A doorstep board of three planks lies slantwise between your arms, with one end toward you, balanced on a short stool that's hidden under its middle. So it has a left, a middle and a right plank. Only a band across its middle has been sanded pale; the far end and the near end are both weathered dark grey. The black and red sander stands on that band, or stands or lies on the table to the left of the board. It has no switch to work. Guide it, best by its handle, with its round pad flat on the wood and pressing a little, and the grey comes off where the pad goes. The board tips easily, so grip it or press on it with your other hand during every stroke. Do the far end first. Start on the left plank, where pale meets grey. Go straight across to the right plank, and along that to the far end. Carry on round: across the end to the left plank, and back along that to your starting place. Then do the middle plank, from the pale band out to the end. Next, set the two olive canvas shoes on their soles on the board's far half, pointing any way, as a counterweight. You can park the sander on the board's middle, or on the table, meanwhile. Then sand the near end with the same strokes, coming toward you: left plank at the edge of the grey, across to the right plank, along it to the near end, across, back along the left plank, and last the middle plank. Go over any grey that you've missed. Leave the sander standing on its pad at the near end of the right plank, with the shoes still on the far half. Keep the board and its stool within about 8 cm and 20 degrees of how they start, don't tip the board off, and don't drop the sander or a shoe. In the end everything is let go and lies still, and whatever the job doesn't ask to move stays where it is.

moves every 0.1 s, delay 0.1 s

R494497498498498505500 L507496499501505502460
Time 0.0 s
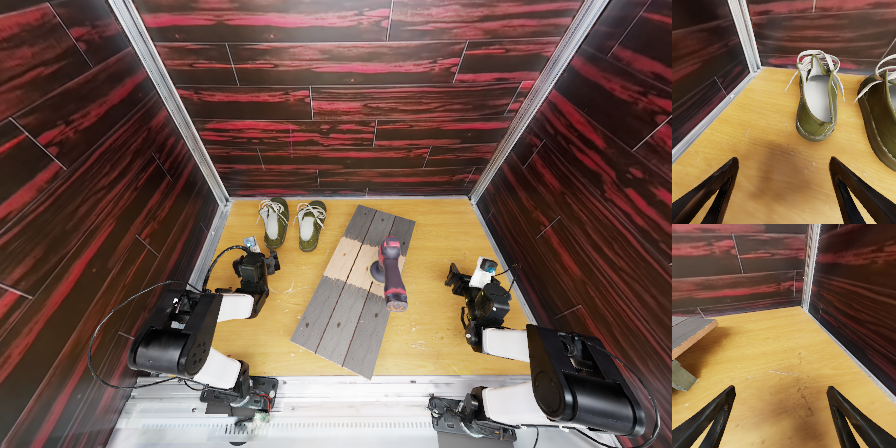C551 R605676343524526594597503474093 L429682362472540587596503529093

R489495495496495510500 L513492498501511504460
R482489493495493516500 L521486496502518507460
R477485492494490521500 L527478496504523508460
R475488492492489524500 L532475496505526510460
R474491491490489526500 L535477496505528511473
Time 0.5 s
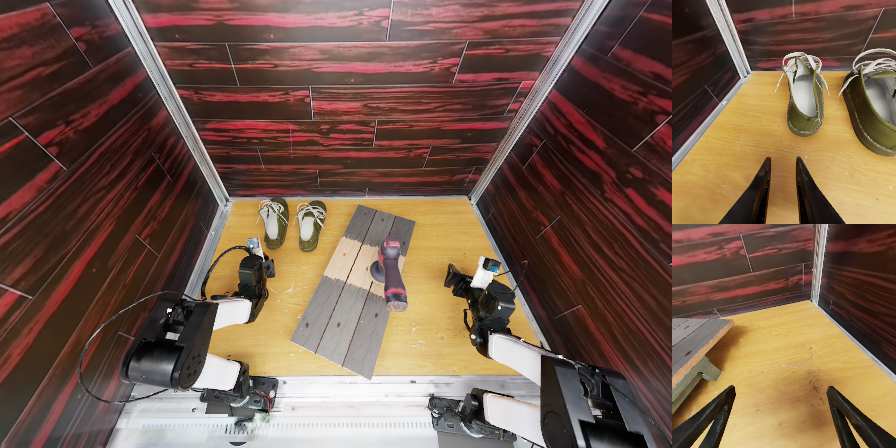C551 R599672340514532594597515481093 L434679361482539590598508516018

R473494490488489527500 L536481494504529511491
R472494489488488527500 L537484493503530511500
R472491488489488527500 L537486492503530512500
R471488488489488527500 L537487492503530512500
R471485488490488527500 L537489491503530512500
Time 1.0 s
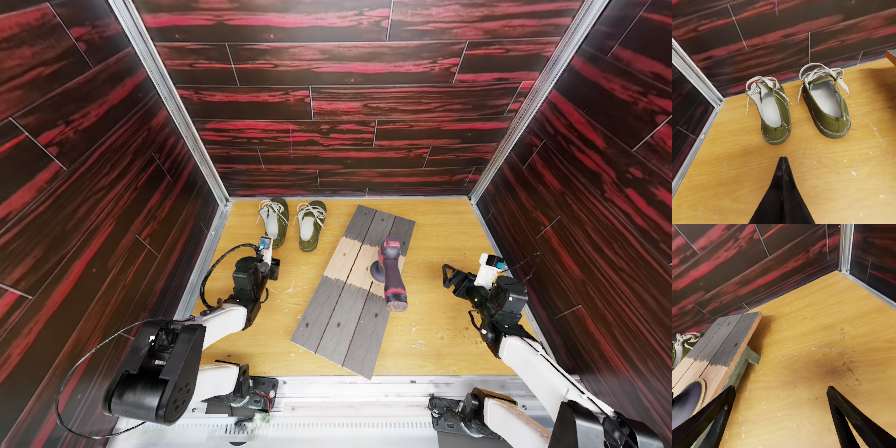C551 R590669337490543590590542490093 L445672359508534594597519484000

R471482488491488527500 L537490491504530511500
R471482487491488527500 L537487492505530511500
R470481487491488527500 L537485492505530511500
R470478488492488526500 L537482494506530511500
R471476488492488526500 L537480494507531510500
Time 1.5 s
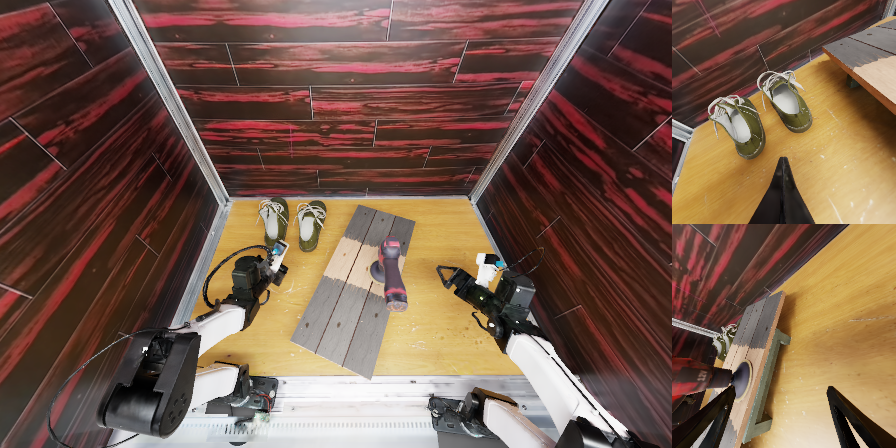C551 R580666333464546581573568494093 L457671355535536587583530454000

R472474488493488526500 L537483492507531510500
R472474487493488526500 L537486490506531510500
R472474487493488526500 L537488490505531510500
R472474487493488527500 L536489490505531510500
R472472488493488527500 L537493488504531510500
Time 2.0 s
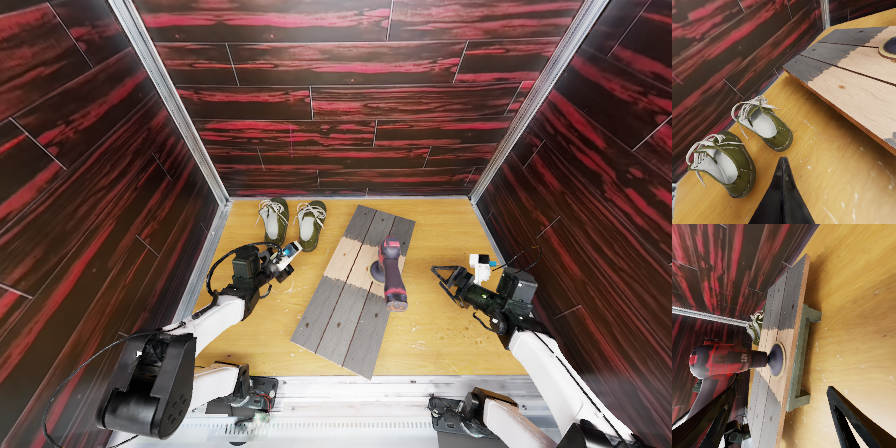C551 R569660328439538569547588493093 L469666354560537571557543430000

R472472489494487526500 L536496486504531510500
R472472489495487526500 L536497485503531510500
R471473489495486526500 L535497486503531510500
R470475487494486526500 L534498485503531510500
R471477487493486526500 L533500484503531510500
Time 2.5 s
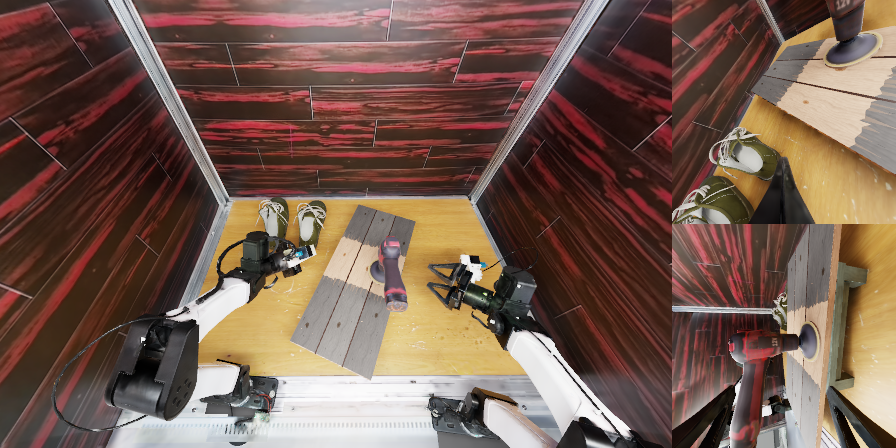C551 R560653324421522558518598487093 L481664351575543550524552418000

R474476488494487524500 L532503482502530510500
R477475489496488522500 L532504482502530509500
R482476491499491517500 L531505482502530509500
R485477492501493513500 L530506481502530509500
R491479494503495508500 L527506481501529508500
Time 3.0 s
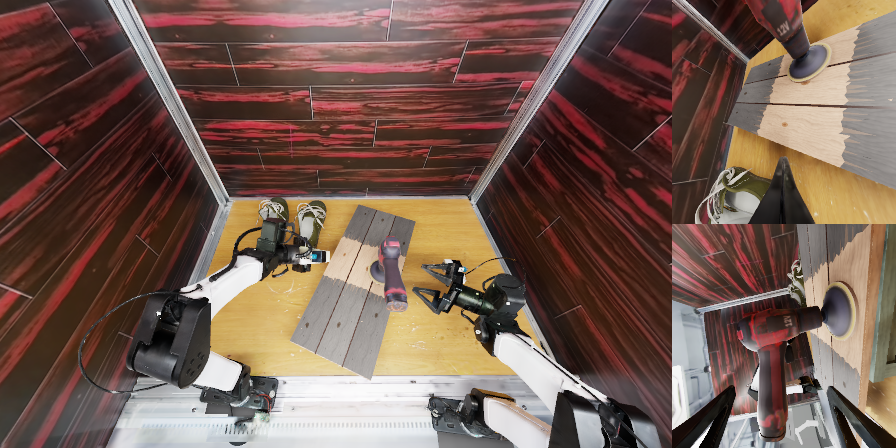C551 R552649321412505547494597477093 L493665349581553525489556418000

R495483496504497504500 L524506481500527507500
R497489497504498502500 L518505483499522505500
R498493498503498501500 L514504483499518504500
R498496498503498500500 L509502485498512501500
R498498498 L506500488498508500500
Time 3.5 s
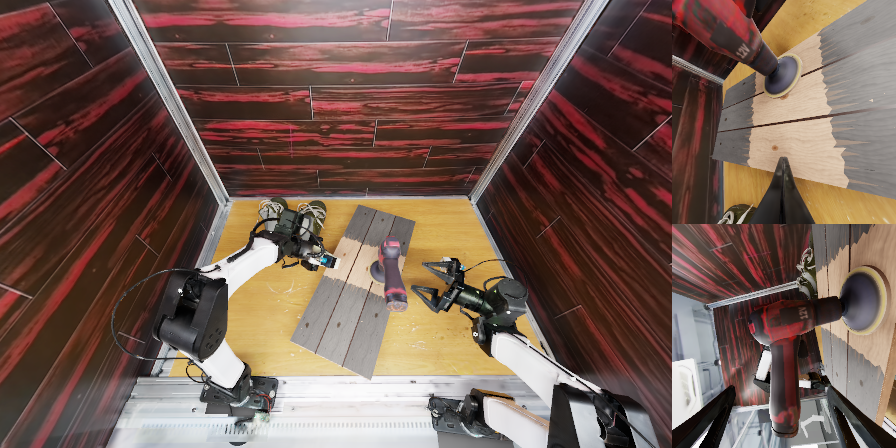C551 R551645321411501545490597479093 L499667346580560507465556425000

R498498498 L504498491497505498500
R498499499 L504497493497504498500
L504496494498504498500
L504496494498504497500
L504497495498503497500
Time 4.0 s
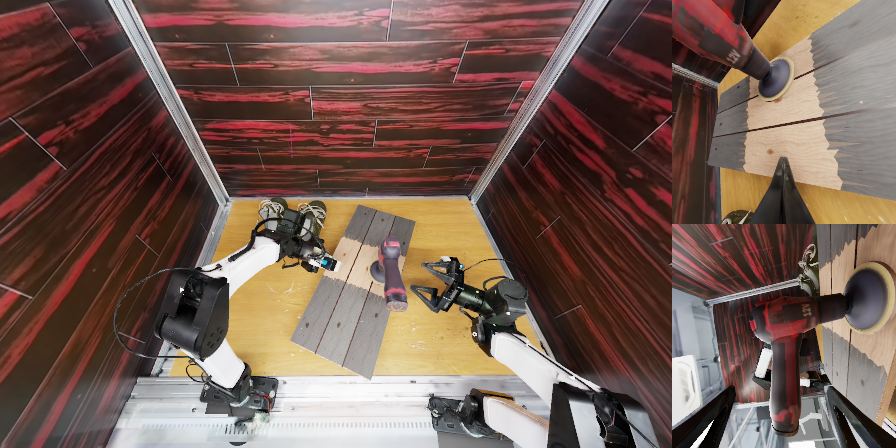C551 R550644320410500544491598481093 L499668345580560505463555425000

L503498496498502498500
L502499498
hold
hold
hold
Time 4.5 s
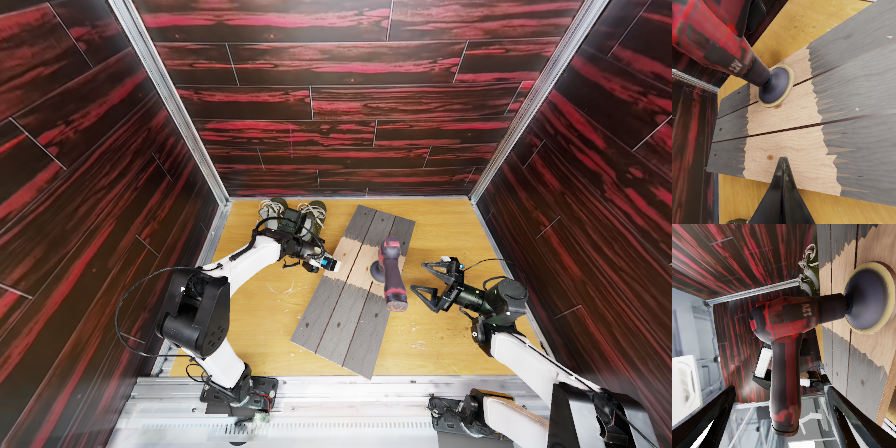C551 R550644320410500544491598481093 L500667344581559502462555425000

hold
R490501500500501501500
R479502501
R474502504
R477501509501505501500
R482500513502507501500
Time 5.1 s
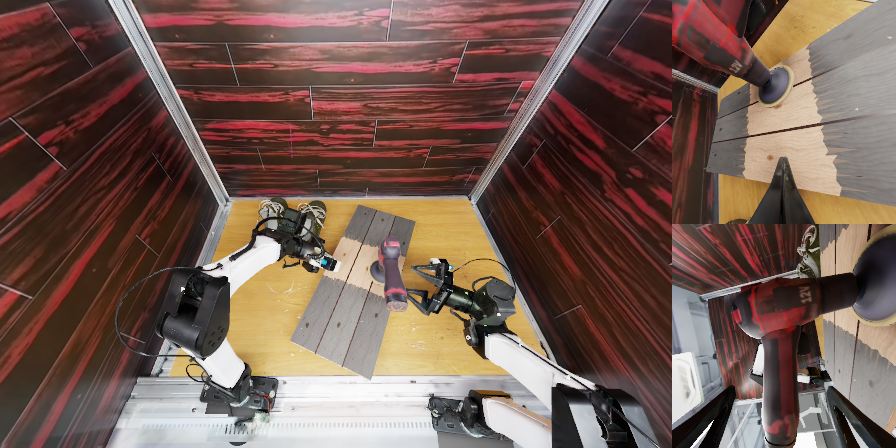C551 R542646318408500540491597480093 L500667344581559502462555425000

R485498515502507500500
R488496516503506500500
R489494517503506500500
R493492516503505500500
R494489515504505500500
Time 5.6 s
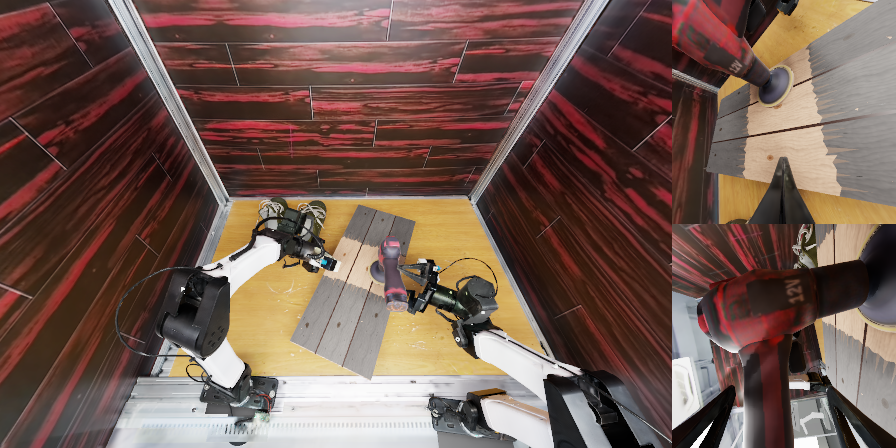C551 R535648321409501542491597478093 L500667344581559502462555425000

R494488514504504501500
R493490514504504501500
R496491512503503501500
R496489512504503501500
R496486512505503501500
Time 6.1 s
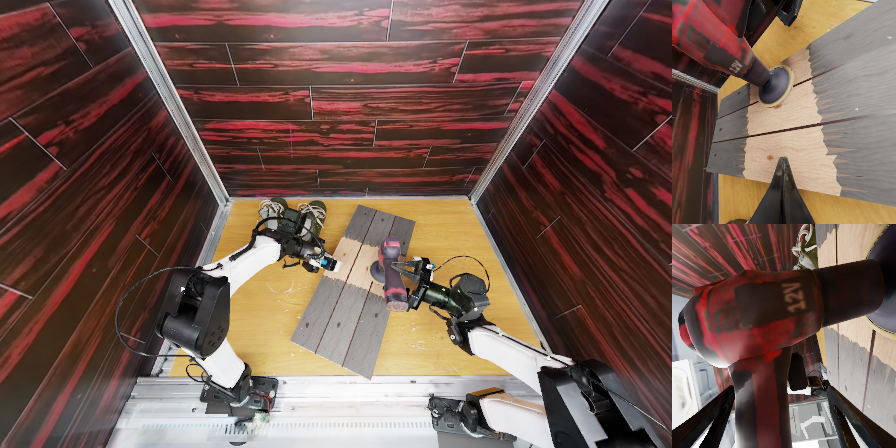C551 R532649323410502543491597477093 L500667344581559502462555425000

R493486512505503501500
R494487512505503501500
R496488511504503501500
R499488510504503501500
R501488508505503501500
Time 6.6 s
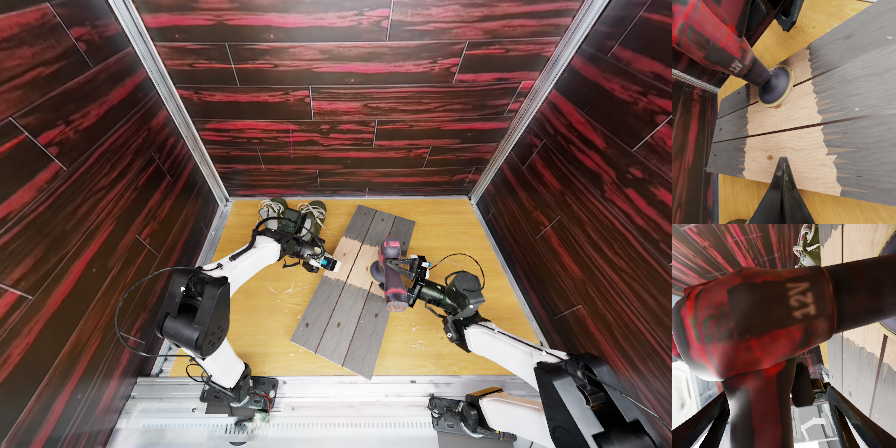C551 R530648324410502543491597478093 L500667344581559502462555425000

R501488508505502501500
R501488507505502501500
R501489507504502501500
R501490506504502500500
R501493504503502500500
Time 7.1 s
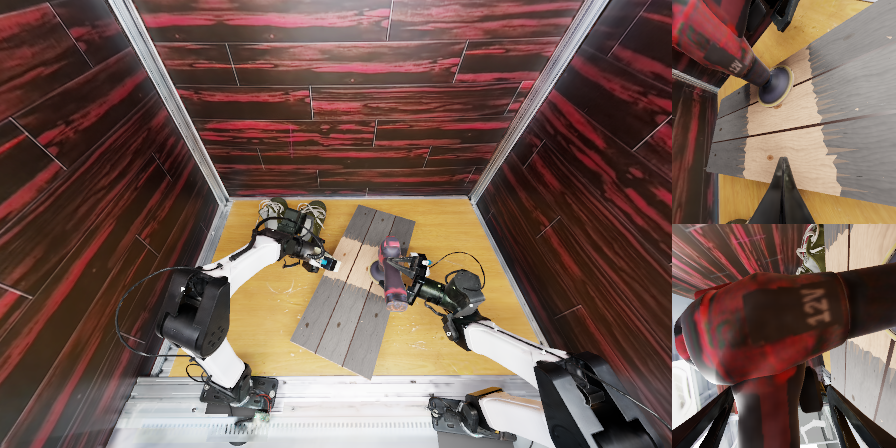C551 R530646326411500545490598480093 L500667344581559502462555425000

R501496502
hold
hold
hold
hold
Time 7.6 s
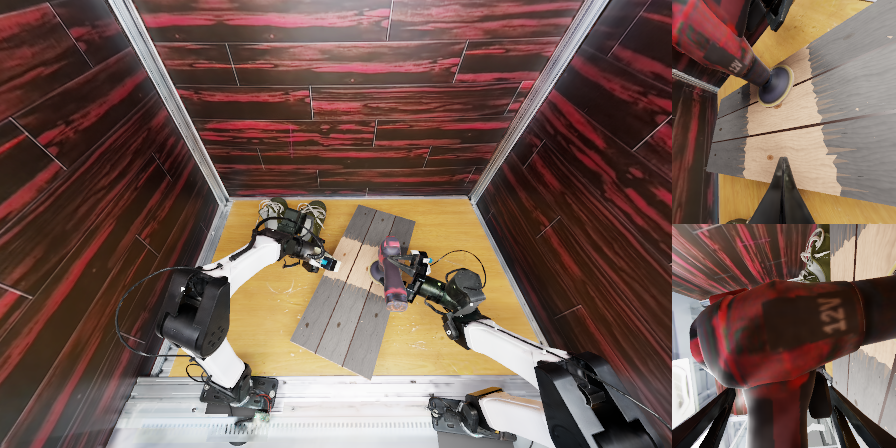C551 R530646327411500546490598482093 L500667344581559502462555425000

R500499499500499500460
R500499499500499500460
R500499499500499500460
R500499499500499500460
R499500499499499500460
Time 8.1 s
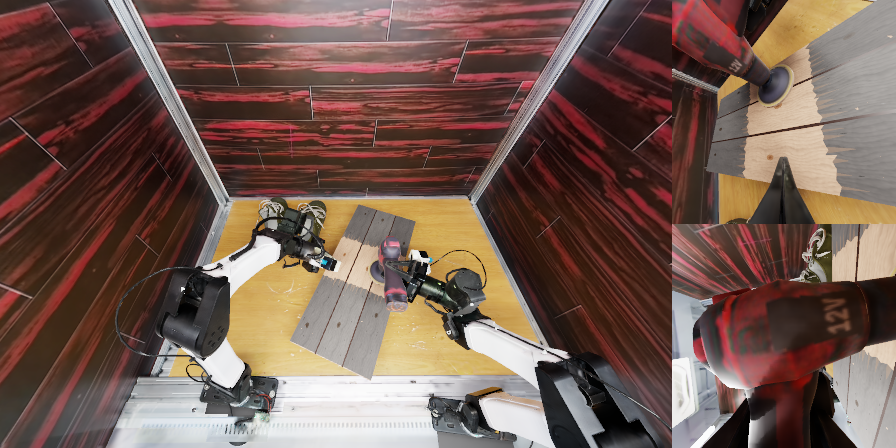C551 R530645327411499546490598482044 L500667344581559502462555425000

R499501499499499500460
R499501499499500500460
R498486503
R495472507
R494463509
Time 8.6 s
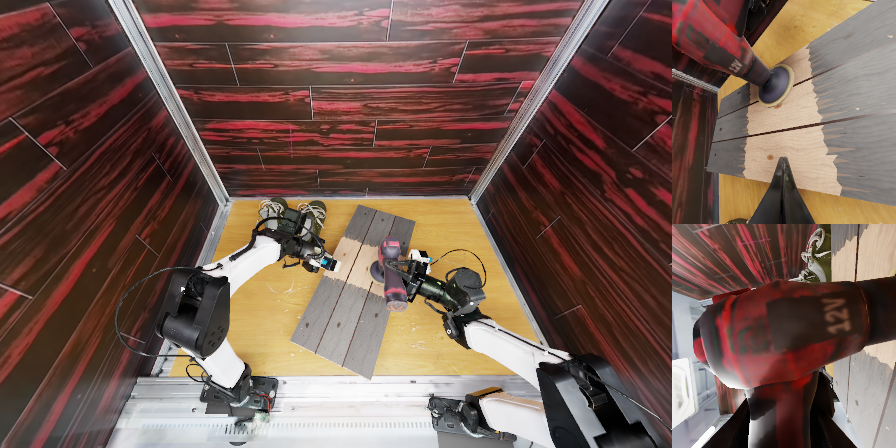C551 R529645328411502546491597479044 L500667344581559502462555425000

R488459517 L504508498
R482455524506501502490 L507517496
R477451531509502503490 L510525493
R481454526513502503490 L507525492
R483450529516503504490 L504521496
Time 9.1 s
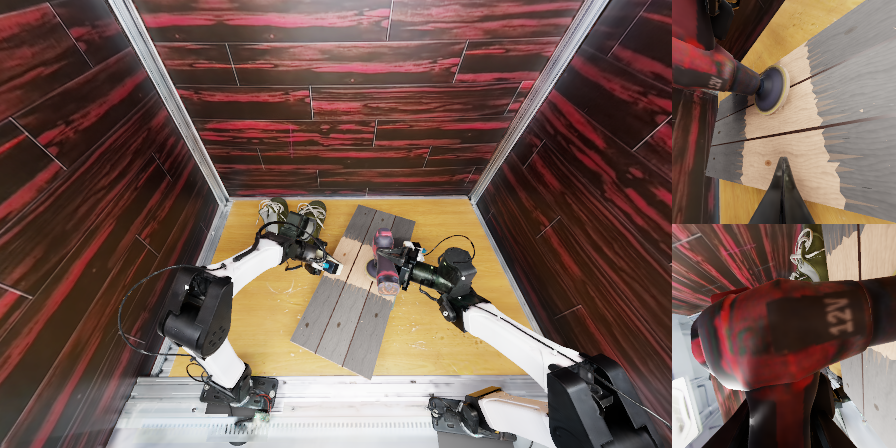C551 R524642334411510545494594467044 L502670343581558502461556427000

R483445532517504504490 L502516499
R478440540518504504490 L502517498
R483441532520504505490 L501517496
R483437532522504506490 L500517496497499501500
R482433533523504506490 L500517496
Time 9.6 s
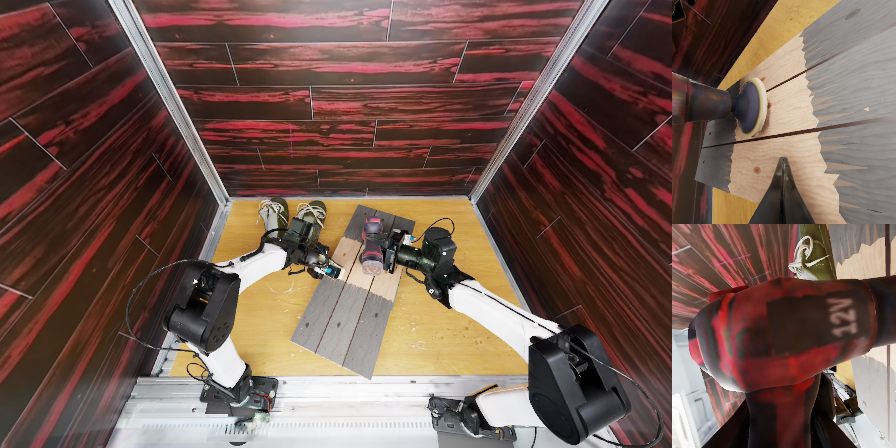C551 R518640346413516547496592461044 L503675343581558503462557427000

R484433527524502507490 L500514496
R482430529525502507490 L500516495497499501500
R481435531525502507490 L500513495497499500500
R482433526526501508490 L499511495497500500500
R480436527527502508490 L499509495496500501500
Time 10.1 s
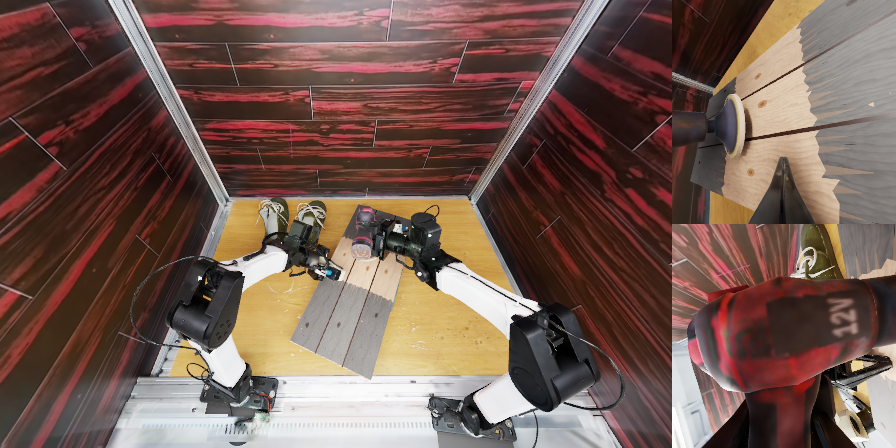C551 R511640358415520549497591458044 L504678343581558504462558428000

R482438524527501508490 L499509494496499501500
R485446522527501508490 L499509494496499501500
R489453516526501508490 L499509494496499501500
R494458510526501508490 L498509494495500501500
R495461510525501508490 L498509494495500502500
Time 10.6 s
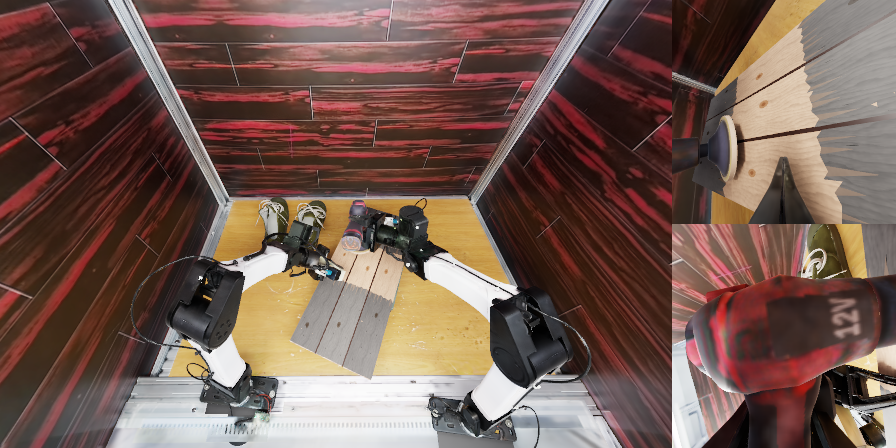C551 R507641362415519550497592460044 L504678343582557504463559428000

R495464509524501508490 L498509494496500502500
R496467508523501508490 L498509494496500502500
R497469507522501507490 L498509494496500502500
R497472506522501507490 L498509494496500502500
R497474506521502506490 L498508494496500502500
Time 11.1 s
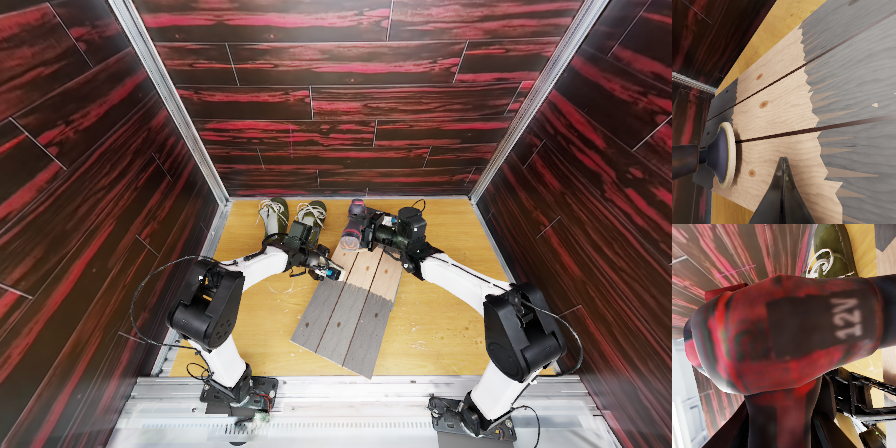C551 R507641364415515550495593464044 L504678343582557504463559428000

R497476506520502506490 L498508495497500502500
R498475505519502506490 L498507495497500502500
R498474505518502505490 L498507495497500502500
R498474505517502505490 L498507495497500502500
R498474505517502505490 L498507495497500502500
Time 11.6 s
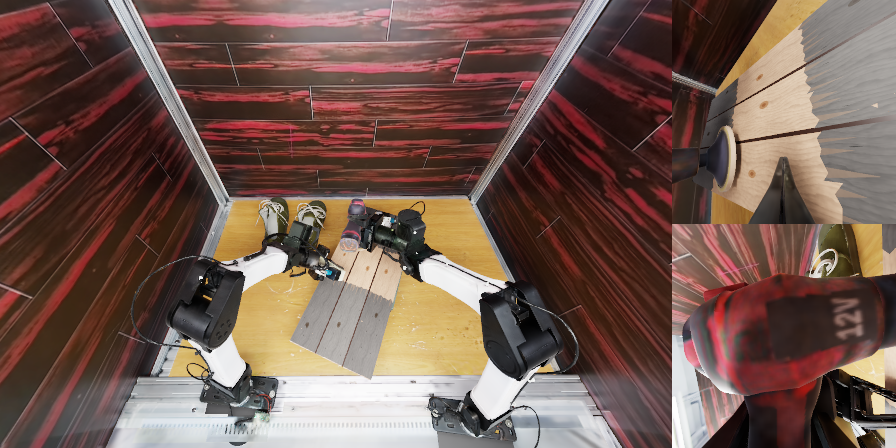C551 R506642364415513550495594467044 L504678343582557504463559428000

R498474505517502505490 L498507496497500502500
R499474505516502505490 L498507495497500502500
R499473505516501505490 L498507495497500502500
R500473504515501505490 L498507495497500502500
R501472503514501505490 L498507495497499502500
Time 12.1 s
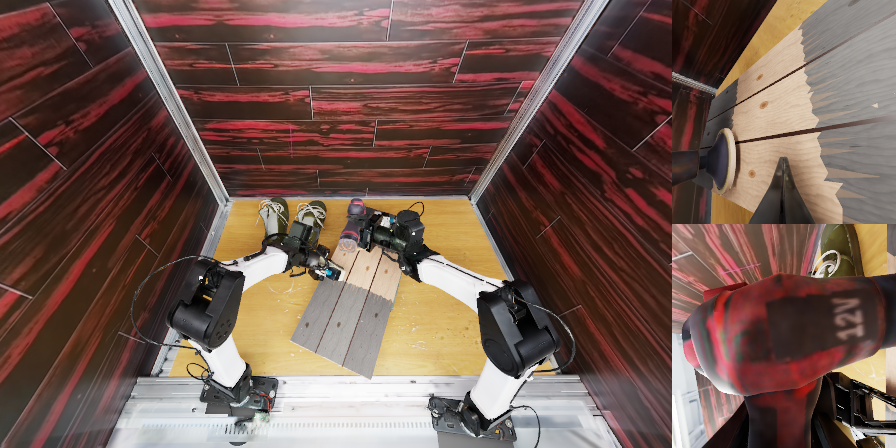C551 R506642364415512551495595469044 L504678343582557504463559428000

R501472502513501505490 L498507496497499502500
R501472501512500505490 L498507496497499502500
R501472501512500505490 L497507496497500503500
R500472500511500505490 L497507496497500503500
R499472498511499504490 L497507496497500503500
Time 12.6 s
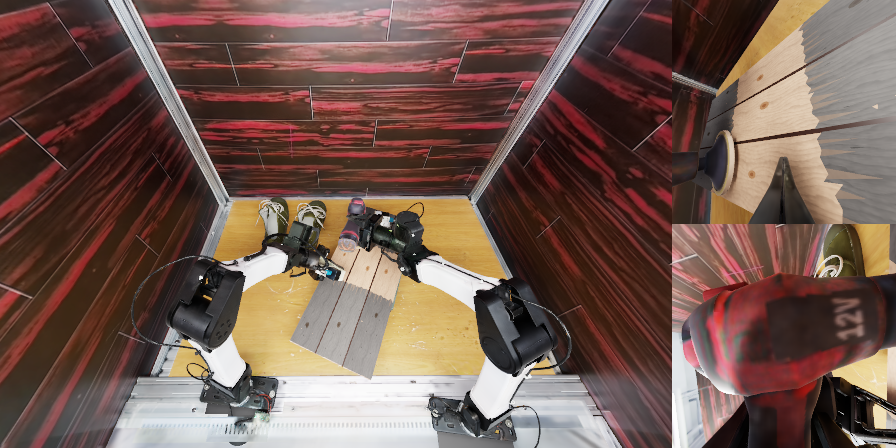C551 R506642365416510553494596472044 L504678343583556504463559428000

R499473498510499504490 L497507496497500503500
R500475498509499504490 L497507496497500503500
R500477498508499503490 L497507496497500503500
R499478497508499503490 L497507496497500503500
R499479498508499503490 L497507496497500503500
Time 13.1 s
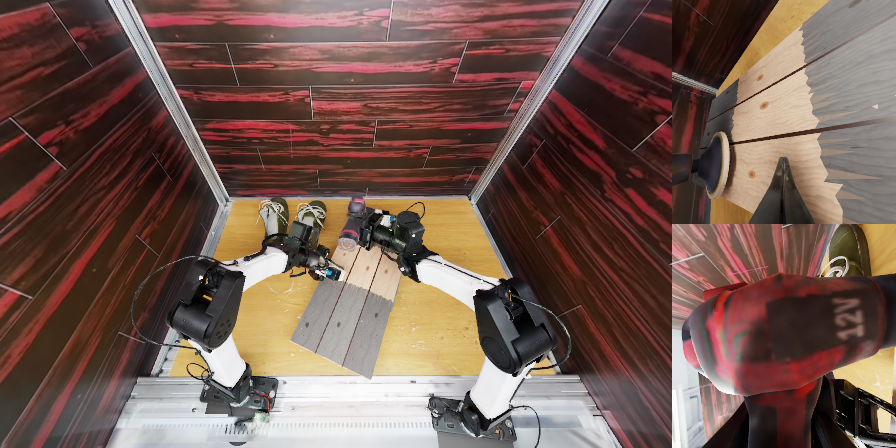C551 R506641366416508553493596474044 L504678343583556504463559428000

R500479498507499503490 L497507496497500503500
R500479498507499503490 L497507496497500503500
R500479498507499503490 L497507496497500503500
R500479498507499503490 L497507496497500503500
R500480499507499503490 L497507496497500503500
R500480499507500503490 L497507496497500503500
R500480499507500503490 L497507496497500503500
R500481500507500503490 L497507496497500503500
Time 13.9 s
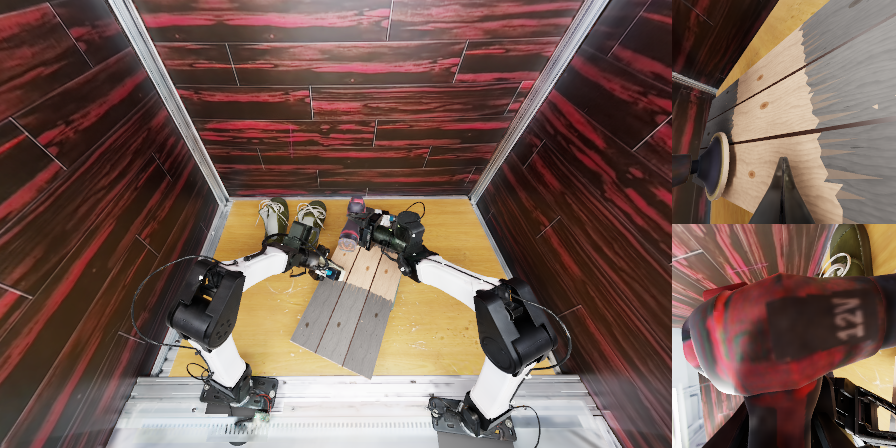C551 R506640365415508552493596475044 L504678343583556504463559428000

R500483501506500503490 L497507496497500503500
R500487501506500503490 L497507496497500503500
R500489501505500502490 L497507496497500503500
R500490501505500502490 L497507496497500503500
R499490501505500502490 L497507496497500503500
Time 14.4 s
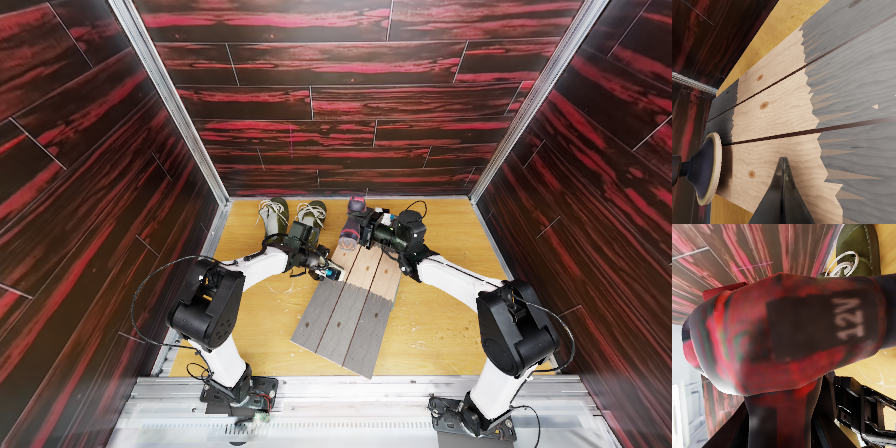C551 R506638365415506552492597476044 L504678343583556504463559428000

R499490501505500502490 L497507496497500503500
R500490501504500502490 L497507496497500503500
R500492501504501502490 L497507496497500503500
R500493501504500502490 L497507496497500503500
R500493501504500502490 L497507496497500503500
R501493501504501502490 L497507496497500503500
R500493500504500502490 L497507496497500503500
R500493500504500502490 L497507496497500503500
R503506499505494503490 L497507496497500503500
R505519498506488504490 L497507496497500503500
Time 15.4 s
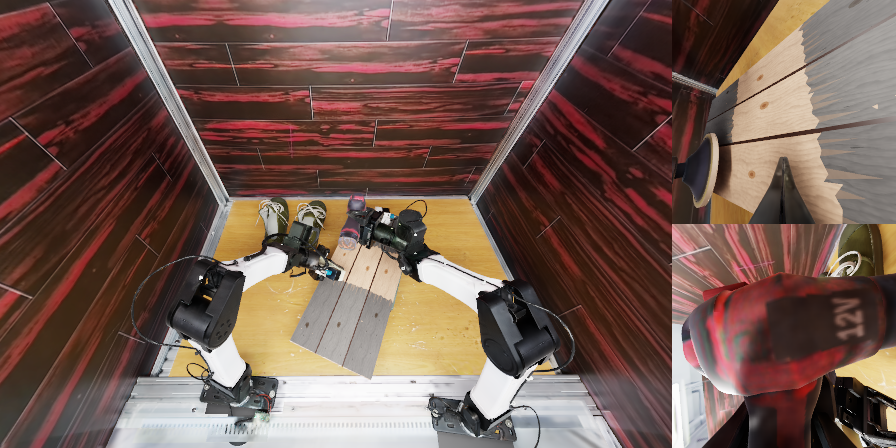C551 R506637365415506552492597477044 L504678343583556504463559428000

R505529497504488503490 L497507496497500503500
R505543500500491501490 L497507496497500503500
R504553500494495499490 L497507496497500503500
R502556498491497499490 L497507496497500503500
R509549496491500499490 L497507496497500503500
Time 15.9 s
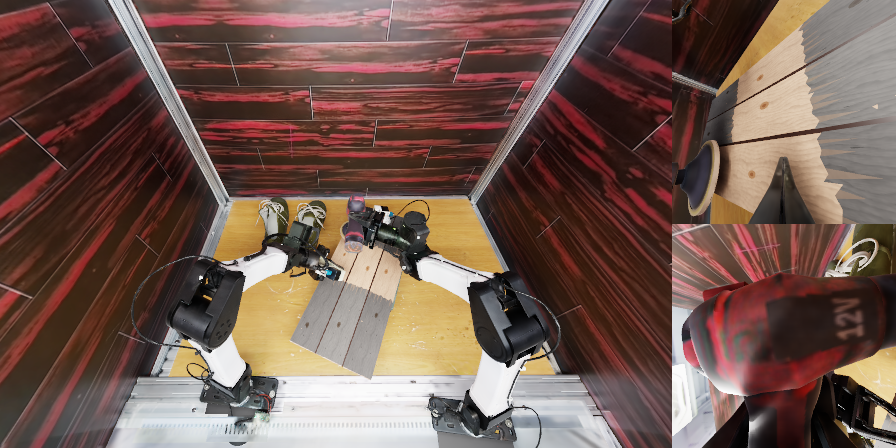C551 R507640364410499543491598483044 L504678343583556504463559428000

R517540495493502499490 L497507496497500503500
R528532492494504499490 L497507496497500503500
R536528491494506499490 L497507496497500503500
R544527490492508499490 L497507496497500503500
R547527490491509498490 L497507496497500503500
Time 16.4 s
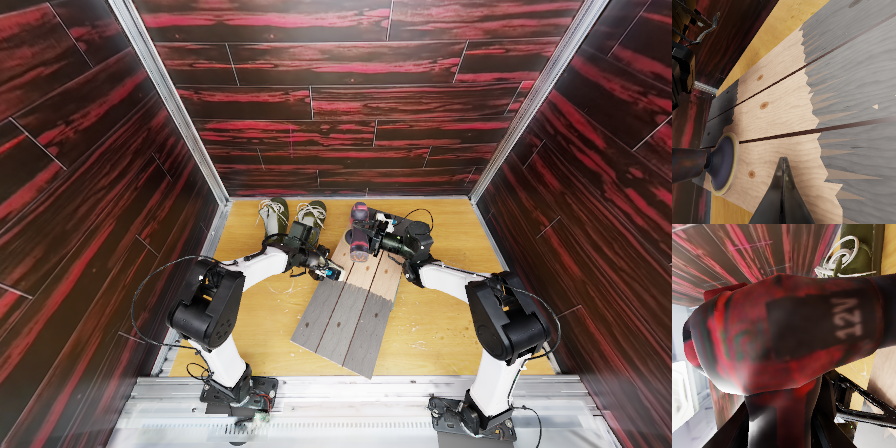C551 R513645360409499542490598483044 L504678343583556504463559428000

R547527490490509499490 L497507496497500503500
R544527488490508499490 L497507496497500503500
R543528487490507499490 L497507496497500503500
R542528487490507499490 L497507496497500503500
R542529488489508500490 L497507496497500503500
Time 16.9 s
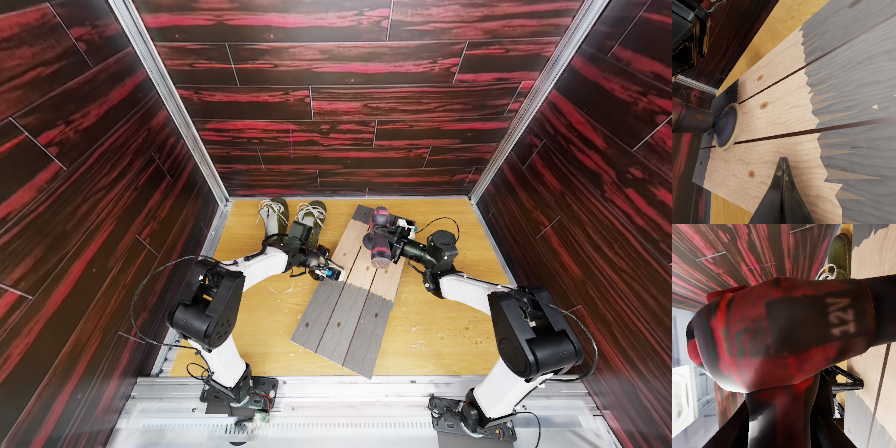C551 R527645356412499548489598483044 L504678343583556504463559428000

R542531488488508500490 L497507496497500503500
R537534490487507500490 L497507496497500503500
R532537493486506500490 L497507496497499503500
R526539503486505500490 L497507496497500503500
R520539511486504500490 L497507496497500503500
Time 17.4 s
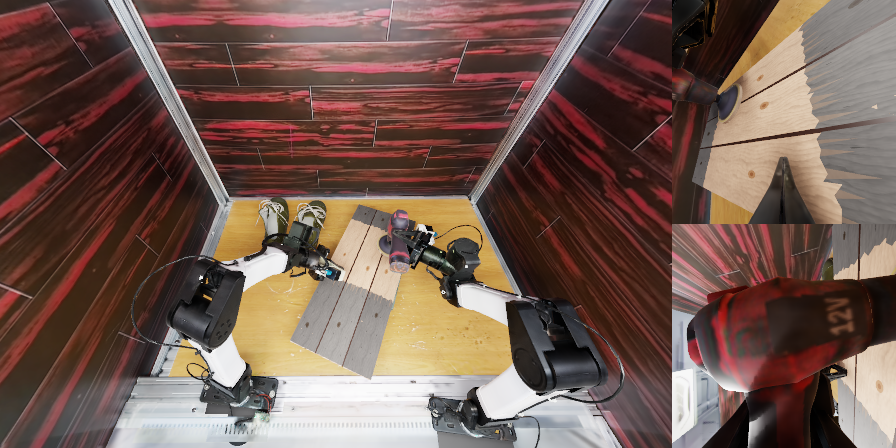C551 R540645352415498553488598484044 L504678343583556504463559428000

R520539522486504501490 L497507496497499503500
R519540532485503501490 L497507496497500503500
R520540539485503501490 L497507496497500503500
R522541541485504501490 L497507496497500503500
R523542539484504501490 L497507496497499503500
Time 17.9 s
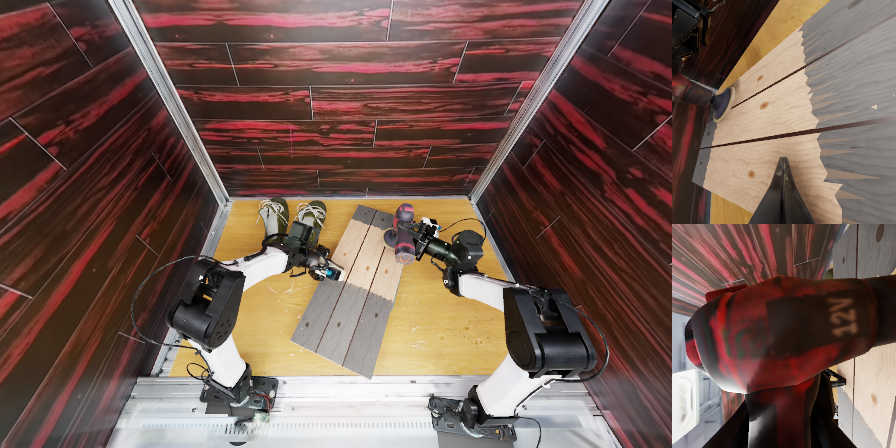C551 R545645362416497554487598485044 L504678343583556504463559428000

R523542539483504501490 L497507496497499503500
R522541539483504502490 L497507496497500503500
R521541540483504502490 L497507496497499503500
R519542536483504502490 L497507496497499503500
R517541531483503502490 L497507496497499503500
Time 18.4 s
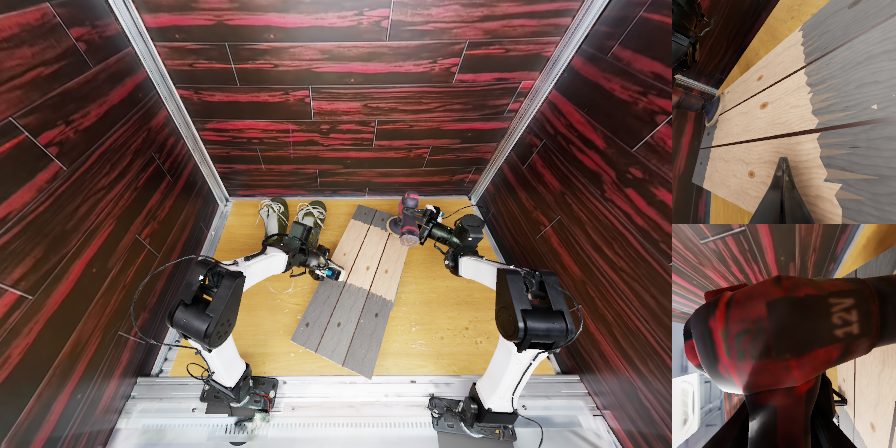C551 R551645375416497555487598485044 L504678343583556504463559428000

R505541523483503502490 L497507496497499503500
R494541518483503501490 L497507496497500503500
R481541518484503501490 L497507496497499503500
R472541521485504500490 L497507496497499503500
R463541522486503500490 L497507496497499503500
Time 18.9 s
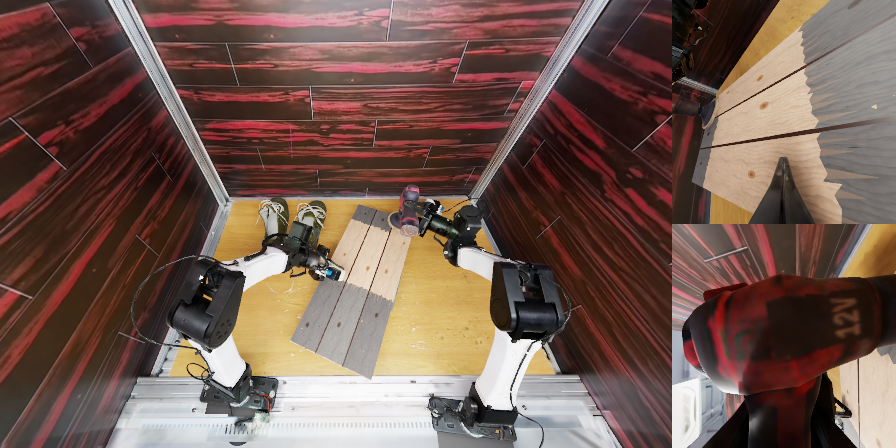C551 R550644383418498557486598483044 L504678343583556504463559428000

R460541521487502499490 L497507496497499503500
R461541521487502499490 L497507496497499503500
R464541522487503498490 L497507496497500503500
R466542522488504498490 L497507496497500503500
R466541522488504498490 L497507496497499503500
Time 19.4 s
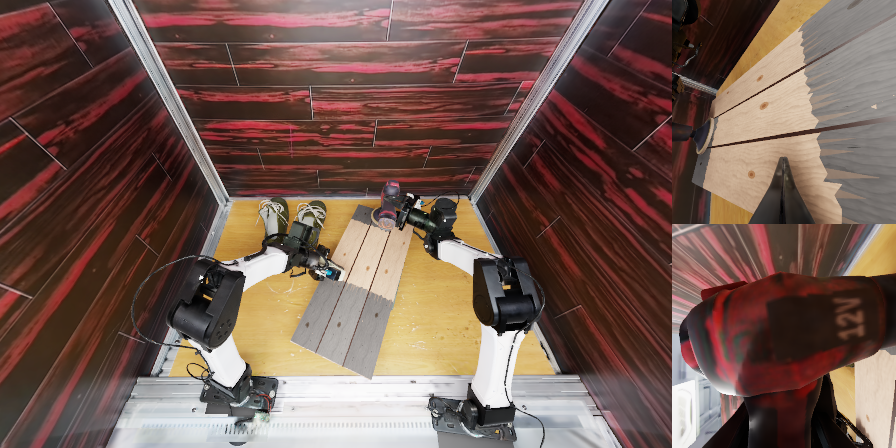C551 R535644388417498555487598483044 L504678343583556504463559428000

R464540522489503498490 L497507496497499503500
R463539521490502498490 L497507496497499503500
R466535516491501498490 L497507496497499503500
R470531511492500498490 L497507496497499503500
R479528499492499498490 L497507496497500503500
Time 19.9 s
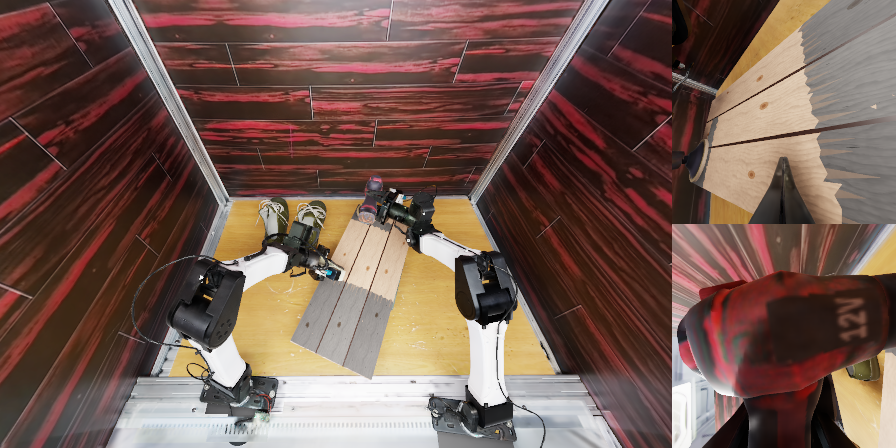C551 R522644394416498555487598483044 L504678343583556504463559428000

R486526490493499498490 L497507496497499503500
R489525478493498498490 L497507496497499503500
R489525467493496499490 L497507496498499503500
R486524457492495499490 L497507496497499503500
R482523452491493499490 L497507496497500503500
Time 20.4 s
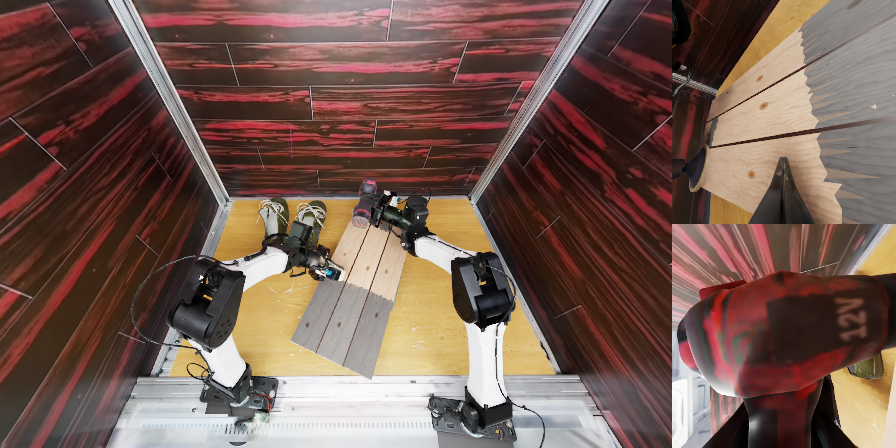C551 R517645388415498553488598485044 L504678343583556504463559428000

R480522451491491499490 L497507496497500503500
R479522450490491499490 L497507496497500503500
R480522450491490499490 L497507496498499503500
R481522449491490499490 L497507497498499503500
R484522455491492499490 L497507496498499503500
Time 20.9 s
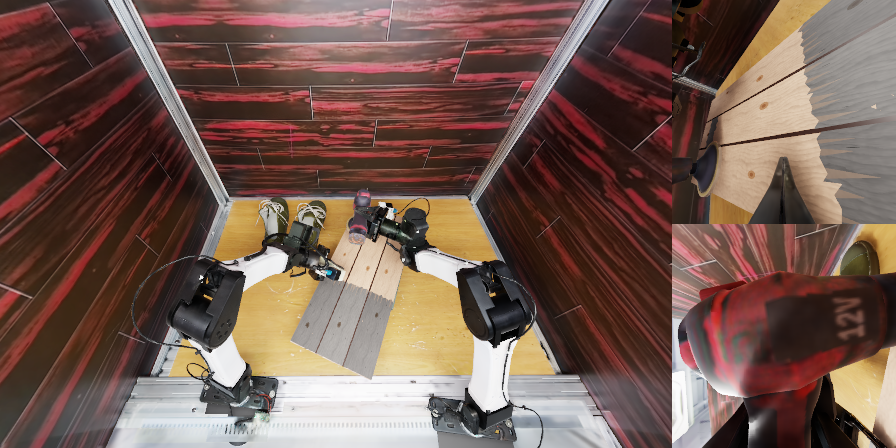C551 R511645372412499547490598484044 L504678343583556504463559428000

R487523461491493499490 L497507496498500503500
R491501474496495500490 L497507496498500503500
R495480485501497502490 L497507496498500503500
R497481491 L497507496498500503500
R499484494 L497507496498500503500
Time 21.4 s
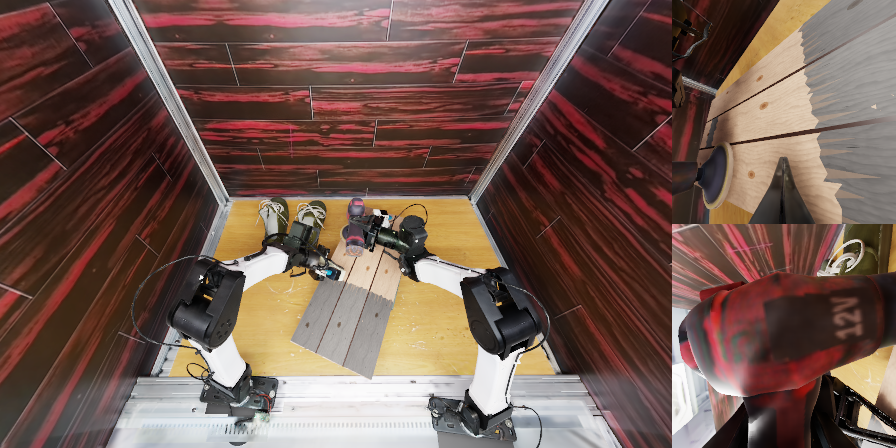C551 R507643364409499541491598483044 L504678343583556504463559428000

R500490496 L497507496498499503500
R499496497 L497507496498499503500
R499499498 L497507496498500503500
R499498498 L497507496497500503500
R499498498 L497507496498500502500
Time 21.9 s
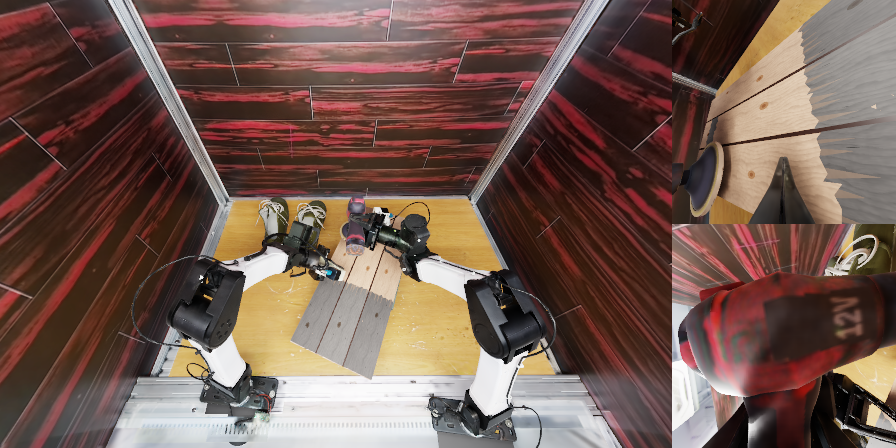C551 R507641364409497541490598484044 L504678343583556504463559428000

R499499498 L497507496498500503500
R499499498 L497507496498499503500
L497507497498499503500
L497507496498499503500
R501503501 L497507496498500503500
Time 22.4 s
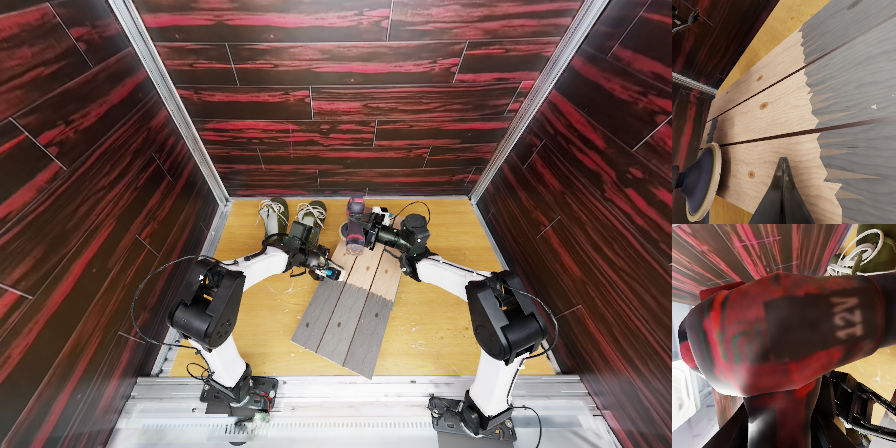C551 R507639363409497541490598484044 L504678343583556503463559428000

R501504501 L497507496498500503500
R501504501 L497507496498500502500
R512505491499502499490 L497507496498500503500
R522507480498504498490 L497507496498499503500
R527508475497504498490 L497507496498499503500
R531507473498504498490 L497507496498499503500
R535507476499505497490 L497507496498500503500
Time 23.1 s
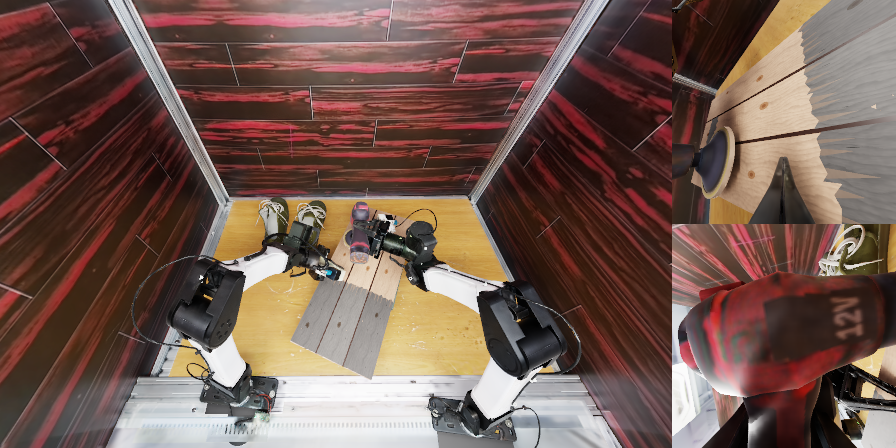C551 R512640355409499543490598481044 L504678343583556503463559428000

R531510480499504497490 L497507496498500502500
R522519486498503497490 L497507496498500502500
R513527492496501497490 L497507496498500503500
R507538496494500497490 L497507497498499503500
R505542499493499497490 L497507497498499503500
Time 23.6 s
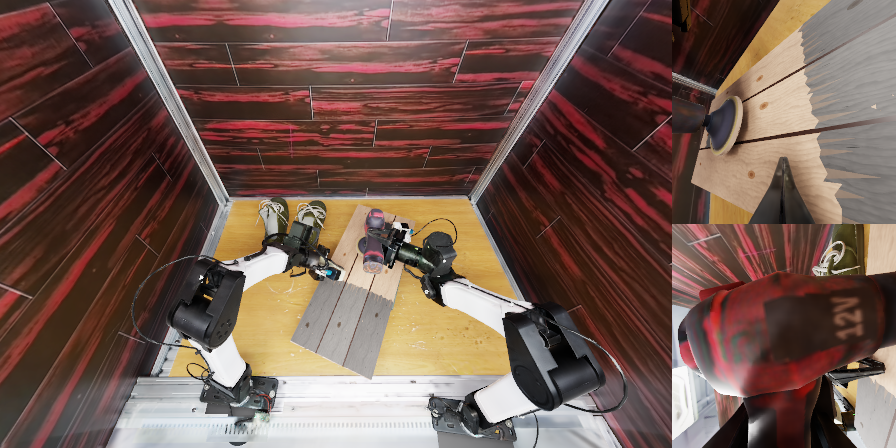C551 R519641349412502547491597480044 L504678343583556503463559428000

R504542502494499497490 L497507496498499503500
R503544505494499497490 L497507496498500503500
R507543513495501498490 L497507496498500503500
R510542520494502497490 L497507496498500503500
R515540531493503497490 L497507496498500503500
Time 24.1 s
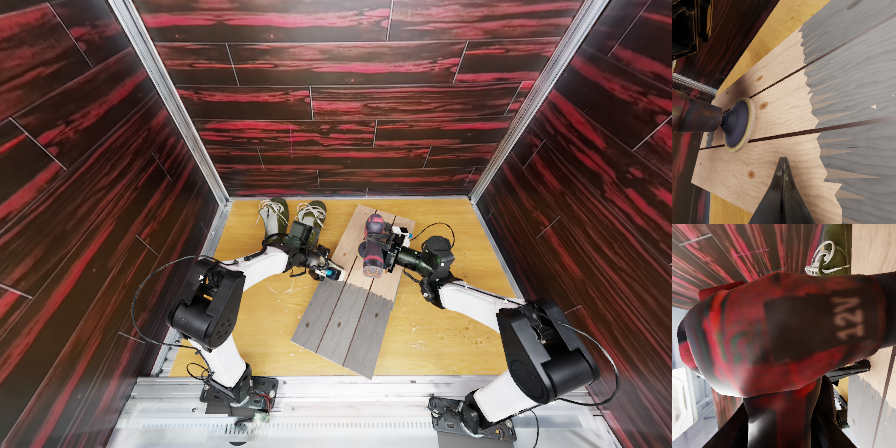C551 R519644348411502546491598480044 L504678343583556503463559428000

R519539541491504497490 L497507496498500503500
R522538549490506497490 L497507496498500503500
R523538550489506497490 L497507496498499503500
R522539549489506497490 L497507496498499503500
R520538547489505498490 L497507496498499503500
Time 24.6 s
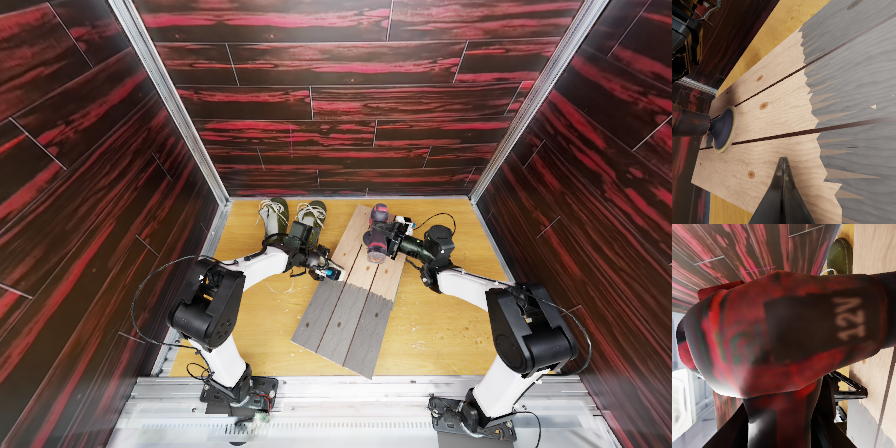C551 R525645363413500549490598482044 L504678343583556503463559428000

R520539547489504498490 L497507496498500503500
R520538546489504498490 L497507496497500502500
R522538548488505498490 L497506496497500502500
R523537548488505498490 L497507496498499503500
R520538542488504499490 L497507497498499503500
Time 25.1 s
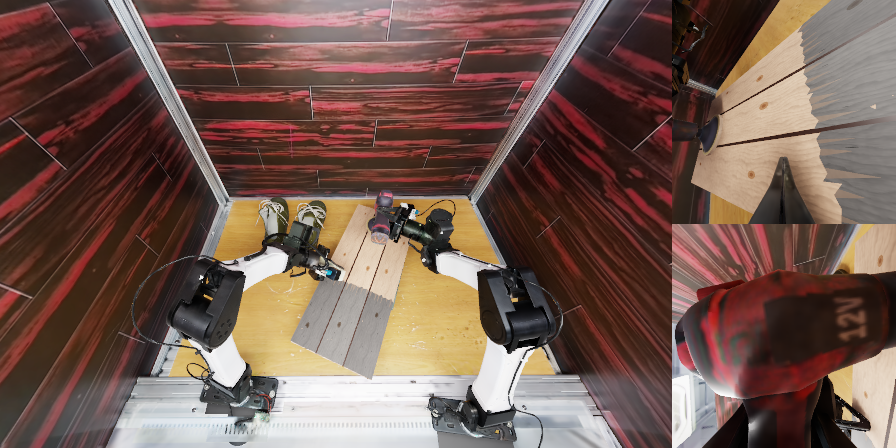C551 R530645377415500552489598482044 L504678343583556503463559428000

R517537536488503499490 L497507497498499503500
R513514523493502499490 L497507496498500503500
R509490514497502499490 L497507496498500503500
R507476499501502499490 L497507496498500503500
R505462487505503500490 L497507496498500503500
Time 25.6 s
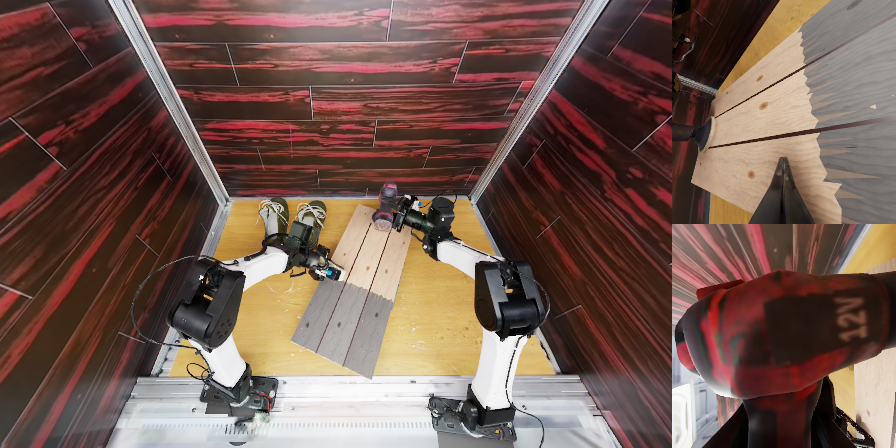C551 R534644386416502555489597479044 L504678343583556503463559428000

R504463471506505500490 L497507496498499503500
R503468459506506499490 L497507496498499503500
R503481454504507499490 L497507496498500503500
R499496470503505499490 L497507496497500503500
R498505472502505499490 L497507496498500502500
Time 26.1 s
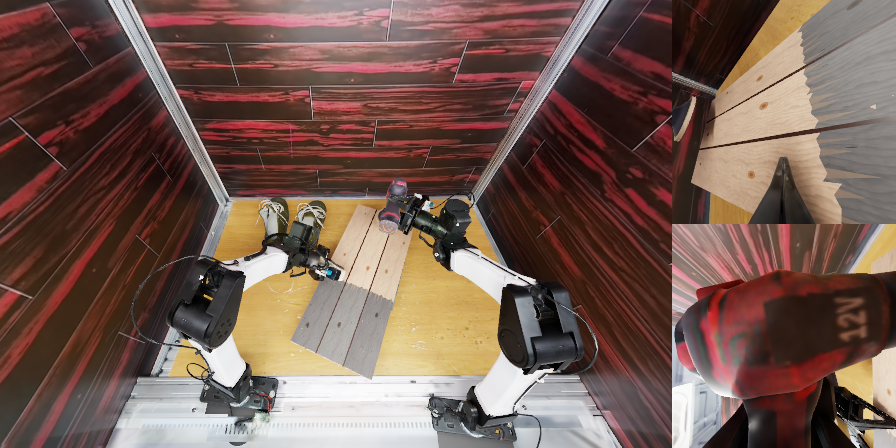C551 R536630373420500561488598484044 L504678343583556503463559428000

R500509472501507499490 L497507496498500503500
R503508464500509499490 L497507496498499503500
R502501472502507499490 L497507497498499503500
R501494471504506499490 L497507496498499503500
R501495469504507499490 L497507496498500503500
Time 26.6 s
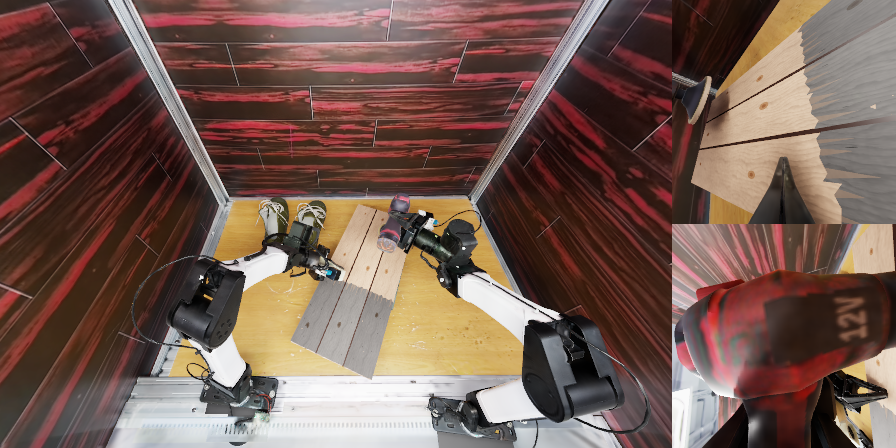C551 R535630358425500566487598484044 L504678343583556503463559428000

R502502463502509498490 L497507496498500503500
R501506473501507498490 L497507496498500503500
R501508474500507498490 L497507496498500503500
R503510474499508498490 L497507496498500503500
R504514467497510498490 L497507496498499503500
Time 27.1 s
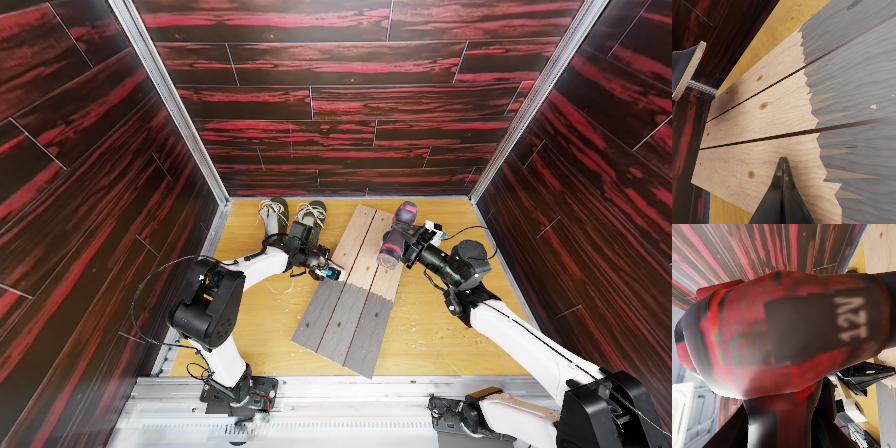C551 R534625342430497571485598490044 L504678343583556503463559428000

R502514476497507497490 L497507496498499503500
R501512477498507497490 L497507496498500503500
R502512477498509497490 L497506496498500502500
R502516470497510497490 L497506496498500502500
R501517478496508496490 L497507496498499503500
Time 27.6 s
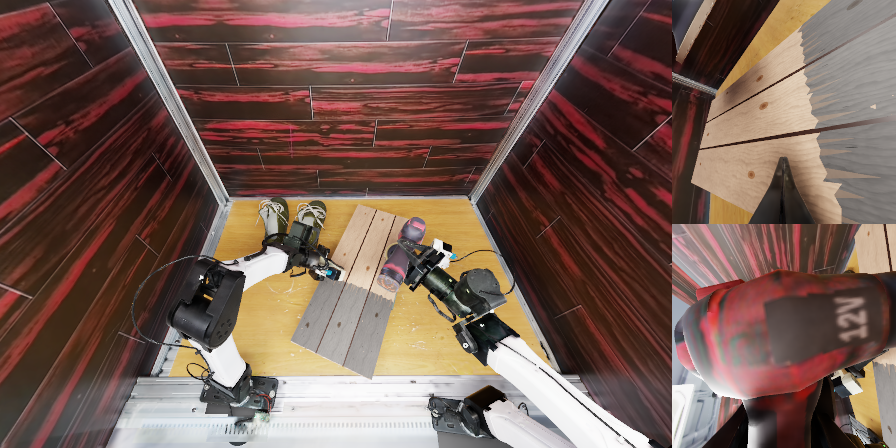C551 R534623328435496576484598492044 L504678343583556503463559428000

R502515480496509496490 L497507496498499503500
R503516480496511495490 L497507496498499503500
R503519475495512495490 L497507496498500503500
R502520481495509495490 L497507496498500503500
R502520488495510494490 L497507496498500503500
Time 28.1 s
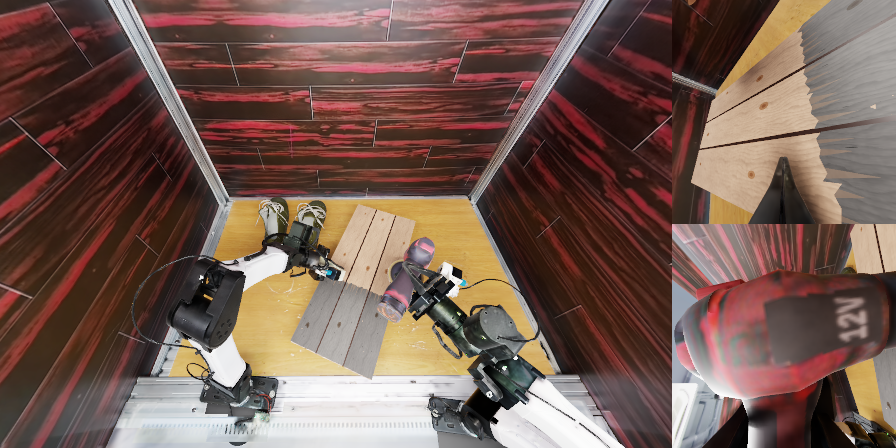C551 R533619310439492579481598495044 L504678343583556503463559428000

R502524495494510493490 L497507496498499503500
R501526496494510492490 L497507496498499503500
R498525496494508492490 L497507496498500503500
R497524498495507491490 L497507496497500502500
R496523500495506491490 L497507496497500502500
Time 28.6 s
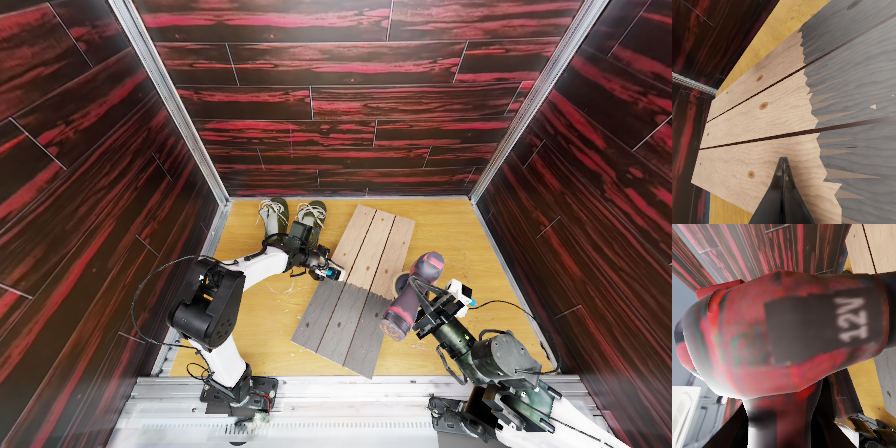C551 R535619303445493583480598495044 L504678343583556503463559428000

R495523501496505491490 L497507496498499503500
R494522501496504491490 L497507496498499503500
R492522501496504491490 L497507496498499503500
R491523500496503490490 L497507496498500503500
R490523502496502490490 L497507496498500503500
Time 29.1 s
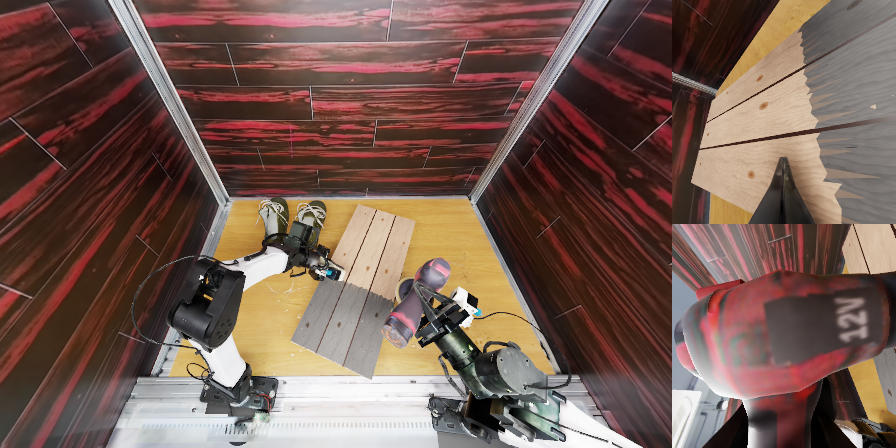C551 R536618301449492586478598496044 L504678343583556503463559428000

R490524504496502490490 L497507496498500503500
R490524506496501489490 L497507496498500503500
R488524506496500489490 L497507496498500503500
R487524506497499489490 L497507496498499503500
R486524506497499489490 L497507496498499503500
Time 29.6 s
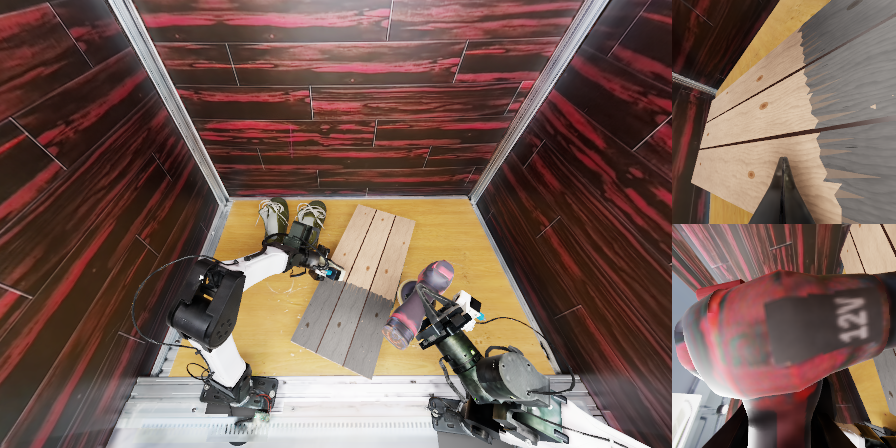C551 R537618300452493587478598496044 L504678343583556503463559428000

R487523505497499490490 L497507496498499503500
R490519504497499492490 L497507496497500503500
R494513502498499495490 L497507496497500502500
R498504500 L497506496498500502500
L497507496498499503500
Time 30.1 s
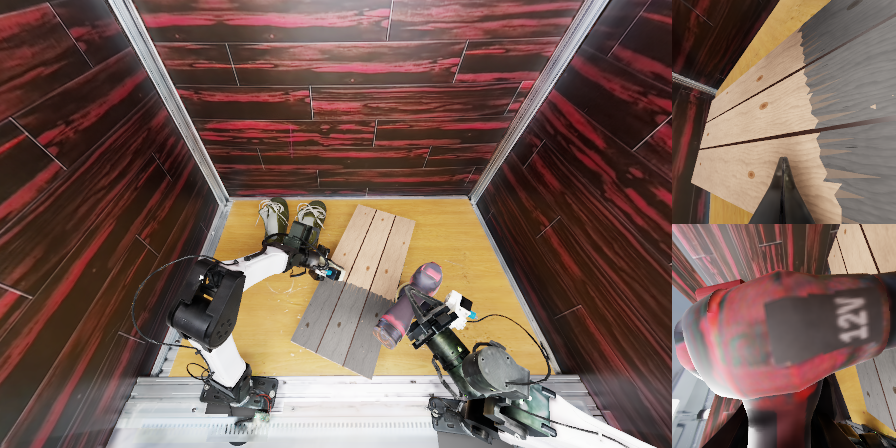C551 R534624301450500587488599493044 L504678343583556503463559428000

R500498500 L497507496498499503500
R501498500 L497507497498499503500
R501498500 L497507496498500503500
R501498500 L497507496498500503500
R501498500 L497507496498500503500
R501498500 L497507496498500503500
R500498500 L497507496498499503500
R500498500 L497507496498499503500
R500498500 L497507496498500503500
R500498500 L496494497497498502540
R500498500 L495481498497497502540
R500498500 L490476501494492501532
R500498500 L486477503491487500507
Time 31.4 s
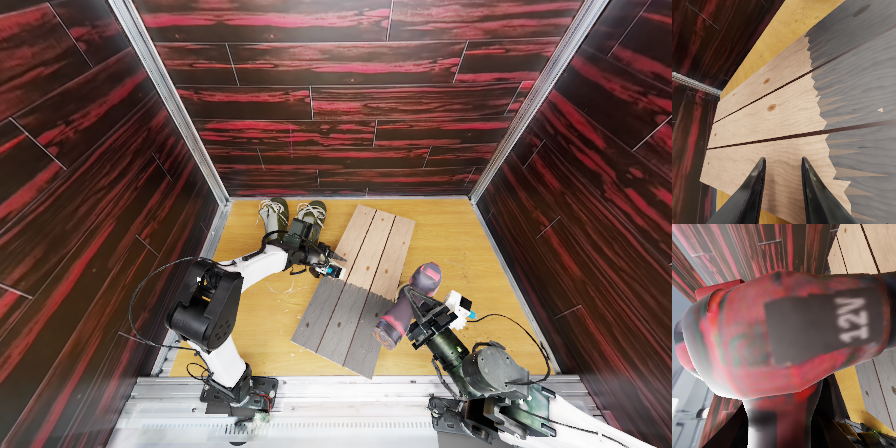C551 R534624301450500587488599493044 L505675344583556504464558427039

R500498500 L483477513492481497500
R500498500 L483476521495477493500
R500498500 L481475529498474491500
L482475535500472490500
R500498500 L481474540502471490500
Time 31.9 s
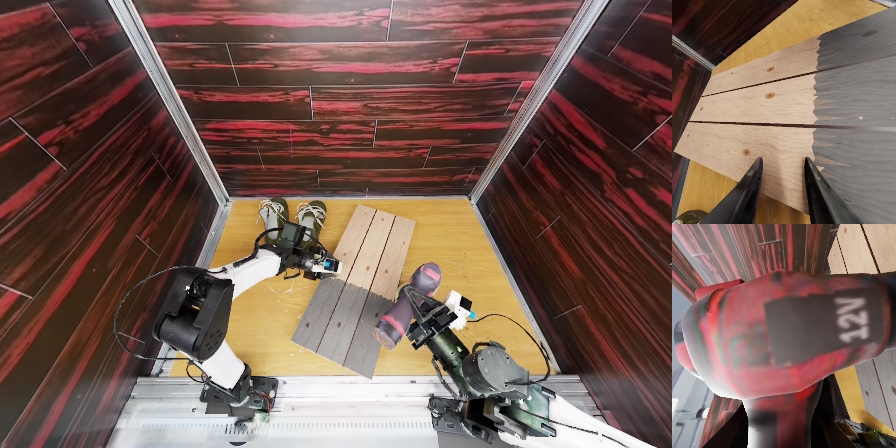C551 R534625301450500587488599493044 L499675342582557510484539410043

R500498500 L480474545503469491500
L477473549505467492500
L475473552506466493500
R500498500 L473473554507465493500
R500498500 L471472555507464494500
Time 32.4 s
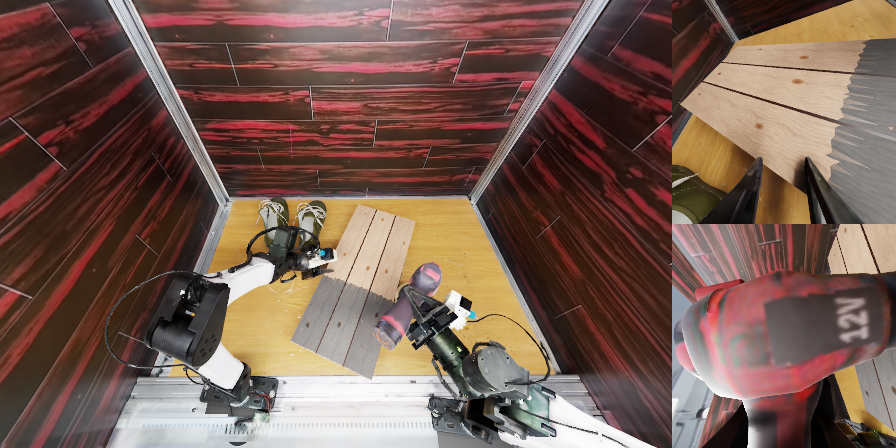C551 R534625301450500587488599493044 L495676347580554524511526404043

R500498500 L470472554507464494500
R500498500 L469472553507463494500
R500498500 L468472551506463494500
R500498500 L469469550506464493500
R500498500 L478457550509468490500
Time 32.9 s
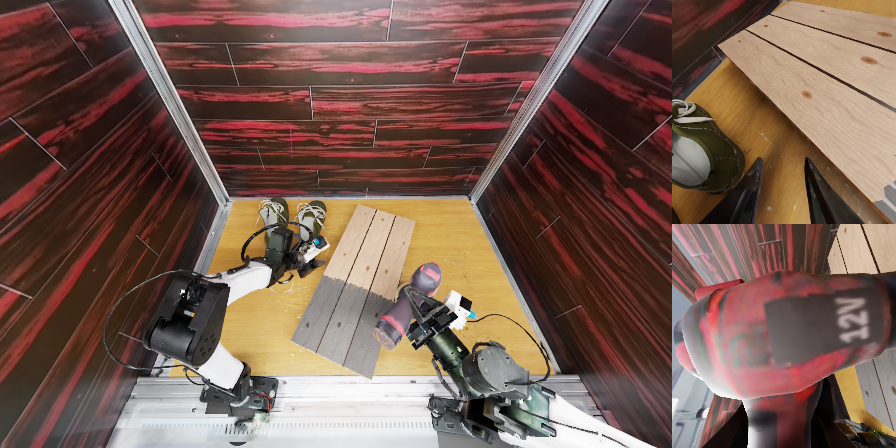C551 R533625301450500587488599493044 L486681357565561546548515414044

R500498500 L481452551511470488500
R500498500 L482449551512470487500
R500498500 L483446553513470487500
R501498500 L484442555514470486500
R501498500 L484441555514471486500
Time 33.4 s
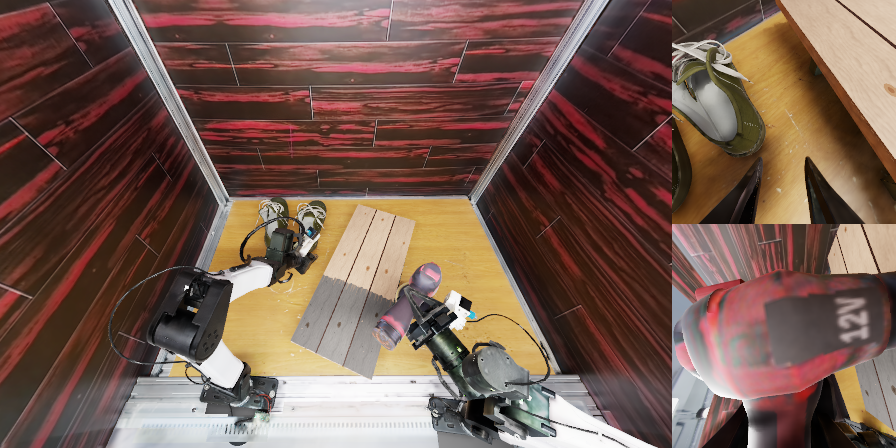C551 R533625301450500587488599493044 L477685365543567561579505439044

R500498500 L484443552513471487500
R501498500 L484446550512471487500
R500498500 L483447548511471487500
R500498500 L483448548511470487500
R500498500 L483448547510470488500
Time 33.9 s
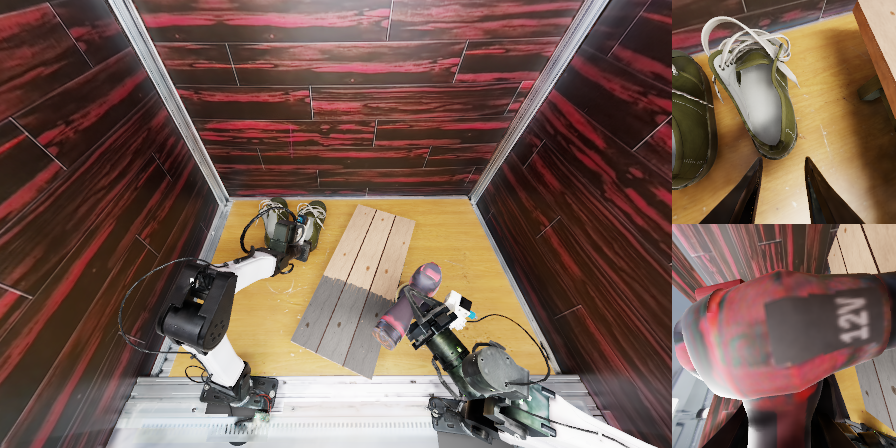C551 R533625301450500587488599493044 L471684374525570567594498466044

R500498500 L483449547510470488500
R500498500 L483450544511473488500
R500498500 L484452541511475489500
R500498500 L488453536512479490500
R500498500 L491452535513483491500
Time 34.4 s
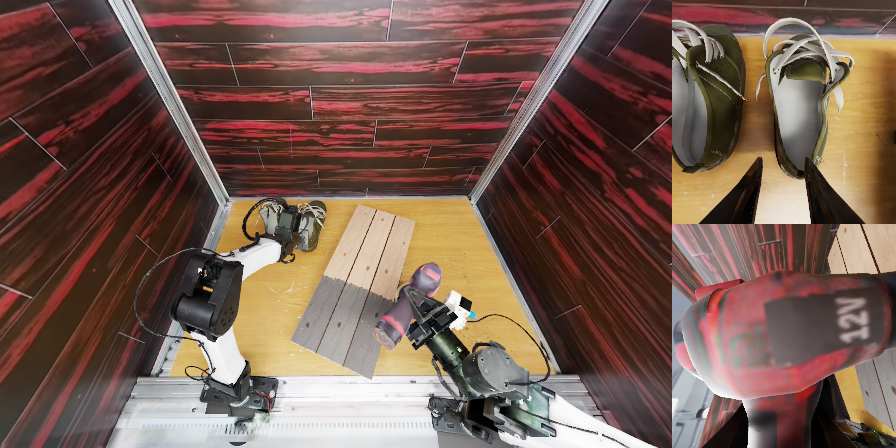C551 R533625301450500587488599493044 L465683381506575566600493498044

R500498500 L494452531515488492500
R500498500 L497452530517493493500
R500498500 L499451529518496494500
R500498500 L501450530518497494500
R500498500 L501450530519498494500
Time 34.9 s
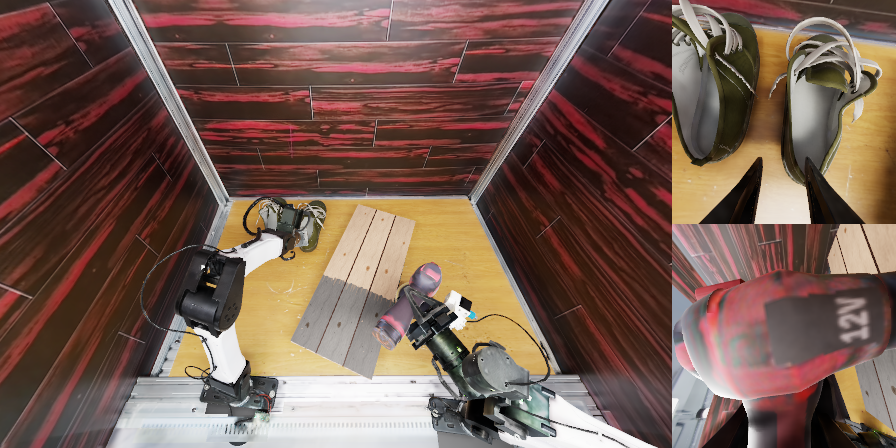C551 R533625301450500587488599493044 L463684382500577564599492509044

R500498500 L502450531519498494500
R500498500 L502453529518498495500
R500498500 L502459524516499495500
R500498500 L503468517513500496500
R500498500 L503476511510500497500
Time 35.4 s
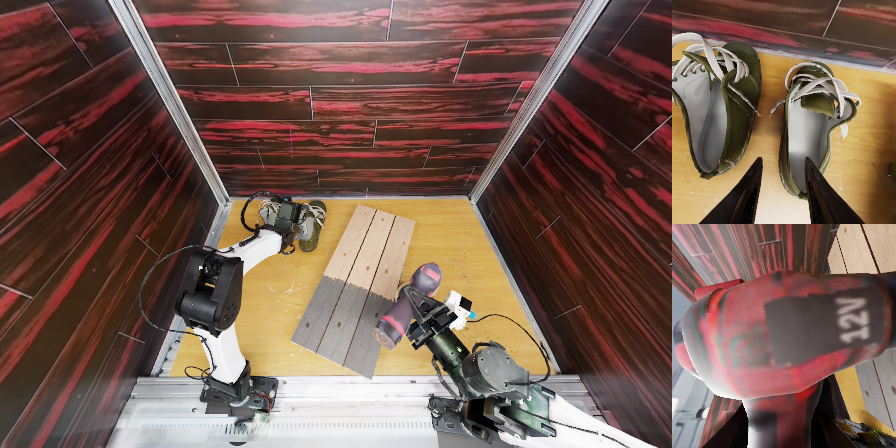C551 R533625301450500587488599493044 L463677388501571570599489511044

R500498500 L503482507507500498500
R500498500 L503490504504500499500
R500498500 L502497501
R500498500
R500498500
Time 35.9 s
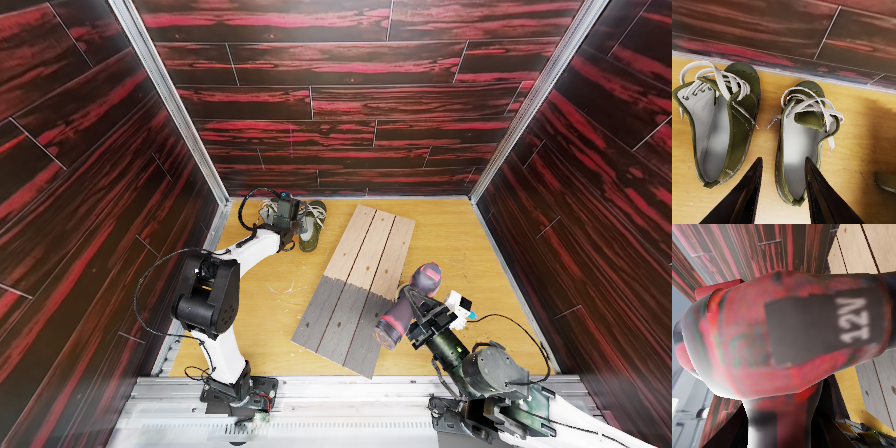C551 R533625301450500587488599493044 L463672390502566575598486510044

R500498500 L501501499
R500498500
R500498500
R500498500
R500498500 L500514508
R500498500 L500523515
R500498500 L501528517500499500500
R500498500 L501534519
R500498500 L499533517
R500498500 L498526518
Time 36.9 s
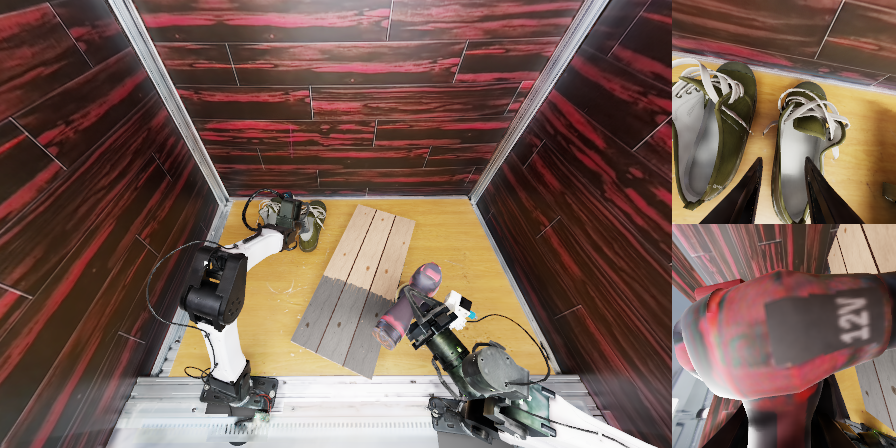C551 R533625301450500587488599493044 L464676394502565576598485510044

R500498500 L497520514
R500498500 L497518512
R500498500 L498519510
R500498500 L498521510
R500498500 L497523509497500501500
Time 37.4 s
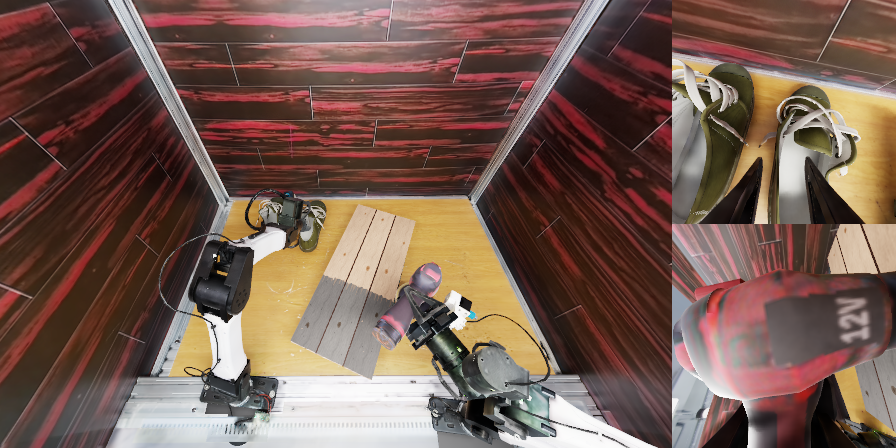C551 R533625301450500587488599493044 L464679399502564577598484511044

R500498500 L497523509497500501500
R500498500 L497522509497500501500
R500498500 L497521506497500501500
R500498500 L497519504497501501500
R500498500 L497518502497501501500
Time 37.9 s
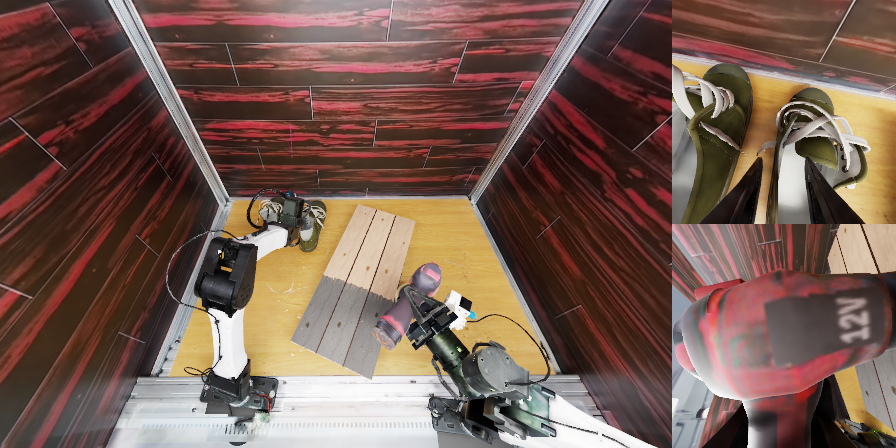C551 R533625301450500587488599493044 L464681402501564577598485511044

R500498500 L498518502497501501500
R500498500 L498518501497501501500
R500498500 L499518501497501501500
R500498500 L499517500497501501500
R500498500 L499511500
R500498500 L499505501
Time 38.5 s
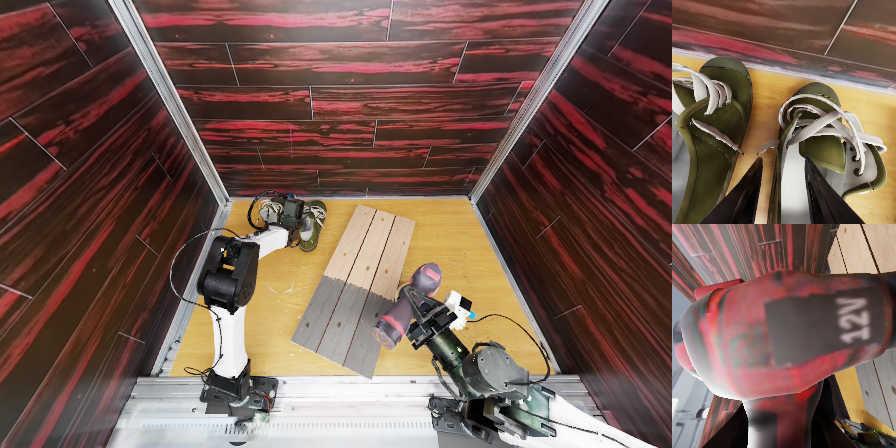C551 R533625301450500587488599493044 L464685402501566576598486512044

R500498500
R500498500
R500498500
R500498500
R500498500
R500498500 L499501501500500500460
R500498500 L499501501500500500460
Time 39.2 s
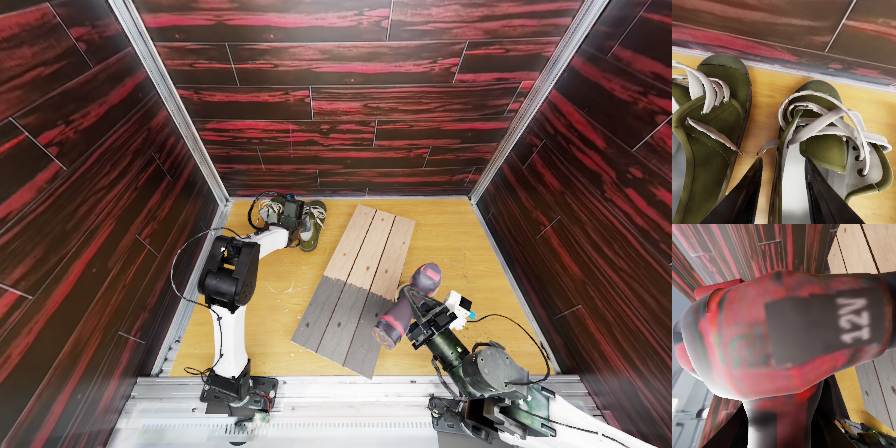C551 R533625301450500587488599493044 L464685402502566575598485511024

R500498500 L498501500500500500476
R500498500 L499501499500499500493
R500498500 L499500500500499499493
R500498500 L499500500500499499493
R500498500 L499477499
R500498500 L500453499
R500498500 L507434493
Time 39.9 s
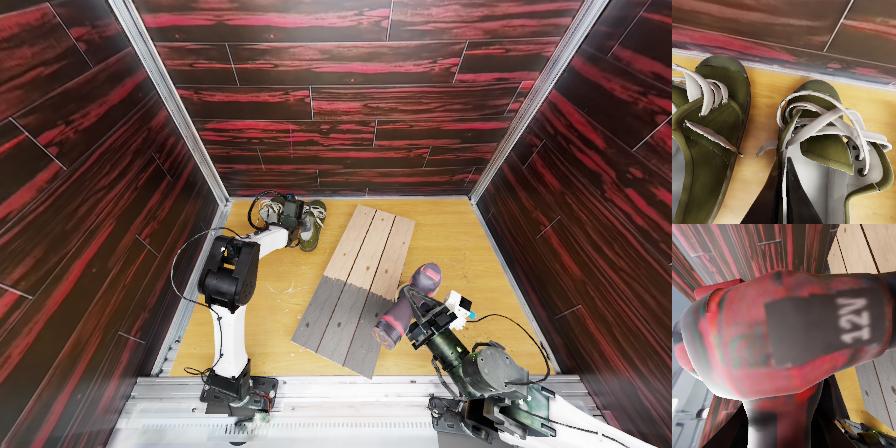C551 R533625301450500587488599493044 L464685402502567575599486510007

R500498500 L515418487502501499493
R500498500 L515423488505501498493
R500498500 L527415483508503497493
R501498500 L524430488509502496493
R501498500 L532428481508503496493
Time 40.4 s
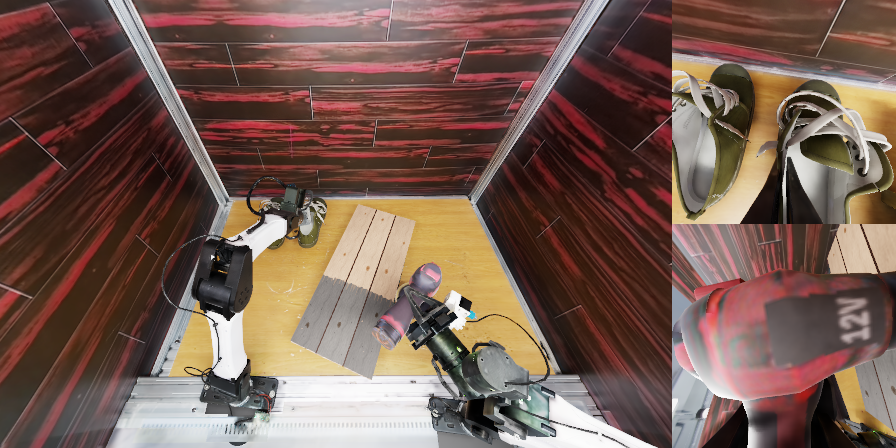C551 R533625301450500587488599493044 L466673398501572570599490510007

R500497500 L541425476509504496493
R500498500 L532431481509503496493
R500498500 L539425478511504495493
R500498500 L525434486511502495493
R500498500 L526438486510501496493
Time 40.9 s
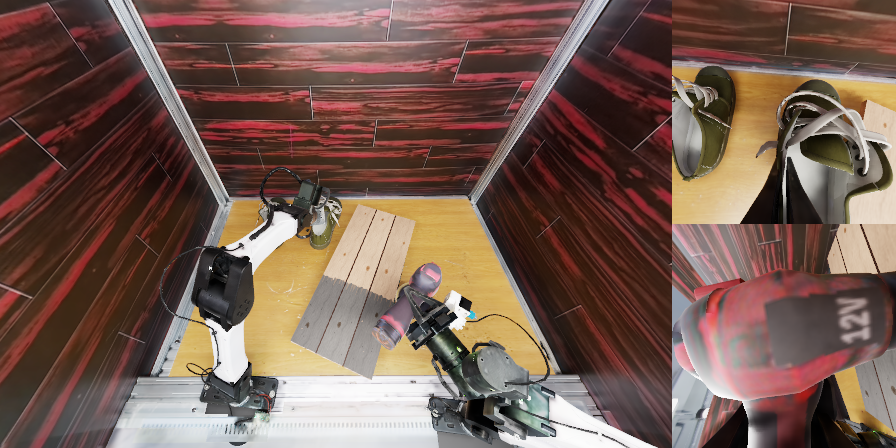C551 R533625301450500587488599493044 L480662390506573568599490503007

R500498500 L529440485510501496493
R500498500 L536439482510502495493
R500498500 L531444485510502494493
R500498500 L533448485509502494493
R500498500 L532450485508502495493
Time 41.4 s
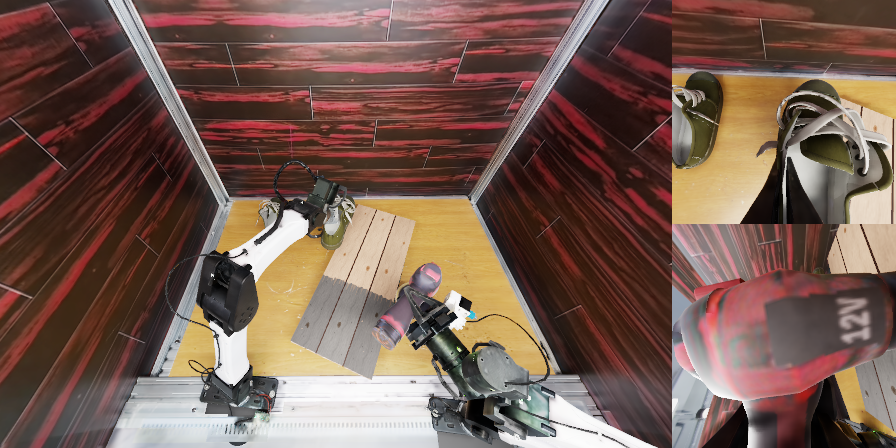C551 R533625301450500587488599493044 L492655385509572569599490497007

R500498500 L537450484509502495493
R501497500 L530457489508501495493
R500498500 L535468487506502496493
R500498500 L536476487505502497493
R500498500 L541477486505502497493
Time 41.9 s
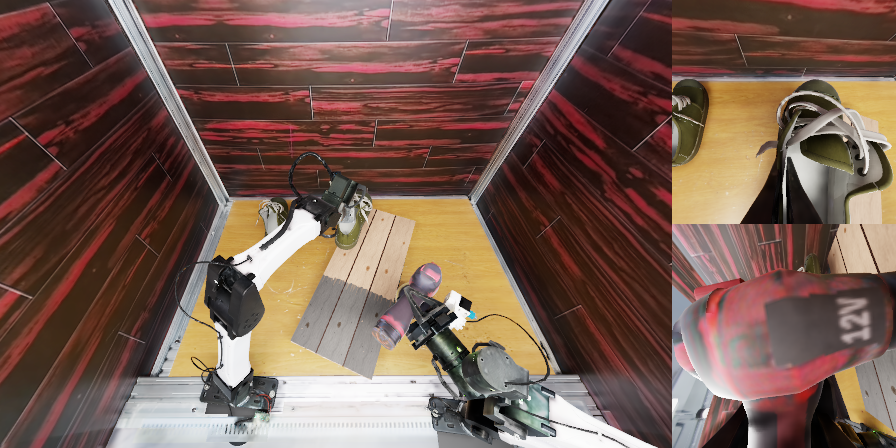C551 R533625301450500587488599493044 L505646380514570570599488492007

R500498500 L531475489505501497493
R500498500 L534475489506502496493
R500498500 L535476490506502495493
R500498500 L541478489506502495493
R500498500 L530479493506500495493
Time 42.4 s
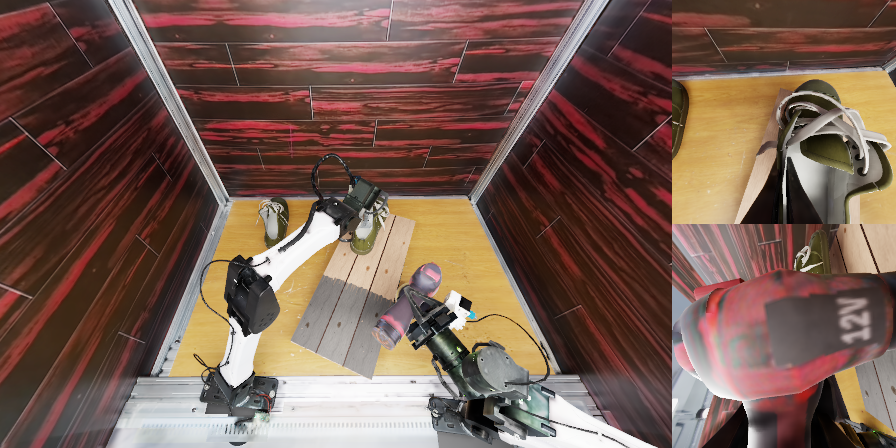C551 R533625301450500587488599493044 L518647375517570569598489486007

R500498500 L533483491506501496493
R500498500 L533487492506501496493
R500498500 L540489494507501495493
R500498500 L531486495506500495493
R500497500 L530491495506500494493
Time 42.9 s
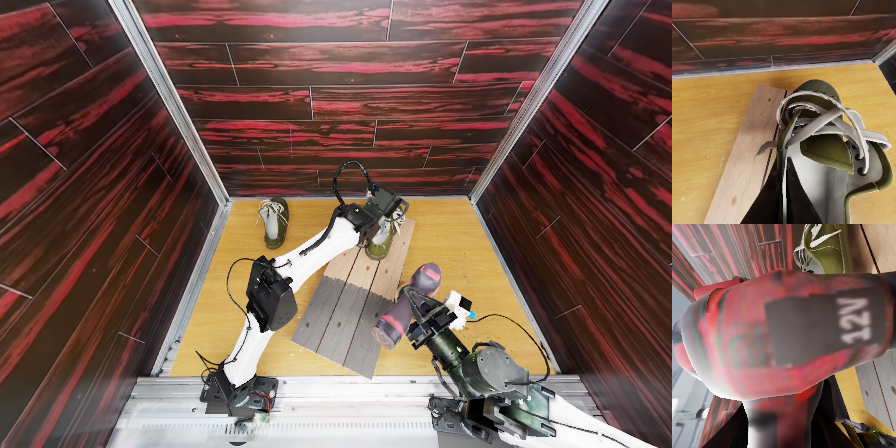C551 R533625301450500587488599493044 L531652372520571568598490482007

R500498500 L526493497506500494493
R500498500 L520488500507499494493
R500497500 L517491504508499493493
R500498500 L516490504508498493493
R500498500 L514490505508498492493
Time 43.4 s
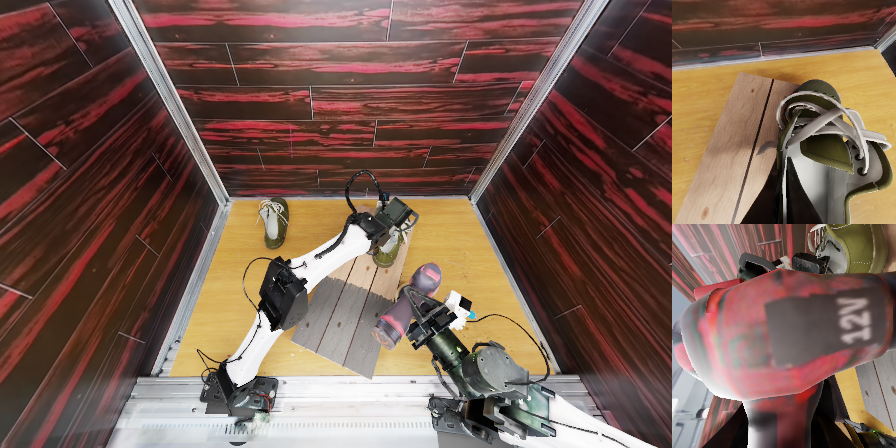C551 R533625301450500587488599493044 L538660371520572567598491480007

R500497500 L513487503508498493493
R500498500 L512490502507499493493
R500498500 L511490502507499494493
R500498500 L510492501506499495493
R500498500 L510491501505499495493
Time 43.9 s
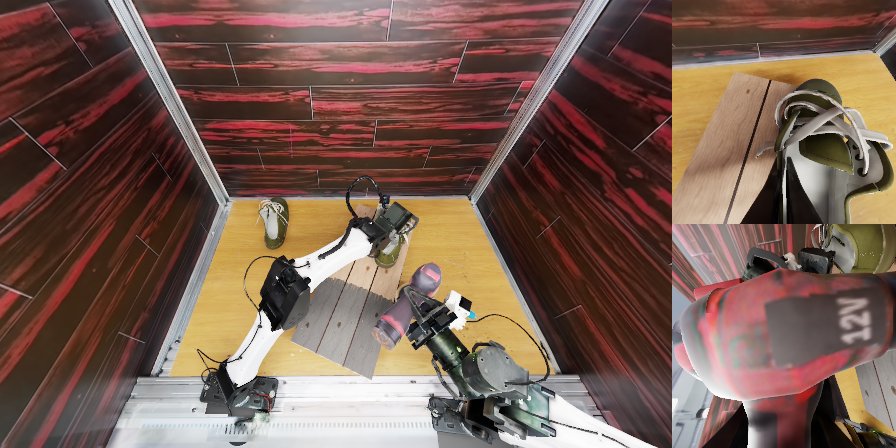C551 R533625301450500587488599493044 L539663372521570569598490481007

R500497500 L509494500505500495493
R500498500 L509497500504500496493
R500498500 L508499500504500496493
R500498500 L508497498503501496493
R500497500 L509496497502501496493
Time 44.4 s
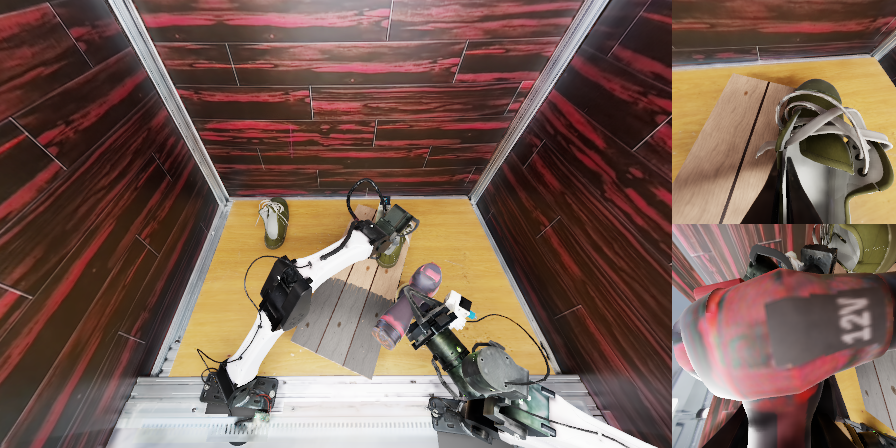C551 R533625301450500587488599493044 L540664373521567571598489481007

R500497500 L508495496502501497493
R500498500 L508494496501501497493
R500498500 L508495496501501497493
R500498500 L507494496501501497493
R500497500 L506495497501501497493
R500498500 L505495498501501497493
R500498500 L505495498
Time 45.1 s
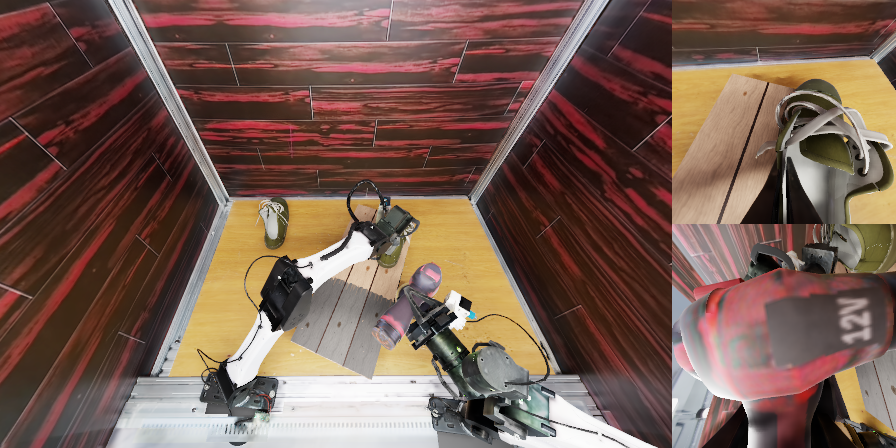C551 R533625301450500587488599493044 L541664373521567571598488482007

R500498500 L504495498
R500498500 L504495498
R500498500 L503495498
R500498500 L503495498
R500498500 L502495498
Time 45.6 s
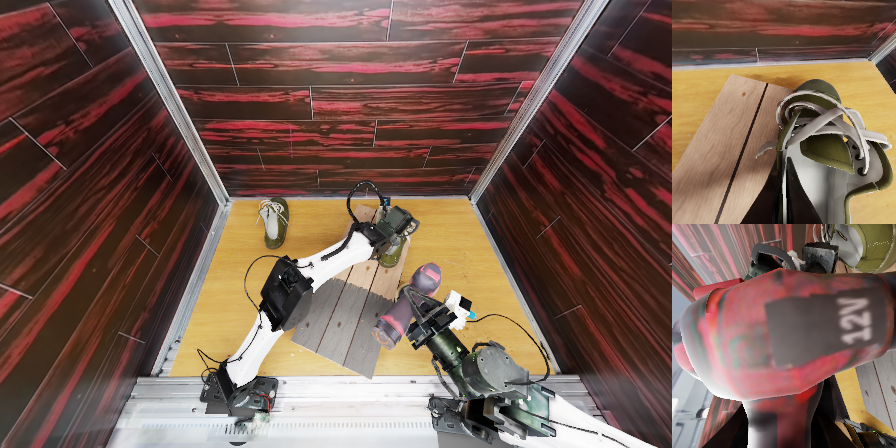C551 R533625301450500587488599493044 L541664373522566572598487482007

R500497500 L501494498
R500497500 L501495498
R500497500 L501495498
R501497500 L501495498
R501497500 L501495498
R501497499 L501495498
R501497499 L501495499
R501497500 L501495498
R501497500 L500495499
R501497500 L498495501
R501497500 L496496503
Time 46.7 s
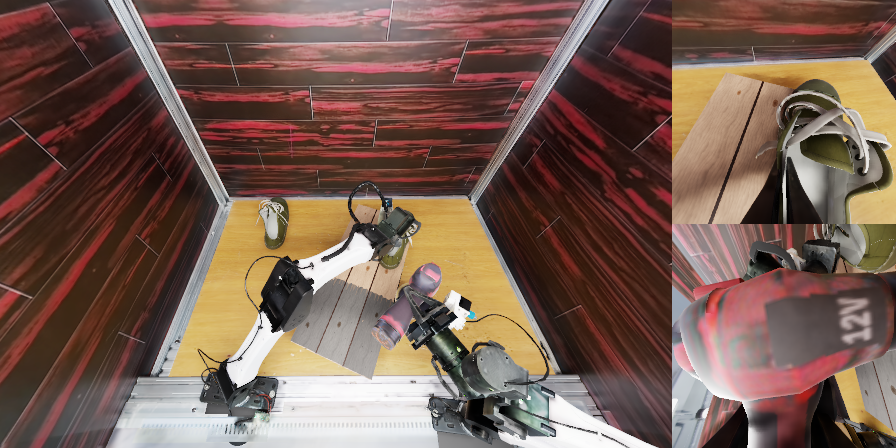C551 R533625301450501587488599493044 L543664372524566571597486480007

R500497500 L496496503
R500497500 L496496503
R501497500 L495496503501498501538
R500497500 L495496503501498501538
R500498500 L496498503501499501527
R500498500 L496507503
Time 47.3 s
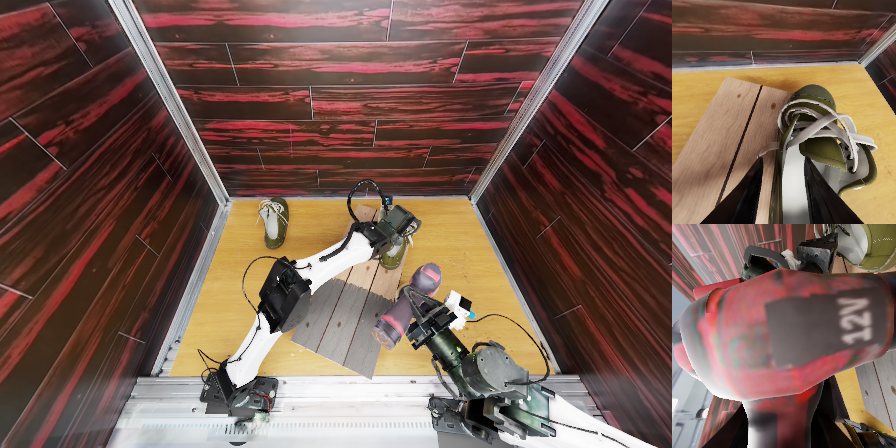C551 R533625301450500587488599493044 L543660372526564572597484480043

R500498500 L496516501498499504500
R500498500 L497518500497499505500
R500498500 L497518500497499505500
R500498500 L493505489498499505500
R500498500 L490493478498499504500
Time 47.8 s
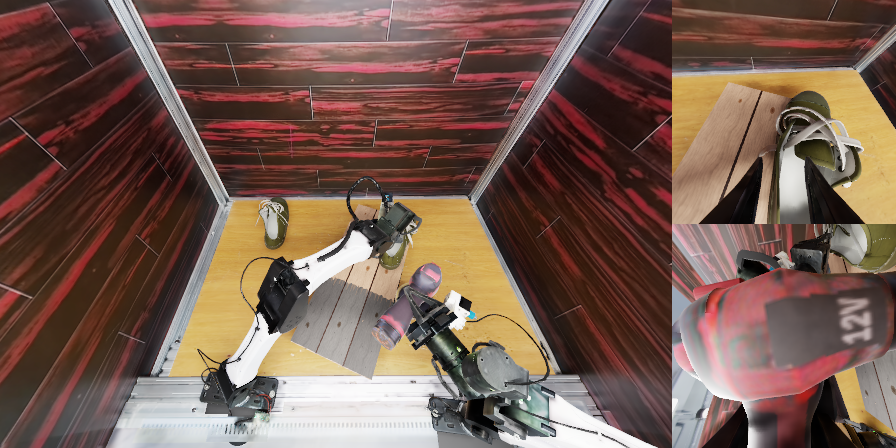C551 R533625301450500587488599493044 L543658372526563573596483480043

R500498500 L478484473497498503500
R500498500 L469470469498498501500
R500498500 L452469482499495498500
R500498500 L440478496500493497500
R500498500 L431497508499491497500
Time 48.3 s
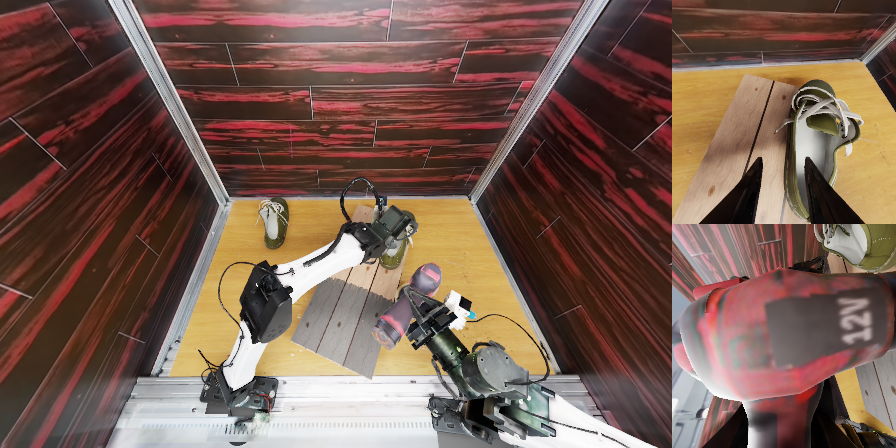C551 R533625301450500587488599493044 L533653364522566571597487482043

R500498500 L427510519498490497500
R500498500 L430514520498491496500
R500498500 L435510518498494494500
R500498500 L438506517500495494500
R500498500 L439503517500496493500
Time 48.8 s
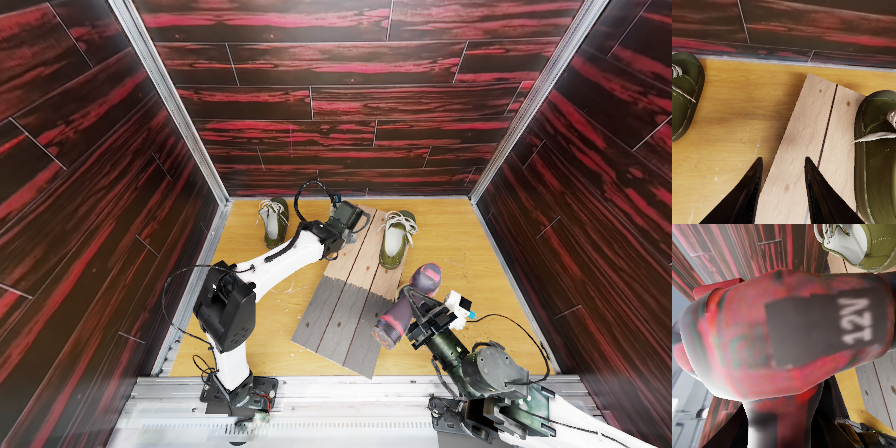C551 R533625301450500587488599493044 L501659371510570571599487500043

R500498500 L439504517501496494500
R500498500 L439506517500497494500
R500498500 L439508517500497495500
R500498500 L440508517500497495500
R500498500 L441508516500498495500
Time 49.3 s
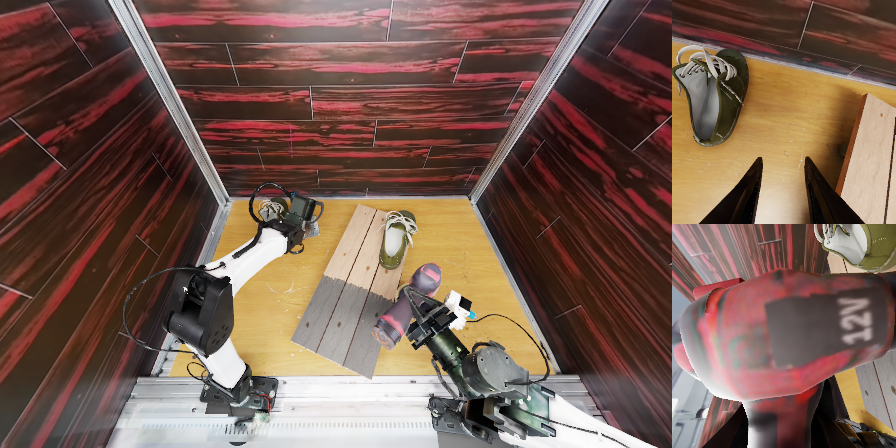C551 R533625301450500587488599493044 L468664380502571570597483515043

R500498500 L441508516500498495500
R500498500 L441508516500498496500
R500498500 L440510517500498496500
R500498500 L447514515499499496500
R500498500 L452518515498500496500
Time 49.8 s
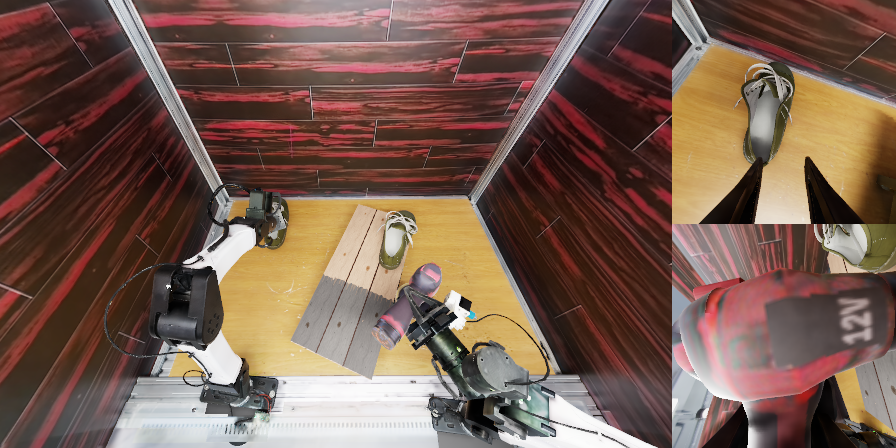C551 R533625301450500587488599493044 L442666387496572570594480526043

R500498500 L467515514498501497500
R500498500 L478508514500502497500
R500498500 L492502510502504498500
R500498500 L500501507502504498500
R500497500 L504502505501504498500
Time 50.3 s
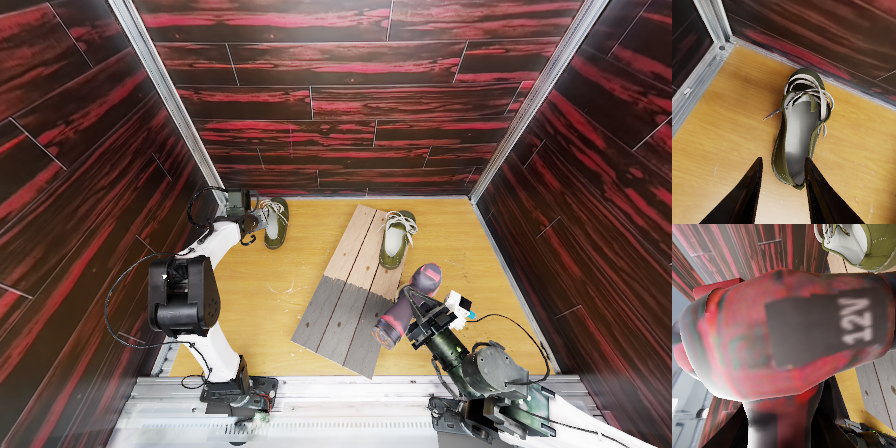C551 R533625301450500587488599493044 L428670390494574568593479531043

R500498500 L504502504501504498500
R500498500 L504502504501503498500
R500498500 L503502504501503498500
R500498500 L502502503
R500498500 L501502502
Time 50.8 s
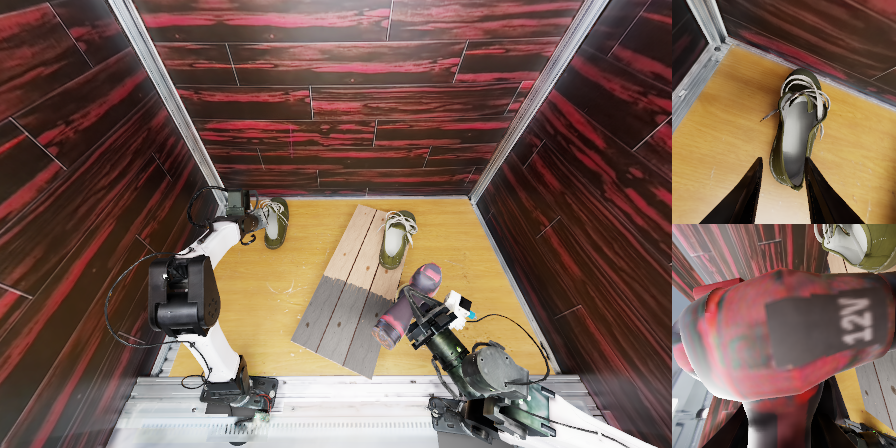C551 R533625301450500587488599493044 L429670391497573568593478528043

R500498500
R500498500
R500497500
R500497500
R500497500
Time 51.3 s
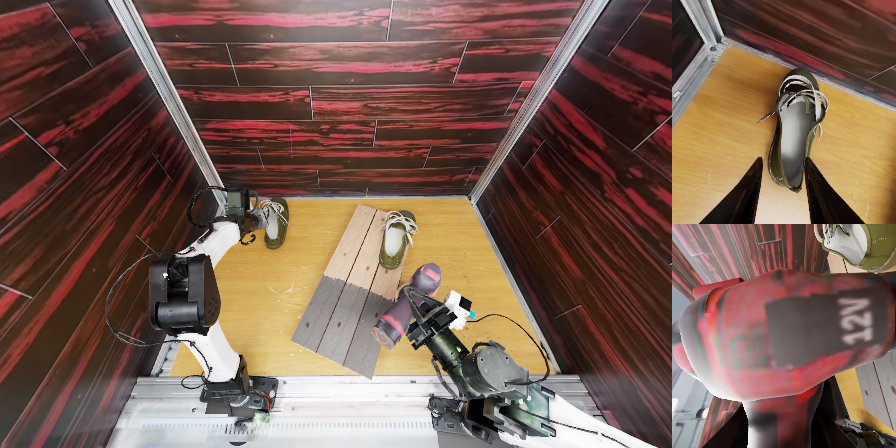C551 R533625301450500587488599493044 L429670391498573569593477527043

R500498500 L499513509
R500497500 L498524516
R500498500 L498528519
R500498500 L498524519
R500498500 L498513519
R500497500 L498505519503500501500
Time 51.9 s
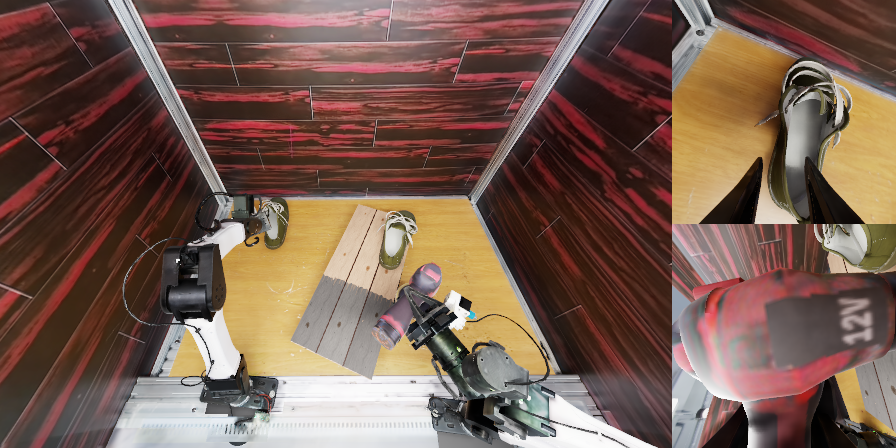C551 R533625301450500587488599493044 L428681396498575566593477528043

R500498500 L498502515
R500497500 L499504511
R500498500 L499505509
R500498500 L499506508
R500498500 L499506508
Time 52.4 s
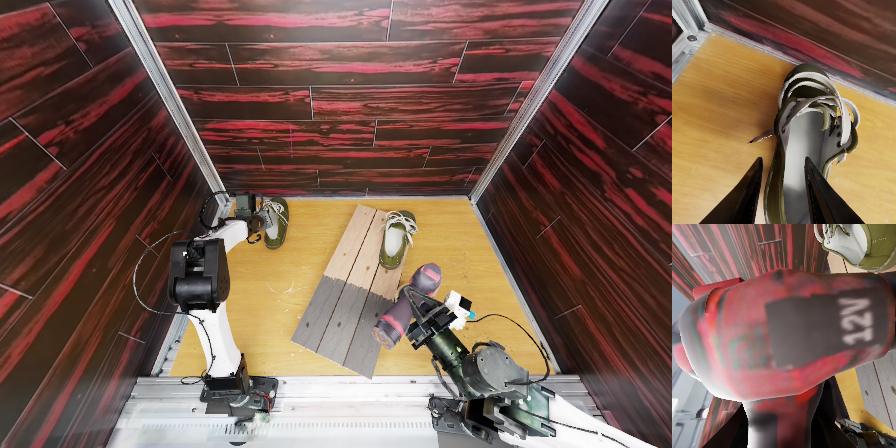C551 R533625301450500587488599493044 L428684401498574568593477527043

R500498500 L499505508
R500497500 L499504508
R500497500 L499503507
R500498500 L499502504
R500498500 L499500502
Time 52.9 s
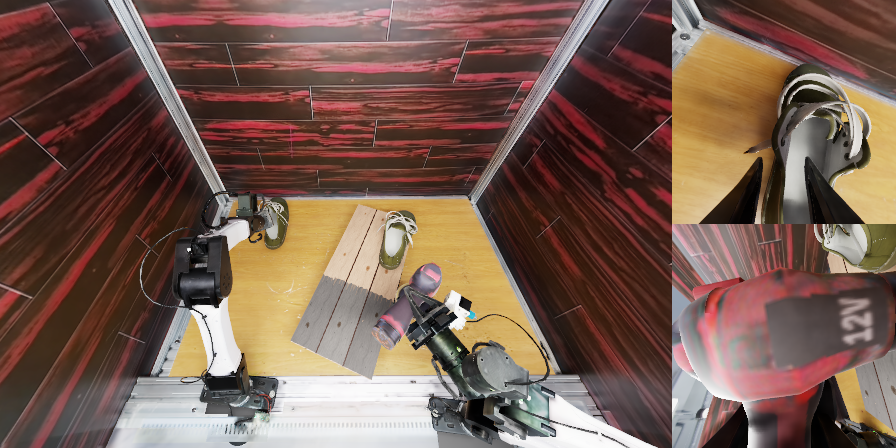C551 R533625301450500587488599493044 L428686403498574568593477527043

R500498500
R500498500
R500497500
R500498500
R500498500
R500498500
R500498500
R500498500
R500497500
R500498500
R500498500
R500498500 L501501500500500500460
R500497500 L501501500500500500460
R500498500 L500501500500500500476
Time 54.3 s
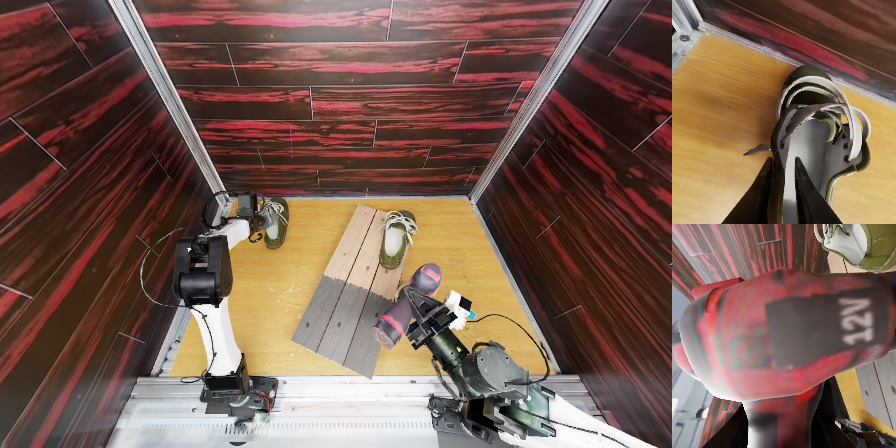C551 R533625301450500587488599493044 L428686404498573568594477527017

R500498500 L500501500500500499490
R500497500 L500500500500500499490
R500497500 L500500500500500500490
R500497500 L500477500
R500497500 L501454500
R500498500 L512440496500501500490
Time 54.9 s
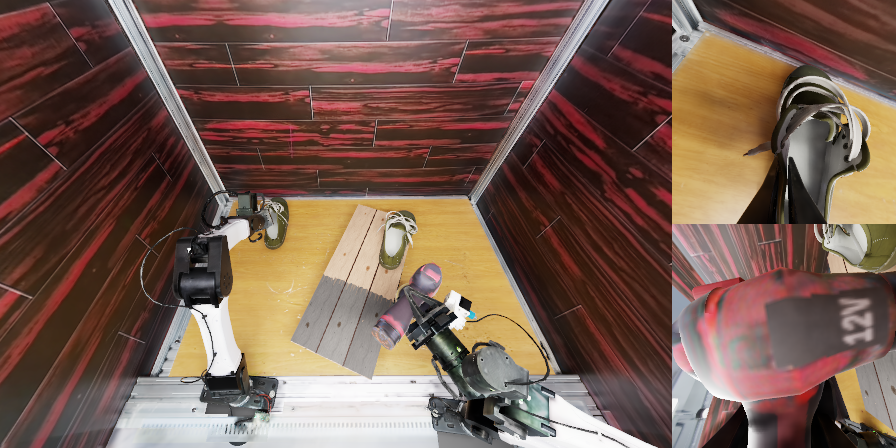C551 R533625301450500587488599493044 L428684404499575566594478527010

R500498500 L523430492502502500490
R500498500 L535432489505503500490
R500498500 L531437493508503499490
R500497500 L534439494510503498490
R500498500 L533442495510502498490
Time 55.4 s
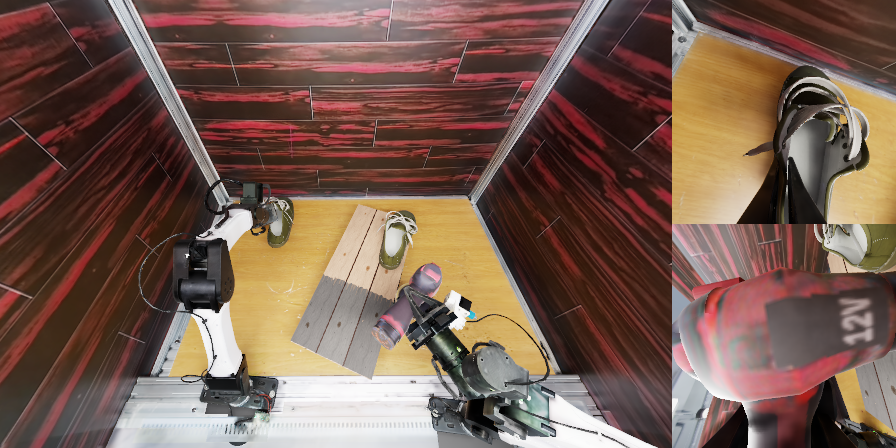C551 R533625301450500587488599493044 L436677400500579561595481524010

R500497500 L525446497510500498490
R500497500 L528443496510500498490
R500497500 L534439496511501498490
R500497499 L540436494512501497490
R500497499 L532439496512501497490
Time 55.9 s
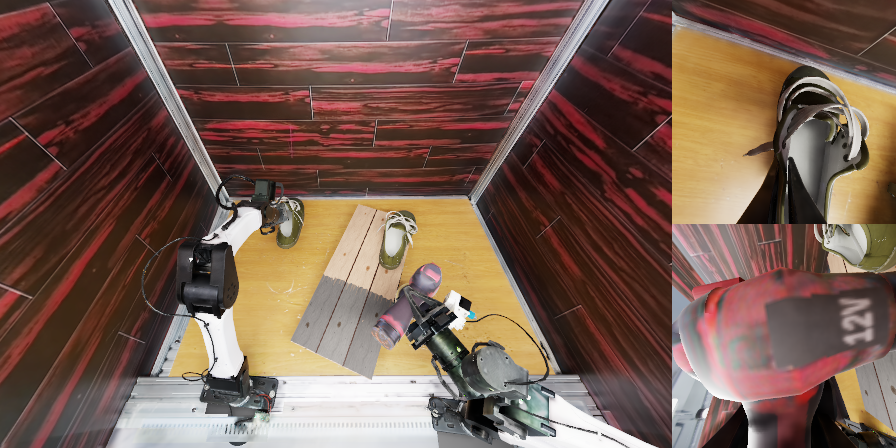C551 R533625301450501587488599493044 L448673396502581559596482521010

R501497500 L532440495512501497490
R501497500 L533442494511500497490
R500497500 L536443492511500497490
R500497499 L529445494511499497490
R501497500 L533445494511500496490
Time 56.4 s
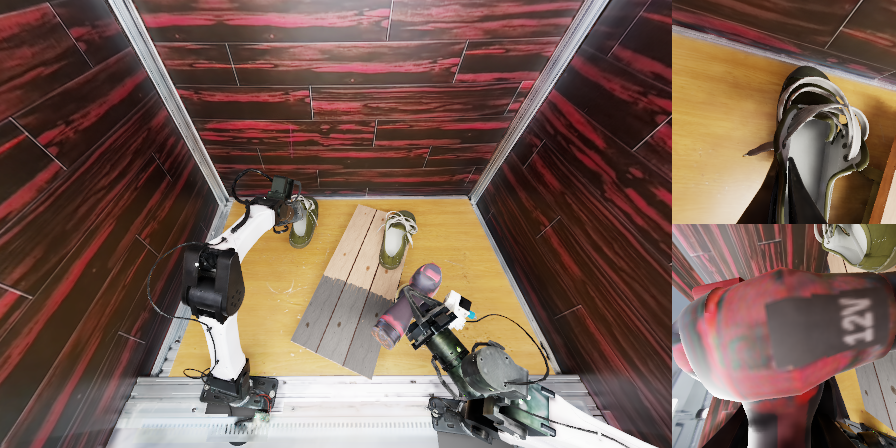C551 R533625301450501587488599493044 L462667393506580559597482515011

R501497500 L533445494511500496490
R501497500 L538445493511500496490
R500497499 L528450496511499496490
R501497499 L532454495510500496490
R501497500 L533458494509500496490
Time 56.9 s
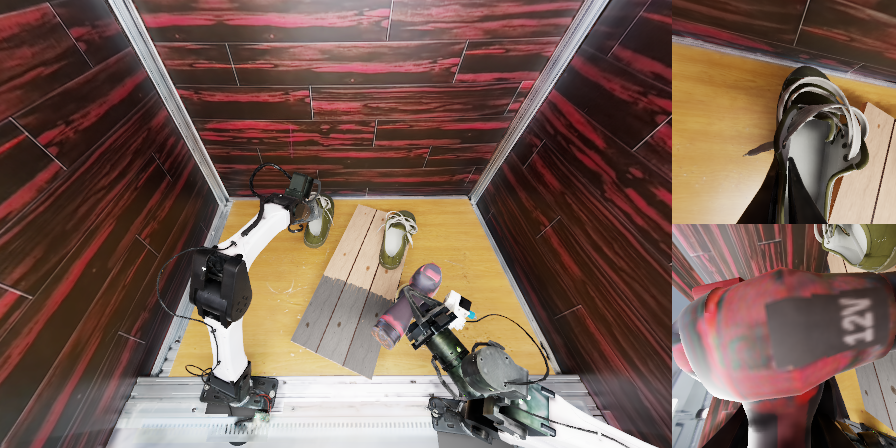C551 R533625301450501587488599493044 L476661389509579560598481509011

R501498500 L538459494509500497490
R500498499 L529463498509499497490
R500498500 L533470497508499497490
R500498500 L535477497506499497490
R500498500 L539479497505499497490
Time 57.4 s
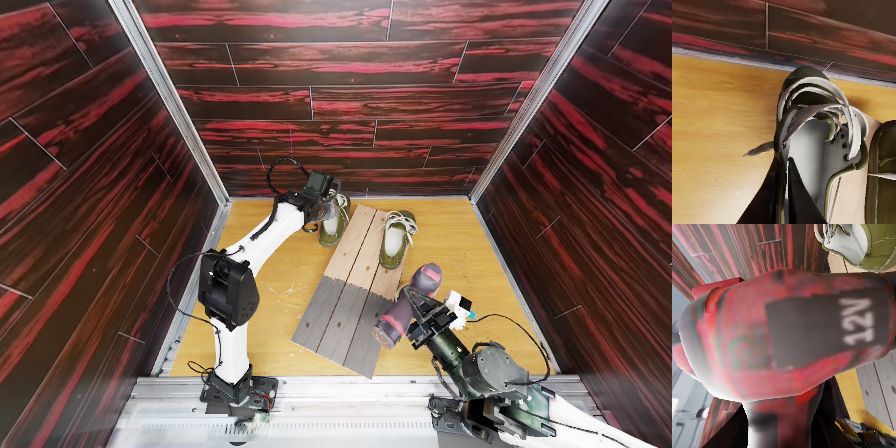C551 R533625301450500587488599493044 L490654386513577562598480504011

L530478499506499497490
L533476496506500497490
L534474496507499497490
L540473497507500497490
L530474498507499496490
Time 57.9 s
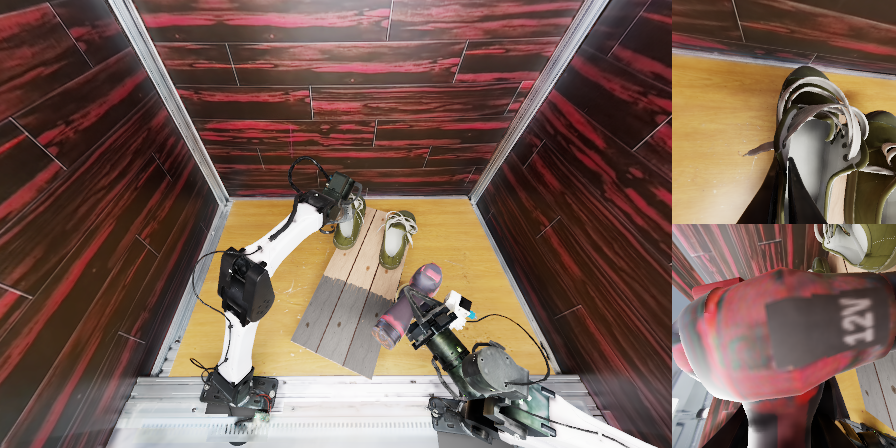C551 R533625301450500587488599493044 L504655384515577562598481500011

L526484497506499496490
L521491497505498497490
L514490501506497497490
L509494504506496497490
L506494505507496496490
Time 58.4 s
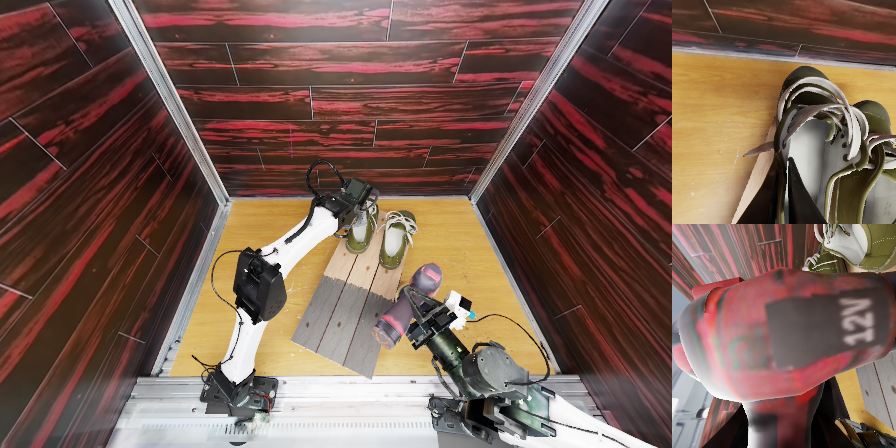C551 R533625301450500587488599493044 L514658381517578560598482496011

L505495505508496495490
L505497505508497495490
L505491505508497495490
L504488503507498495490
L503489500506498496490
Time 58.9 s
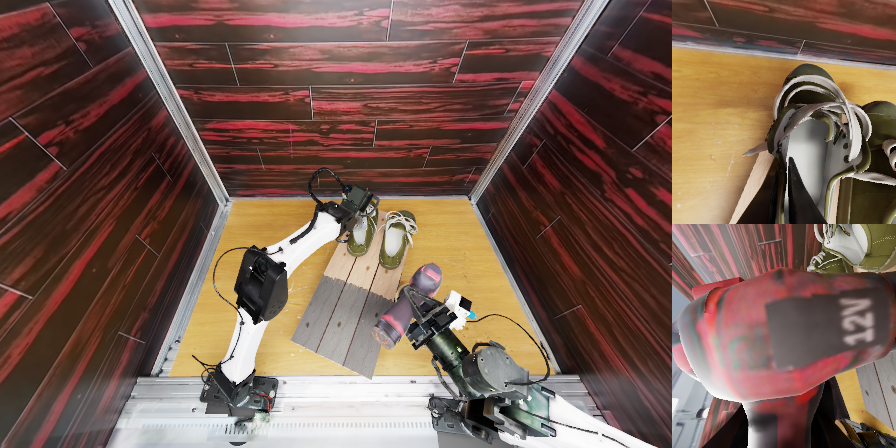C551 R533625301450500587488599493044 L515664382516577562598481498011

L502491499505498496490
L501492497504498496490
L500492497503499496490
L500491497503499497490
L501491497502499497490
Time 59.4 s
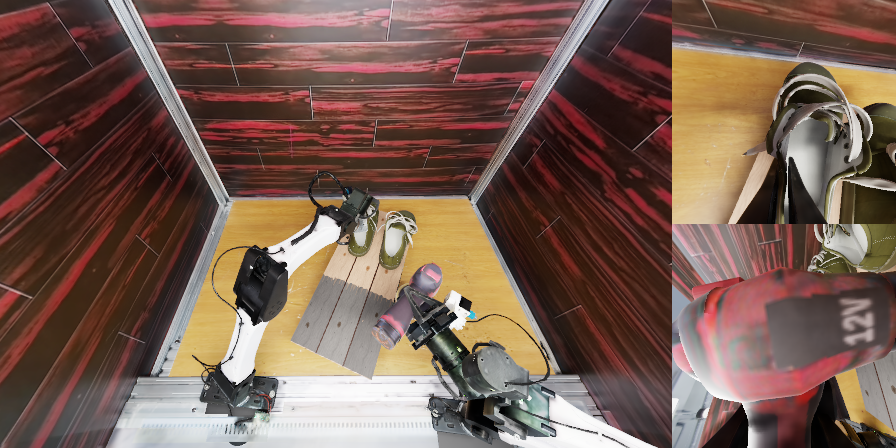C551 R533625301450500587488599493044 L515665383517575564598480497011

L501491497502499497490
L501491497502499497490
L501491497502499497490
L501491497502499497490
L500491497502499498490
L500492497
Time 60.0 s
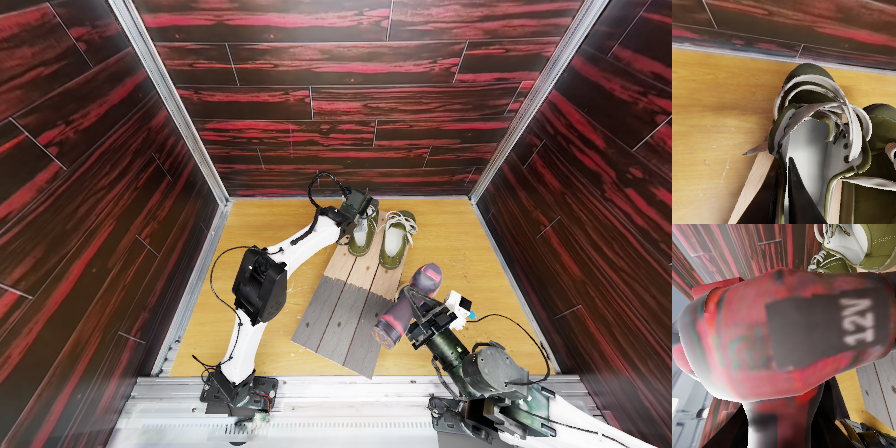C551 R533625301450500587488599493044 L515665383517574565598479498011

L501492498
L501492498
L501492498
L501493498
L501493499
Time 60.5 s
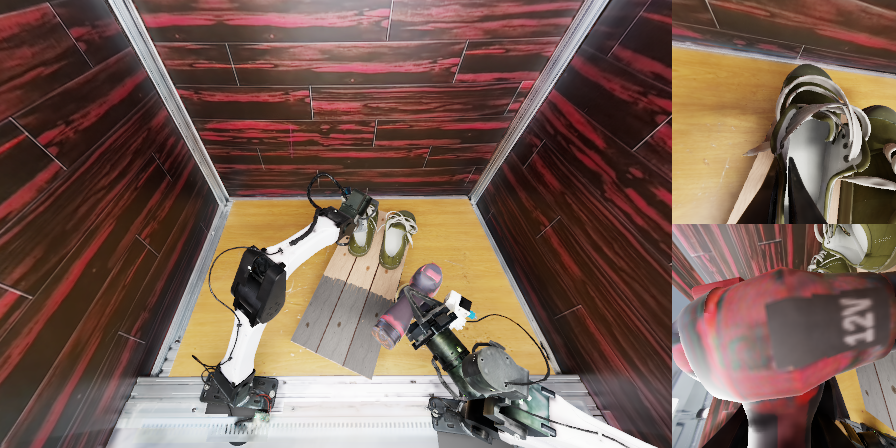C551 R533625301450500587488599493044 L515665383517574565598478499011

L501495499
L500496500
L500496500
L500496500
L500496500
L500496500
L500497501
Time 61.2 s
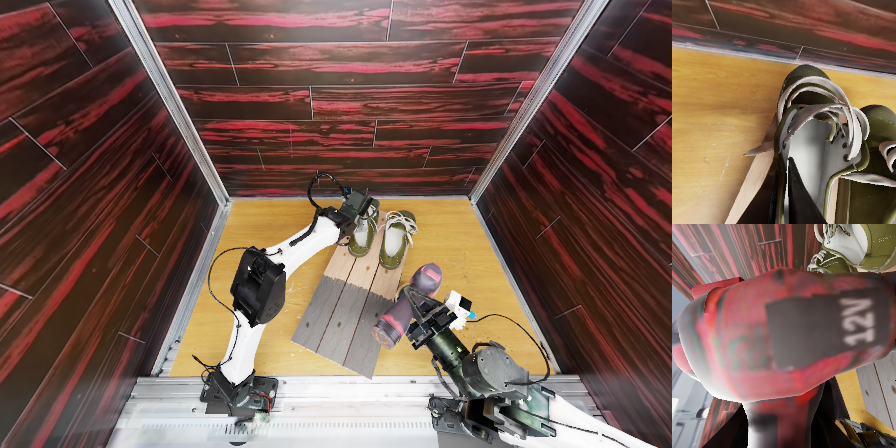C551 R533625301450500587488599493044 L515664382517574565598478499011

L500497501
L500497502
L500497502
L500497502
L500497502501500499520
L500498502501500499520
L500498501501500499516
L500505501
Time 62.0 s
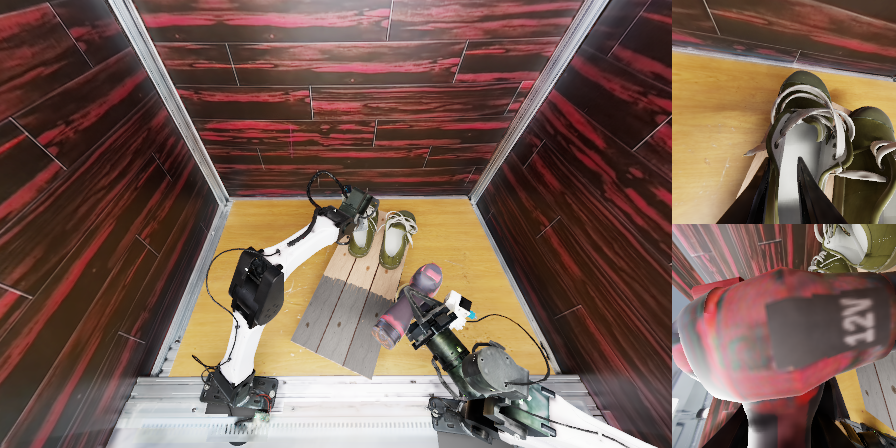C551 R533625301450500587488599493044 L516661382519572567597477498029

L499515500497500502500
L498518499496500503500
L496506490496500503500
L494493481496500503500
L491481473496500503500
L489474466497503501500
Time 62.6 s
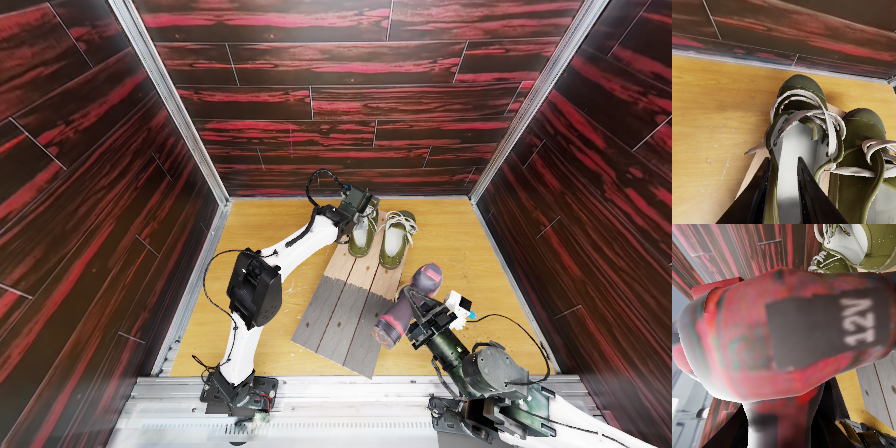C551 R533625301450500587488599493044 L515659380519573566597477497029

L486470464498507498500
L482485465497512497500
L483502468495517497500
L485517472494522497500
L487521477495524495500
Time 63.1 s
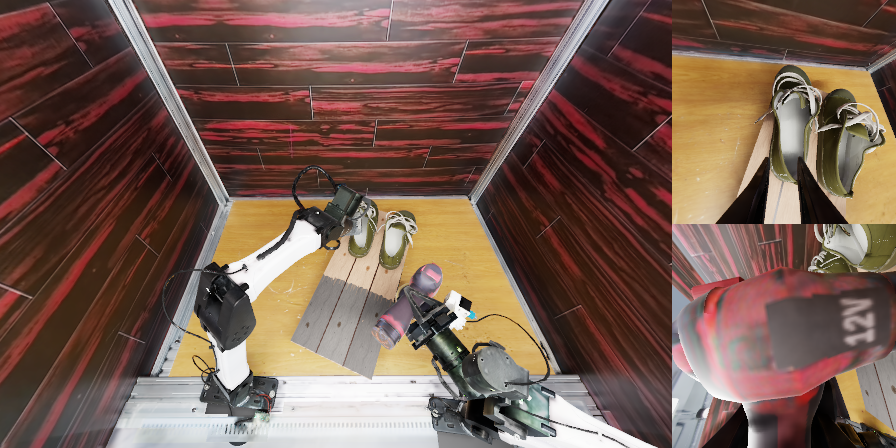C551 R533625301450500587488599493044 L510650368529572562595474486029

L491519478496526494500
L495513478498528492500
L499510480499529491500
L499510480498530490500
L501511482498530491500
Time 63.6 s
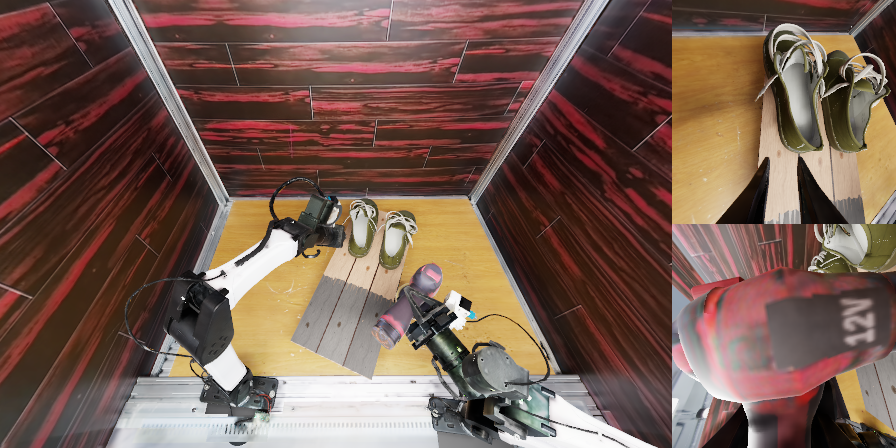C551 R533625301450500587488599493044 L503657361549574547587467463029

L502513483498530491500
L504514483497530491500
L506518485496531491500
L507524487494531492500
L508526489493531492500
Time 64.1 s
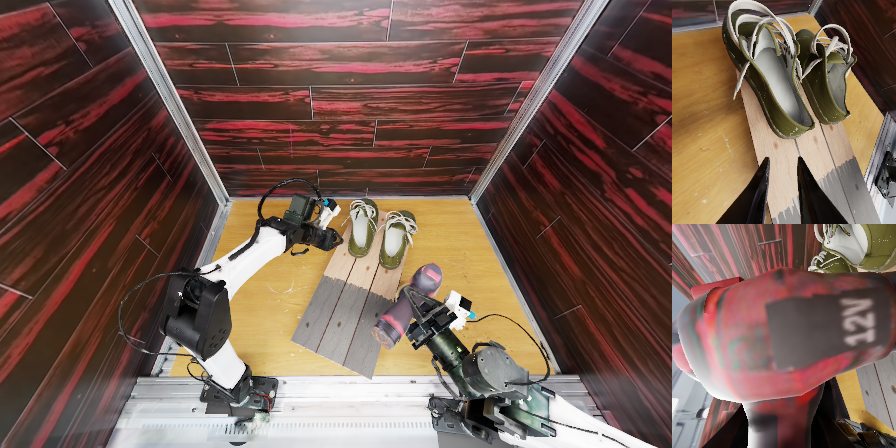C551 R533625301450500587488599493044 L502661358569568524564458436029

R492504502500498501490 L508522490493530492500
R484510505500496501490 L508519490493530491500
R477514507500494501490 L507519489493529492500
R474519506500492501490 L505521487492527492500
R483517504500494501490 L502517484491520494500
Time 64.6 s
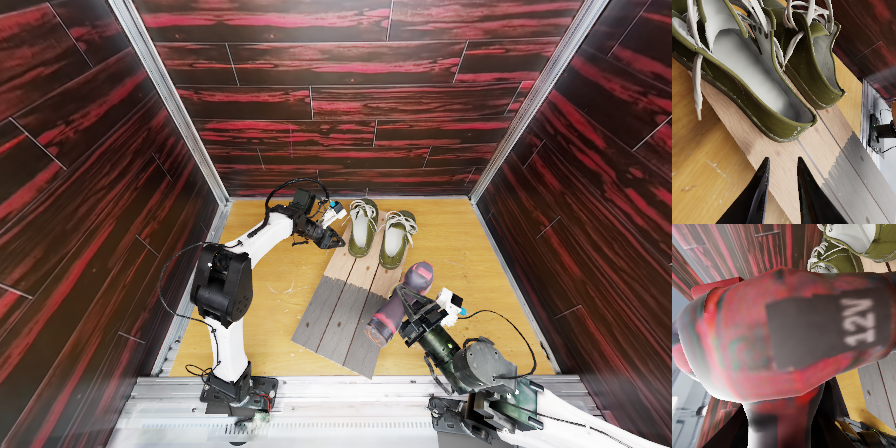C551 R529626303447501585489599492044 L505667361577564501540454421029

R485517503500495501490 L500517483491515495500
R487513503501496502490 L500516483491512495500
R487512504501496503490 L500516487492510495500
R492511502501497502490 L499516489492507496500
R494510502500497502490 L498516490491505497500
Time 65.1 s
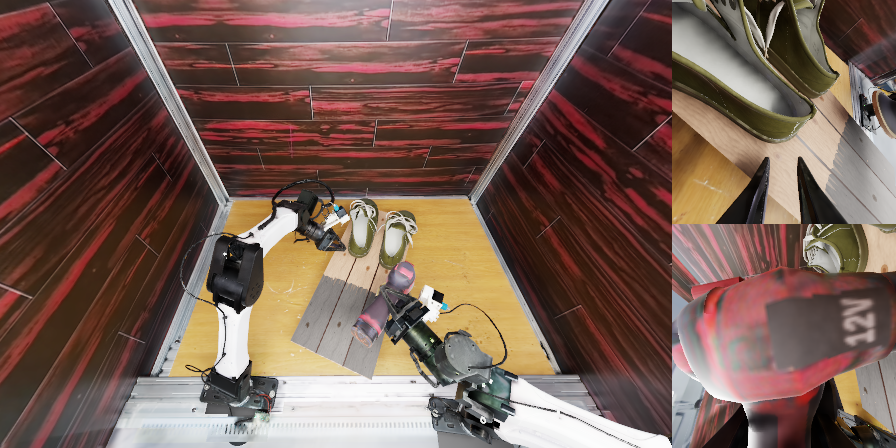C551 R521631304442502581490599491044 L505671359578561487524451416029

R495508501501498503490 L499514491492503497500
R495508502501498503490 L499514492492502497500
R495510502 L499515492492501498500
R495511502500498501490 L499516492492501498500
R496510502 L499519492491500498500
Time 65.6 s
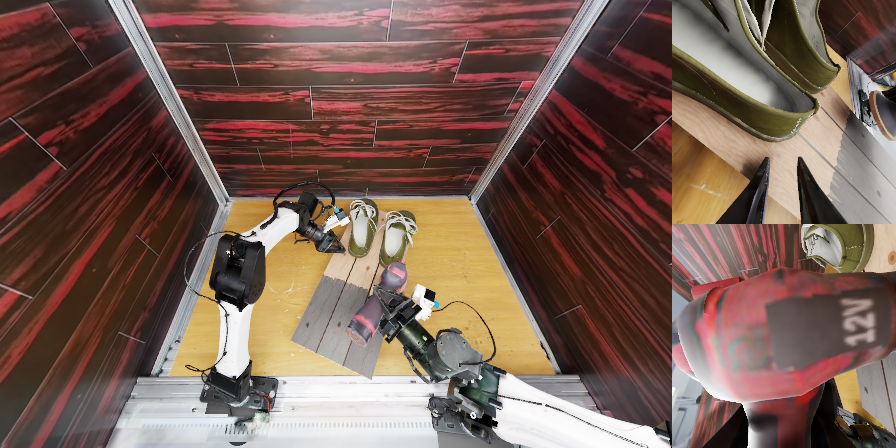C551 R518633305439501580490599491044 L505673358578561485521452415029

R498509501500498502490 L499519492491500498500
R500507500 L498518491491500498500
R502505500 L498516491491500498500
R503505500 L498515491491500498500
R503506500 L498514491491500498500
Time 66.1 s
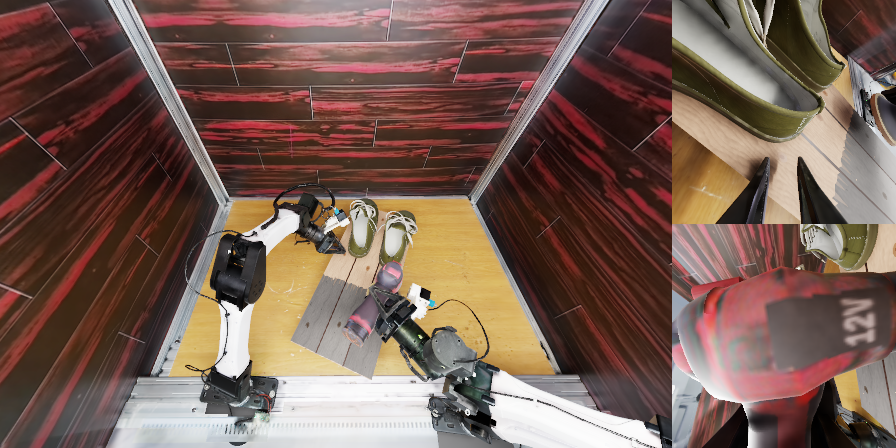C551 R516634306438501578490599491044 L505674359578561485521452415029

R504507500 L498513491491500498500
R503506500 L499512492491500499500
R502501500 L499509494493500500500
R501495500 L499509494495500502500
R501492500502500503490 L499509494496500503500
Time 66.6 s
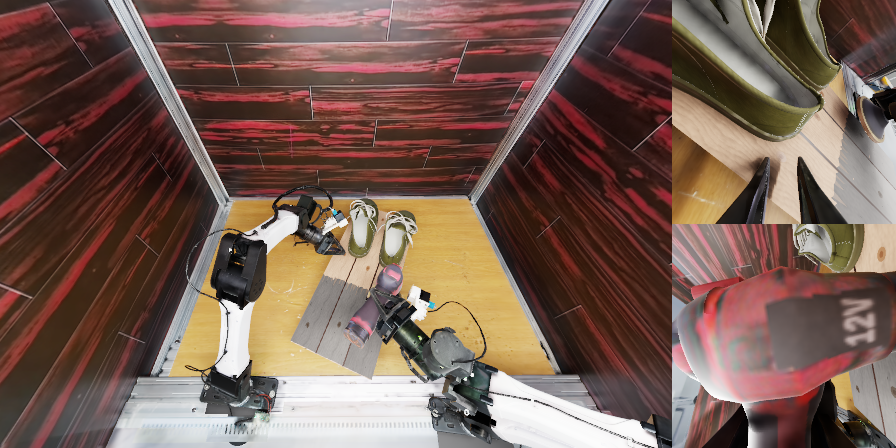C551 R517637306438503578491599489044 L505675358581556482519447417029

R501492500502500502490 L498509495497500504500
R501492500502501502490 L498509496497500503500
R501492500502501502490 L498509496497500503500
R501492500502500502490 L498509496497500503500
R500492499 L498508497497500503500
R500492499 L498508497497500504500
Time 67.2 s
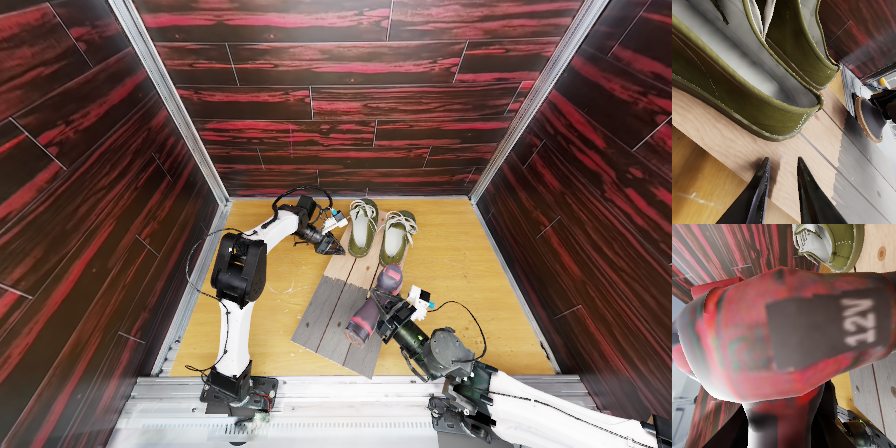C551 R517637306438503578491599489044 L505675358581556482518447417029

R500492500 L498508497498500504500
R500493500 L498508496498500503500
R500493500 L498508496498500503500
R500493500 L498508496498500503500
R500493500 L498508496498500503500
R500493500 L498508496498500503500
R486494505501499503490 L498508496498500503500
R472495511501497503490 L498508496498500503500
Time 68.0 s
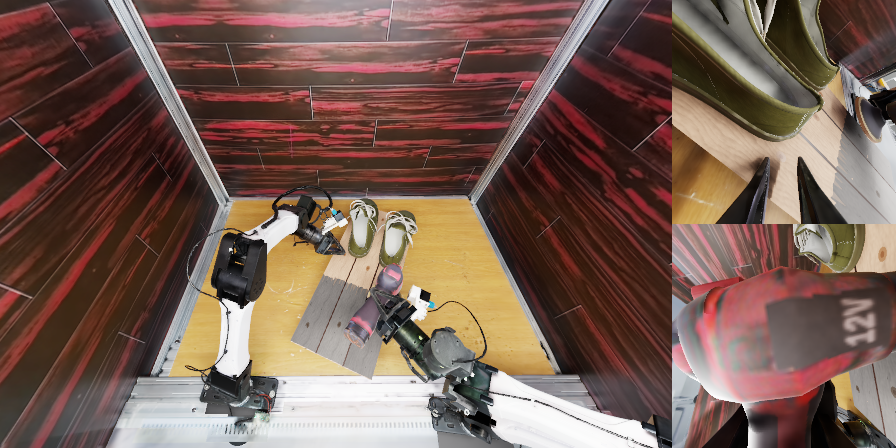C551 R517637306438502578491599490044 L505675358581556482518446418029

R459494516501496504490 L498508496498500503500
R466490512501496505490 L498508496498500503500
R466483511502495507490 L498508496498500503500
R464477512503495509490 L498508497498500503500
R456478516503495510490 L498508497498500503500
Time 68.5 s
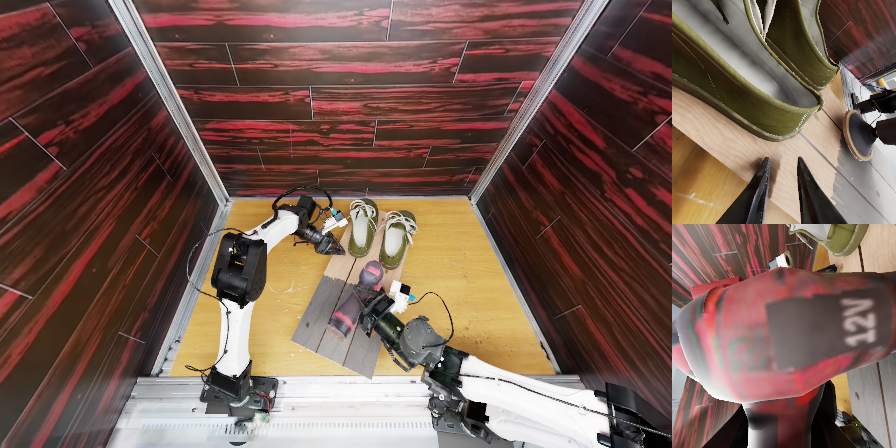C551 R506641311435507576495599487044 L505675358581556482518446418029

R465482512502495509490 L498508496498500503500
R466486511501495508490 L498508497498500504500
R464487512501495508490 L498508497498500504500
R456487516501495508490 L498508496498500503500
R467487511501496508490 L498508496498500503500
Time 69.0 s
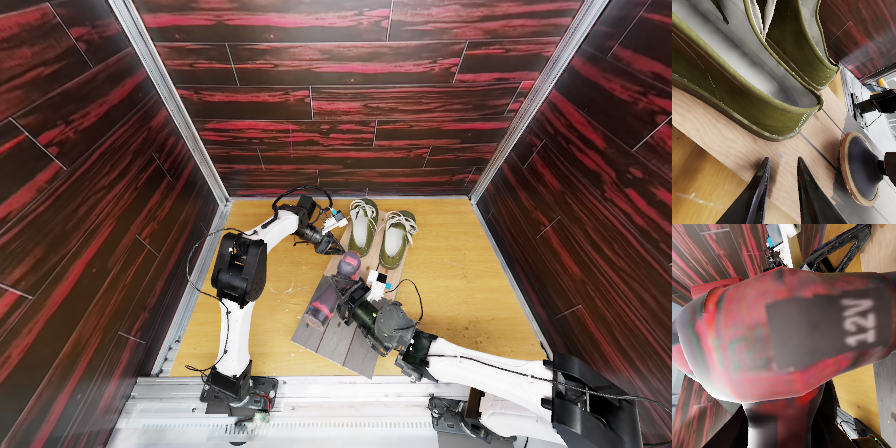C551 R492641317431506572494599486044 L505675358581556482518446418029

R474496508500496506490 L498508496498500503500
R478505506499497505490 L498508496498500503500
R482513506498498504490 L498508496498500503500
R488518504498499503490 L498508496498500503500
R495518501498499503490 L498508496498500503500
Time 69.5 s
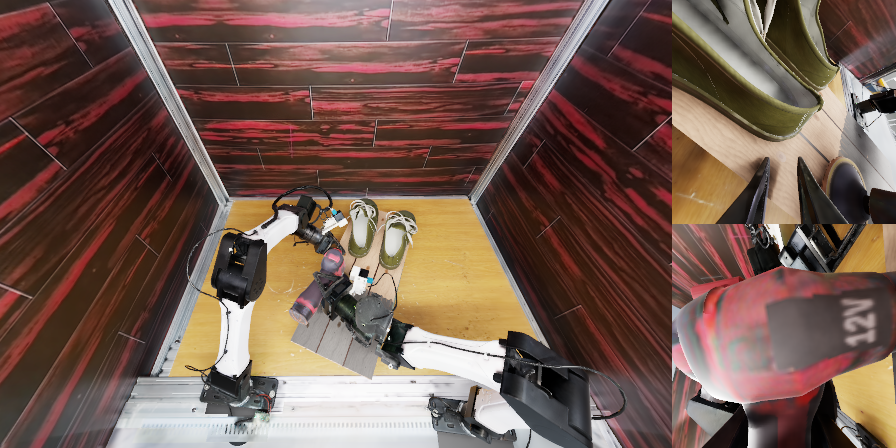C551 R483645320428507569494599485044 L505675358581556482518446418029

R497524500497500501490 L498508496498500503500
R506524497496501500490 L498507497498500503500
R515524495495502498490 L498507497498500503500
R526524490495503497490 L498507497498500503500
R535524487494503496490 L498507497498500503500
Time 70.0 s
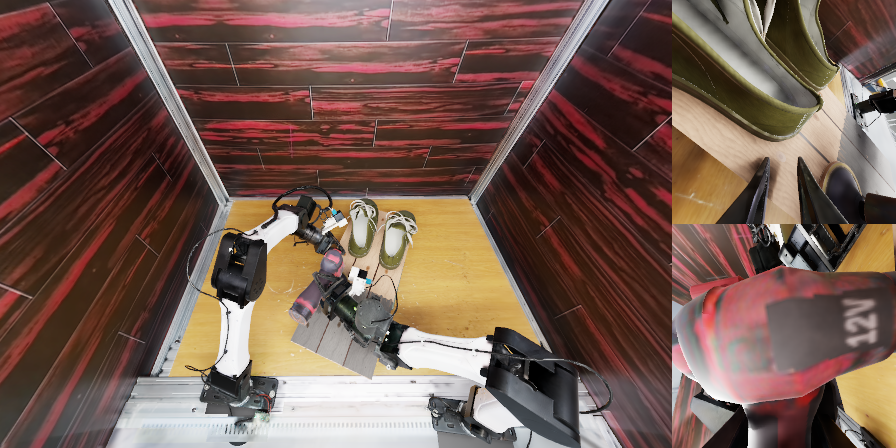C551 R483645320428502569490599487044 L505675358581556482518446418029

R542524485494504495490 L498507497498500503500
R544524487493505495490 L498507497498500503500
R544525489493506495490 L498507497498500503500
R544525489493507495490 L498507497498500503500
R544527490493507494490 L498507497498500503500
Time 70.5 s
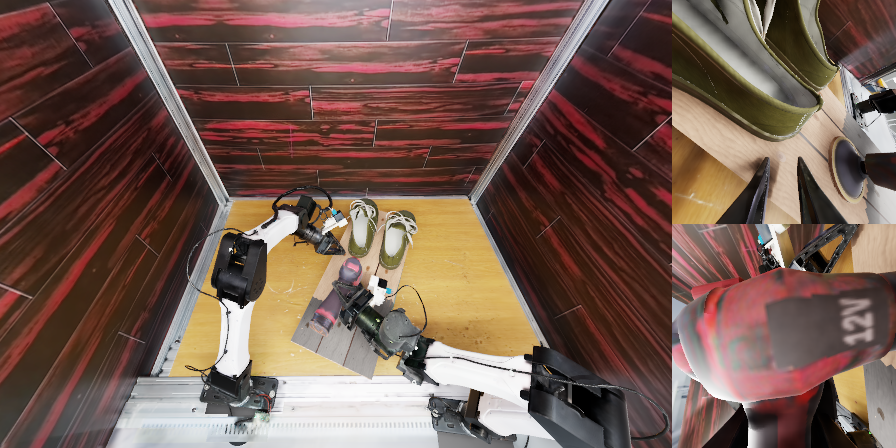C551 R497645313429501570489599488044 L505675358581555482518446418029

R544529490493507493490 L498507497498500503500
R543529490493506493490 L498507497498500503500
R543529490493506493490 L498507497498500503500
R537527492493506494490 L498507497498500503500
R531525493493506495490 L498507497498500503500
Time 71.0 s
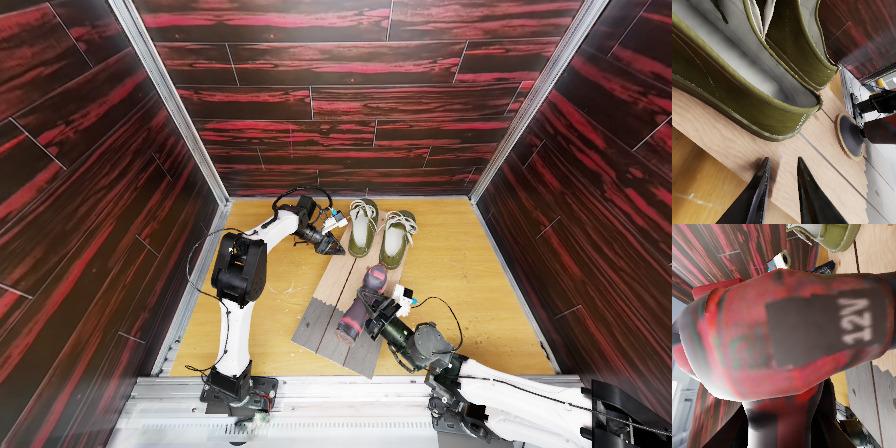C551 R513645308433500574488599488044 L505675358581555481518446418029

R515524489494504496490 L498507497498500503500
R503523484494502496490 L498507497498500503500
R498525478494504495490 L498507497498500503500
R495527473494505494490 L498507497498500503500
R495527469495505494490 L498507497498500503500
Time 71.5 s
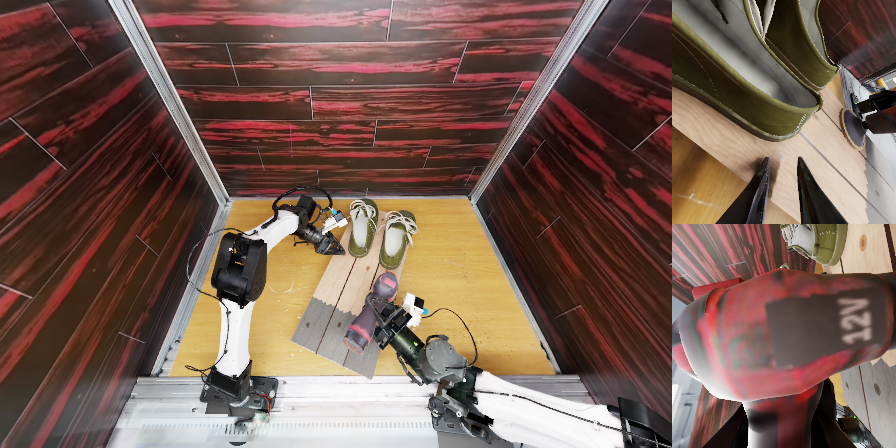C551 R514645301435500576487599489044 L505675358581555481518446418029

R495527470495506493490 L498507497498500503500
R495527470496505493490 L498507497498500503500
R492528468496504492490 L498507497498500503500
R491528469497504492490 L498507497498500503500
R491527469498504492490 L498507497498500503500
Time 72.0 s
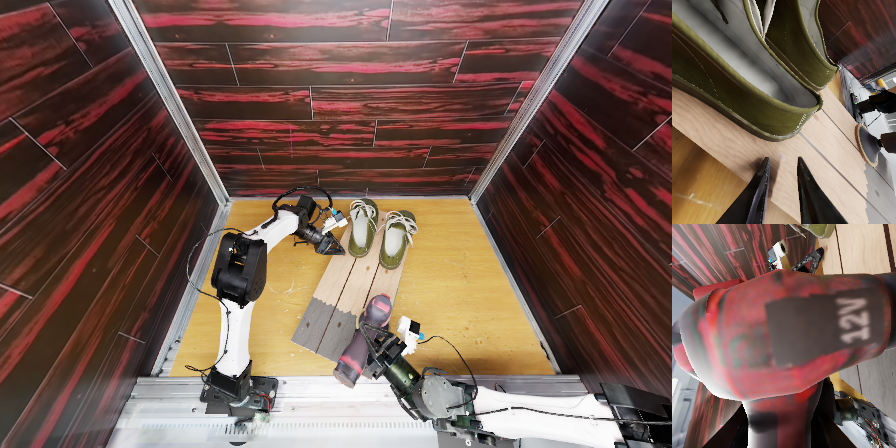C551 R510645287436499577487599490044 L505675358581555481518446418029

R488527467498502491490 L498507497499500503500
R484526463498500491490 L498507497498500503500
R483526461498498490490 L498507497499500503500
R483527462499499490490 L498507497499500503500
R484528466500497489490 L498507497499500503500
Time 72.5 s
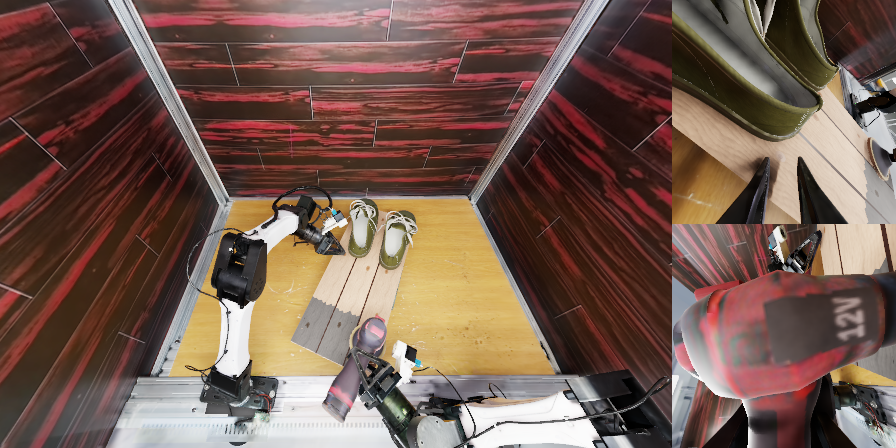C551 R505645275437499577487599491044 L505675358581555481518446418029

R483529467500495489490 L498507497499500503500
R480528480500494489490 L498507498499500504500
R476528489500493489490 L498507498499500504500
R469528498500493489490 L498507498499500504500
R462527502499491490490 L498507498499500504500
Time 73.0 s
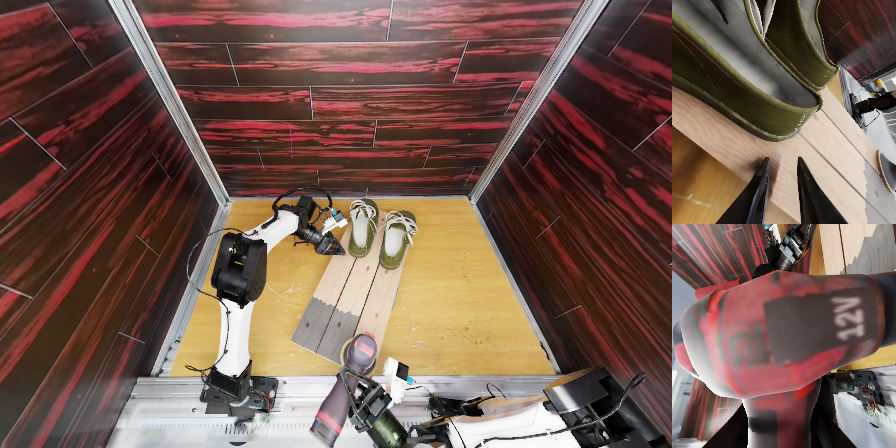C551 R498645268434499575488599490044 L505675358581555481518445418029

R458527507498491490490 L498507498499500504500
R458527507498491490490 L498507498499500504500
R459528507498492490490 L498507498499500504500
R459528507498492489490 L498507498499500504500
R459528507498492490490 L498507498499500504500
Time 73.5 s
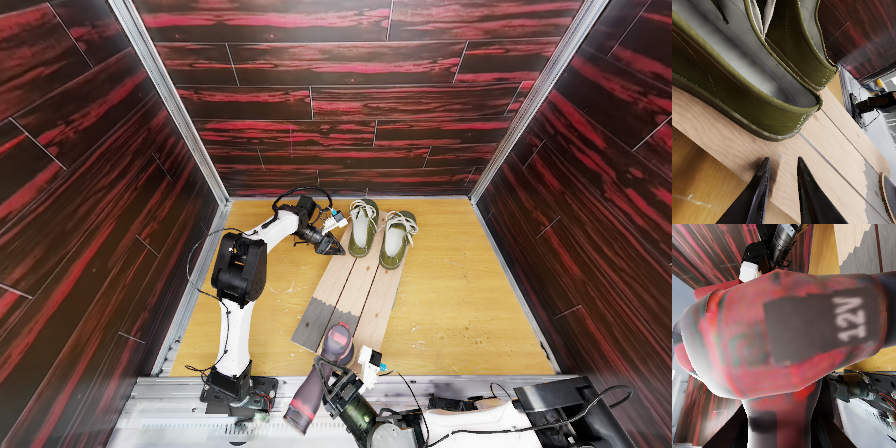C551 R484645273431499573487599489044 L505675358581555481518446418029

R459528508498493490490 L498507498499500504500
R460528508498493490490 L498507498499500504500
R460528509498493490490 L498507498499500504500
R467527509498495489490 L498507498499500504500
R473527509498497488490 L498507498499500504500
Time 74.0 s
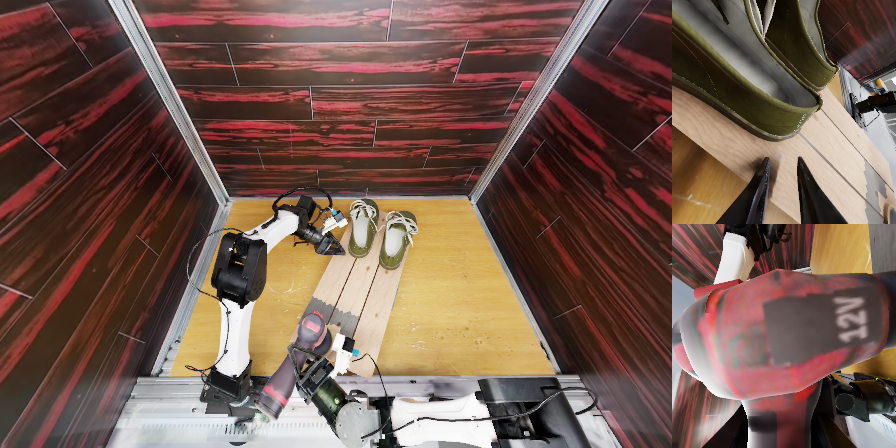C551 R469645279428499569487598488044 L505675358581555481518446418029

R487527512498498488490 L498507498499499504500
R498525517499499489490 L498507498499499504500
R506523524499499491490 L498507498499500504500
R511522531498500492490 L498507498499500504500
R516522536498501492490 L498507498499499504500
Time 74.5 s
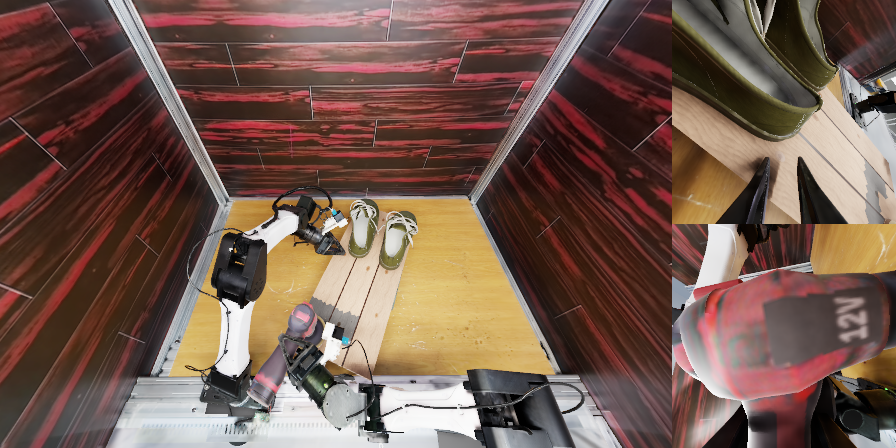C551 R466645285427500568489599488044 L505675358581555481518446418029

R519522536498501492490 L498507498499499504500
R521522535498501492490 L498507498499499504500
R522522536497502493490 L498507498499500504500
R522522535497501493490 L498507498499500504500
R521522534497500493490 L498507498499499504500
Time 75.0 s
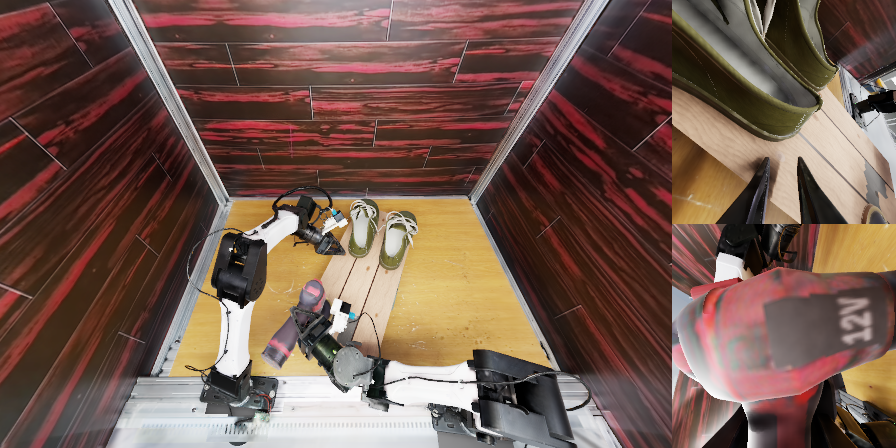C551 R471645300428499570488599488044 L505675358581555481518446418029

R521522533496500493490 L498507498499499504500
R520523532496499493490 L498507498499499504500
R520523531496499492490 L498507498499499504500
R519524531496499492490 L498507498499500504500
R517524526495499493490 L498507498499500504500
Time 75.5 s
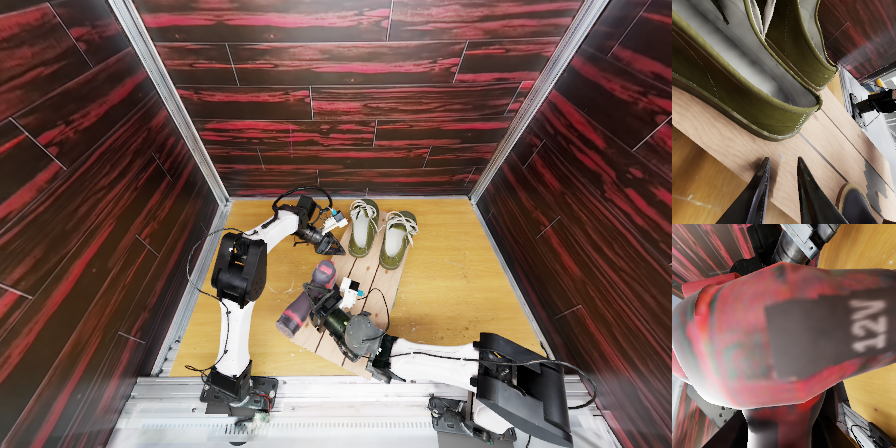C551 R477645314429499570486598488044 L505675358581555481518446418029

R514523521495498493490 L498507498499499504500
R509502511497498496490 L498507498499499504500
R505480503499498499490 L498507498498499504500
R503481500 L498507498499500504500
R502482500 L498507498499500504500
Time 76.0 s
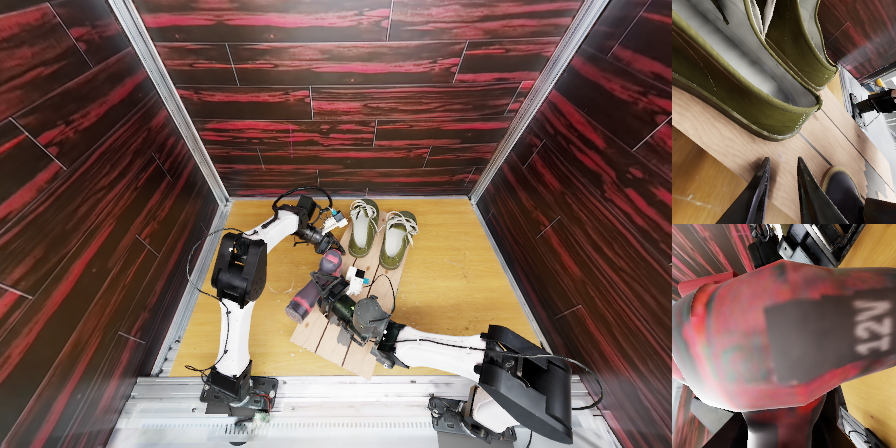C551 R481645321428501569489598487044 L505675358581555481518446418029

R501484500 L498507498499499504500
R501486500 L498507498499499504500
R501486500 L498507498499499504500
R501484500501500504490 L498507498499500504500
R501483500502500504490 L498507498499500504500
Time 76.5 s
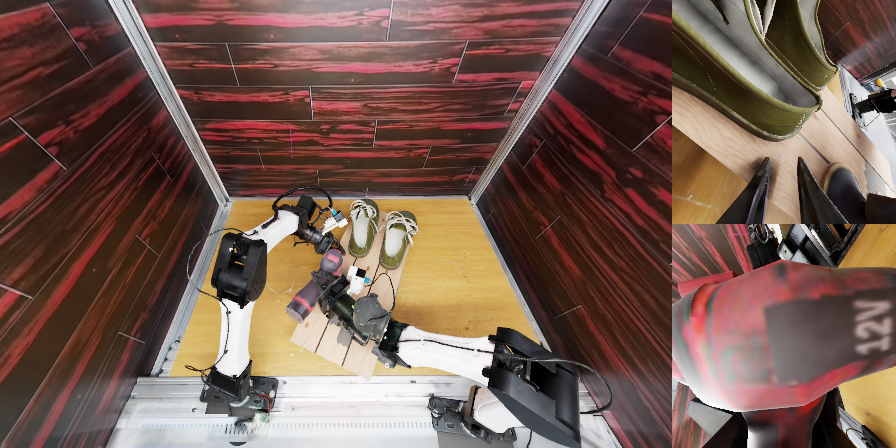C551 R482644321428504569491598485044 L505675358581555481518446418029

R500484500502500504490 L498507498498499504500
R500489500501500503490 L498507498499499504500
R500496500 L498507498499499504500
L498507498499499504500
R500503500 L498507498499500504500
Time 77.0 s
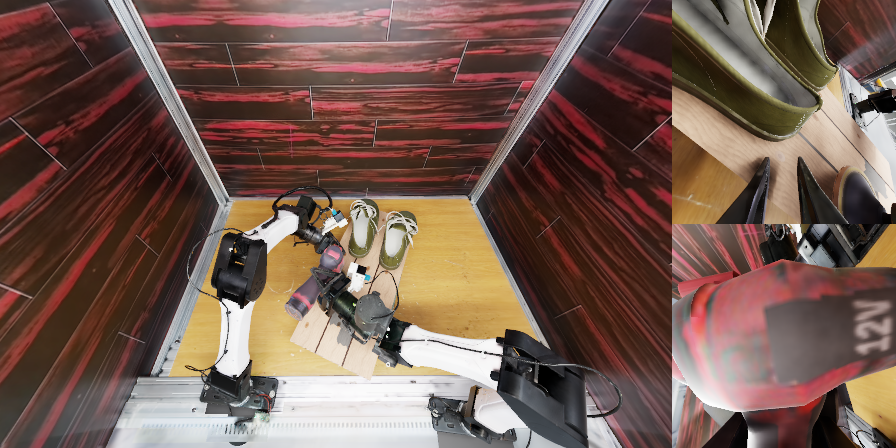C551 R482640321428500569488598487044 L505675358581555481518446418029

R500503500 L498507498499500504500
R500503500 L498507498499499504500
R500503500 L498507498499499504500
R500503500 L498507498499499504500
R500503500 L498507498499499504500
R500503500 L498507498499500504500
R500503500 L498507498499500504500
R500503500 L498507498499499504500
R515505501 L498507498499499504500
R530506501498499499490 L498507498499499504500
R534507501 L498507498499499504500
R540503500498500500490 L498507498499500504500
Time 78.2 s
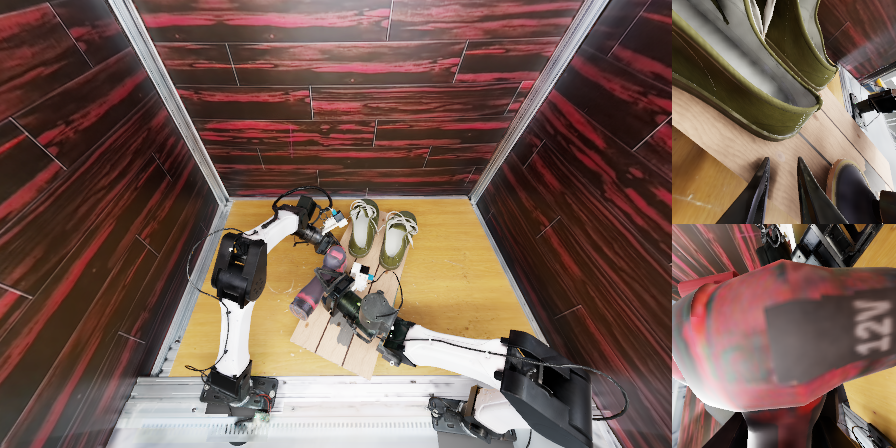C551 R486641321427502569489598485044 L505675358581555481518446418029

R540501498498498500490 L498507498499500504500
R532503494498496500490 L498507498499499504500
R526512493497496498490 L498507498499499504500
R518520493496496497490 L498507498499499504500
R509530491495496496490 L498507498499499504500
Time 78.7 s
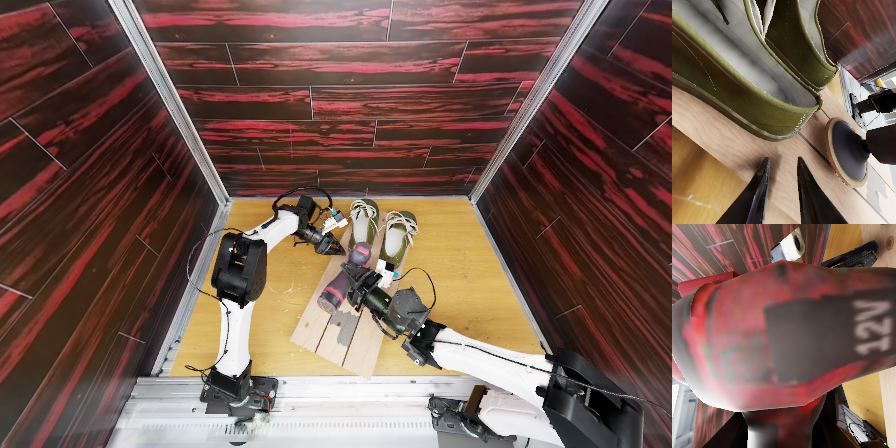C551 R502640323428501570487598484044 L505675358581555481518446418029

R505535492494497495490 L498507498499500504500
R502534493494498496490 L498507498499500504500
R501535495494498496490 L498507498499499504500
R497534488494498496490 L498507498499499504500
R494534482494499495490 L498507498498499504500
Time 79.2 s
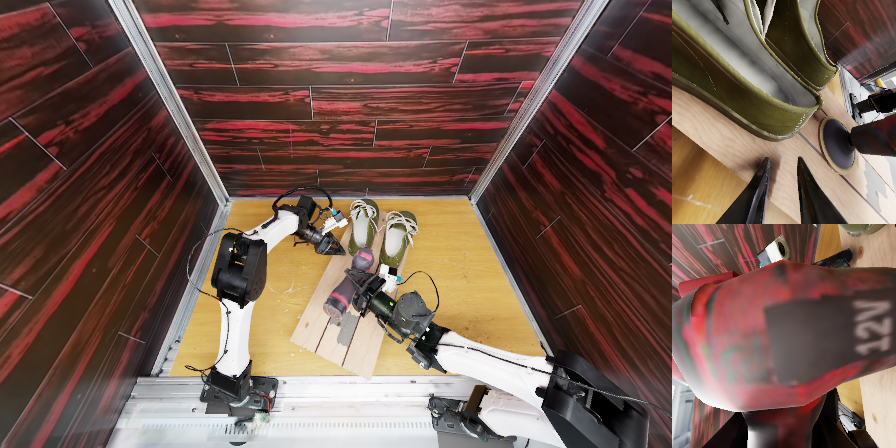C551 R503644321427503568488598483044 L505675358581555481518446418029

R490534474494500494490 L498507498499499504500
R488535467493501494490 L498507498499500504500
R486536463493502493490 L498507498499500504500
R487537461492502492490 L498507498499499504500
R487538460492502492490 L498507498499499504500
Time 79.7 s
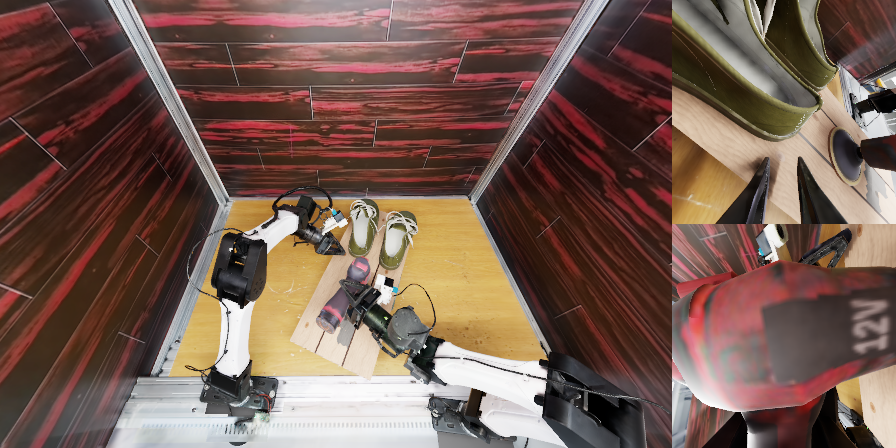C551 R498645312429502570488598486044 L505675358581555481518446418029

R488539460493501491490 L498507498499499504500
R489540461493501490490 L498507498499499504500
R489540461494501489490 L498507498499499504500
R488541459495500488490 L498507498499500504500
R488542461496501487490 L498507498499500504500
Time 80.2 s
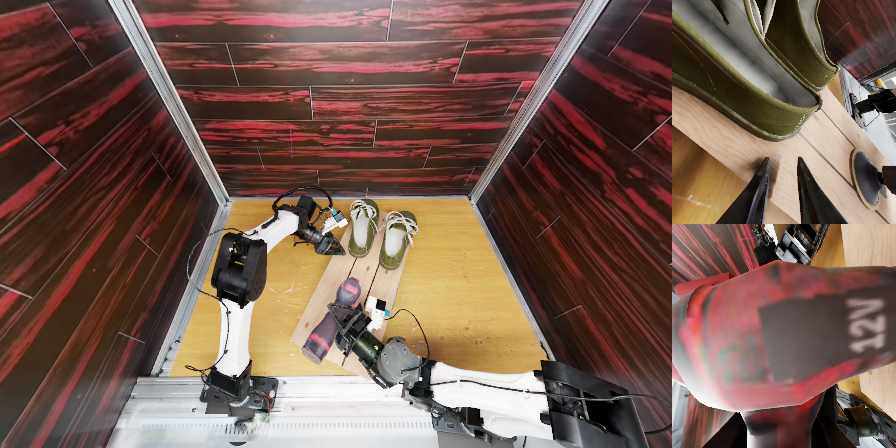C551 R492645298428501569488598485044 L505675358581555481518446418029

R488543463496502487490 L498507498499499504500
R486544462496501486490 L498507498499499504500
R483543459496499486490 L498507498499499504500
R482543457495498486490 L498507498499499504500
R484543462496498486490 L498507498499500504500
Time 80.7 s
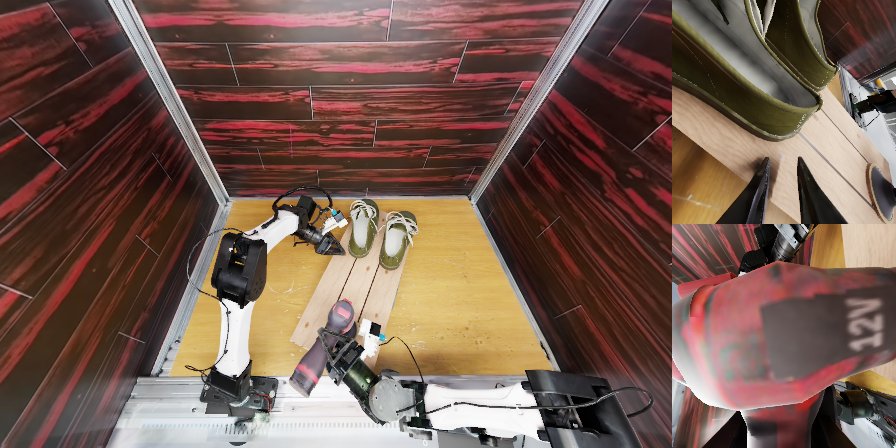C551 R486645285429501570489599488044 L505675358581555481518446418029

R486544467497498485490 L498507498499500504500
R491522477499498492490 L498507498499499504500
R494499484500498499490 L498507499499499504500
R509500489 L498507499499499504500
R523501493500500499490 L498507498499499504500
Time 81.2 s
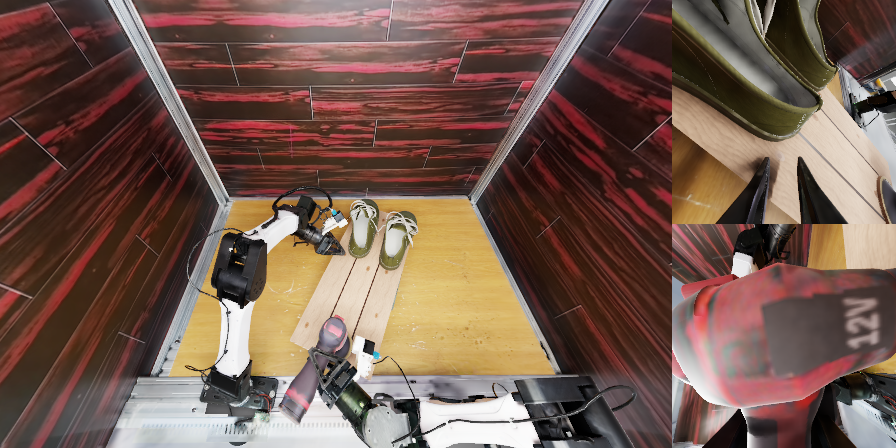C551 R482645276427500569488598487044 L505675358581555481518445418029

R534504497500502498490 L498507499499499504500
R537514498501503495490 L498507499499499504500
R531523499501503492490 L498507498499500504500
R519527498501502490490 L498507498499500504500
R514527496501500489490 L498507498499499504500
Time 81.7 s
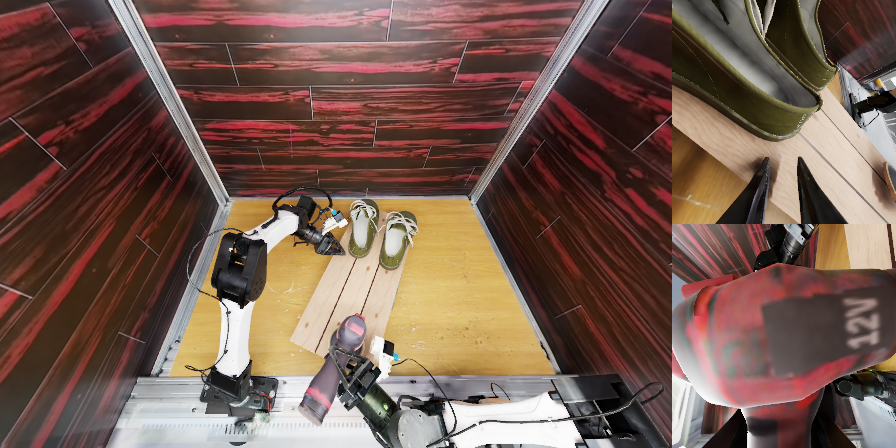C551 R495640276430495571479597487044 L505675358581555481518445418029

R512525496501500489490 L498507498499499504500
R513526495501499489490 L498507499499499504500
R512528496502500488490 L498507498499499504500
R511531496502499486490 L498507498499499504500
R509533495502499486490 L498507499499500504500
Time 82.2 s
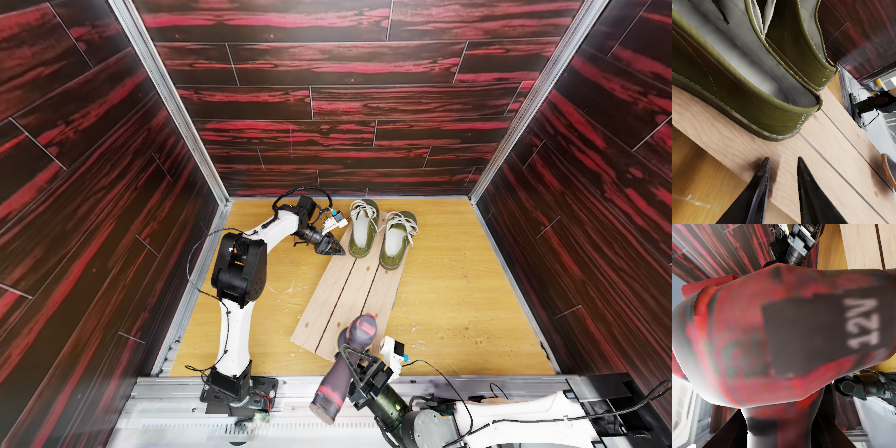C551 R499638276431493572476596487044 L505675358581555481518445418029

R509532495502499486490 L498507499499500504500
R507531495502499485490 L498507499499499504500
R504531495502499485490 L498507498499499504500
R502531495502499485490 L498507498499499504500
R500533495502498484490 L498507498499499504500
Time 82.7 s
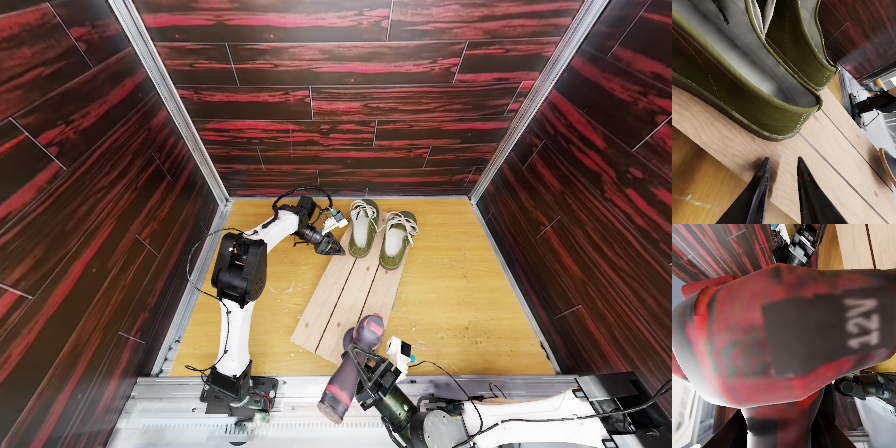C551 R502638276432493573475596486044 L505675358581555481518445418029

R499534495502498484490 L498507498499499504500
R498534495502498484490 L498507498499500504500
R498534495502498484490 L498507499499500504500
R498531495502498485490 L498507498499499504500
R498524497502498488490 L498507498499499504500
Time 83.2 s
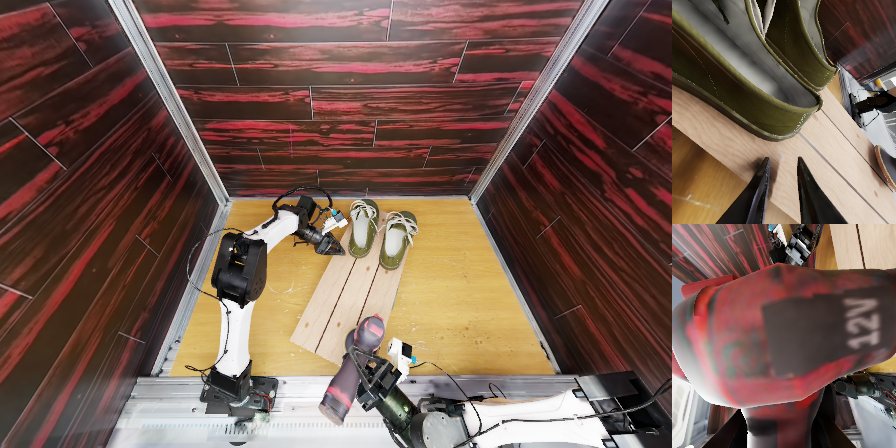C551 R503642275431497572481597487044 L505675358581555481518445418029

R497517498502499492490 L498507498499499504500
R498510499501499495490 L498507498499499504500
R498504499 L498507499499500504500
R499503500 L498507499499500504500
R499503500 L498507499499499504500
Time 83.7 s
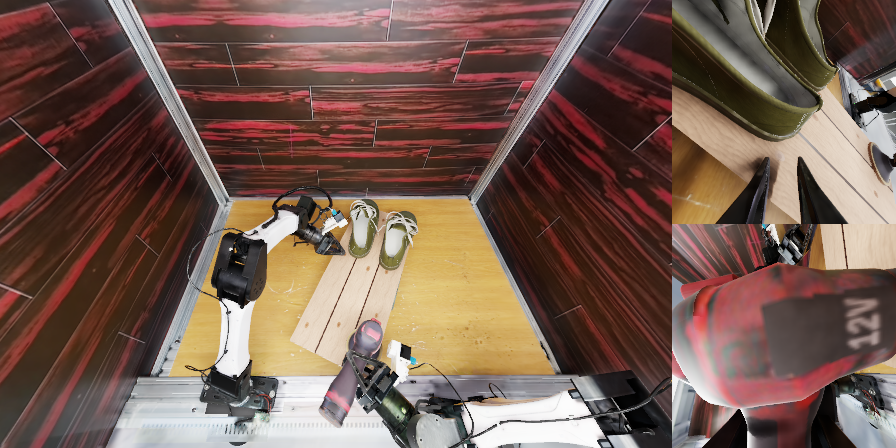C551 R502645275430500571487598488044 L505675358581555481518445418029

R499503501 L498507498499499504500
R499503501 L498507498499499504500
R500503500 L498507498499499504500
R499503500 L498507498500500504500
R500503500 L498507498500500504500
R500503501 L498507499499499504500
R500503500 L498507499499499504500
R500503500 L498507498499499504500
R500504503498500500490 L498507499499499504500
R501505506495500500490 L498507498500499504500
R501505504495500500490 L498507498500500504500
R501505504496500501490 L498507498500500504500
R501505503497500501490 L498507499499499504500
R501504502 L498507499499499504500
R501504502 L498507499499499504500
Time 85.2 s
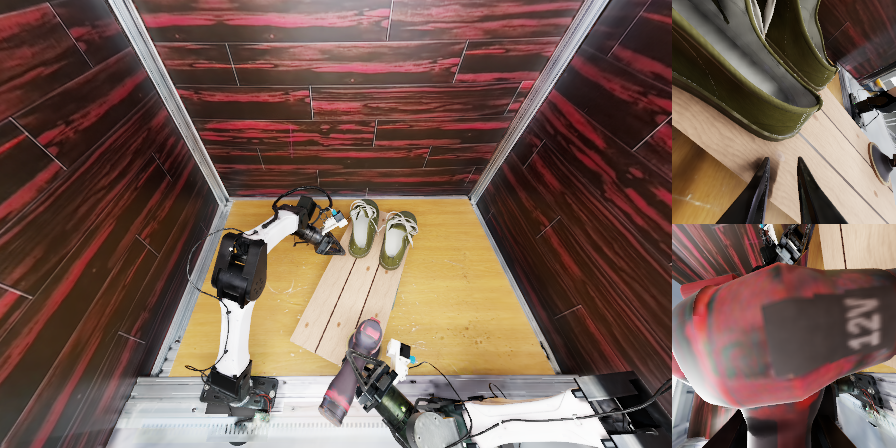C551 R502645275430501571488598486044 L505675358581555481518445418029

R501504502 L498507498499499504500
R501504502 L498507498499499504500
R501504502 L498507498499500504500
R501504502 L498507498499500504500
R502504501 L498507498499499504500
R502504501 L498507498499499504500
R502504501 L498507498499499504500
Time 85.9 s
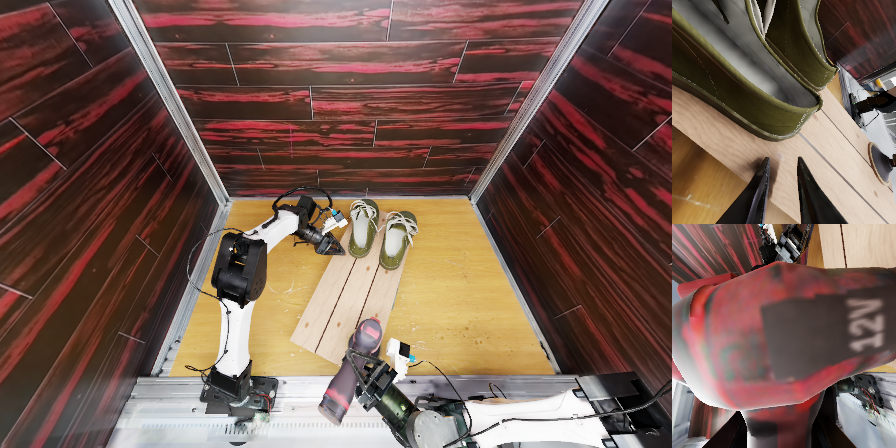C551 R502645275429501571487598486044 L505675358581555481518445418029

R502504501 L498507498499499504500
R502504501498501500540 L498507498499500504500
R502505501498501500540 L498507498499500504500
R510505493499501499540 L493493499499499504500
R517505484504501495512 L489479500499499504500
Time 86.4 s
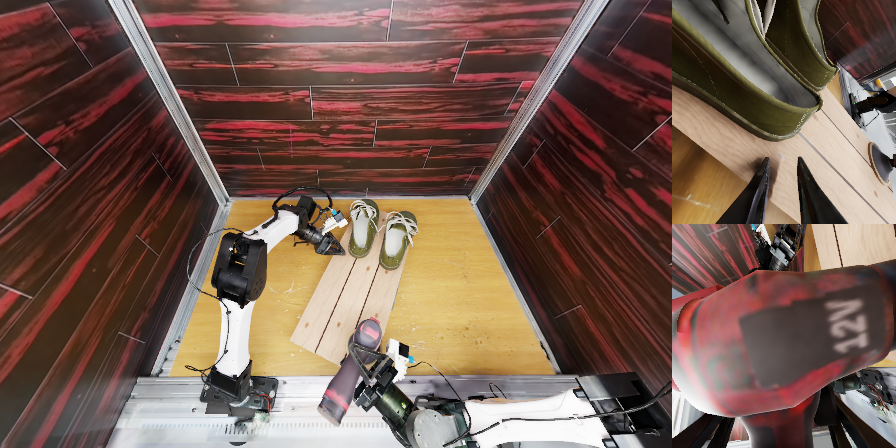C551 R502645276430501571481596480083 L505675357581555481518445418029

R523504479506501493508 L486467502500499503500
R525503480506502492500 L478459507
R527504485507504491500 L472451513506500497500
R528505488507504490500 L467443519509500493500
R521508493508505488500 L476448517510501492500
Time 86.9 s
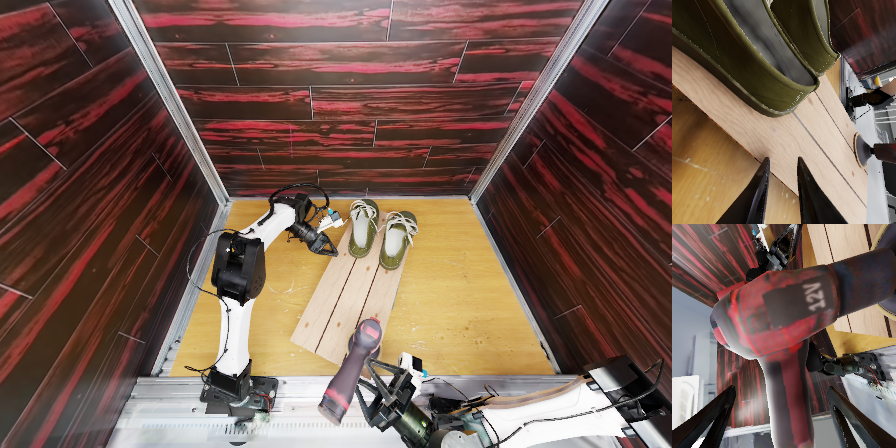C551 R510644267427499569477594477092 L496671357575562476525440424029

R524503500508505488500 L489458511510502491500
R526501505509504487500 L500467505509502492500
R528498506509503488500 L506470506510501491500
R525501505509502487500 L507469510512501491500
R518507503510502484500 L507469512512501490500
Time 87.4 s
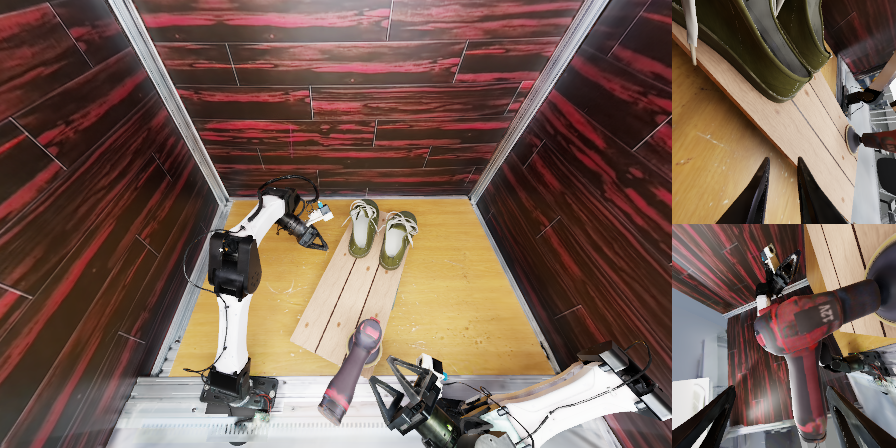C551 R519638268429497571472593475092 L491668357574562474525439425029

R513509502511501483500 L507469512512500490500
R511507502510501485500 L507471511511500491500
R510504501509501487500 L506475508509500492500
R509502501509501488500 L505477506508500493500
R509500501509501489500 L503480503506500495500
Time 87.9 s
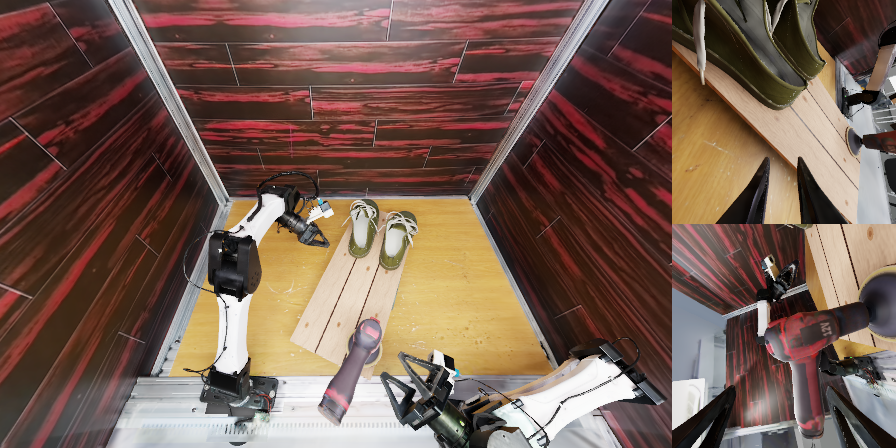C551 R524639269430500571476594477092 L492665359577560477522442422029

R509498501508501490500 L502486501504500497500
R507498500508501490500 L500494500
R505498500508501490500
R503497500508501491500 L499504500
R502495499508500492500 L500504500
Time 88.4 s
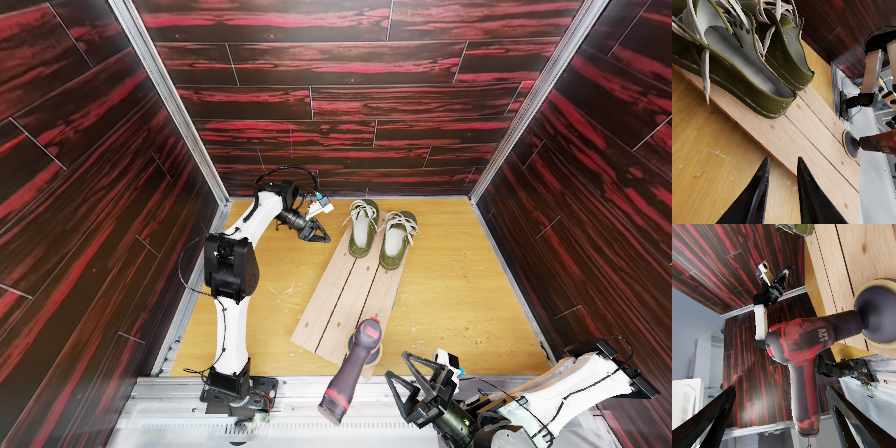C551 R527640270430501571479595478092 L493659360579558480519445419029

R502495499507500492500 L499504500
R502495499507500492500 L499504500
R502496499507501493500 L499504500
R501498500506501494500 L500504500
R501500500505501495500 L499504500
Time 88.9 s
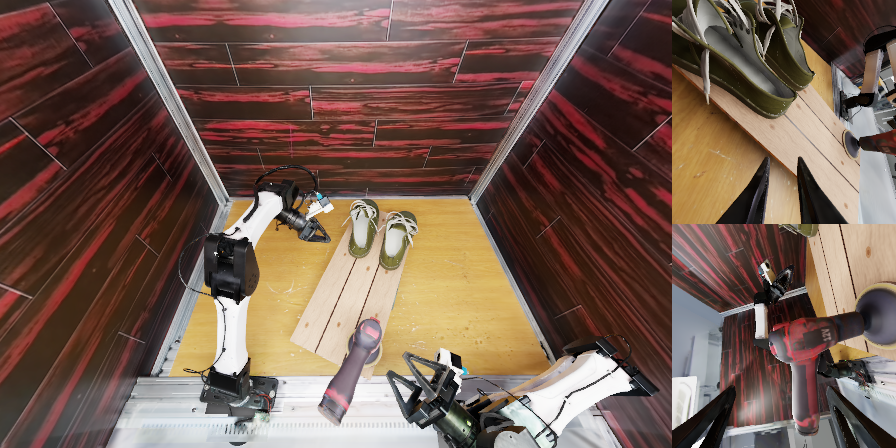C551 R527639269430501571482596480092 L493659360579558480519445419029

R500500501503500497500 L499504500
R500500500502500498500 L499504500
L500504500
L500504500
L499504500
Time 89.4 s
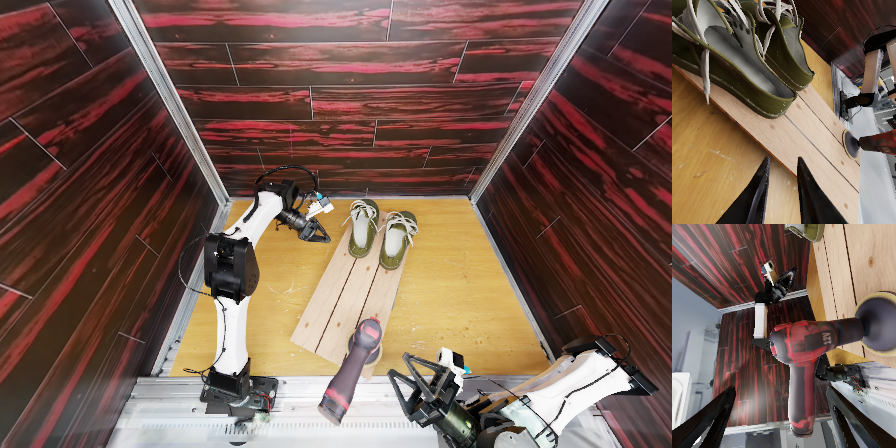C551 R527639269430501572486598484092 L493659360579558480519445419029

L499503500
L499503500
L500503500
L500503500
L500503500
L499503501
L500503500
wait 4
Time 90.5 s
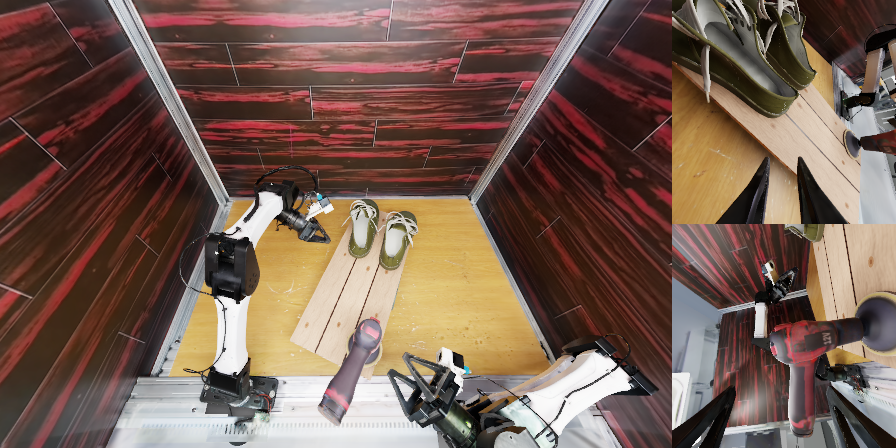C551 R527639269430501572485598484092 L493660360579558480520445419029

done
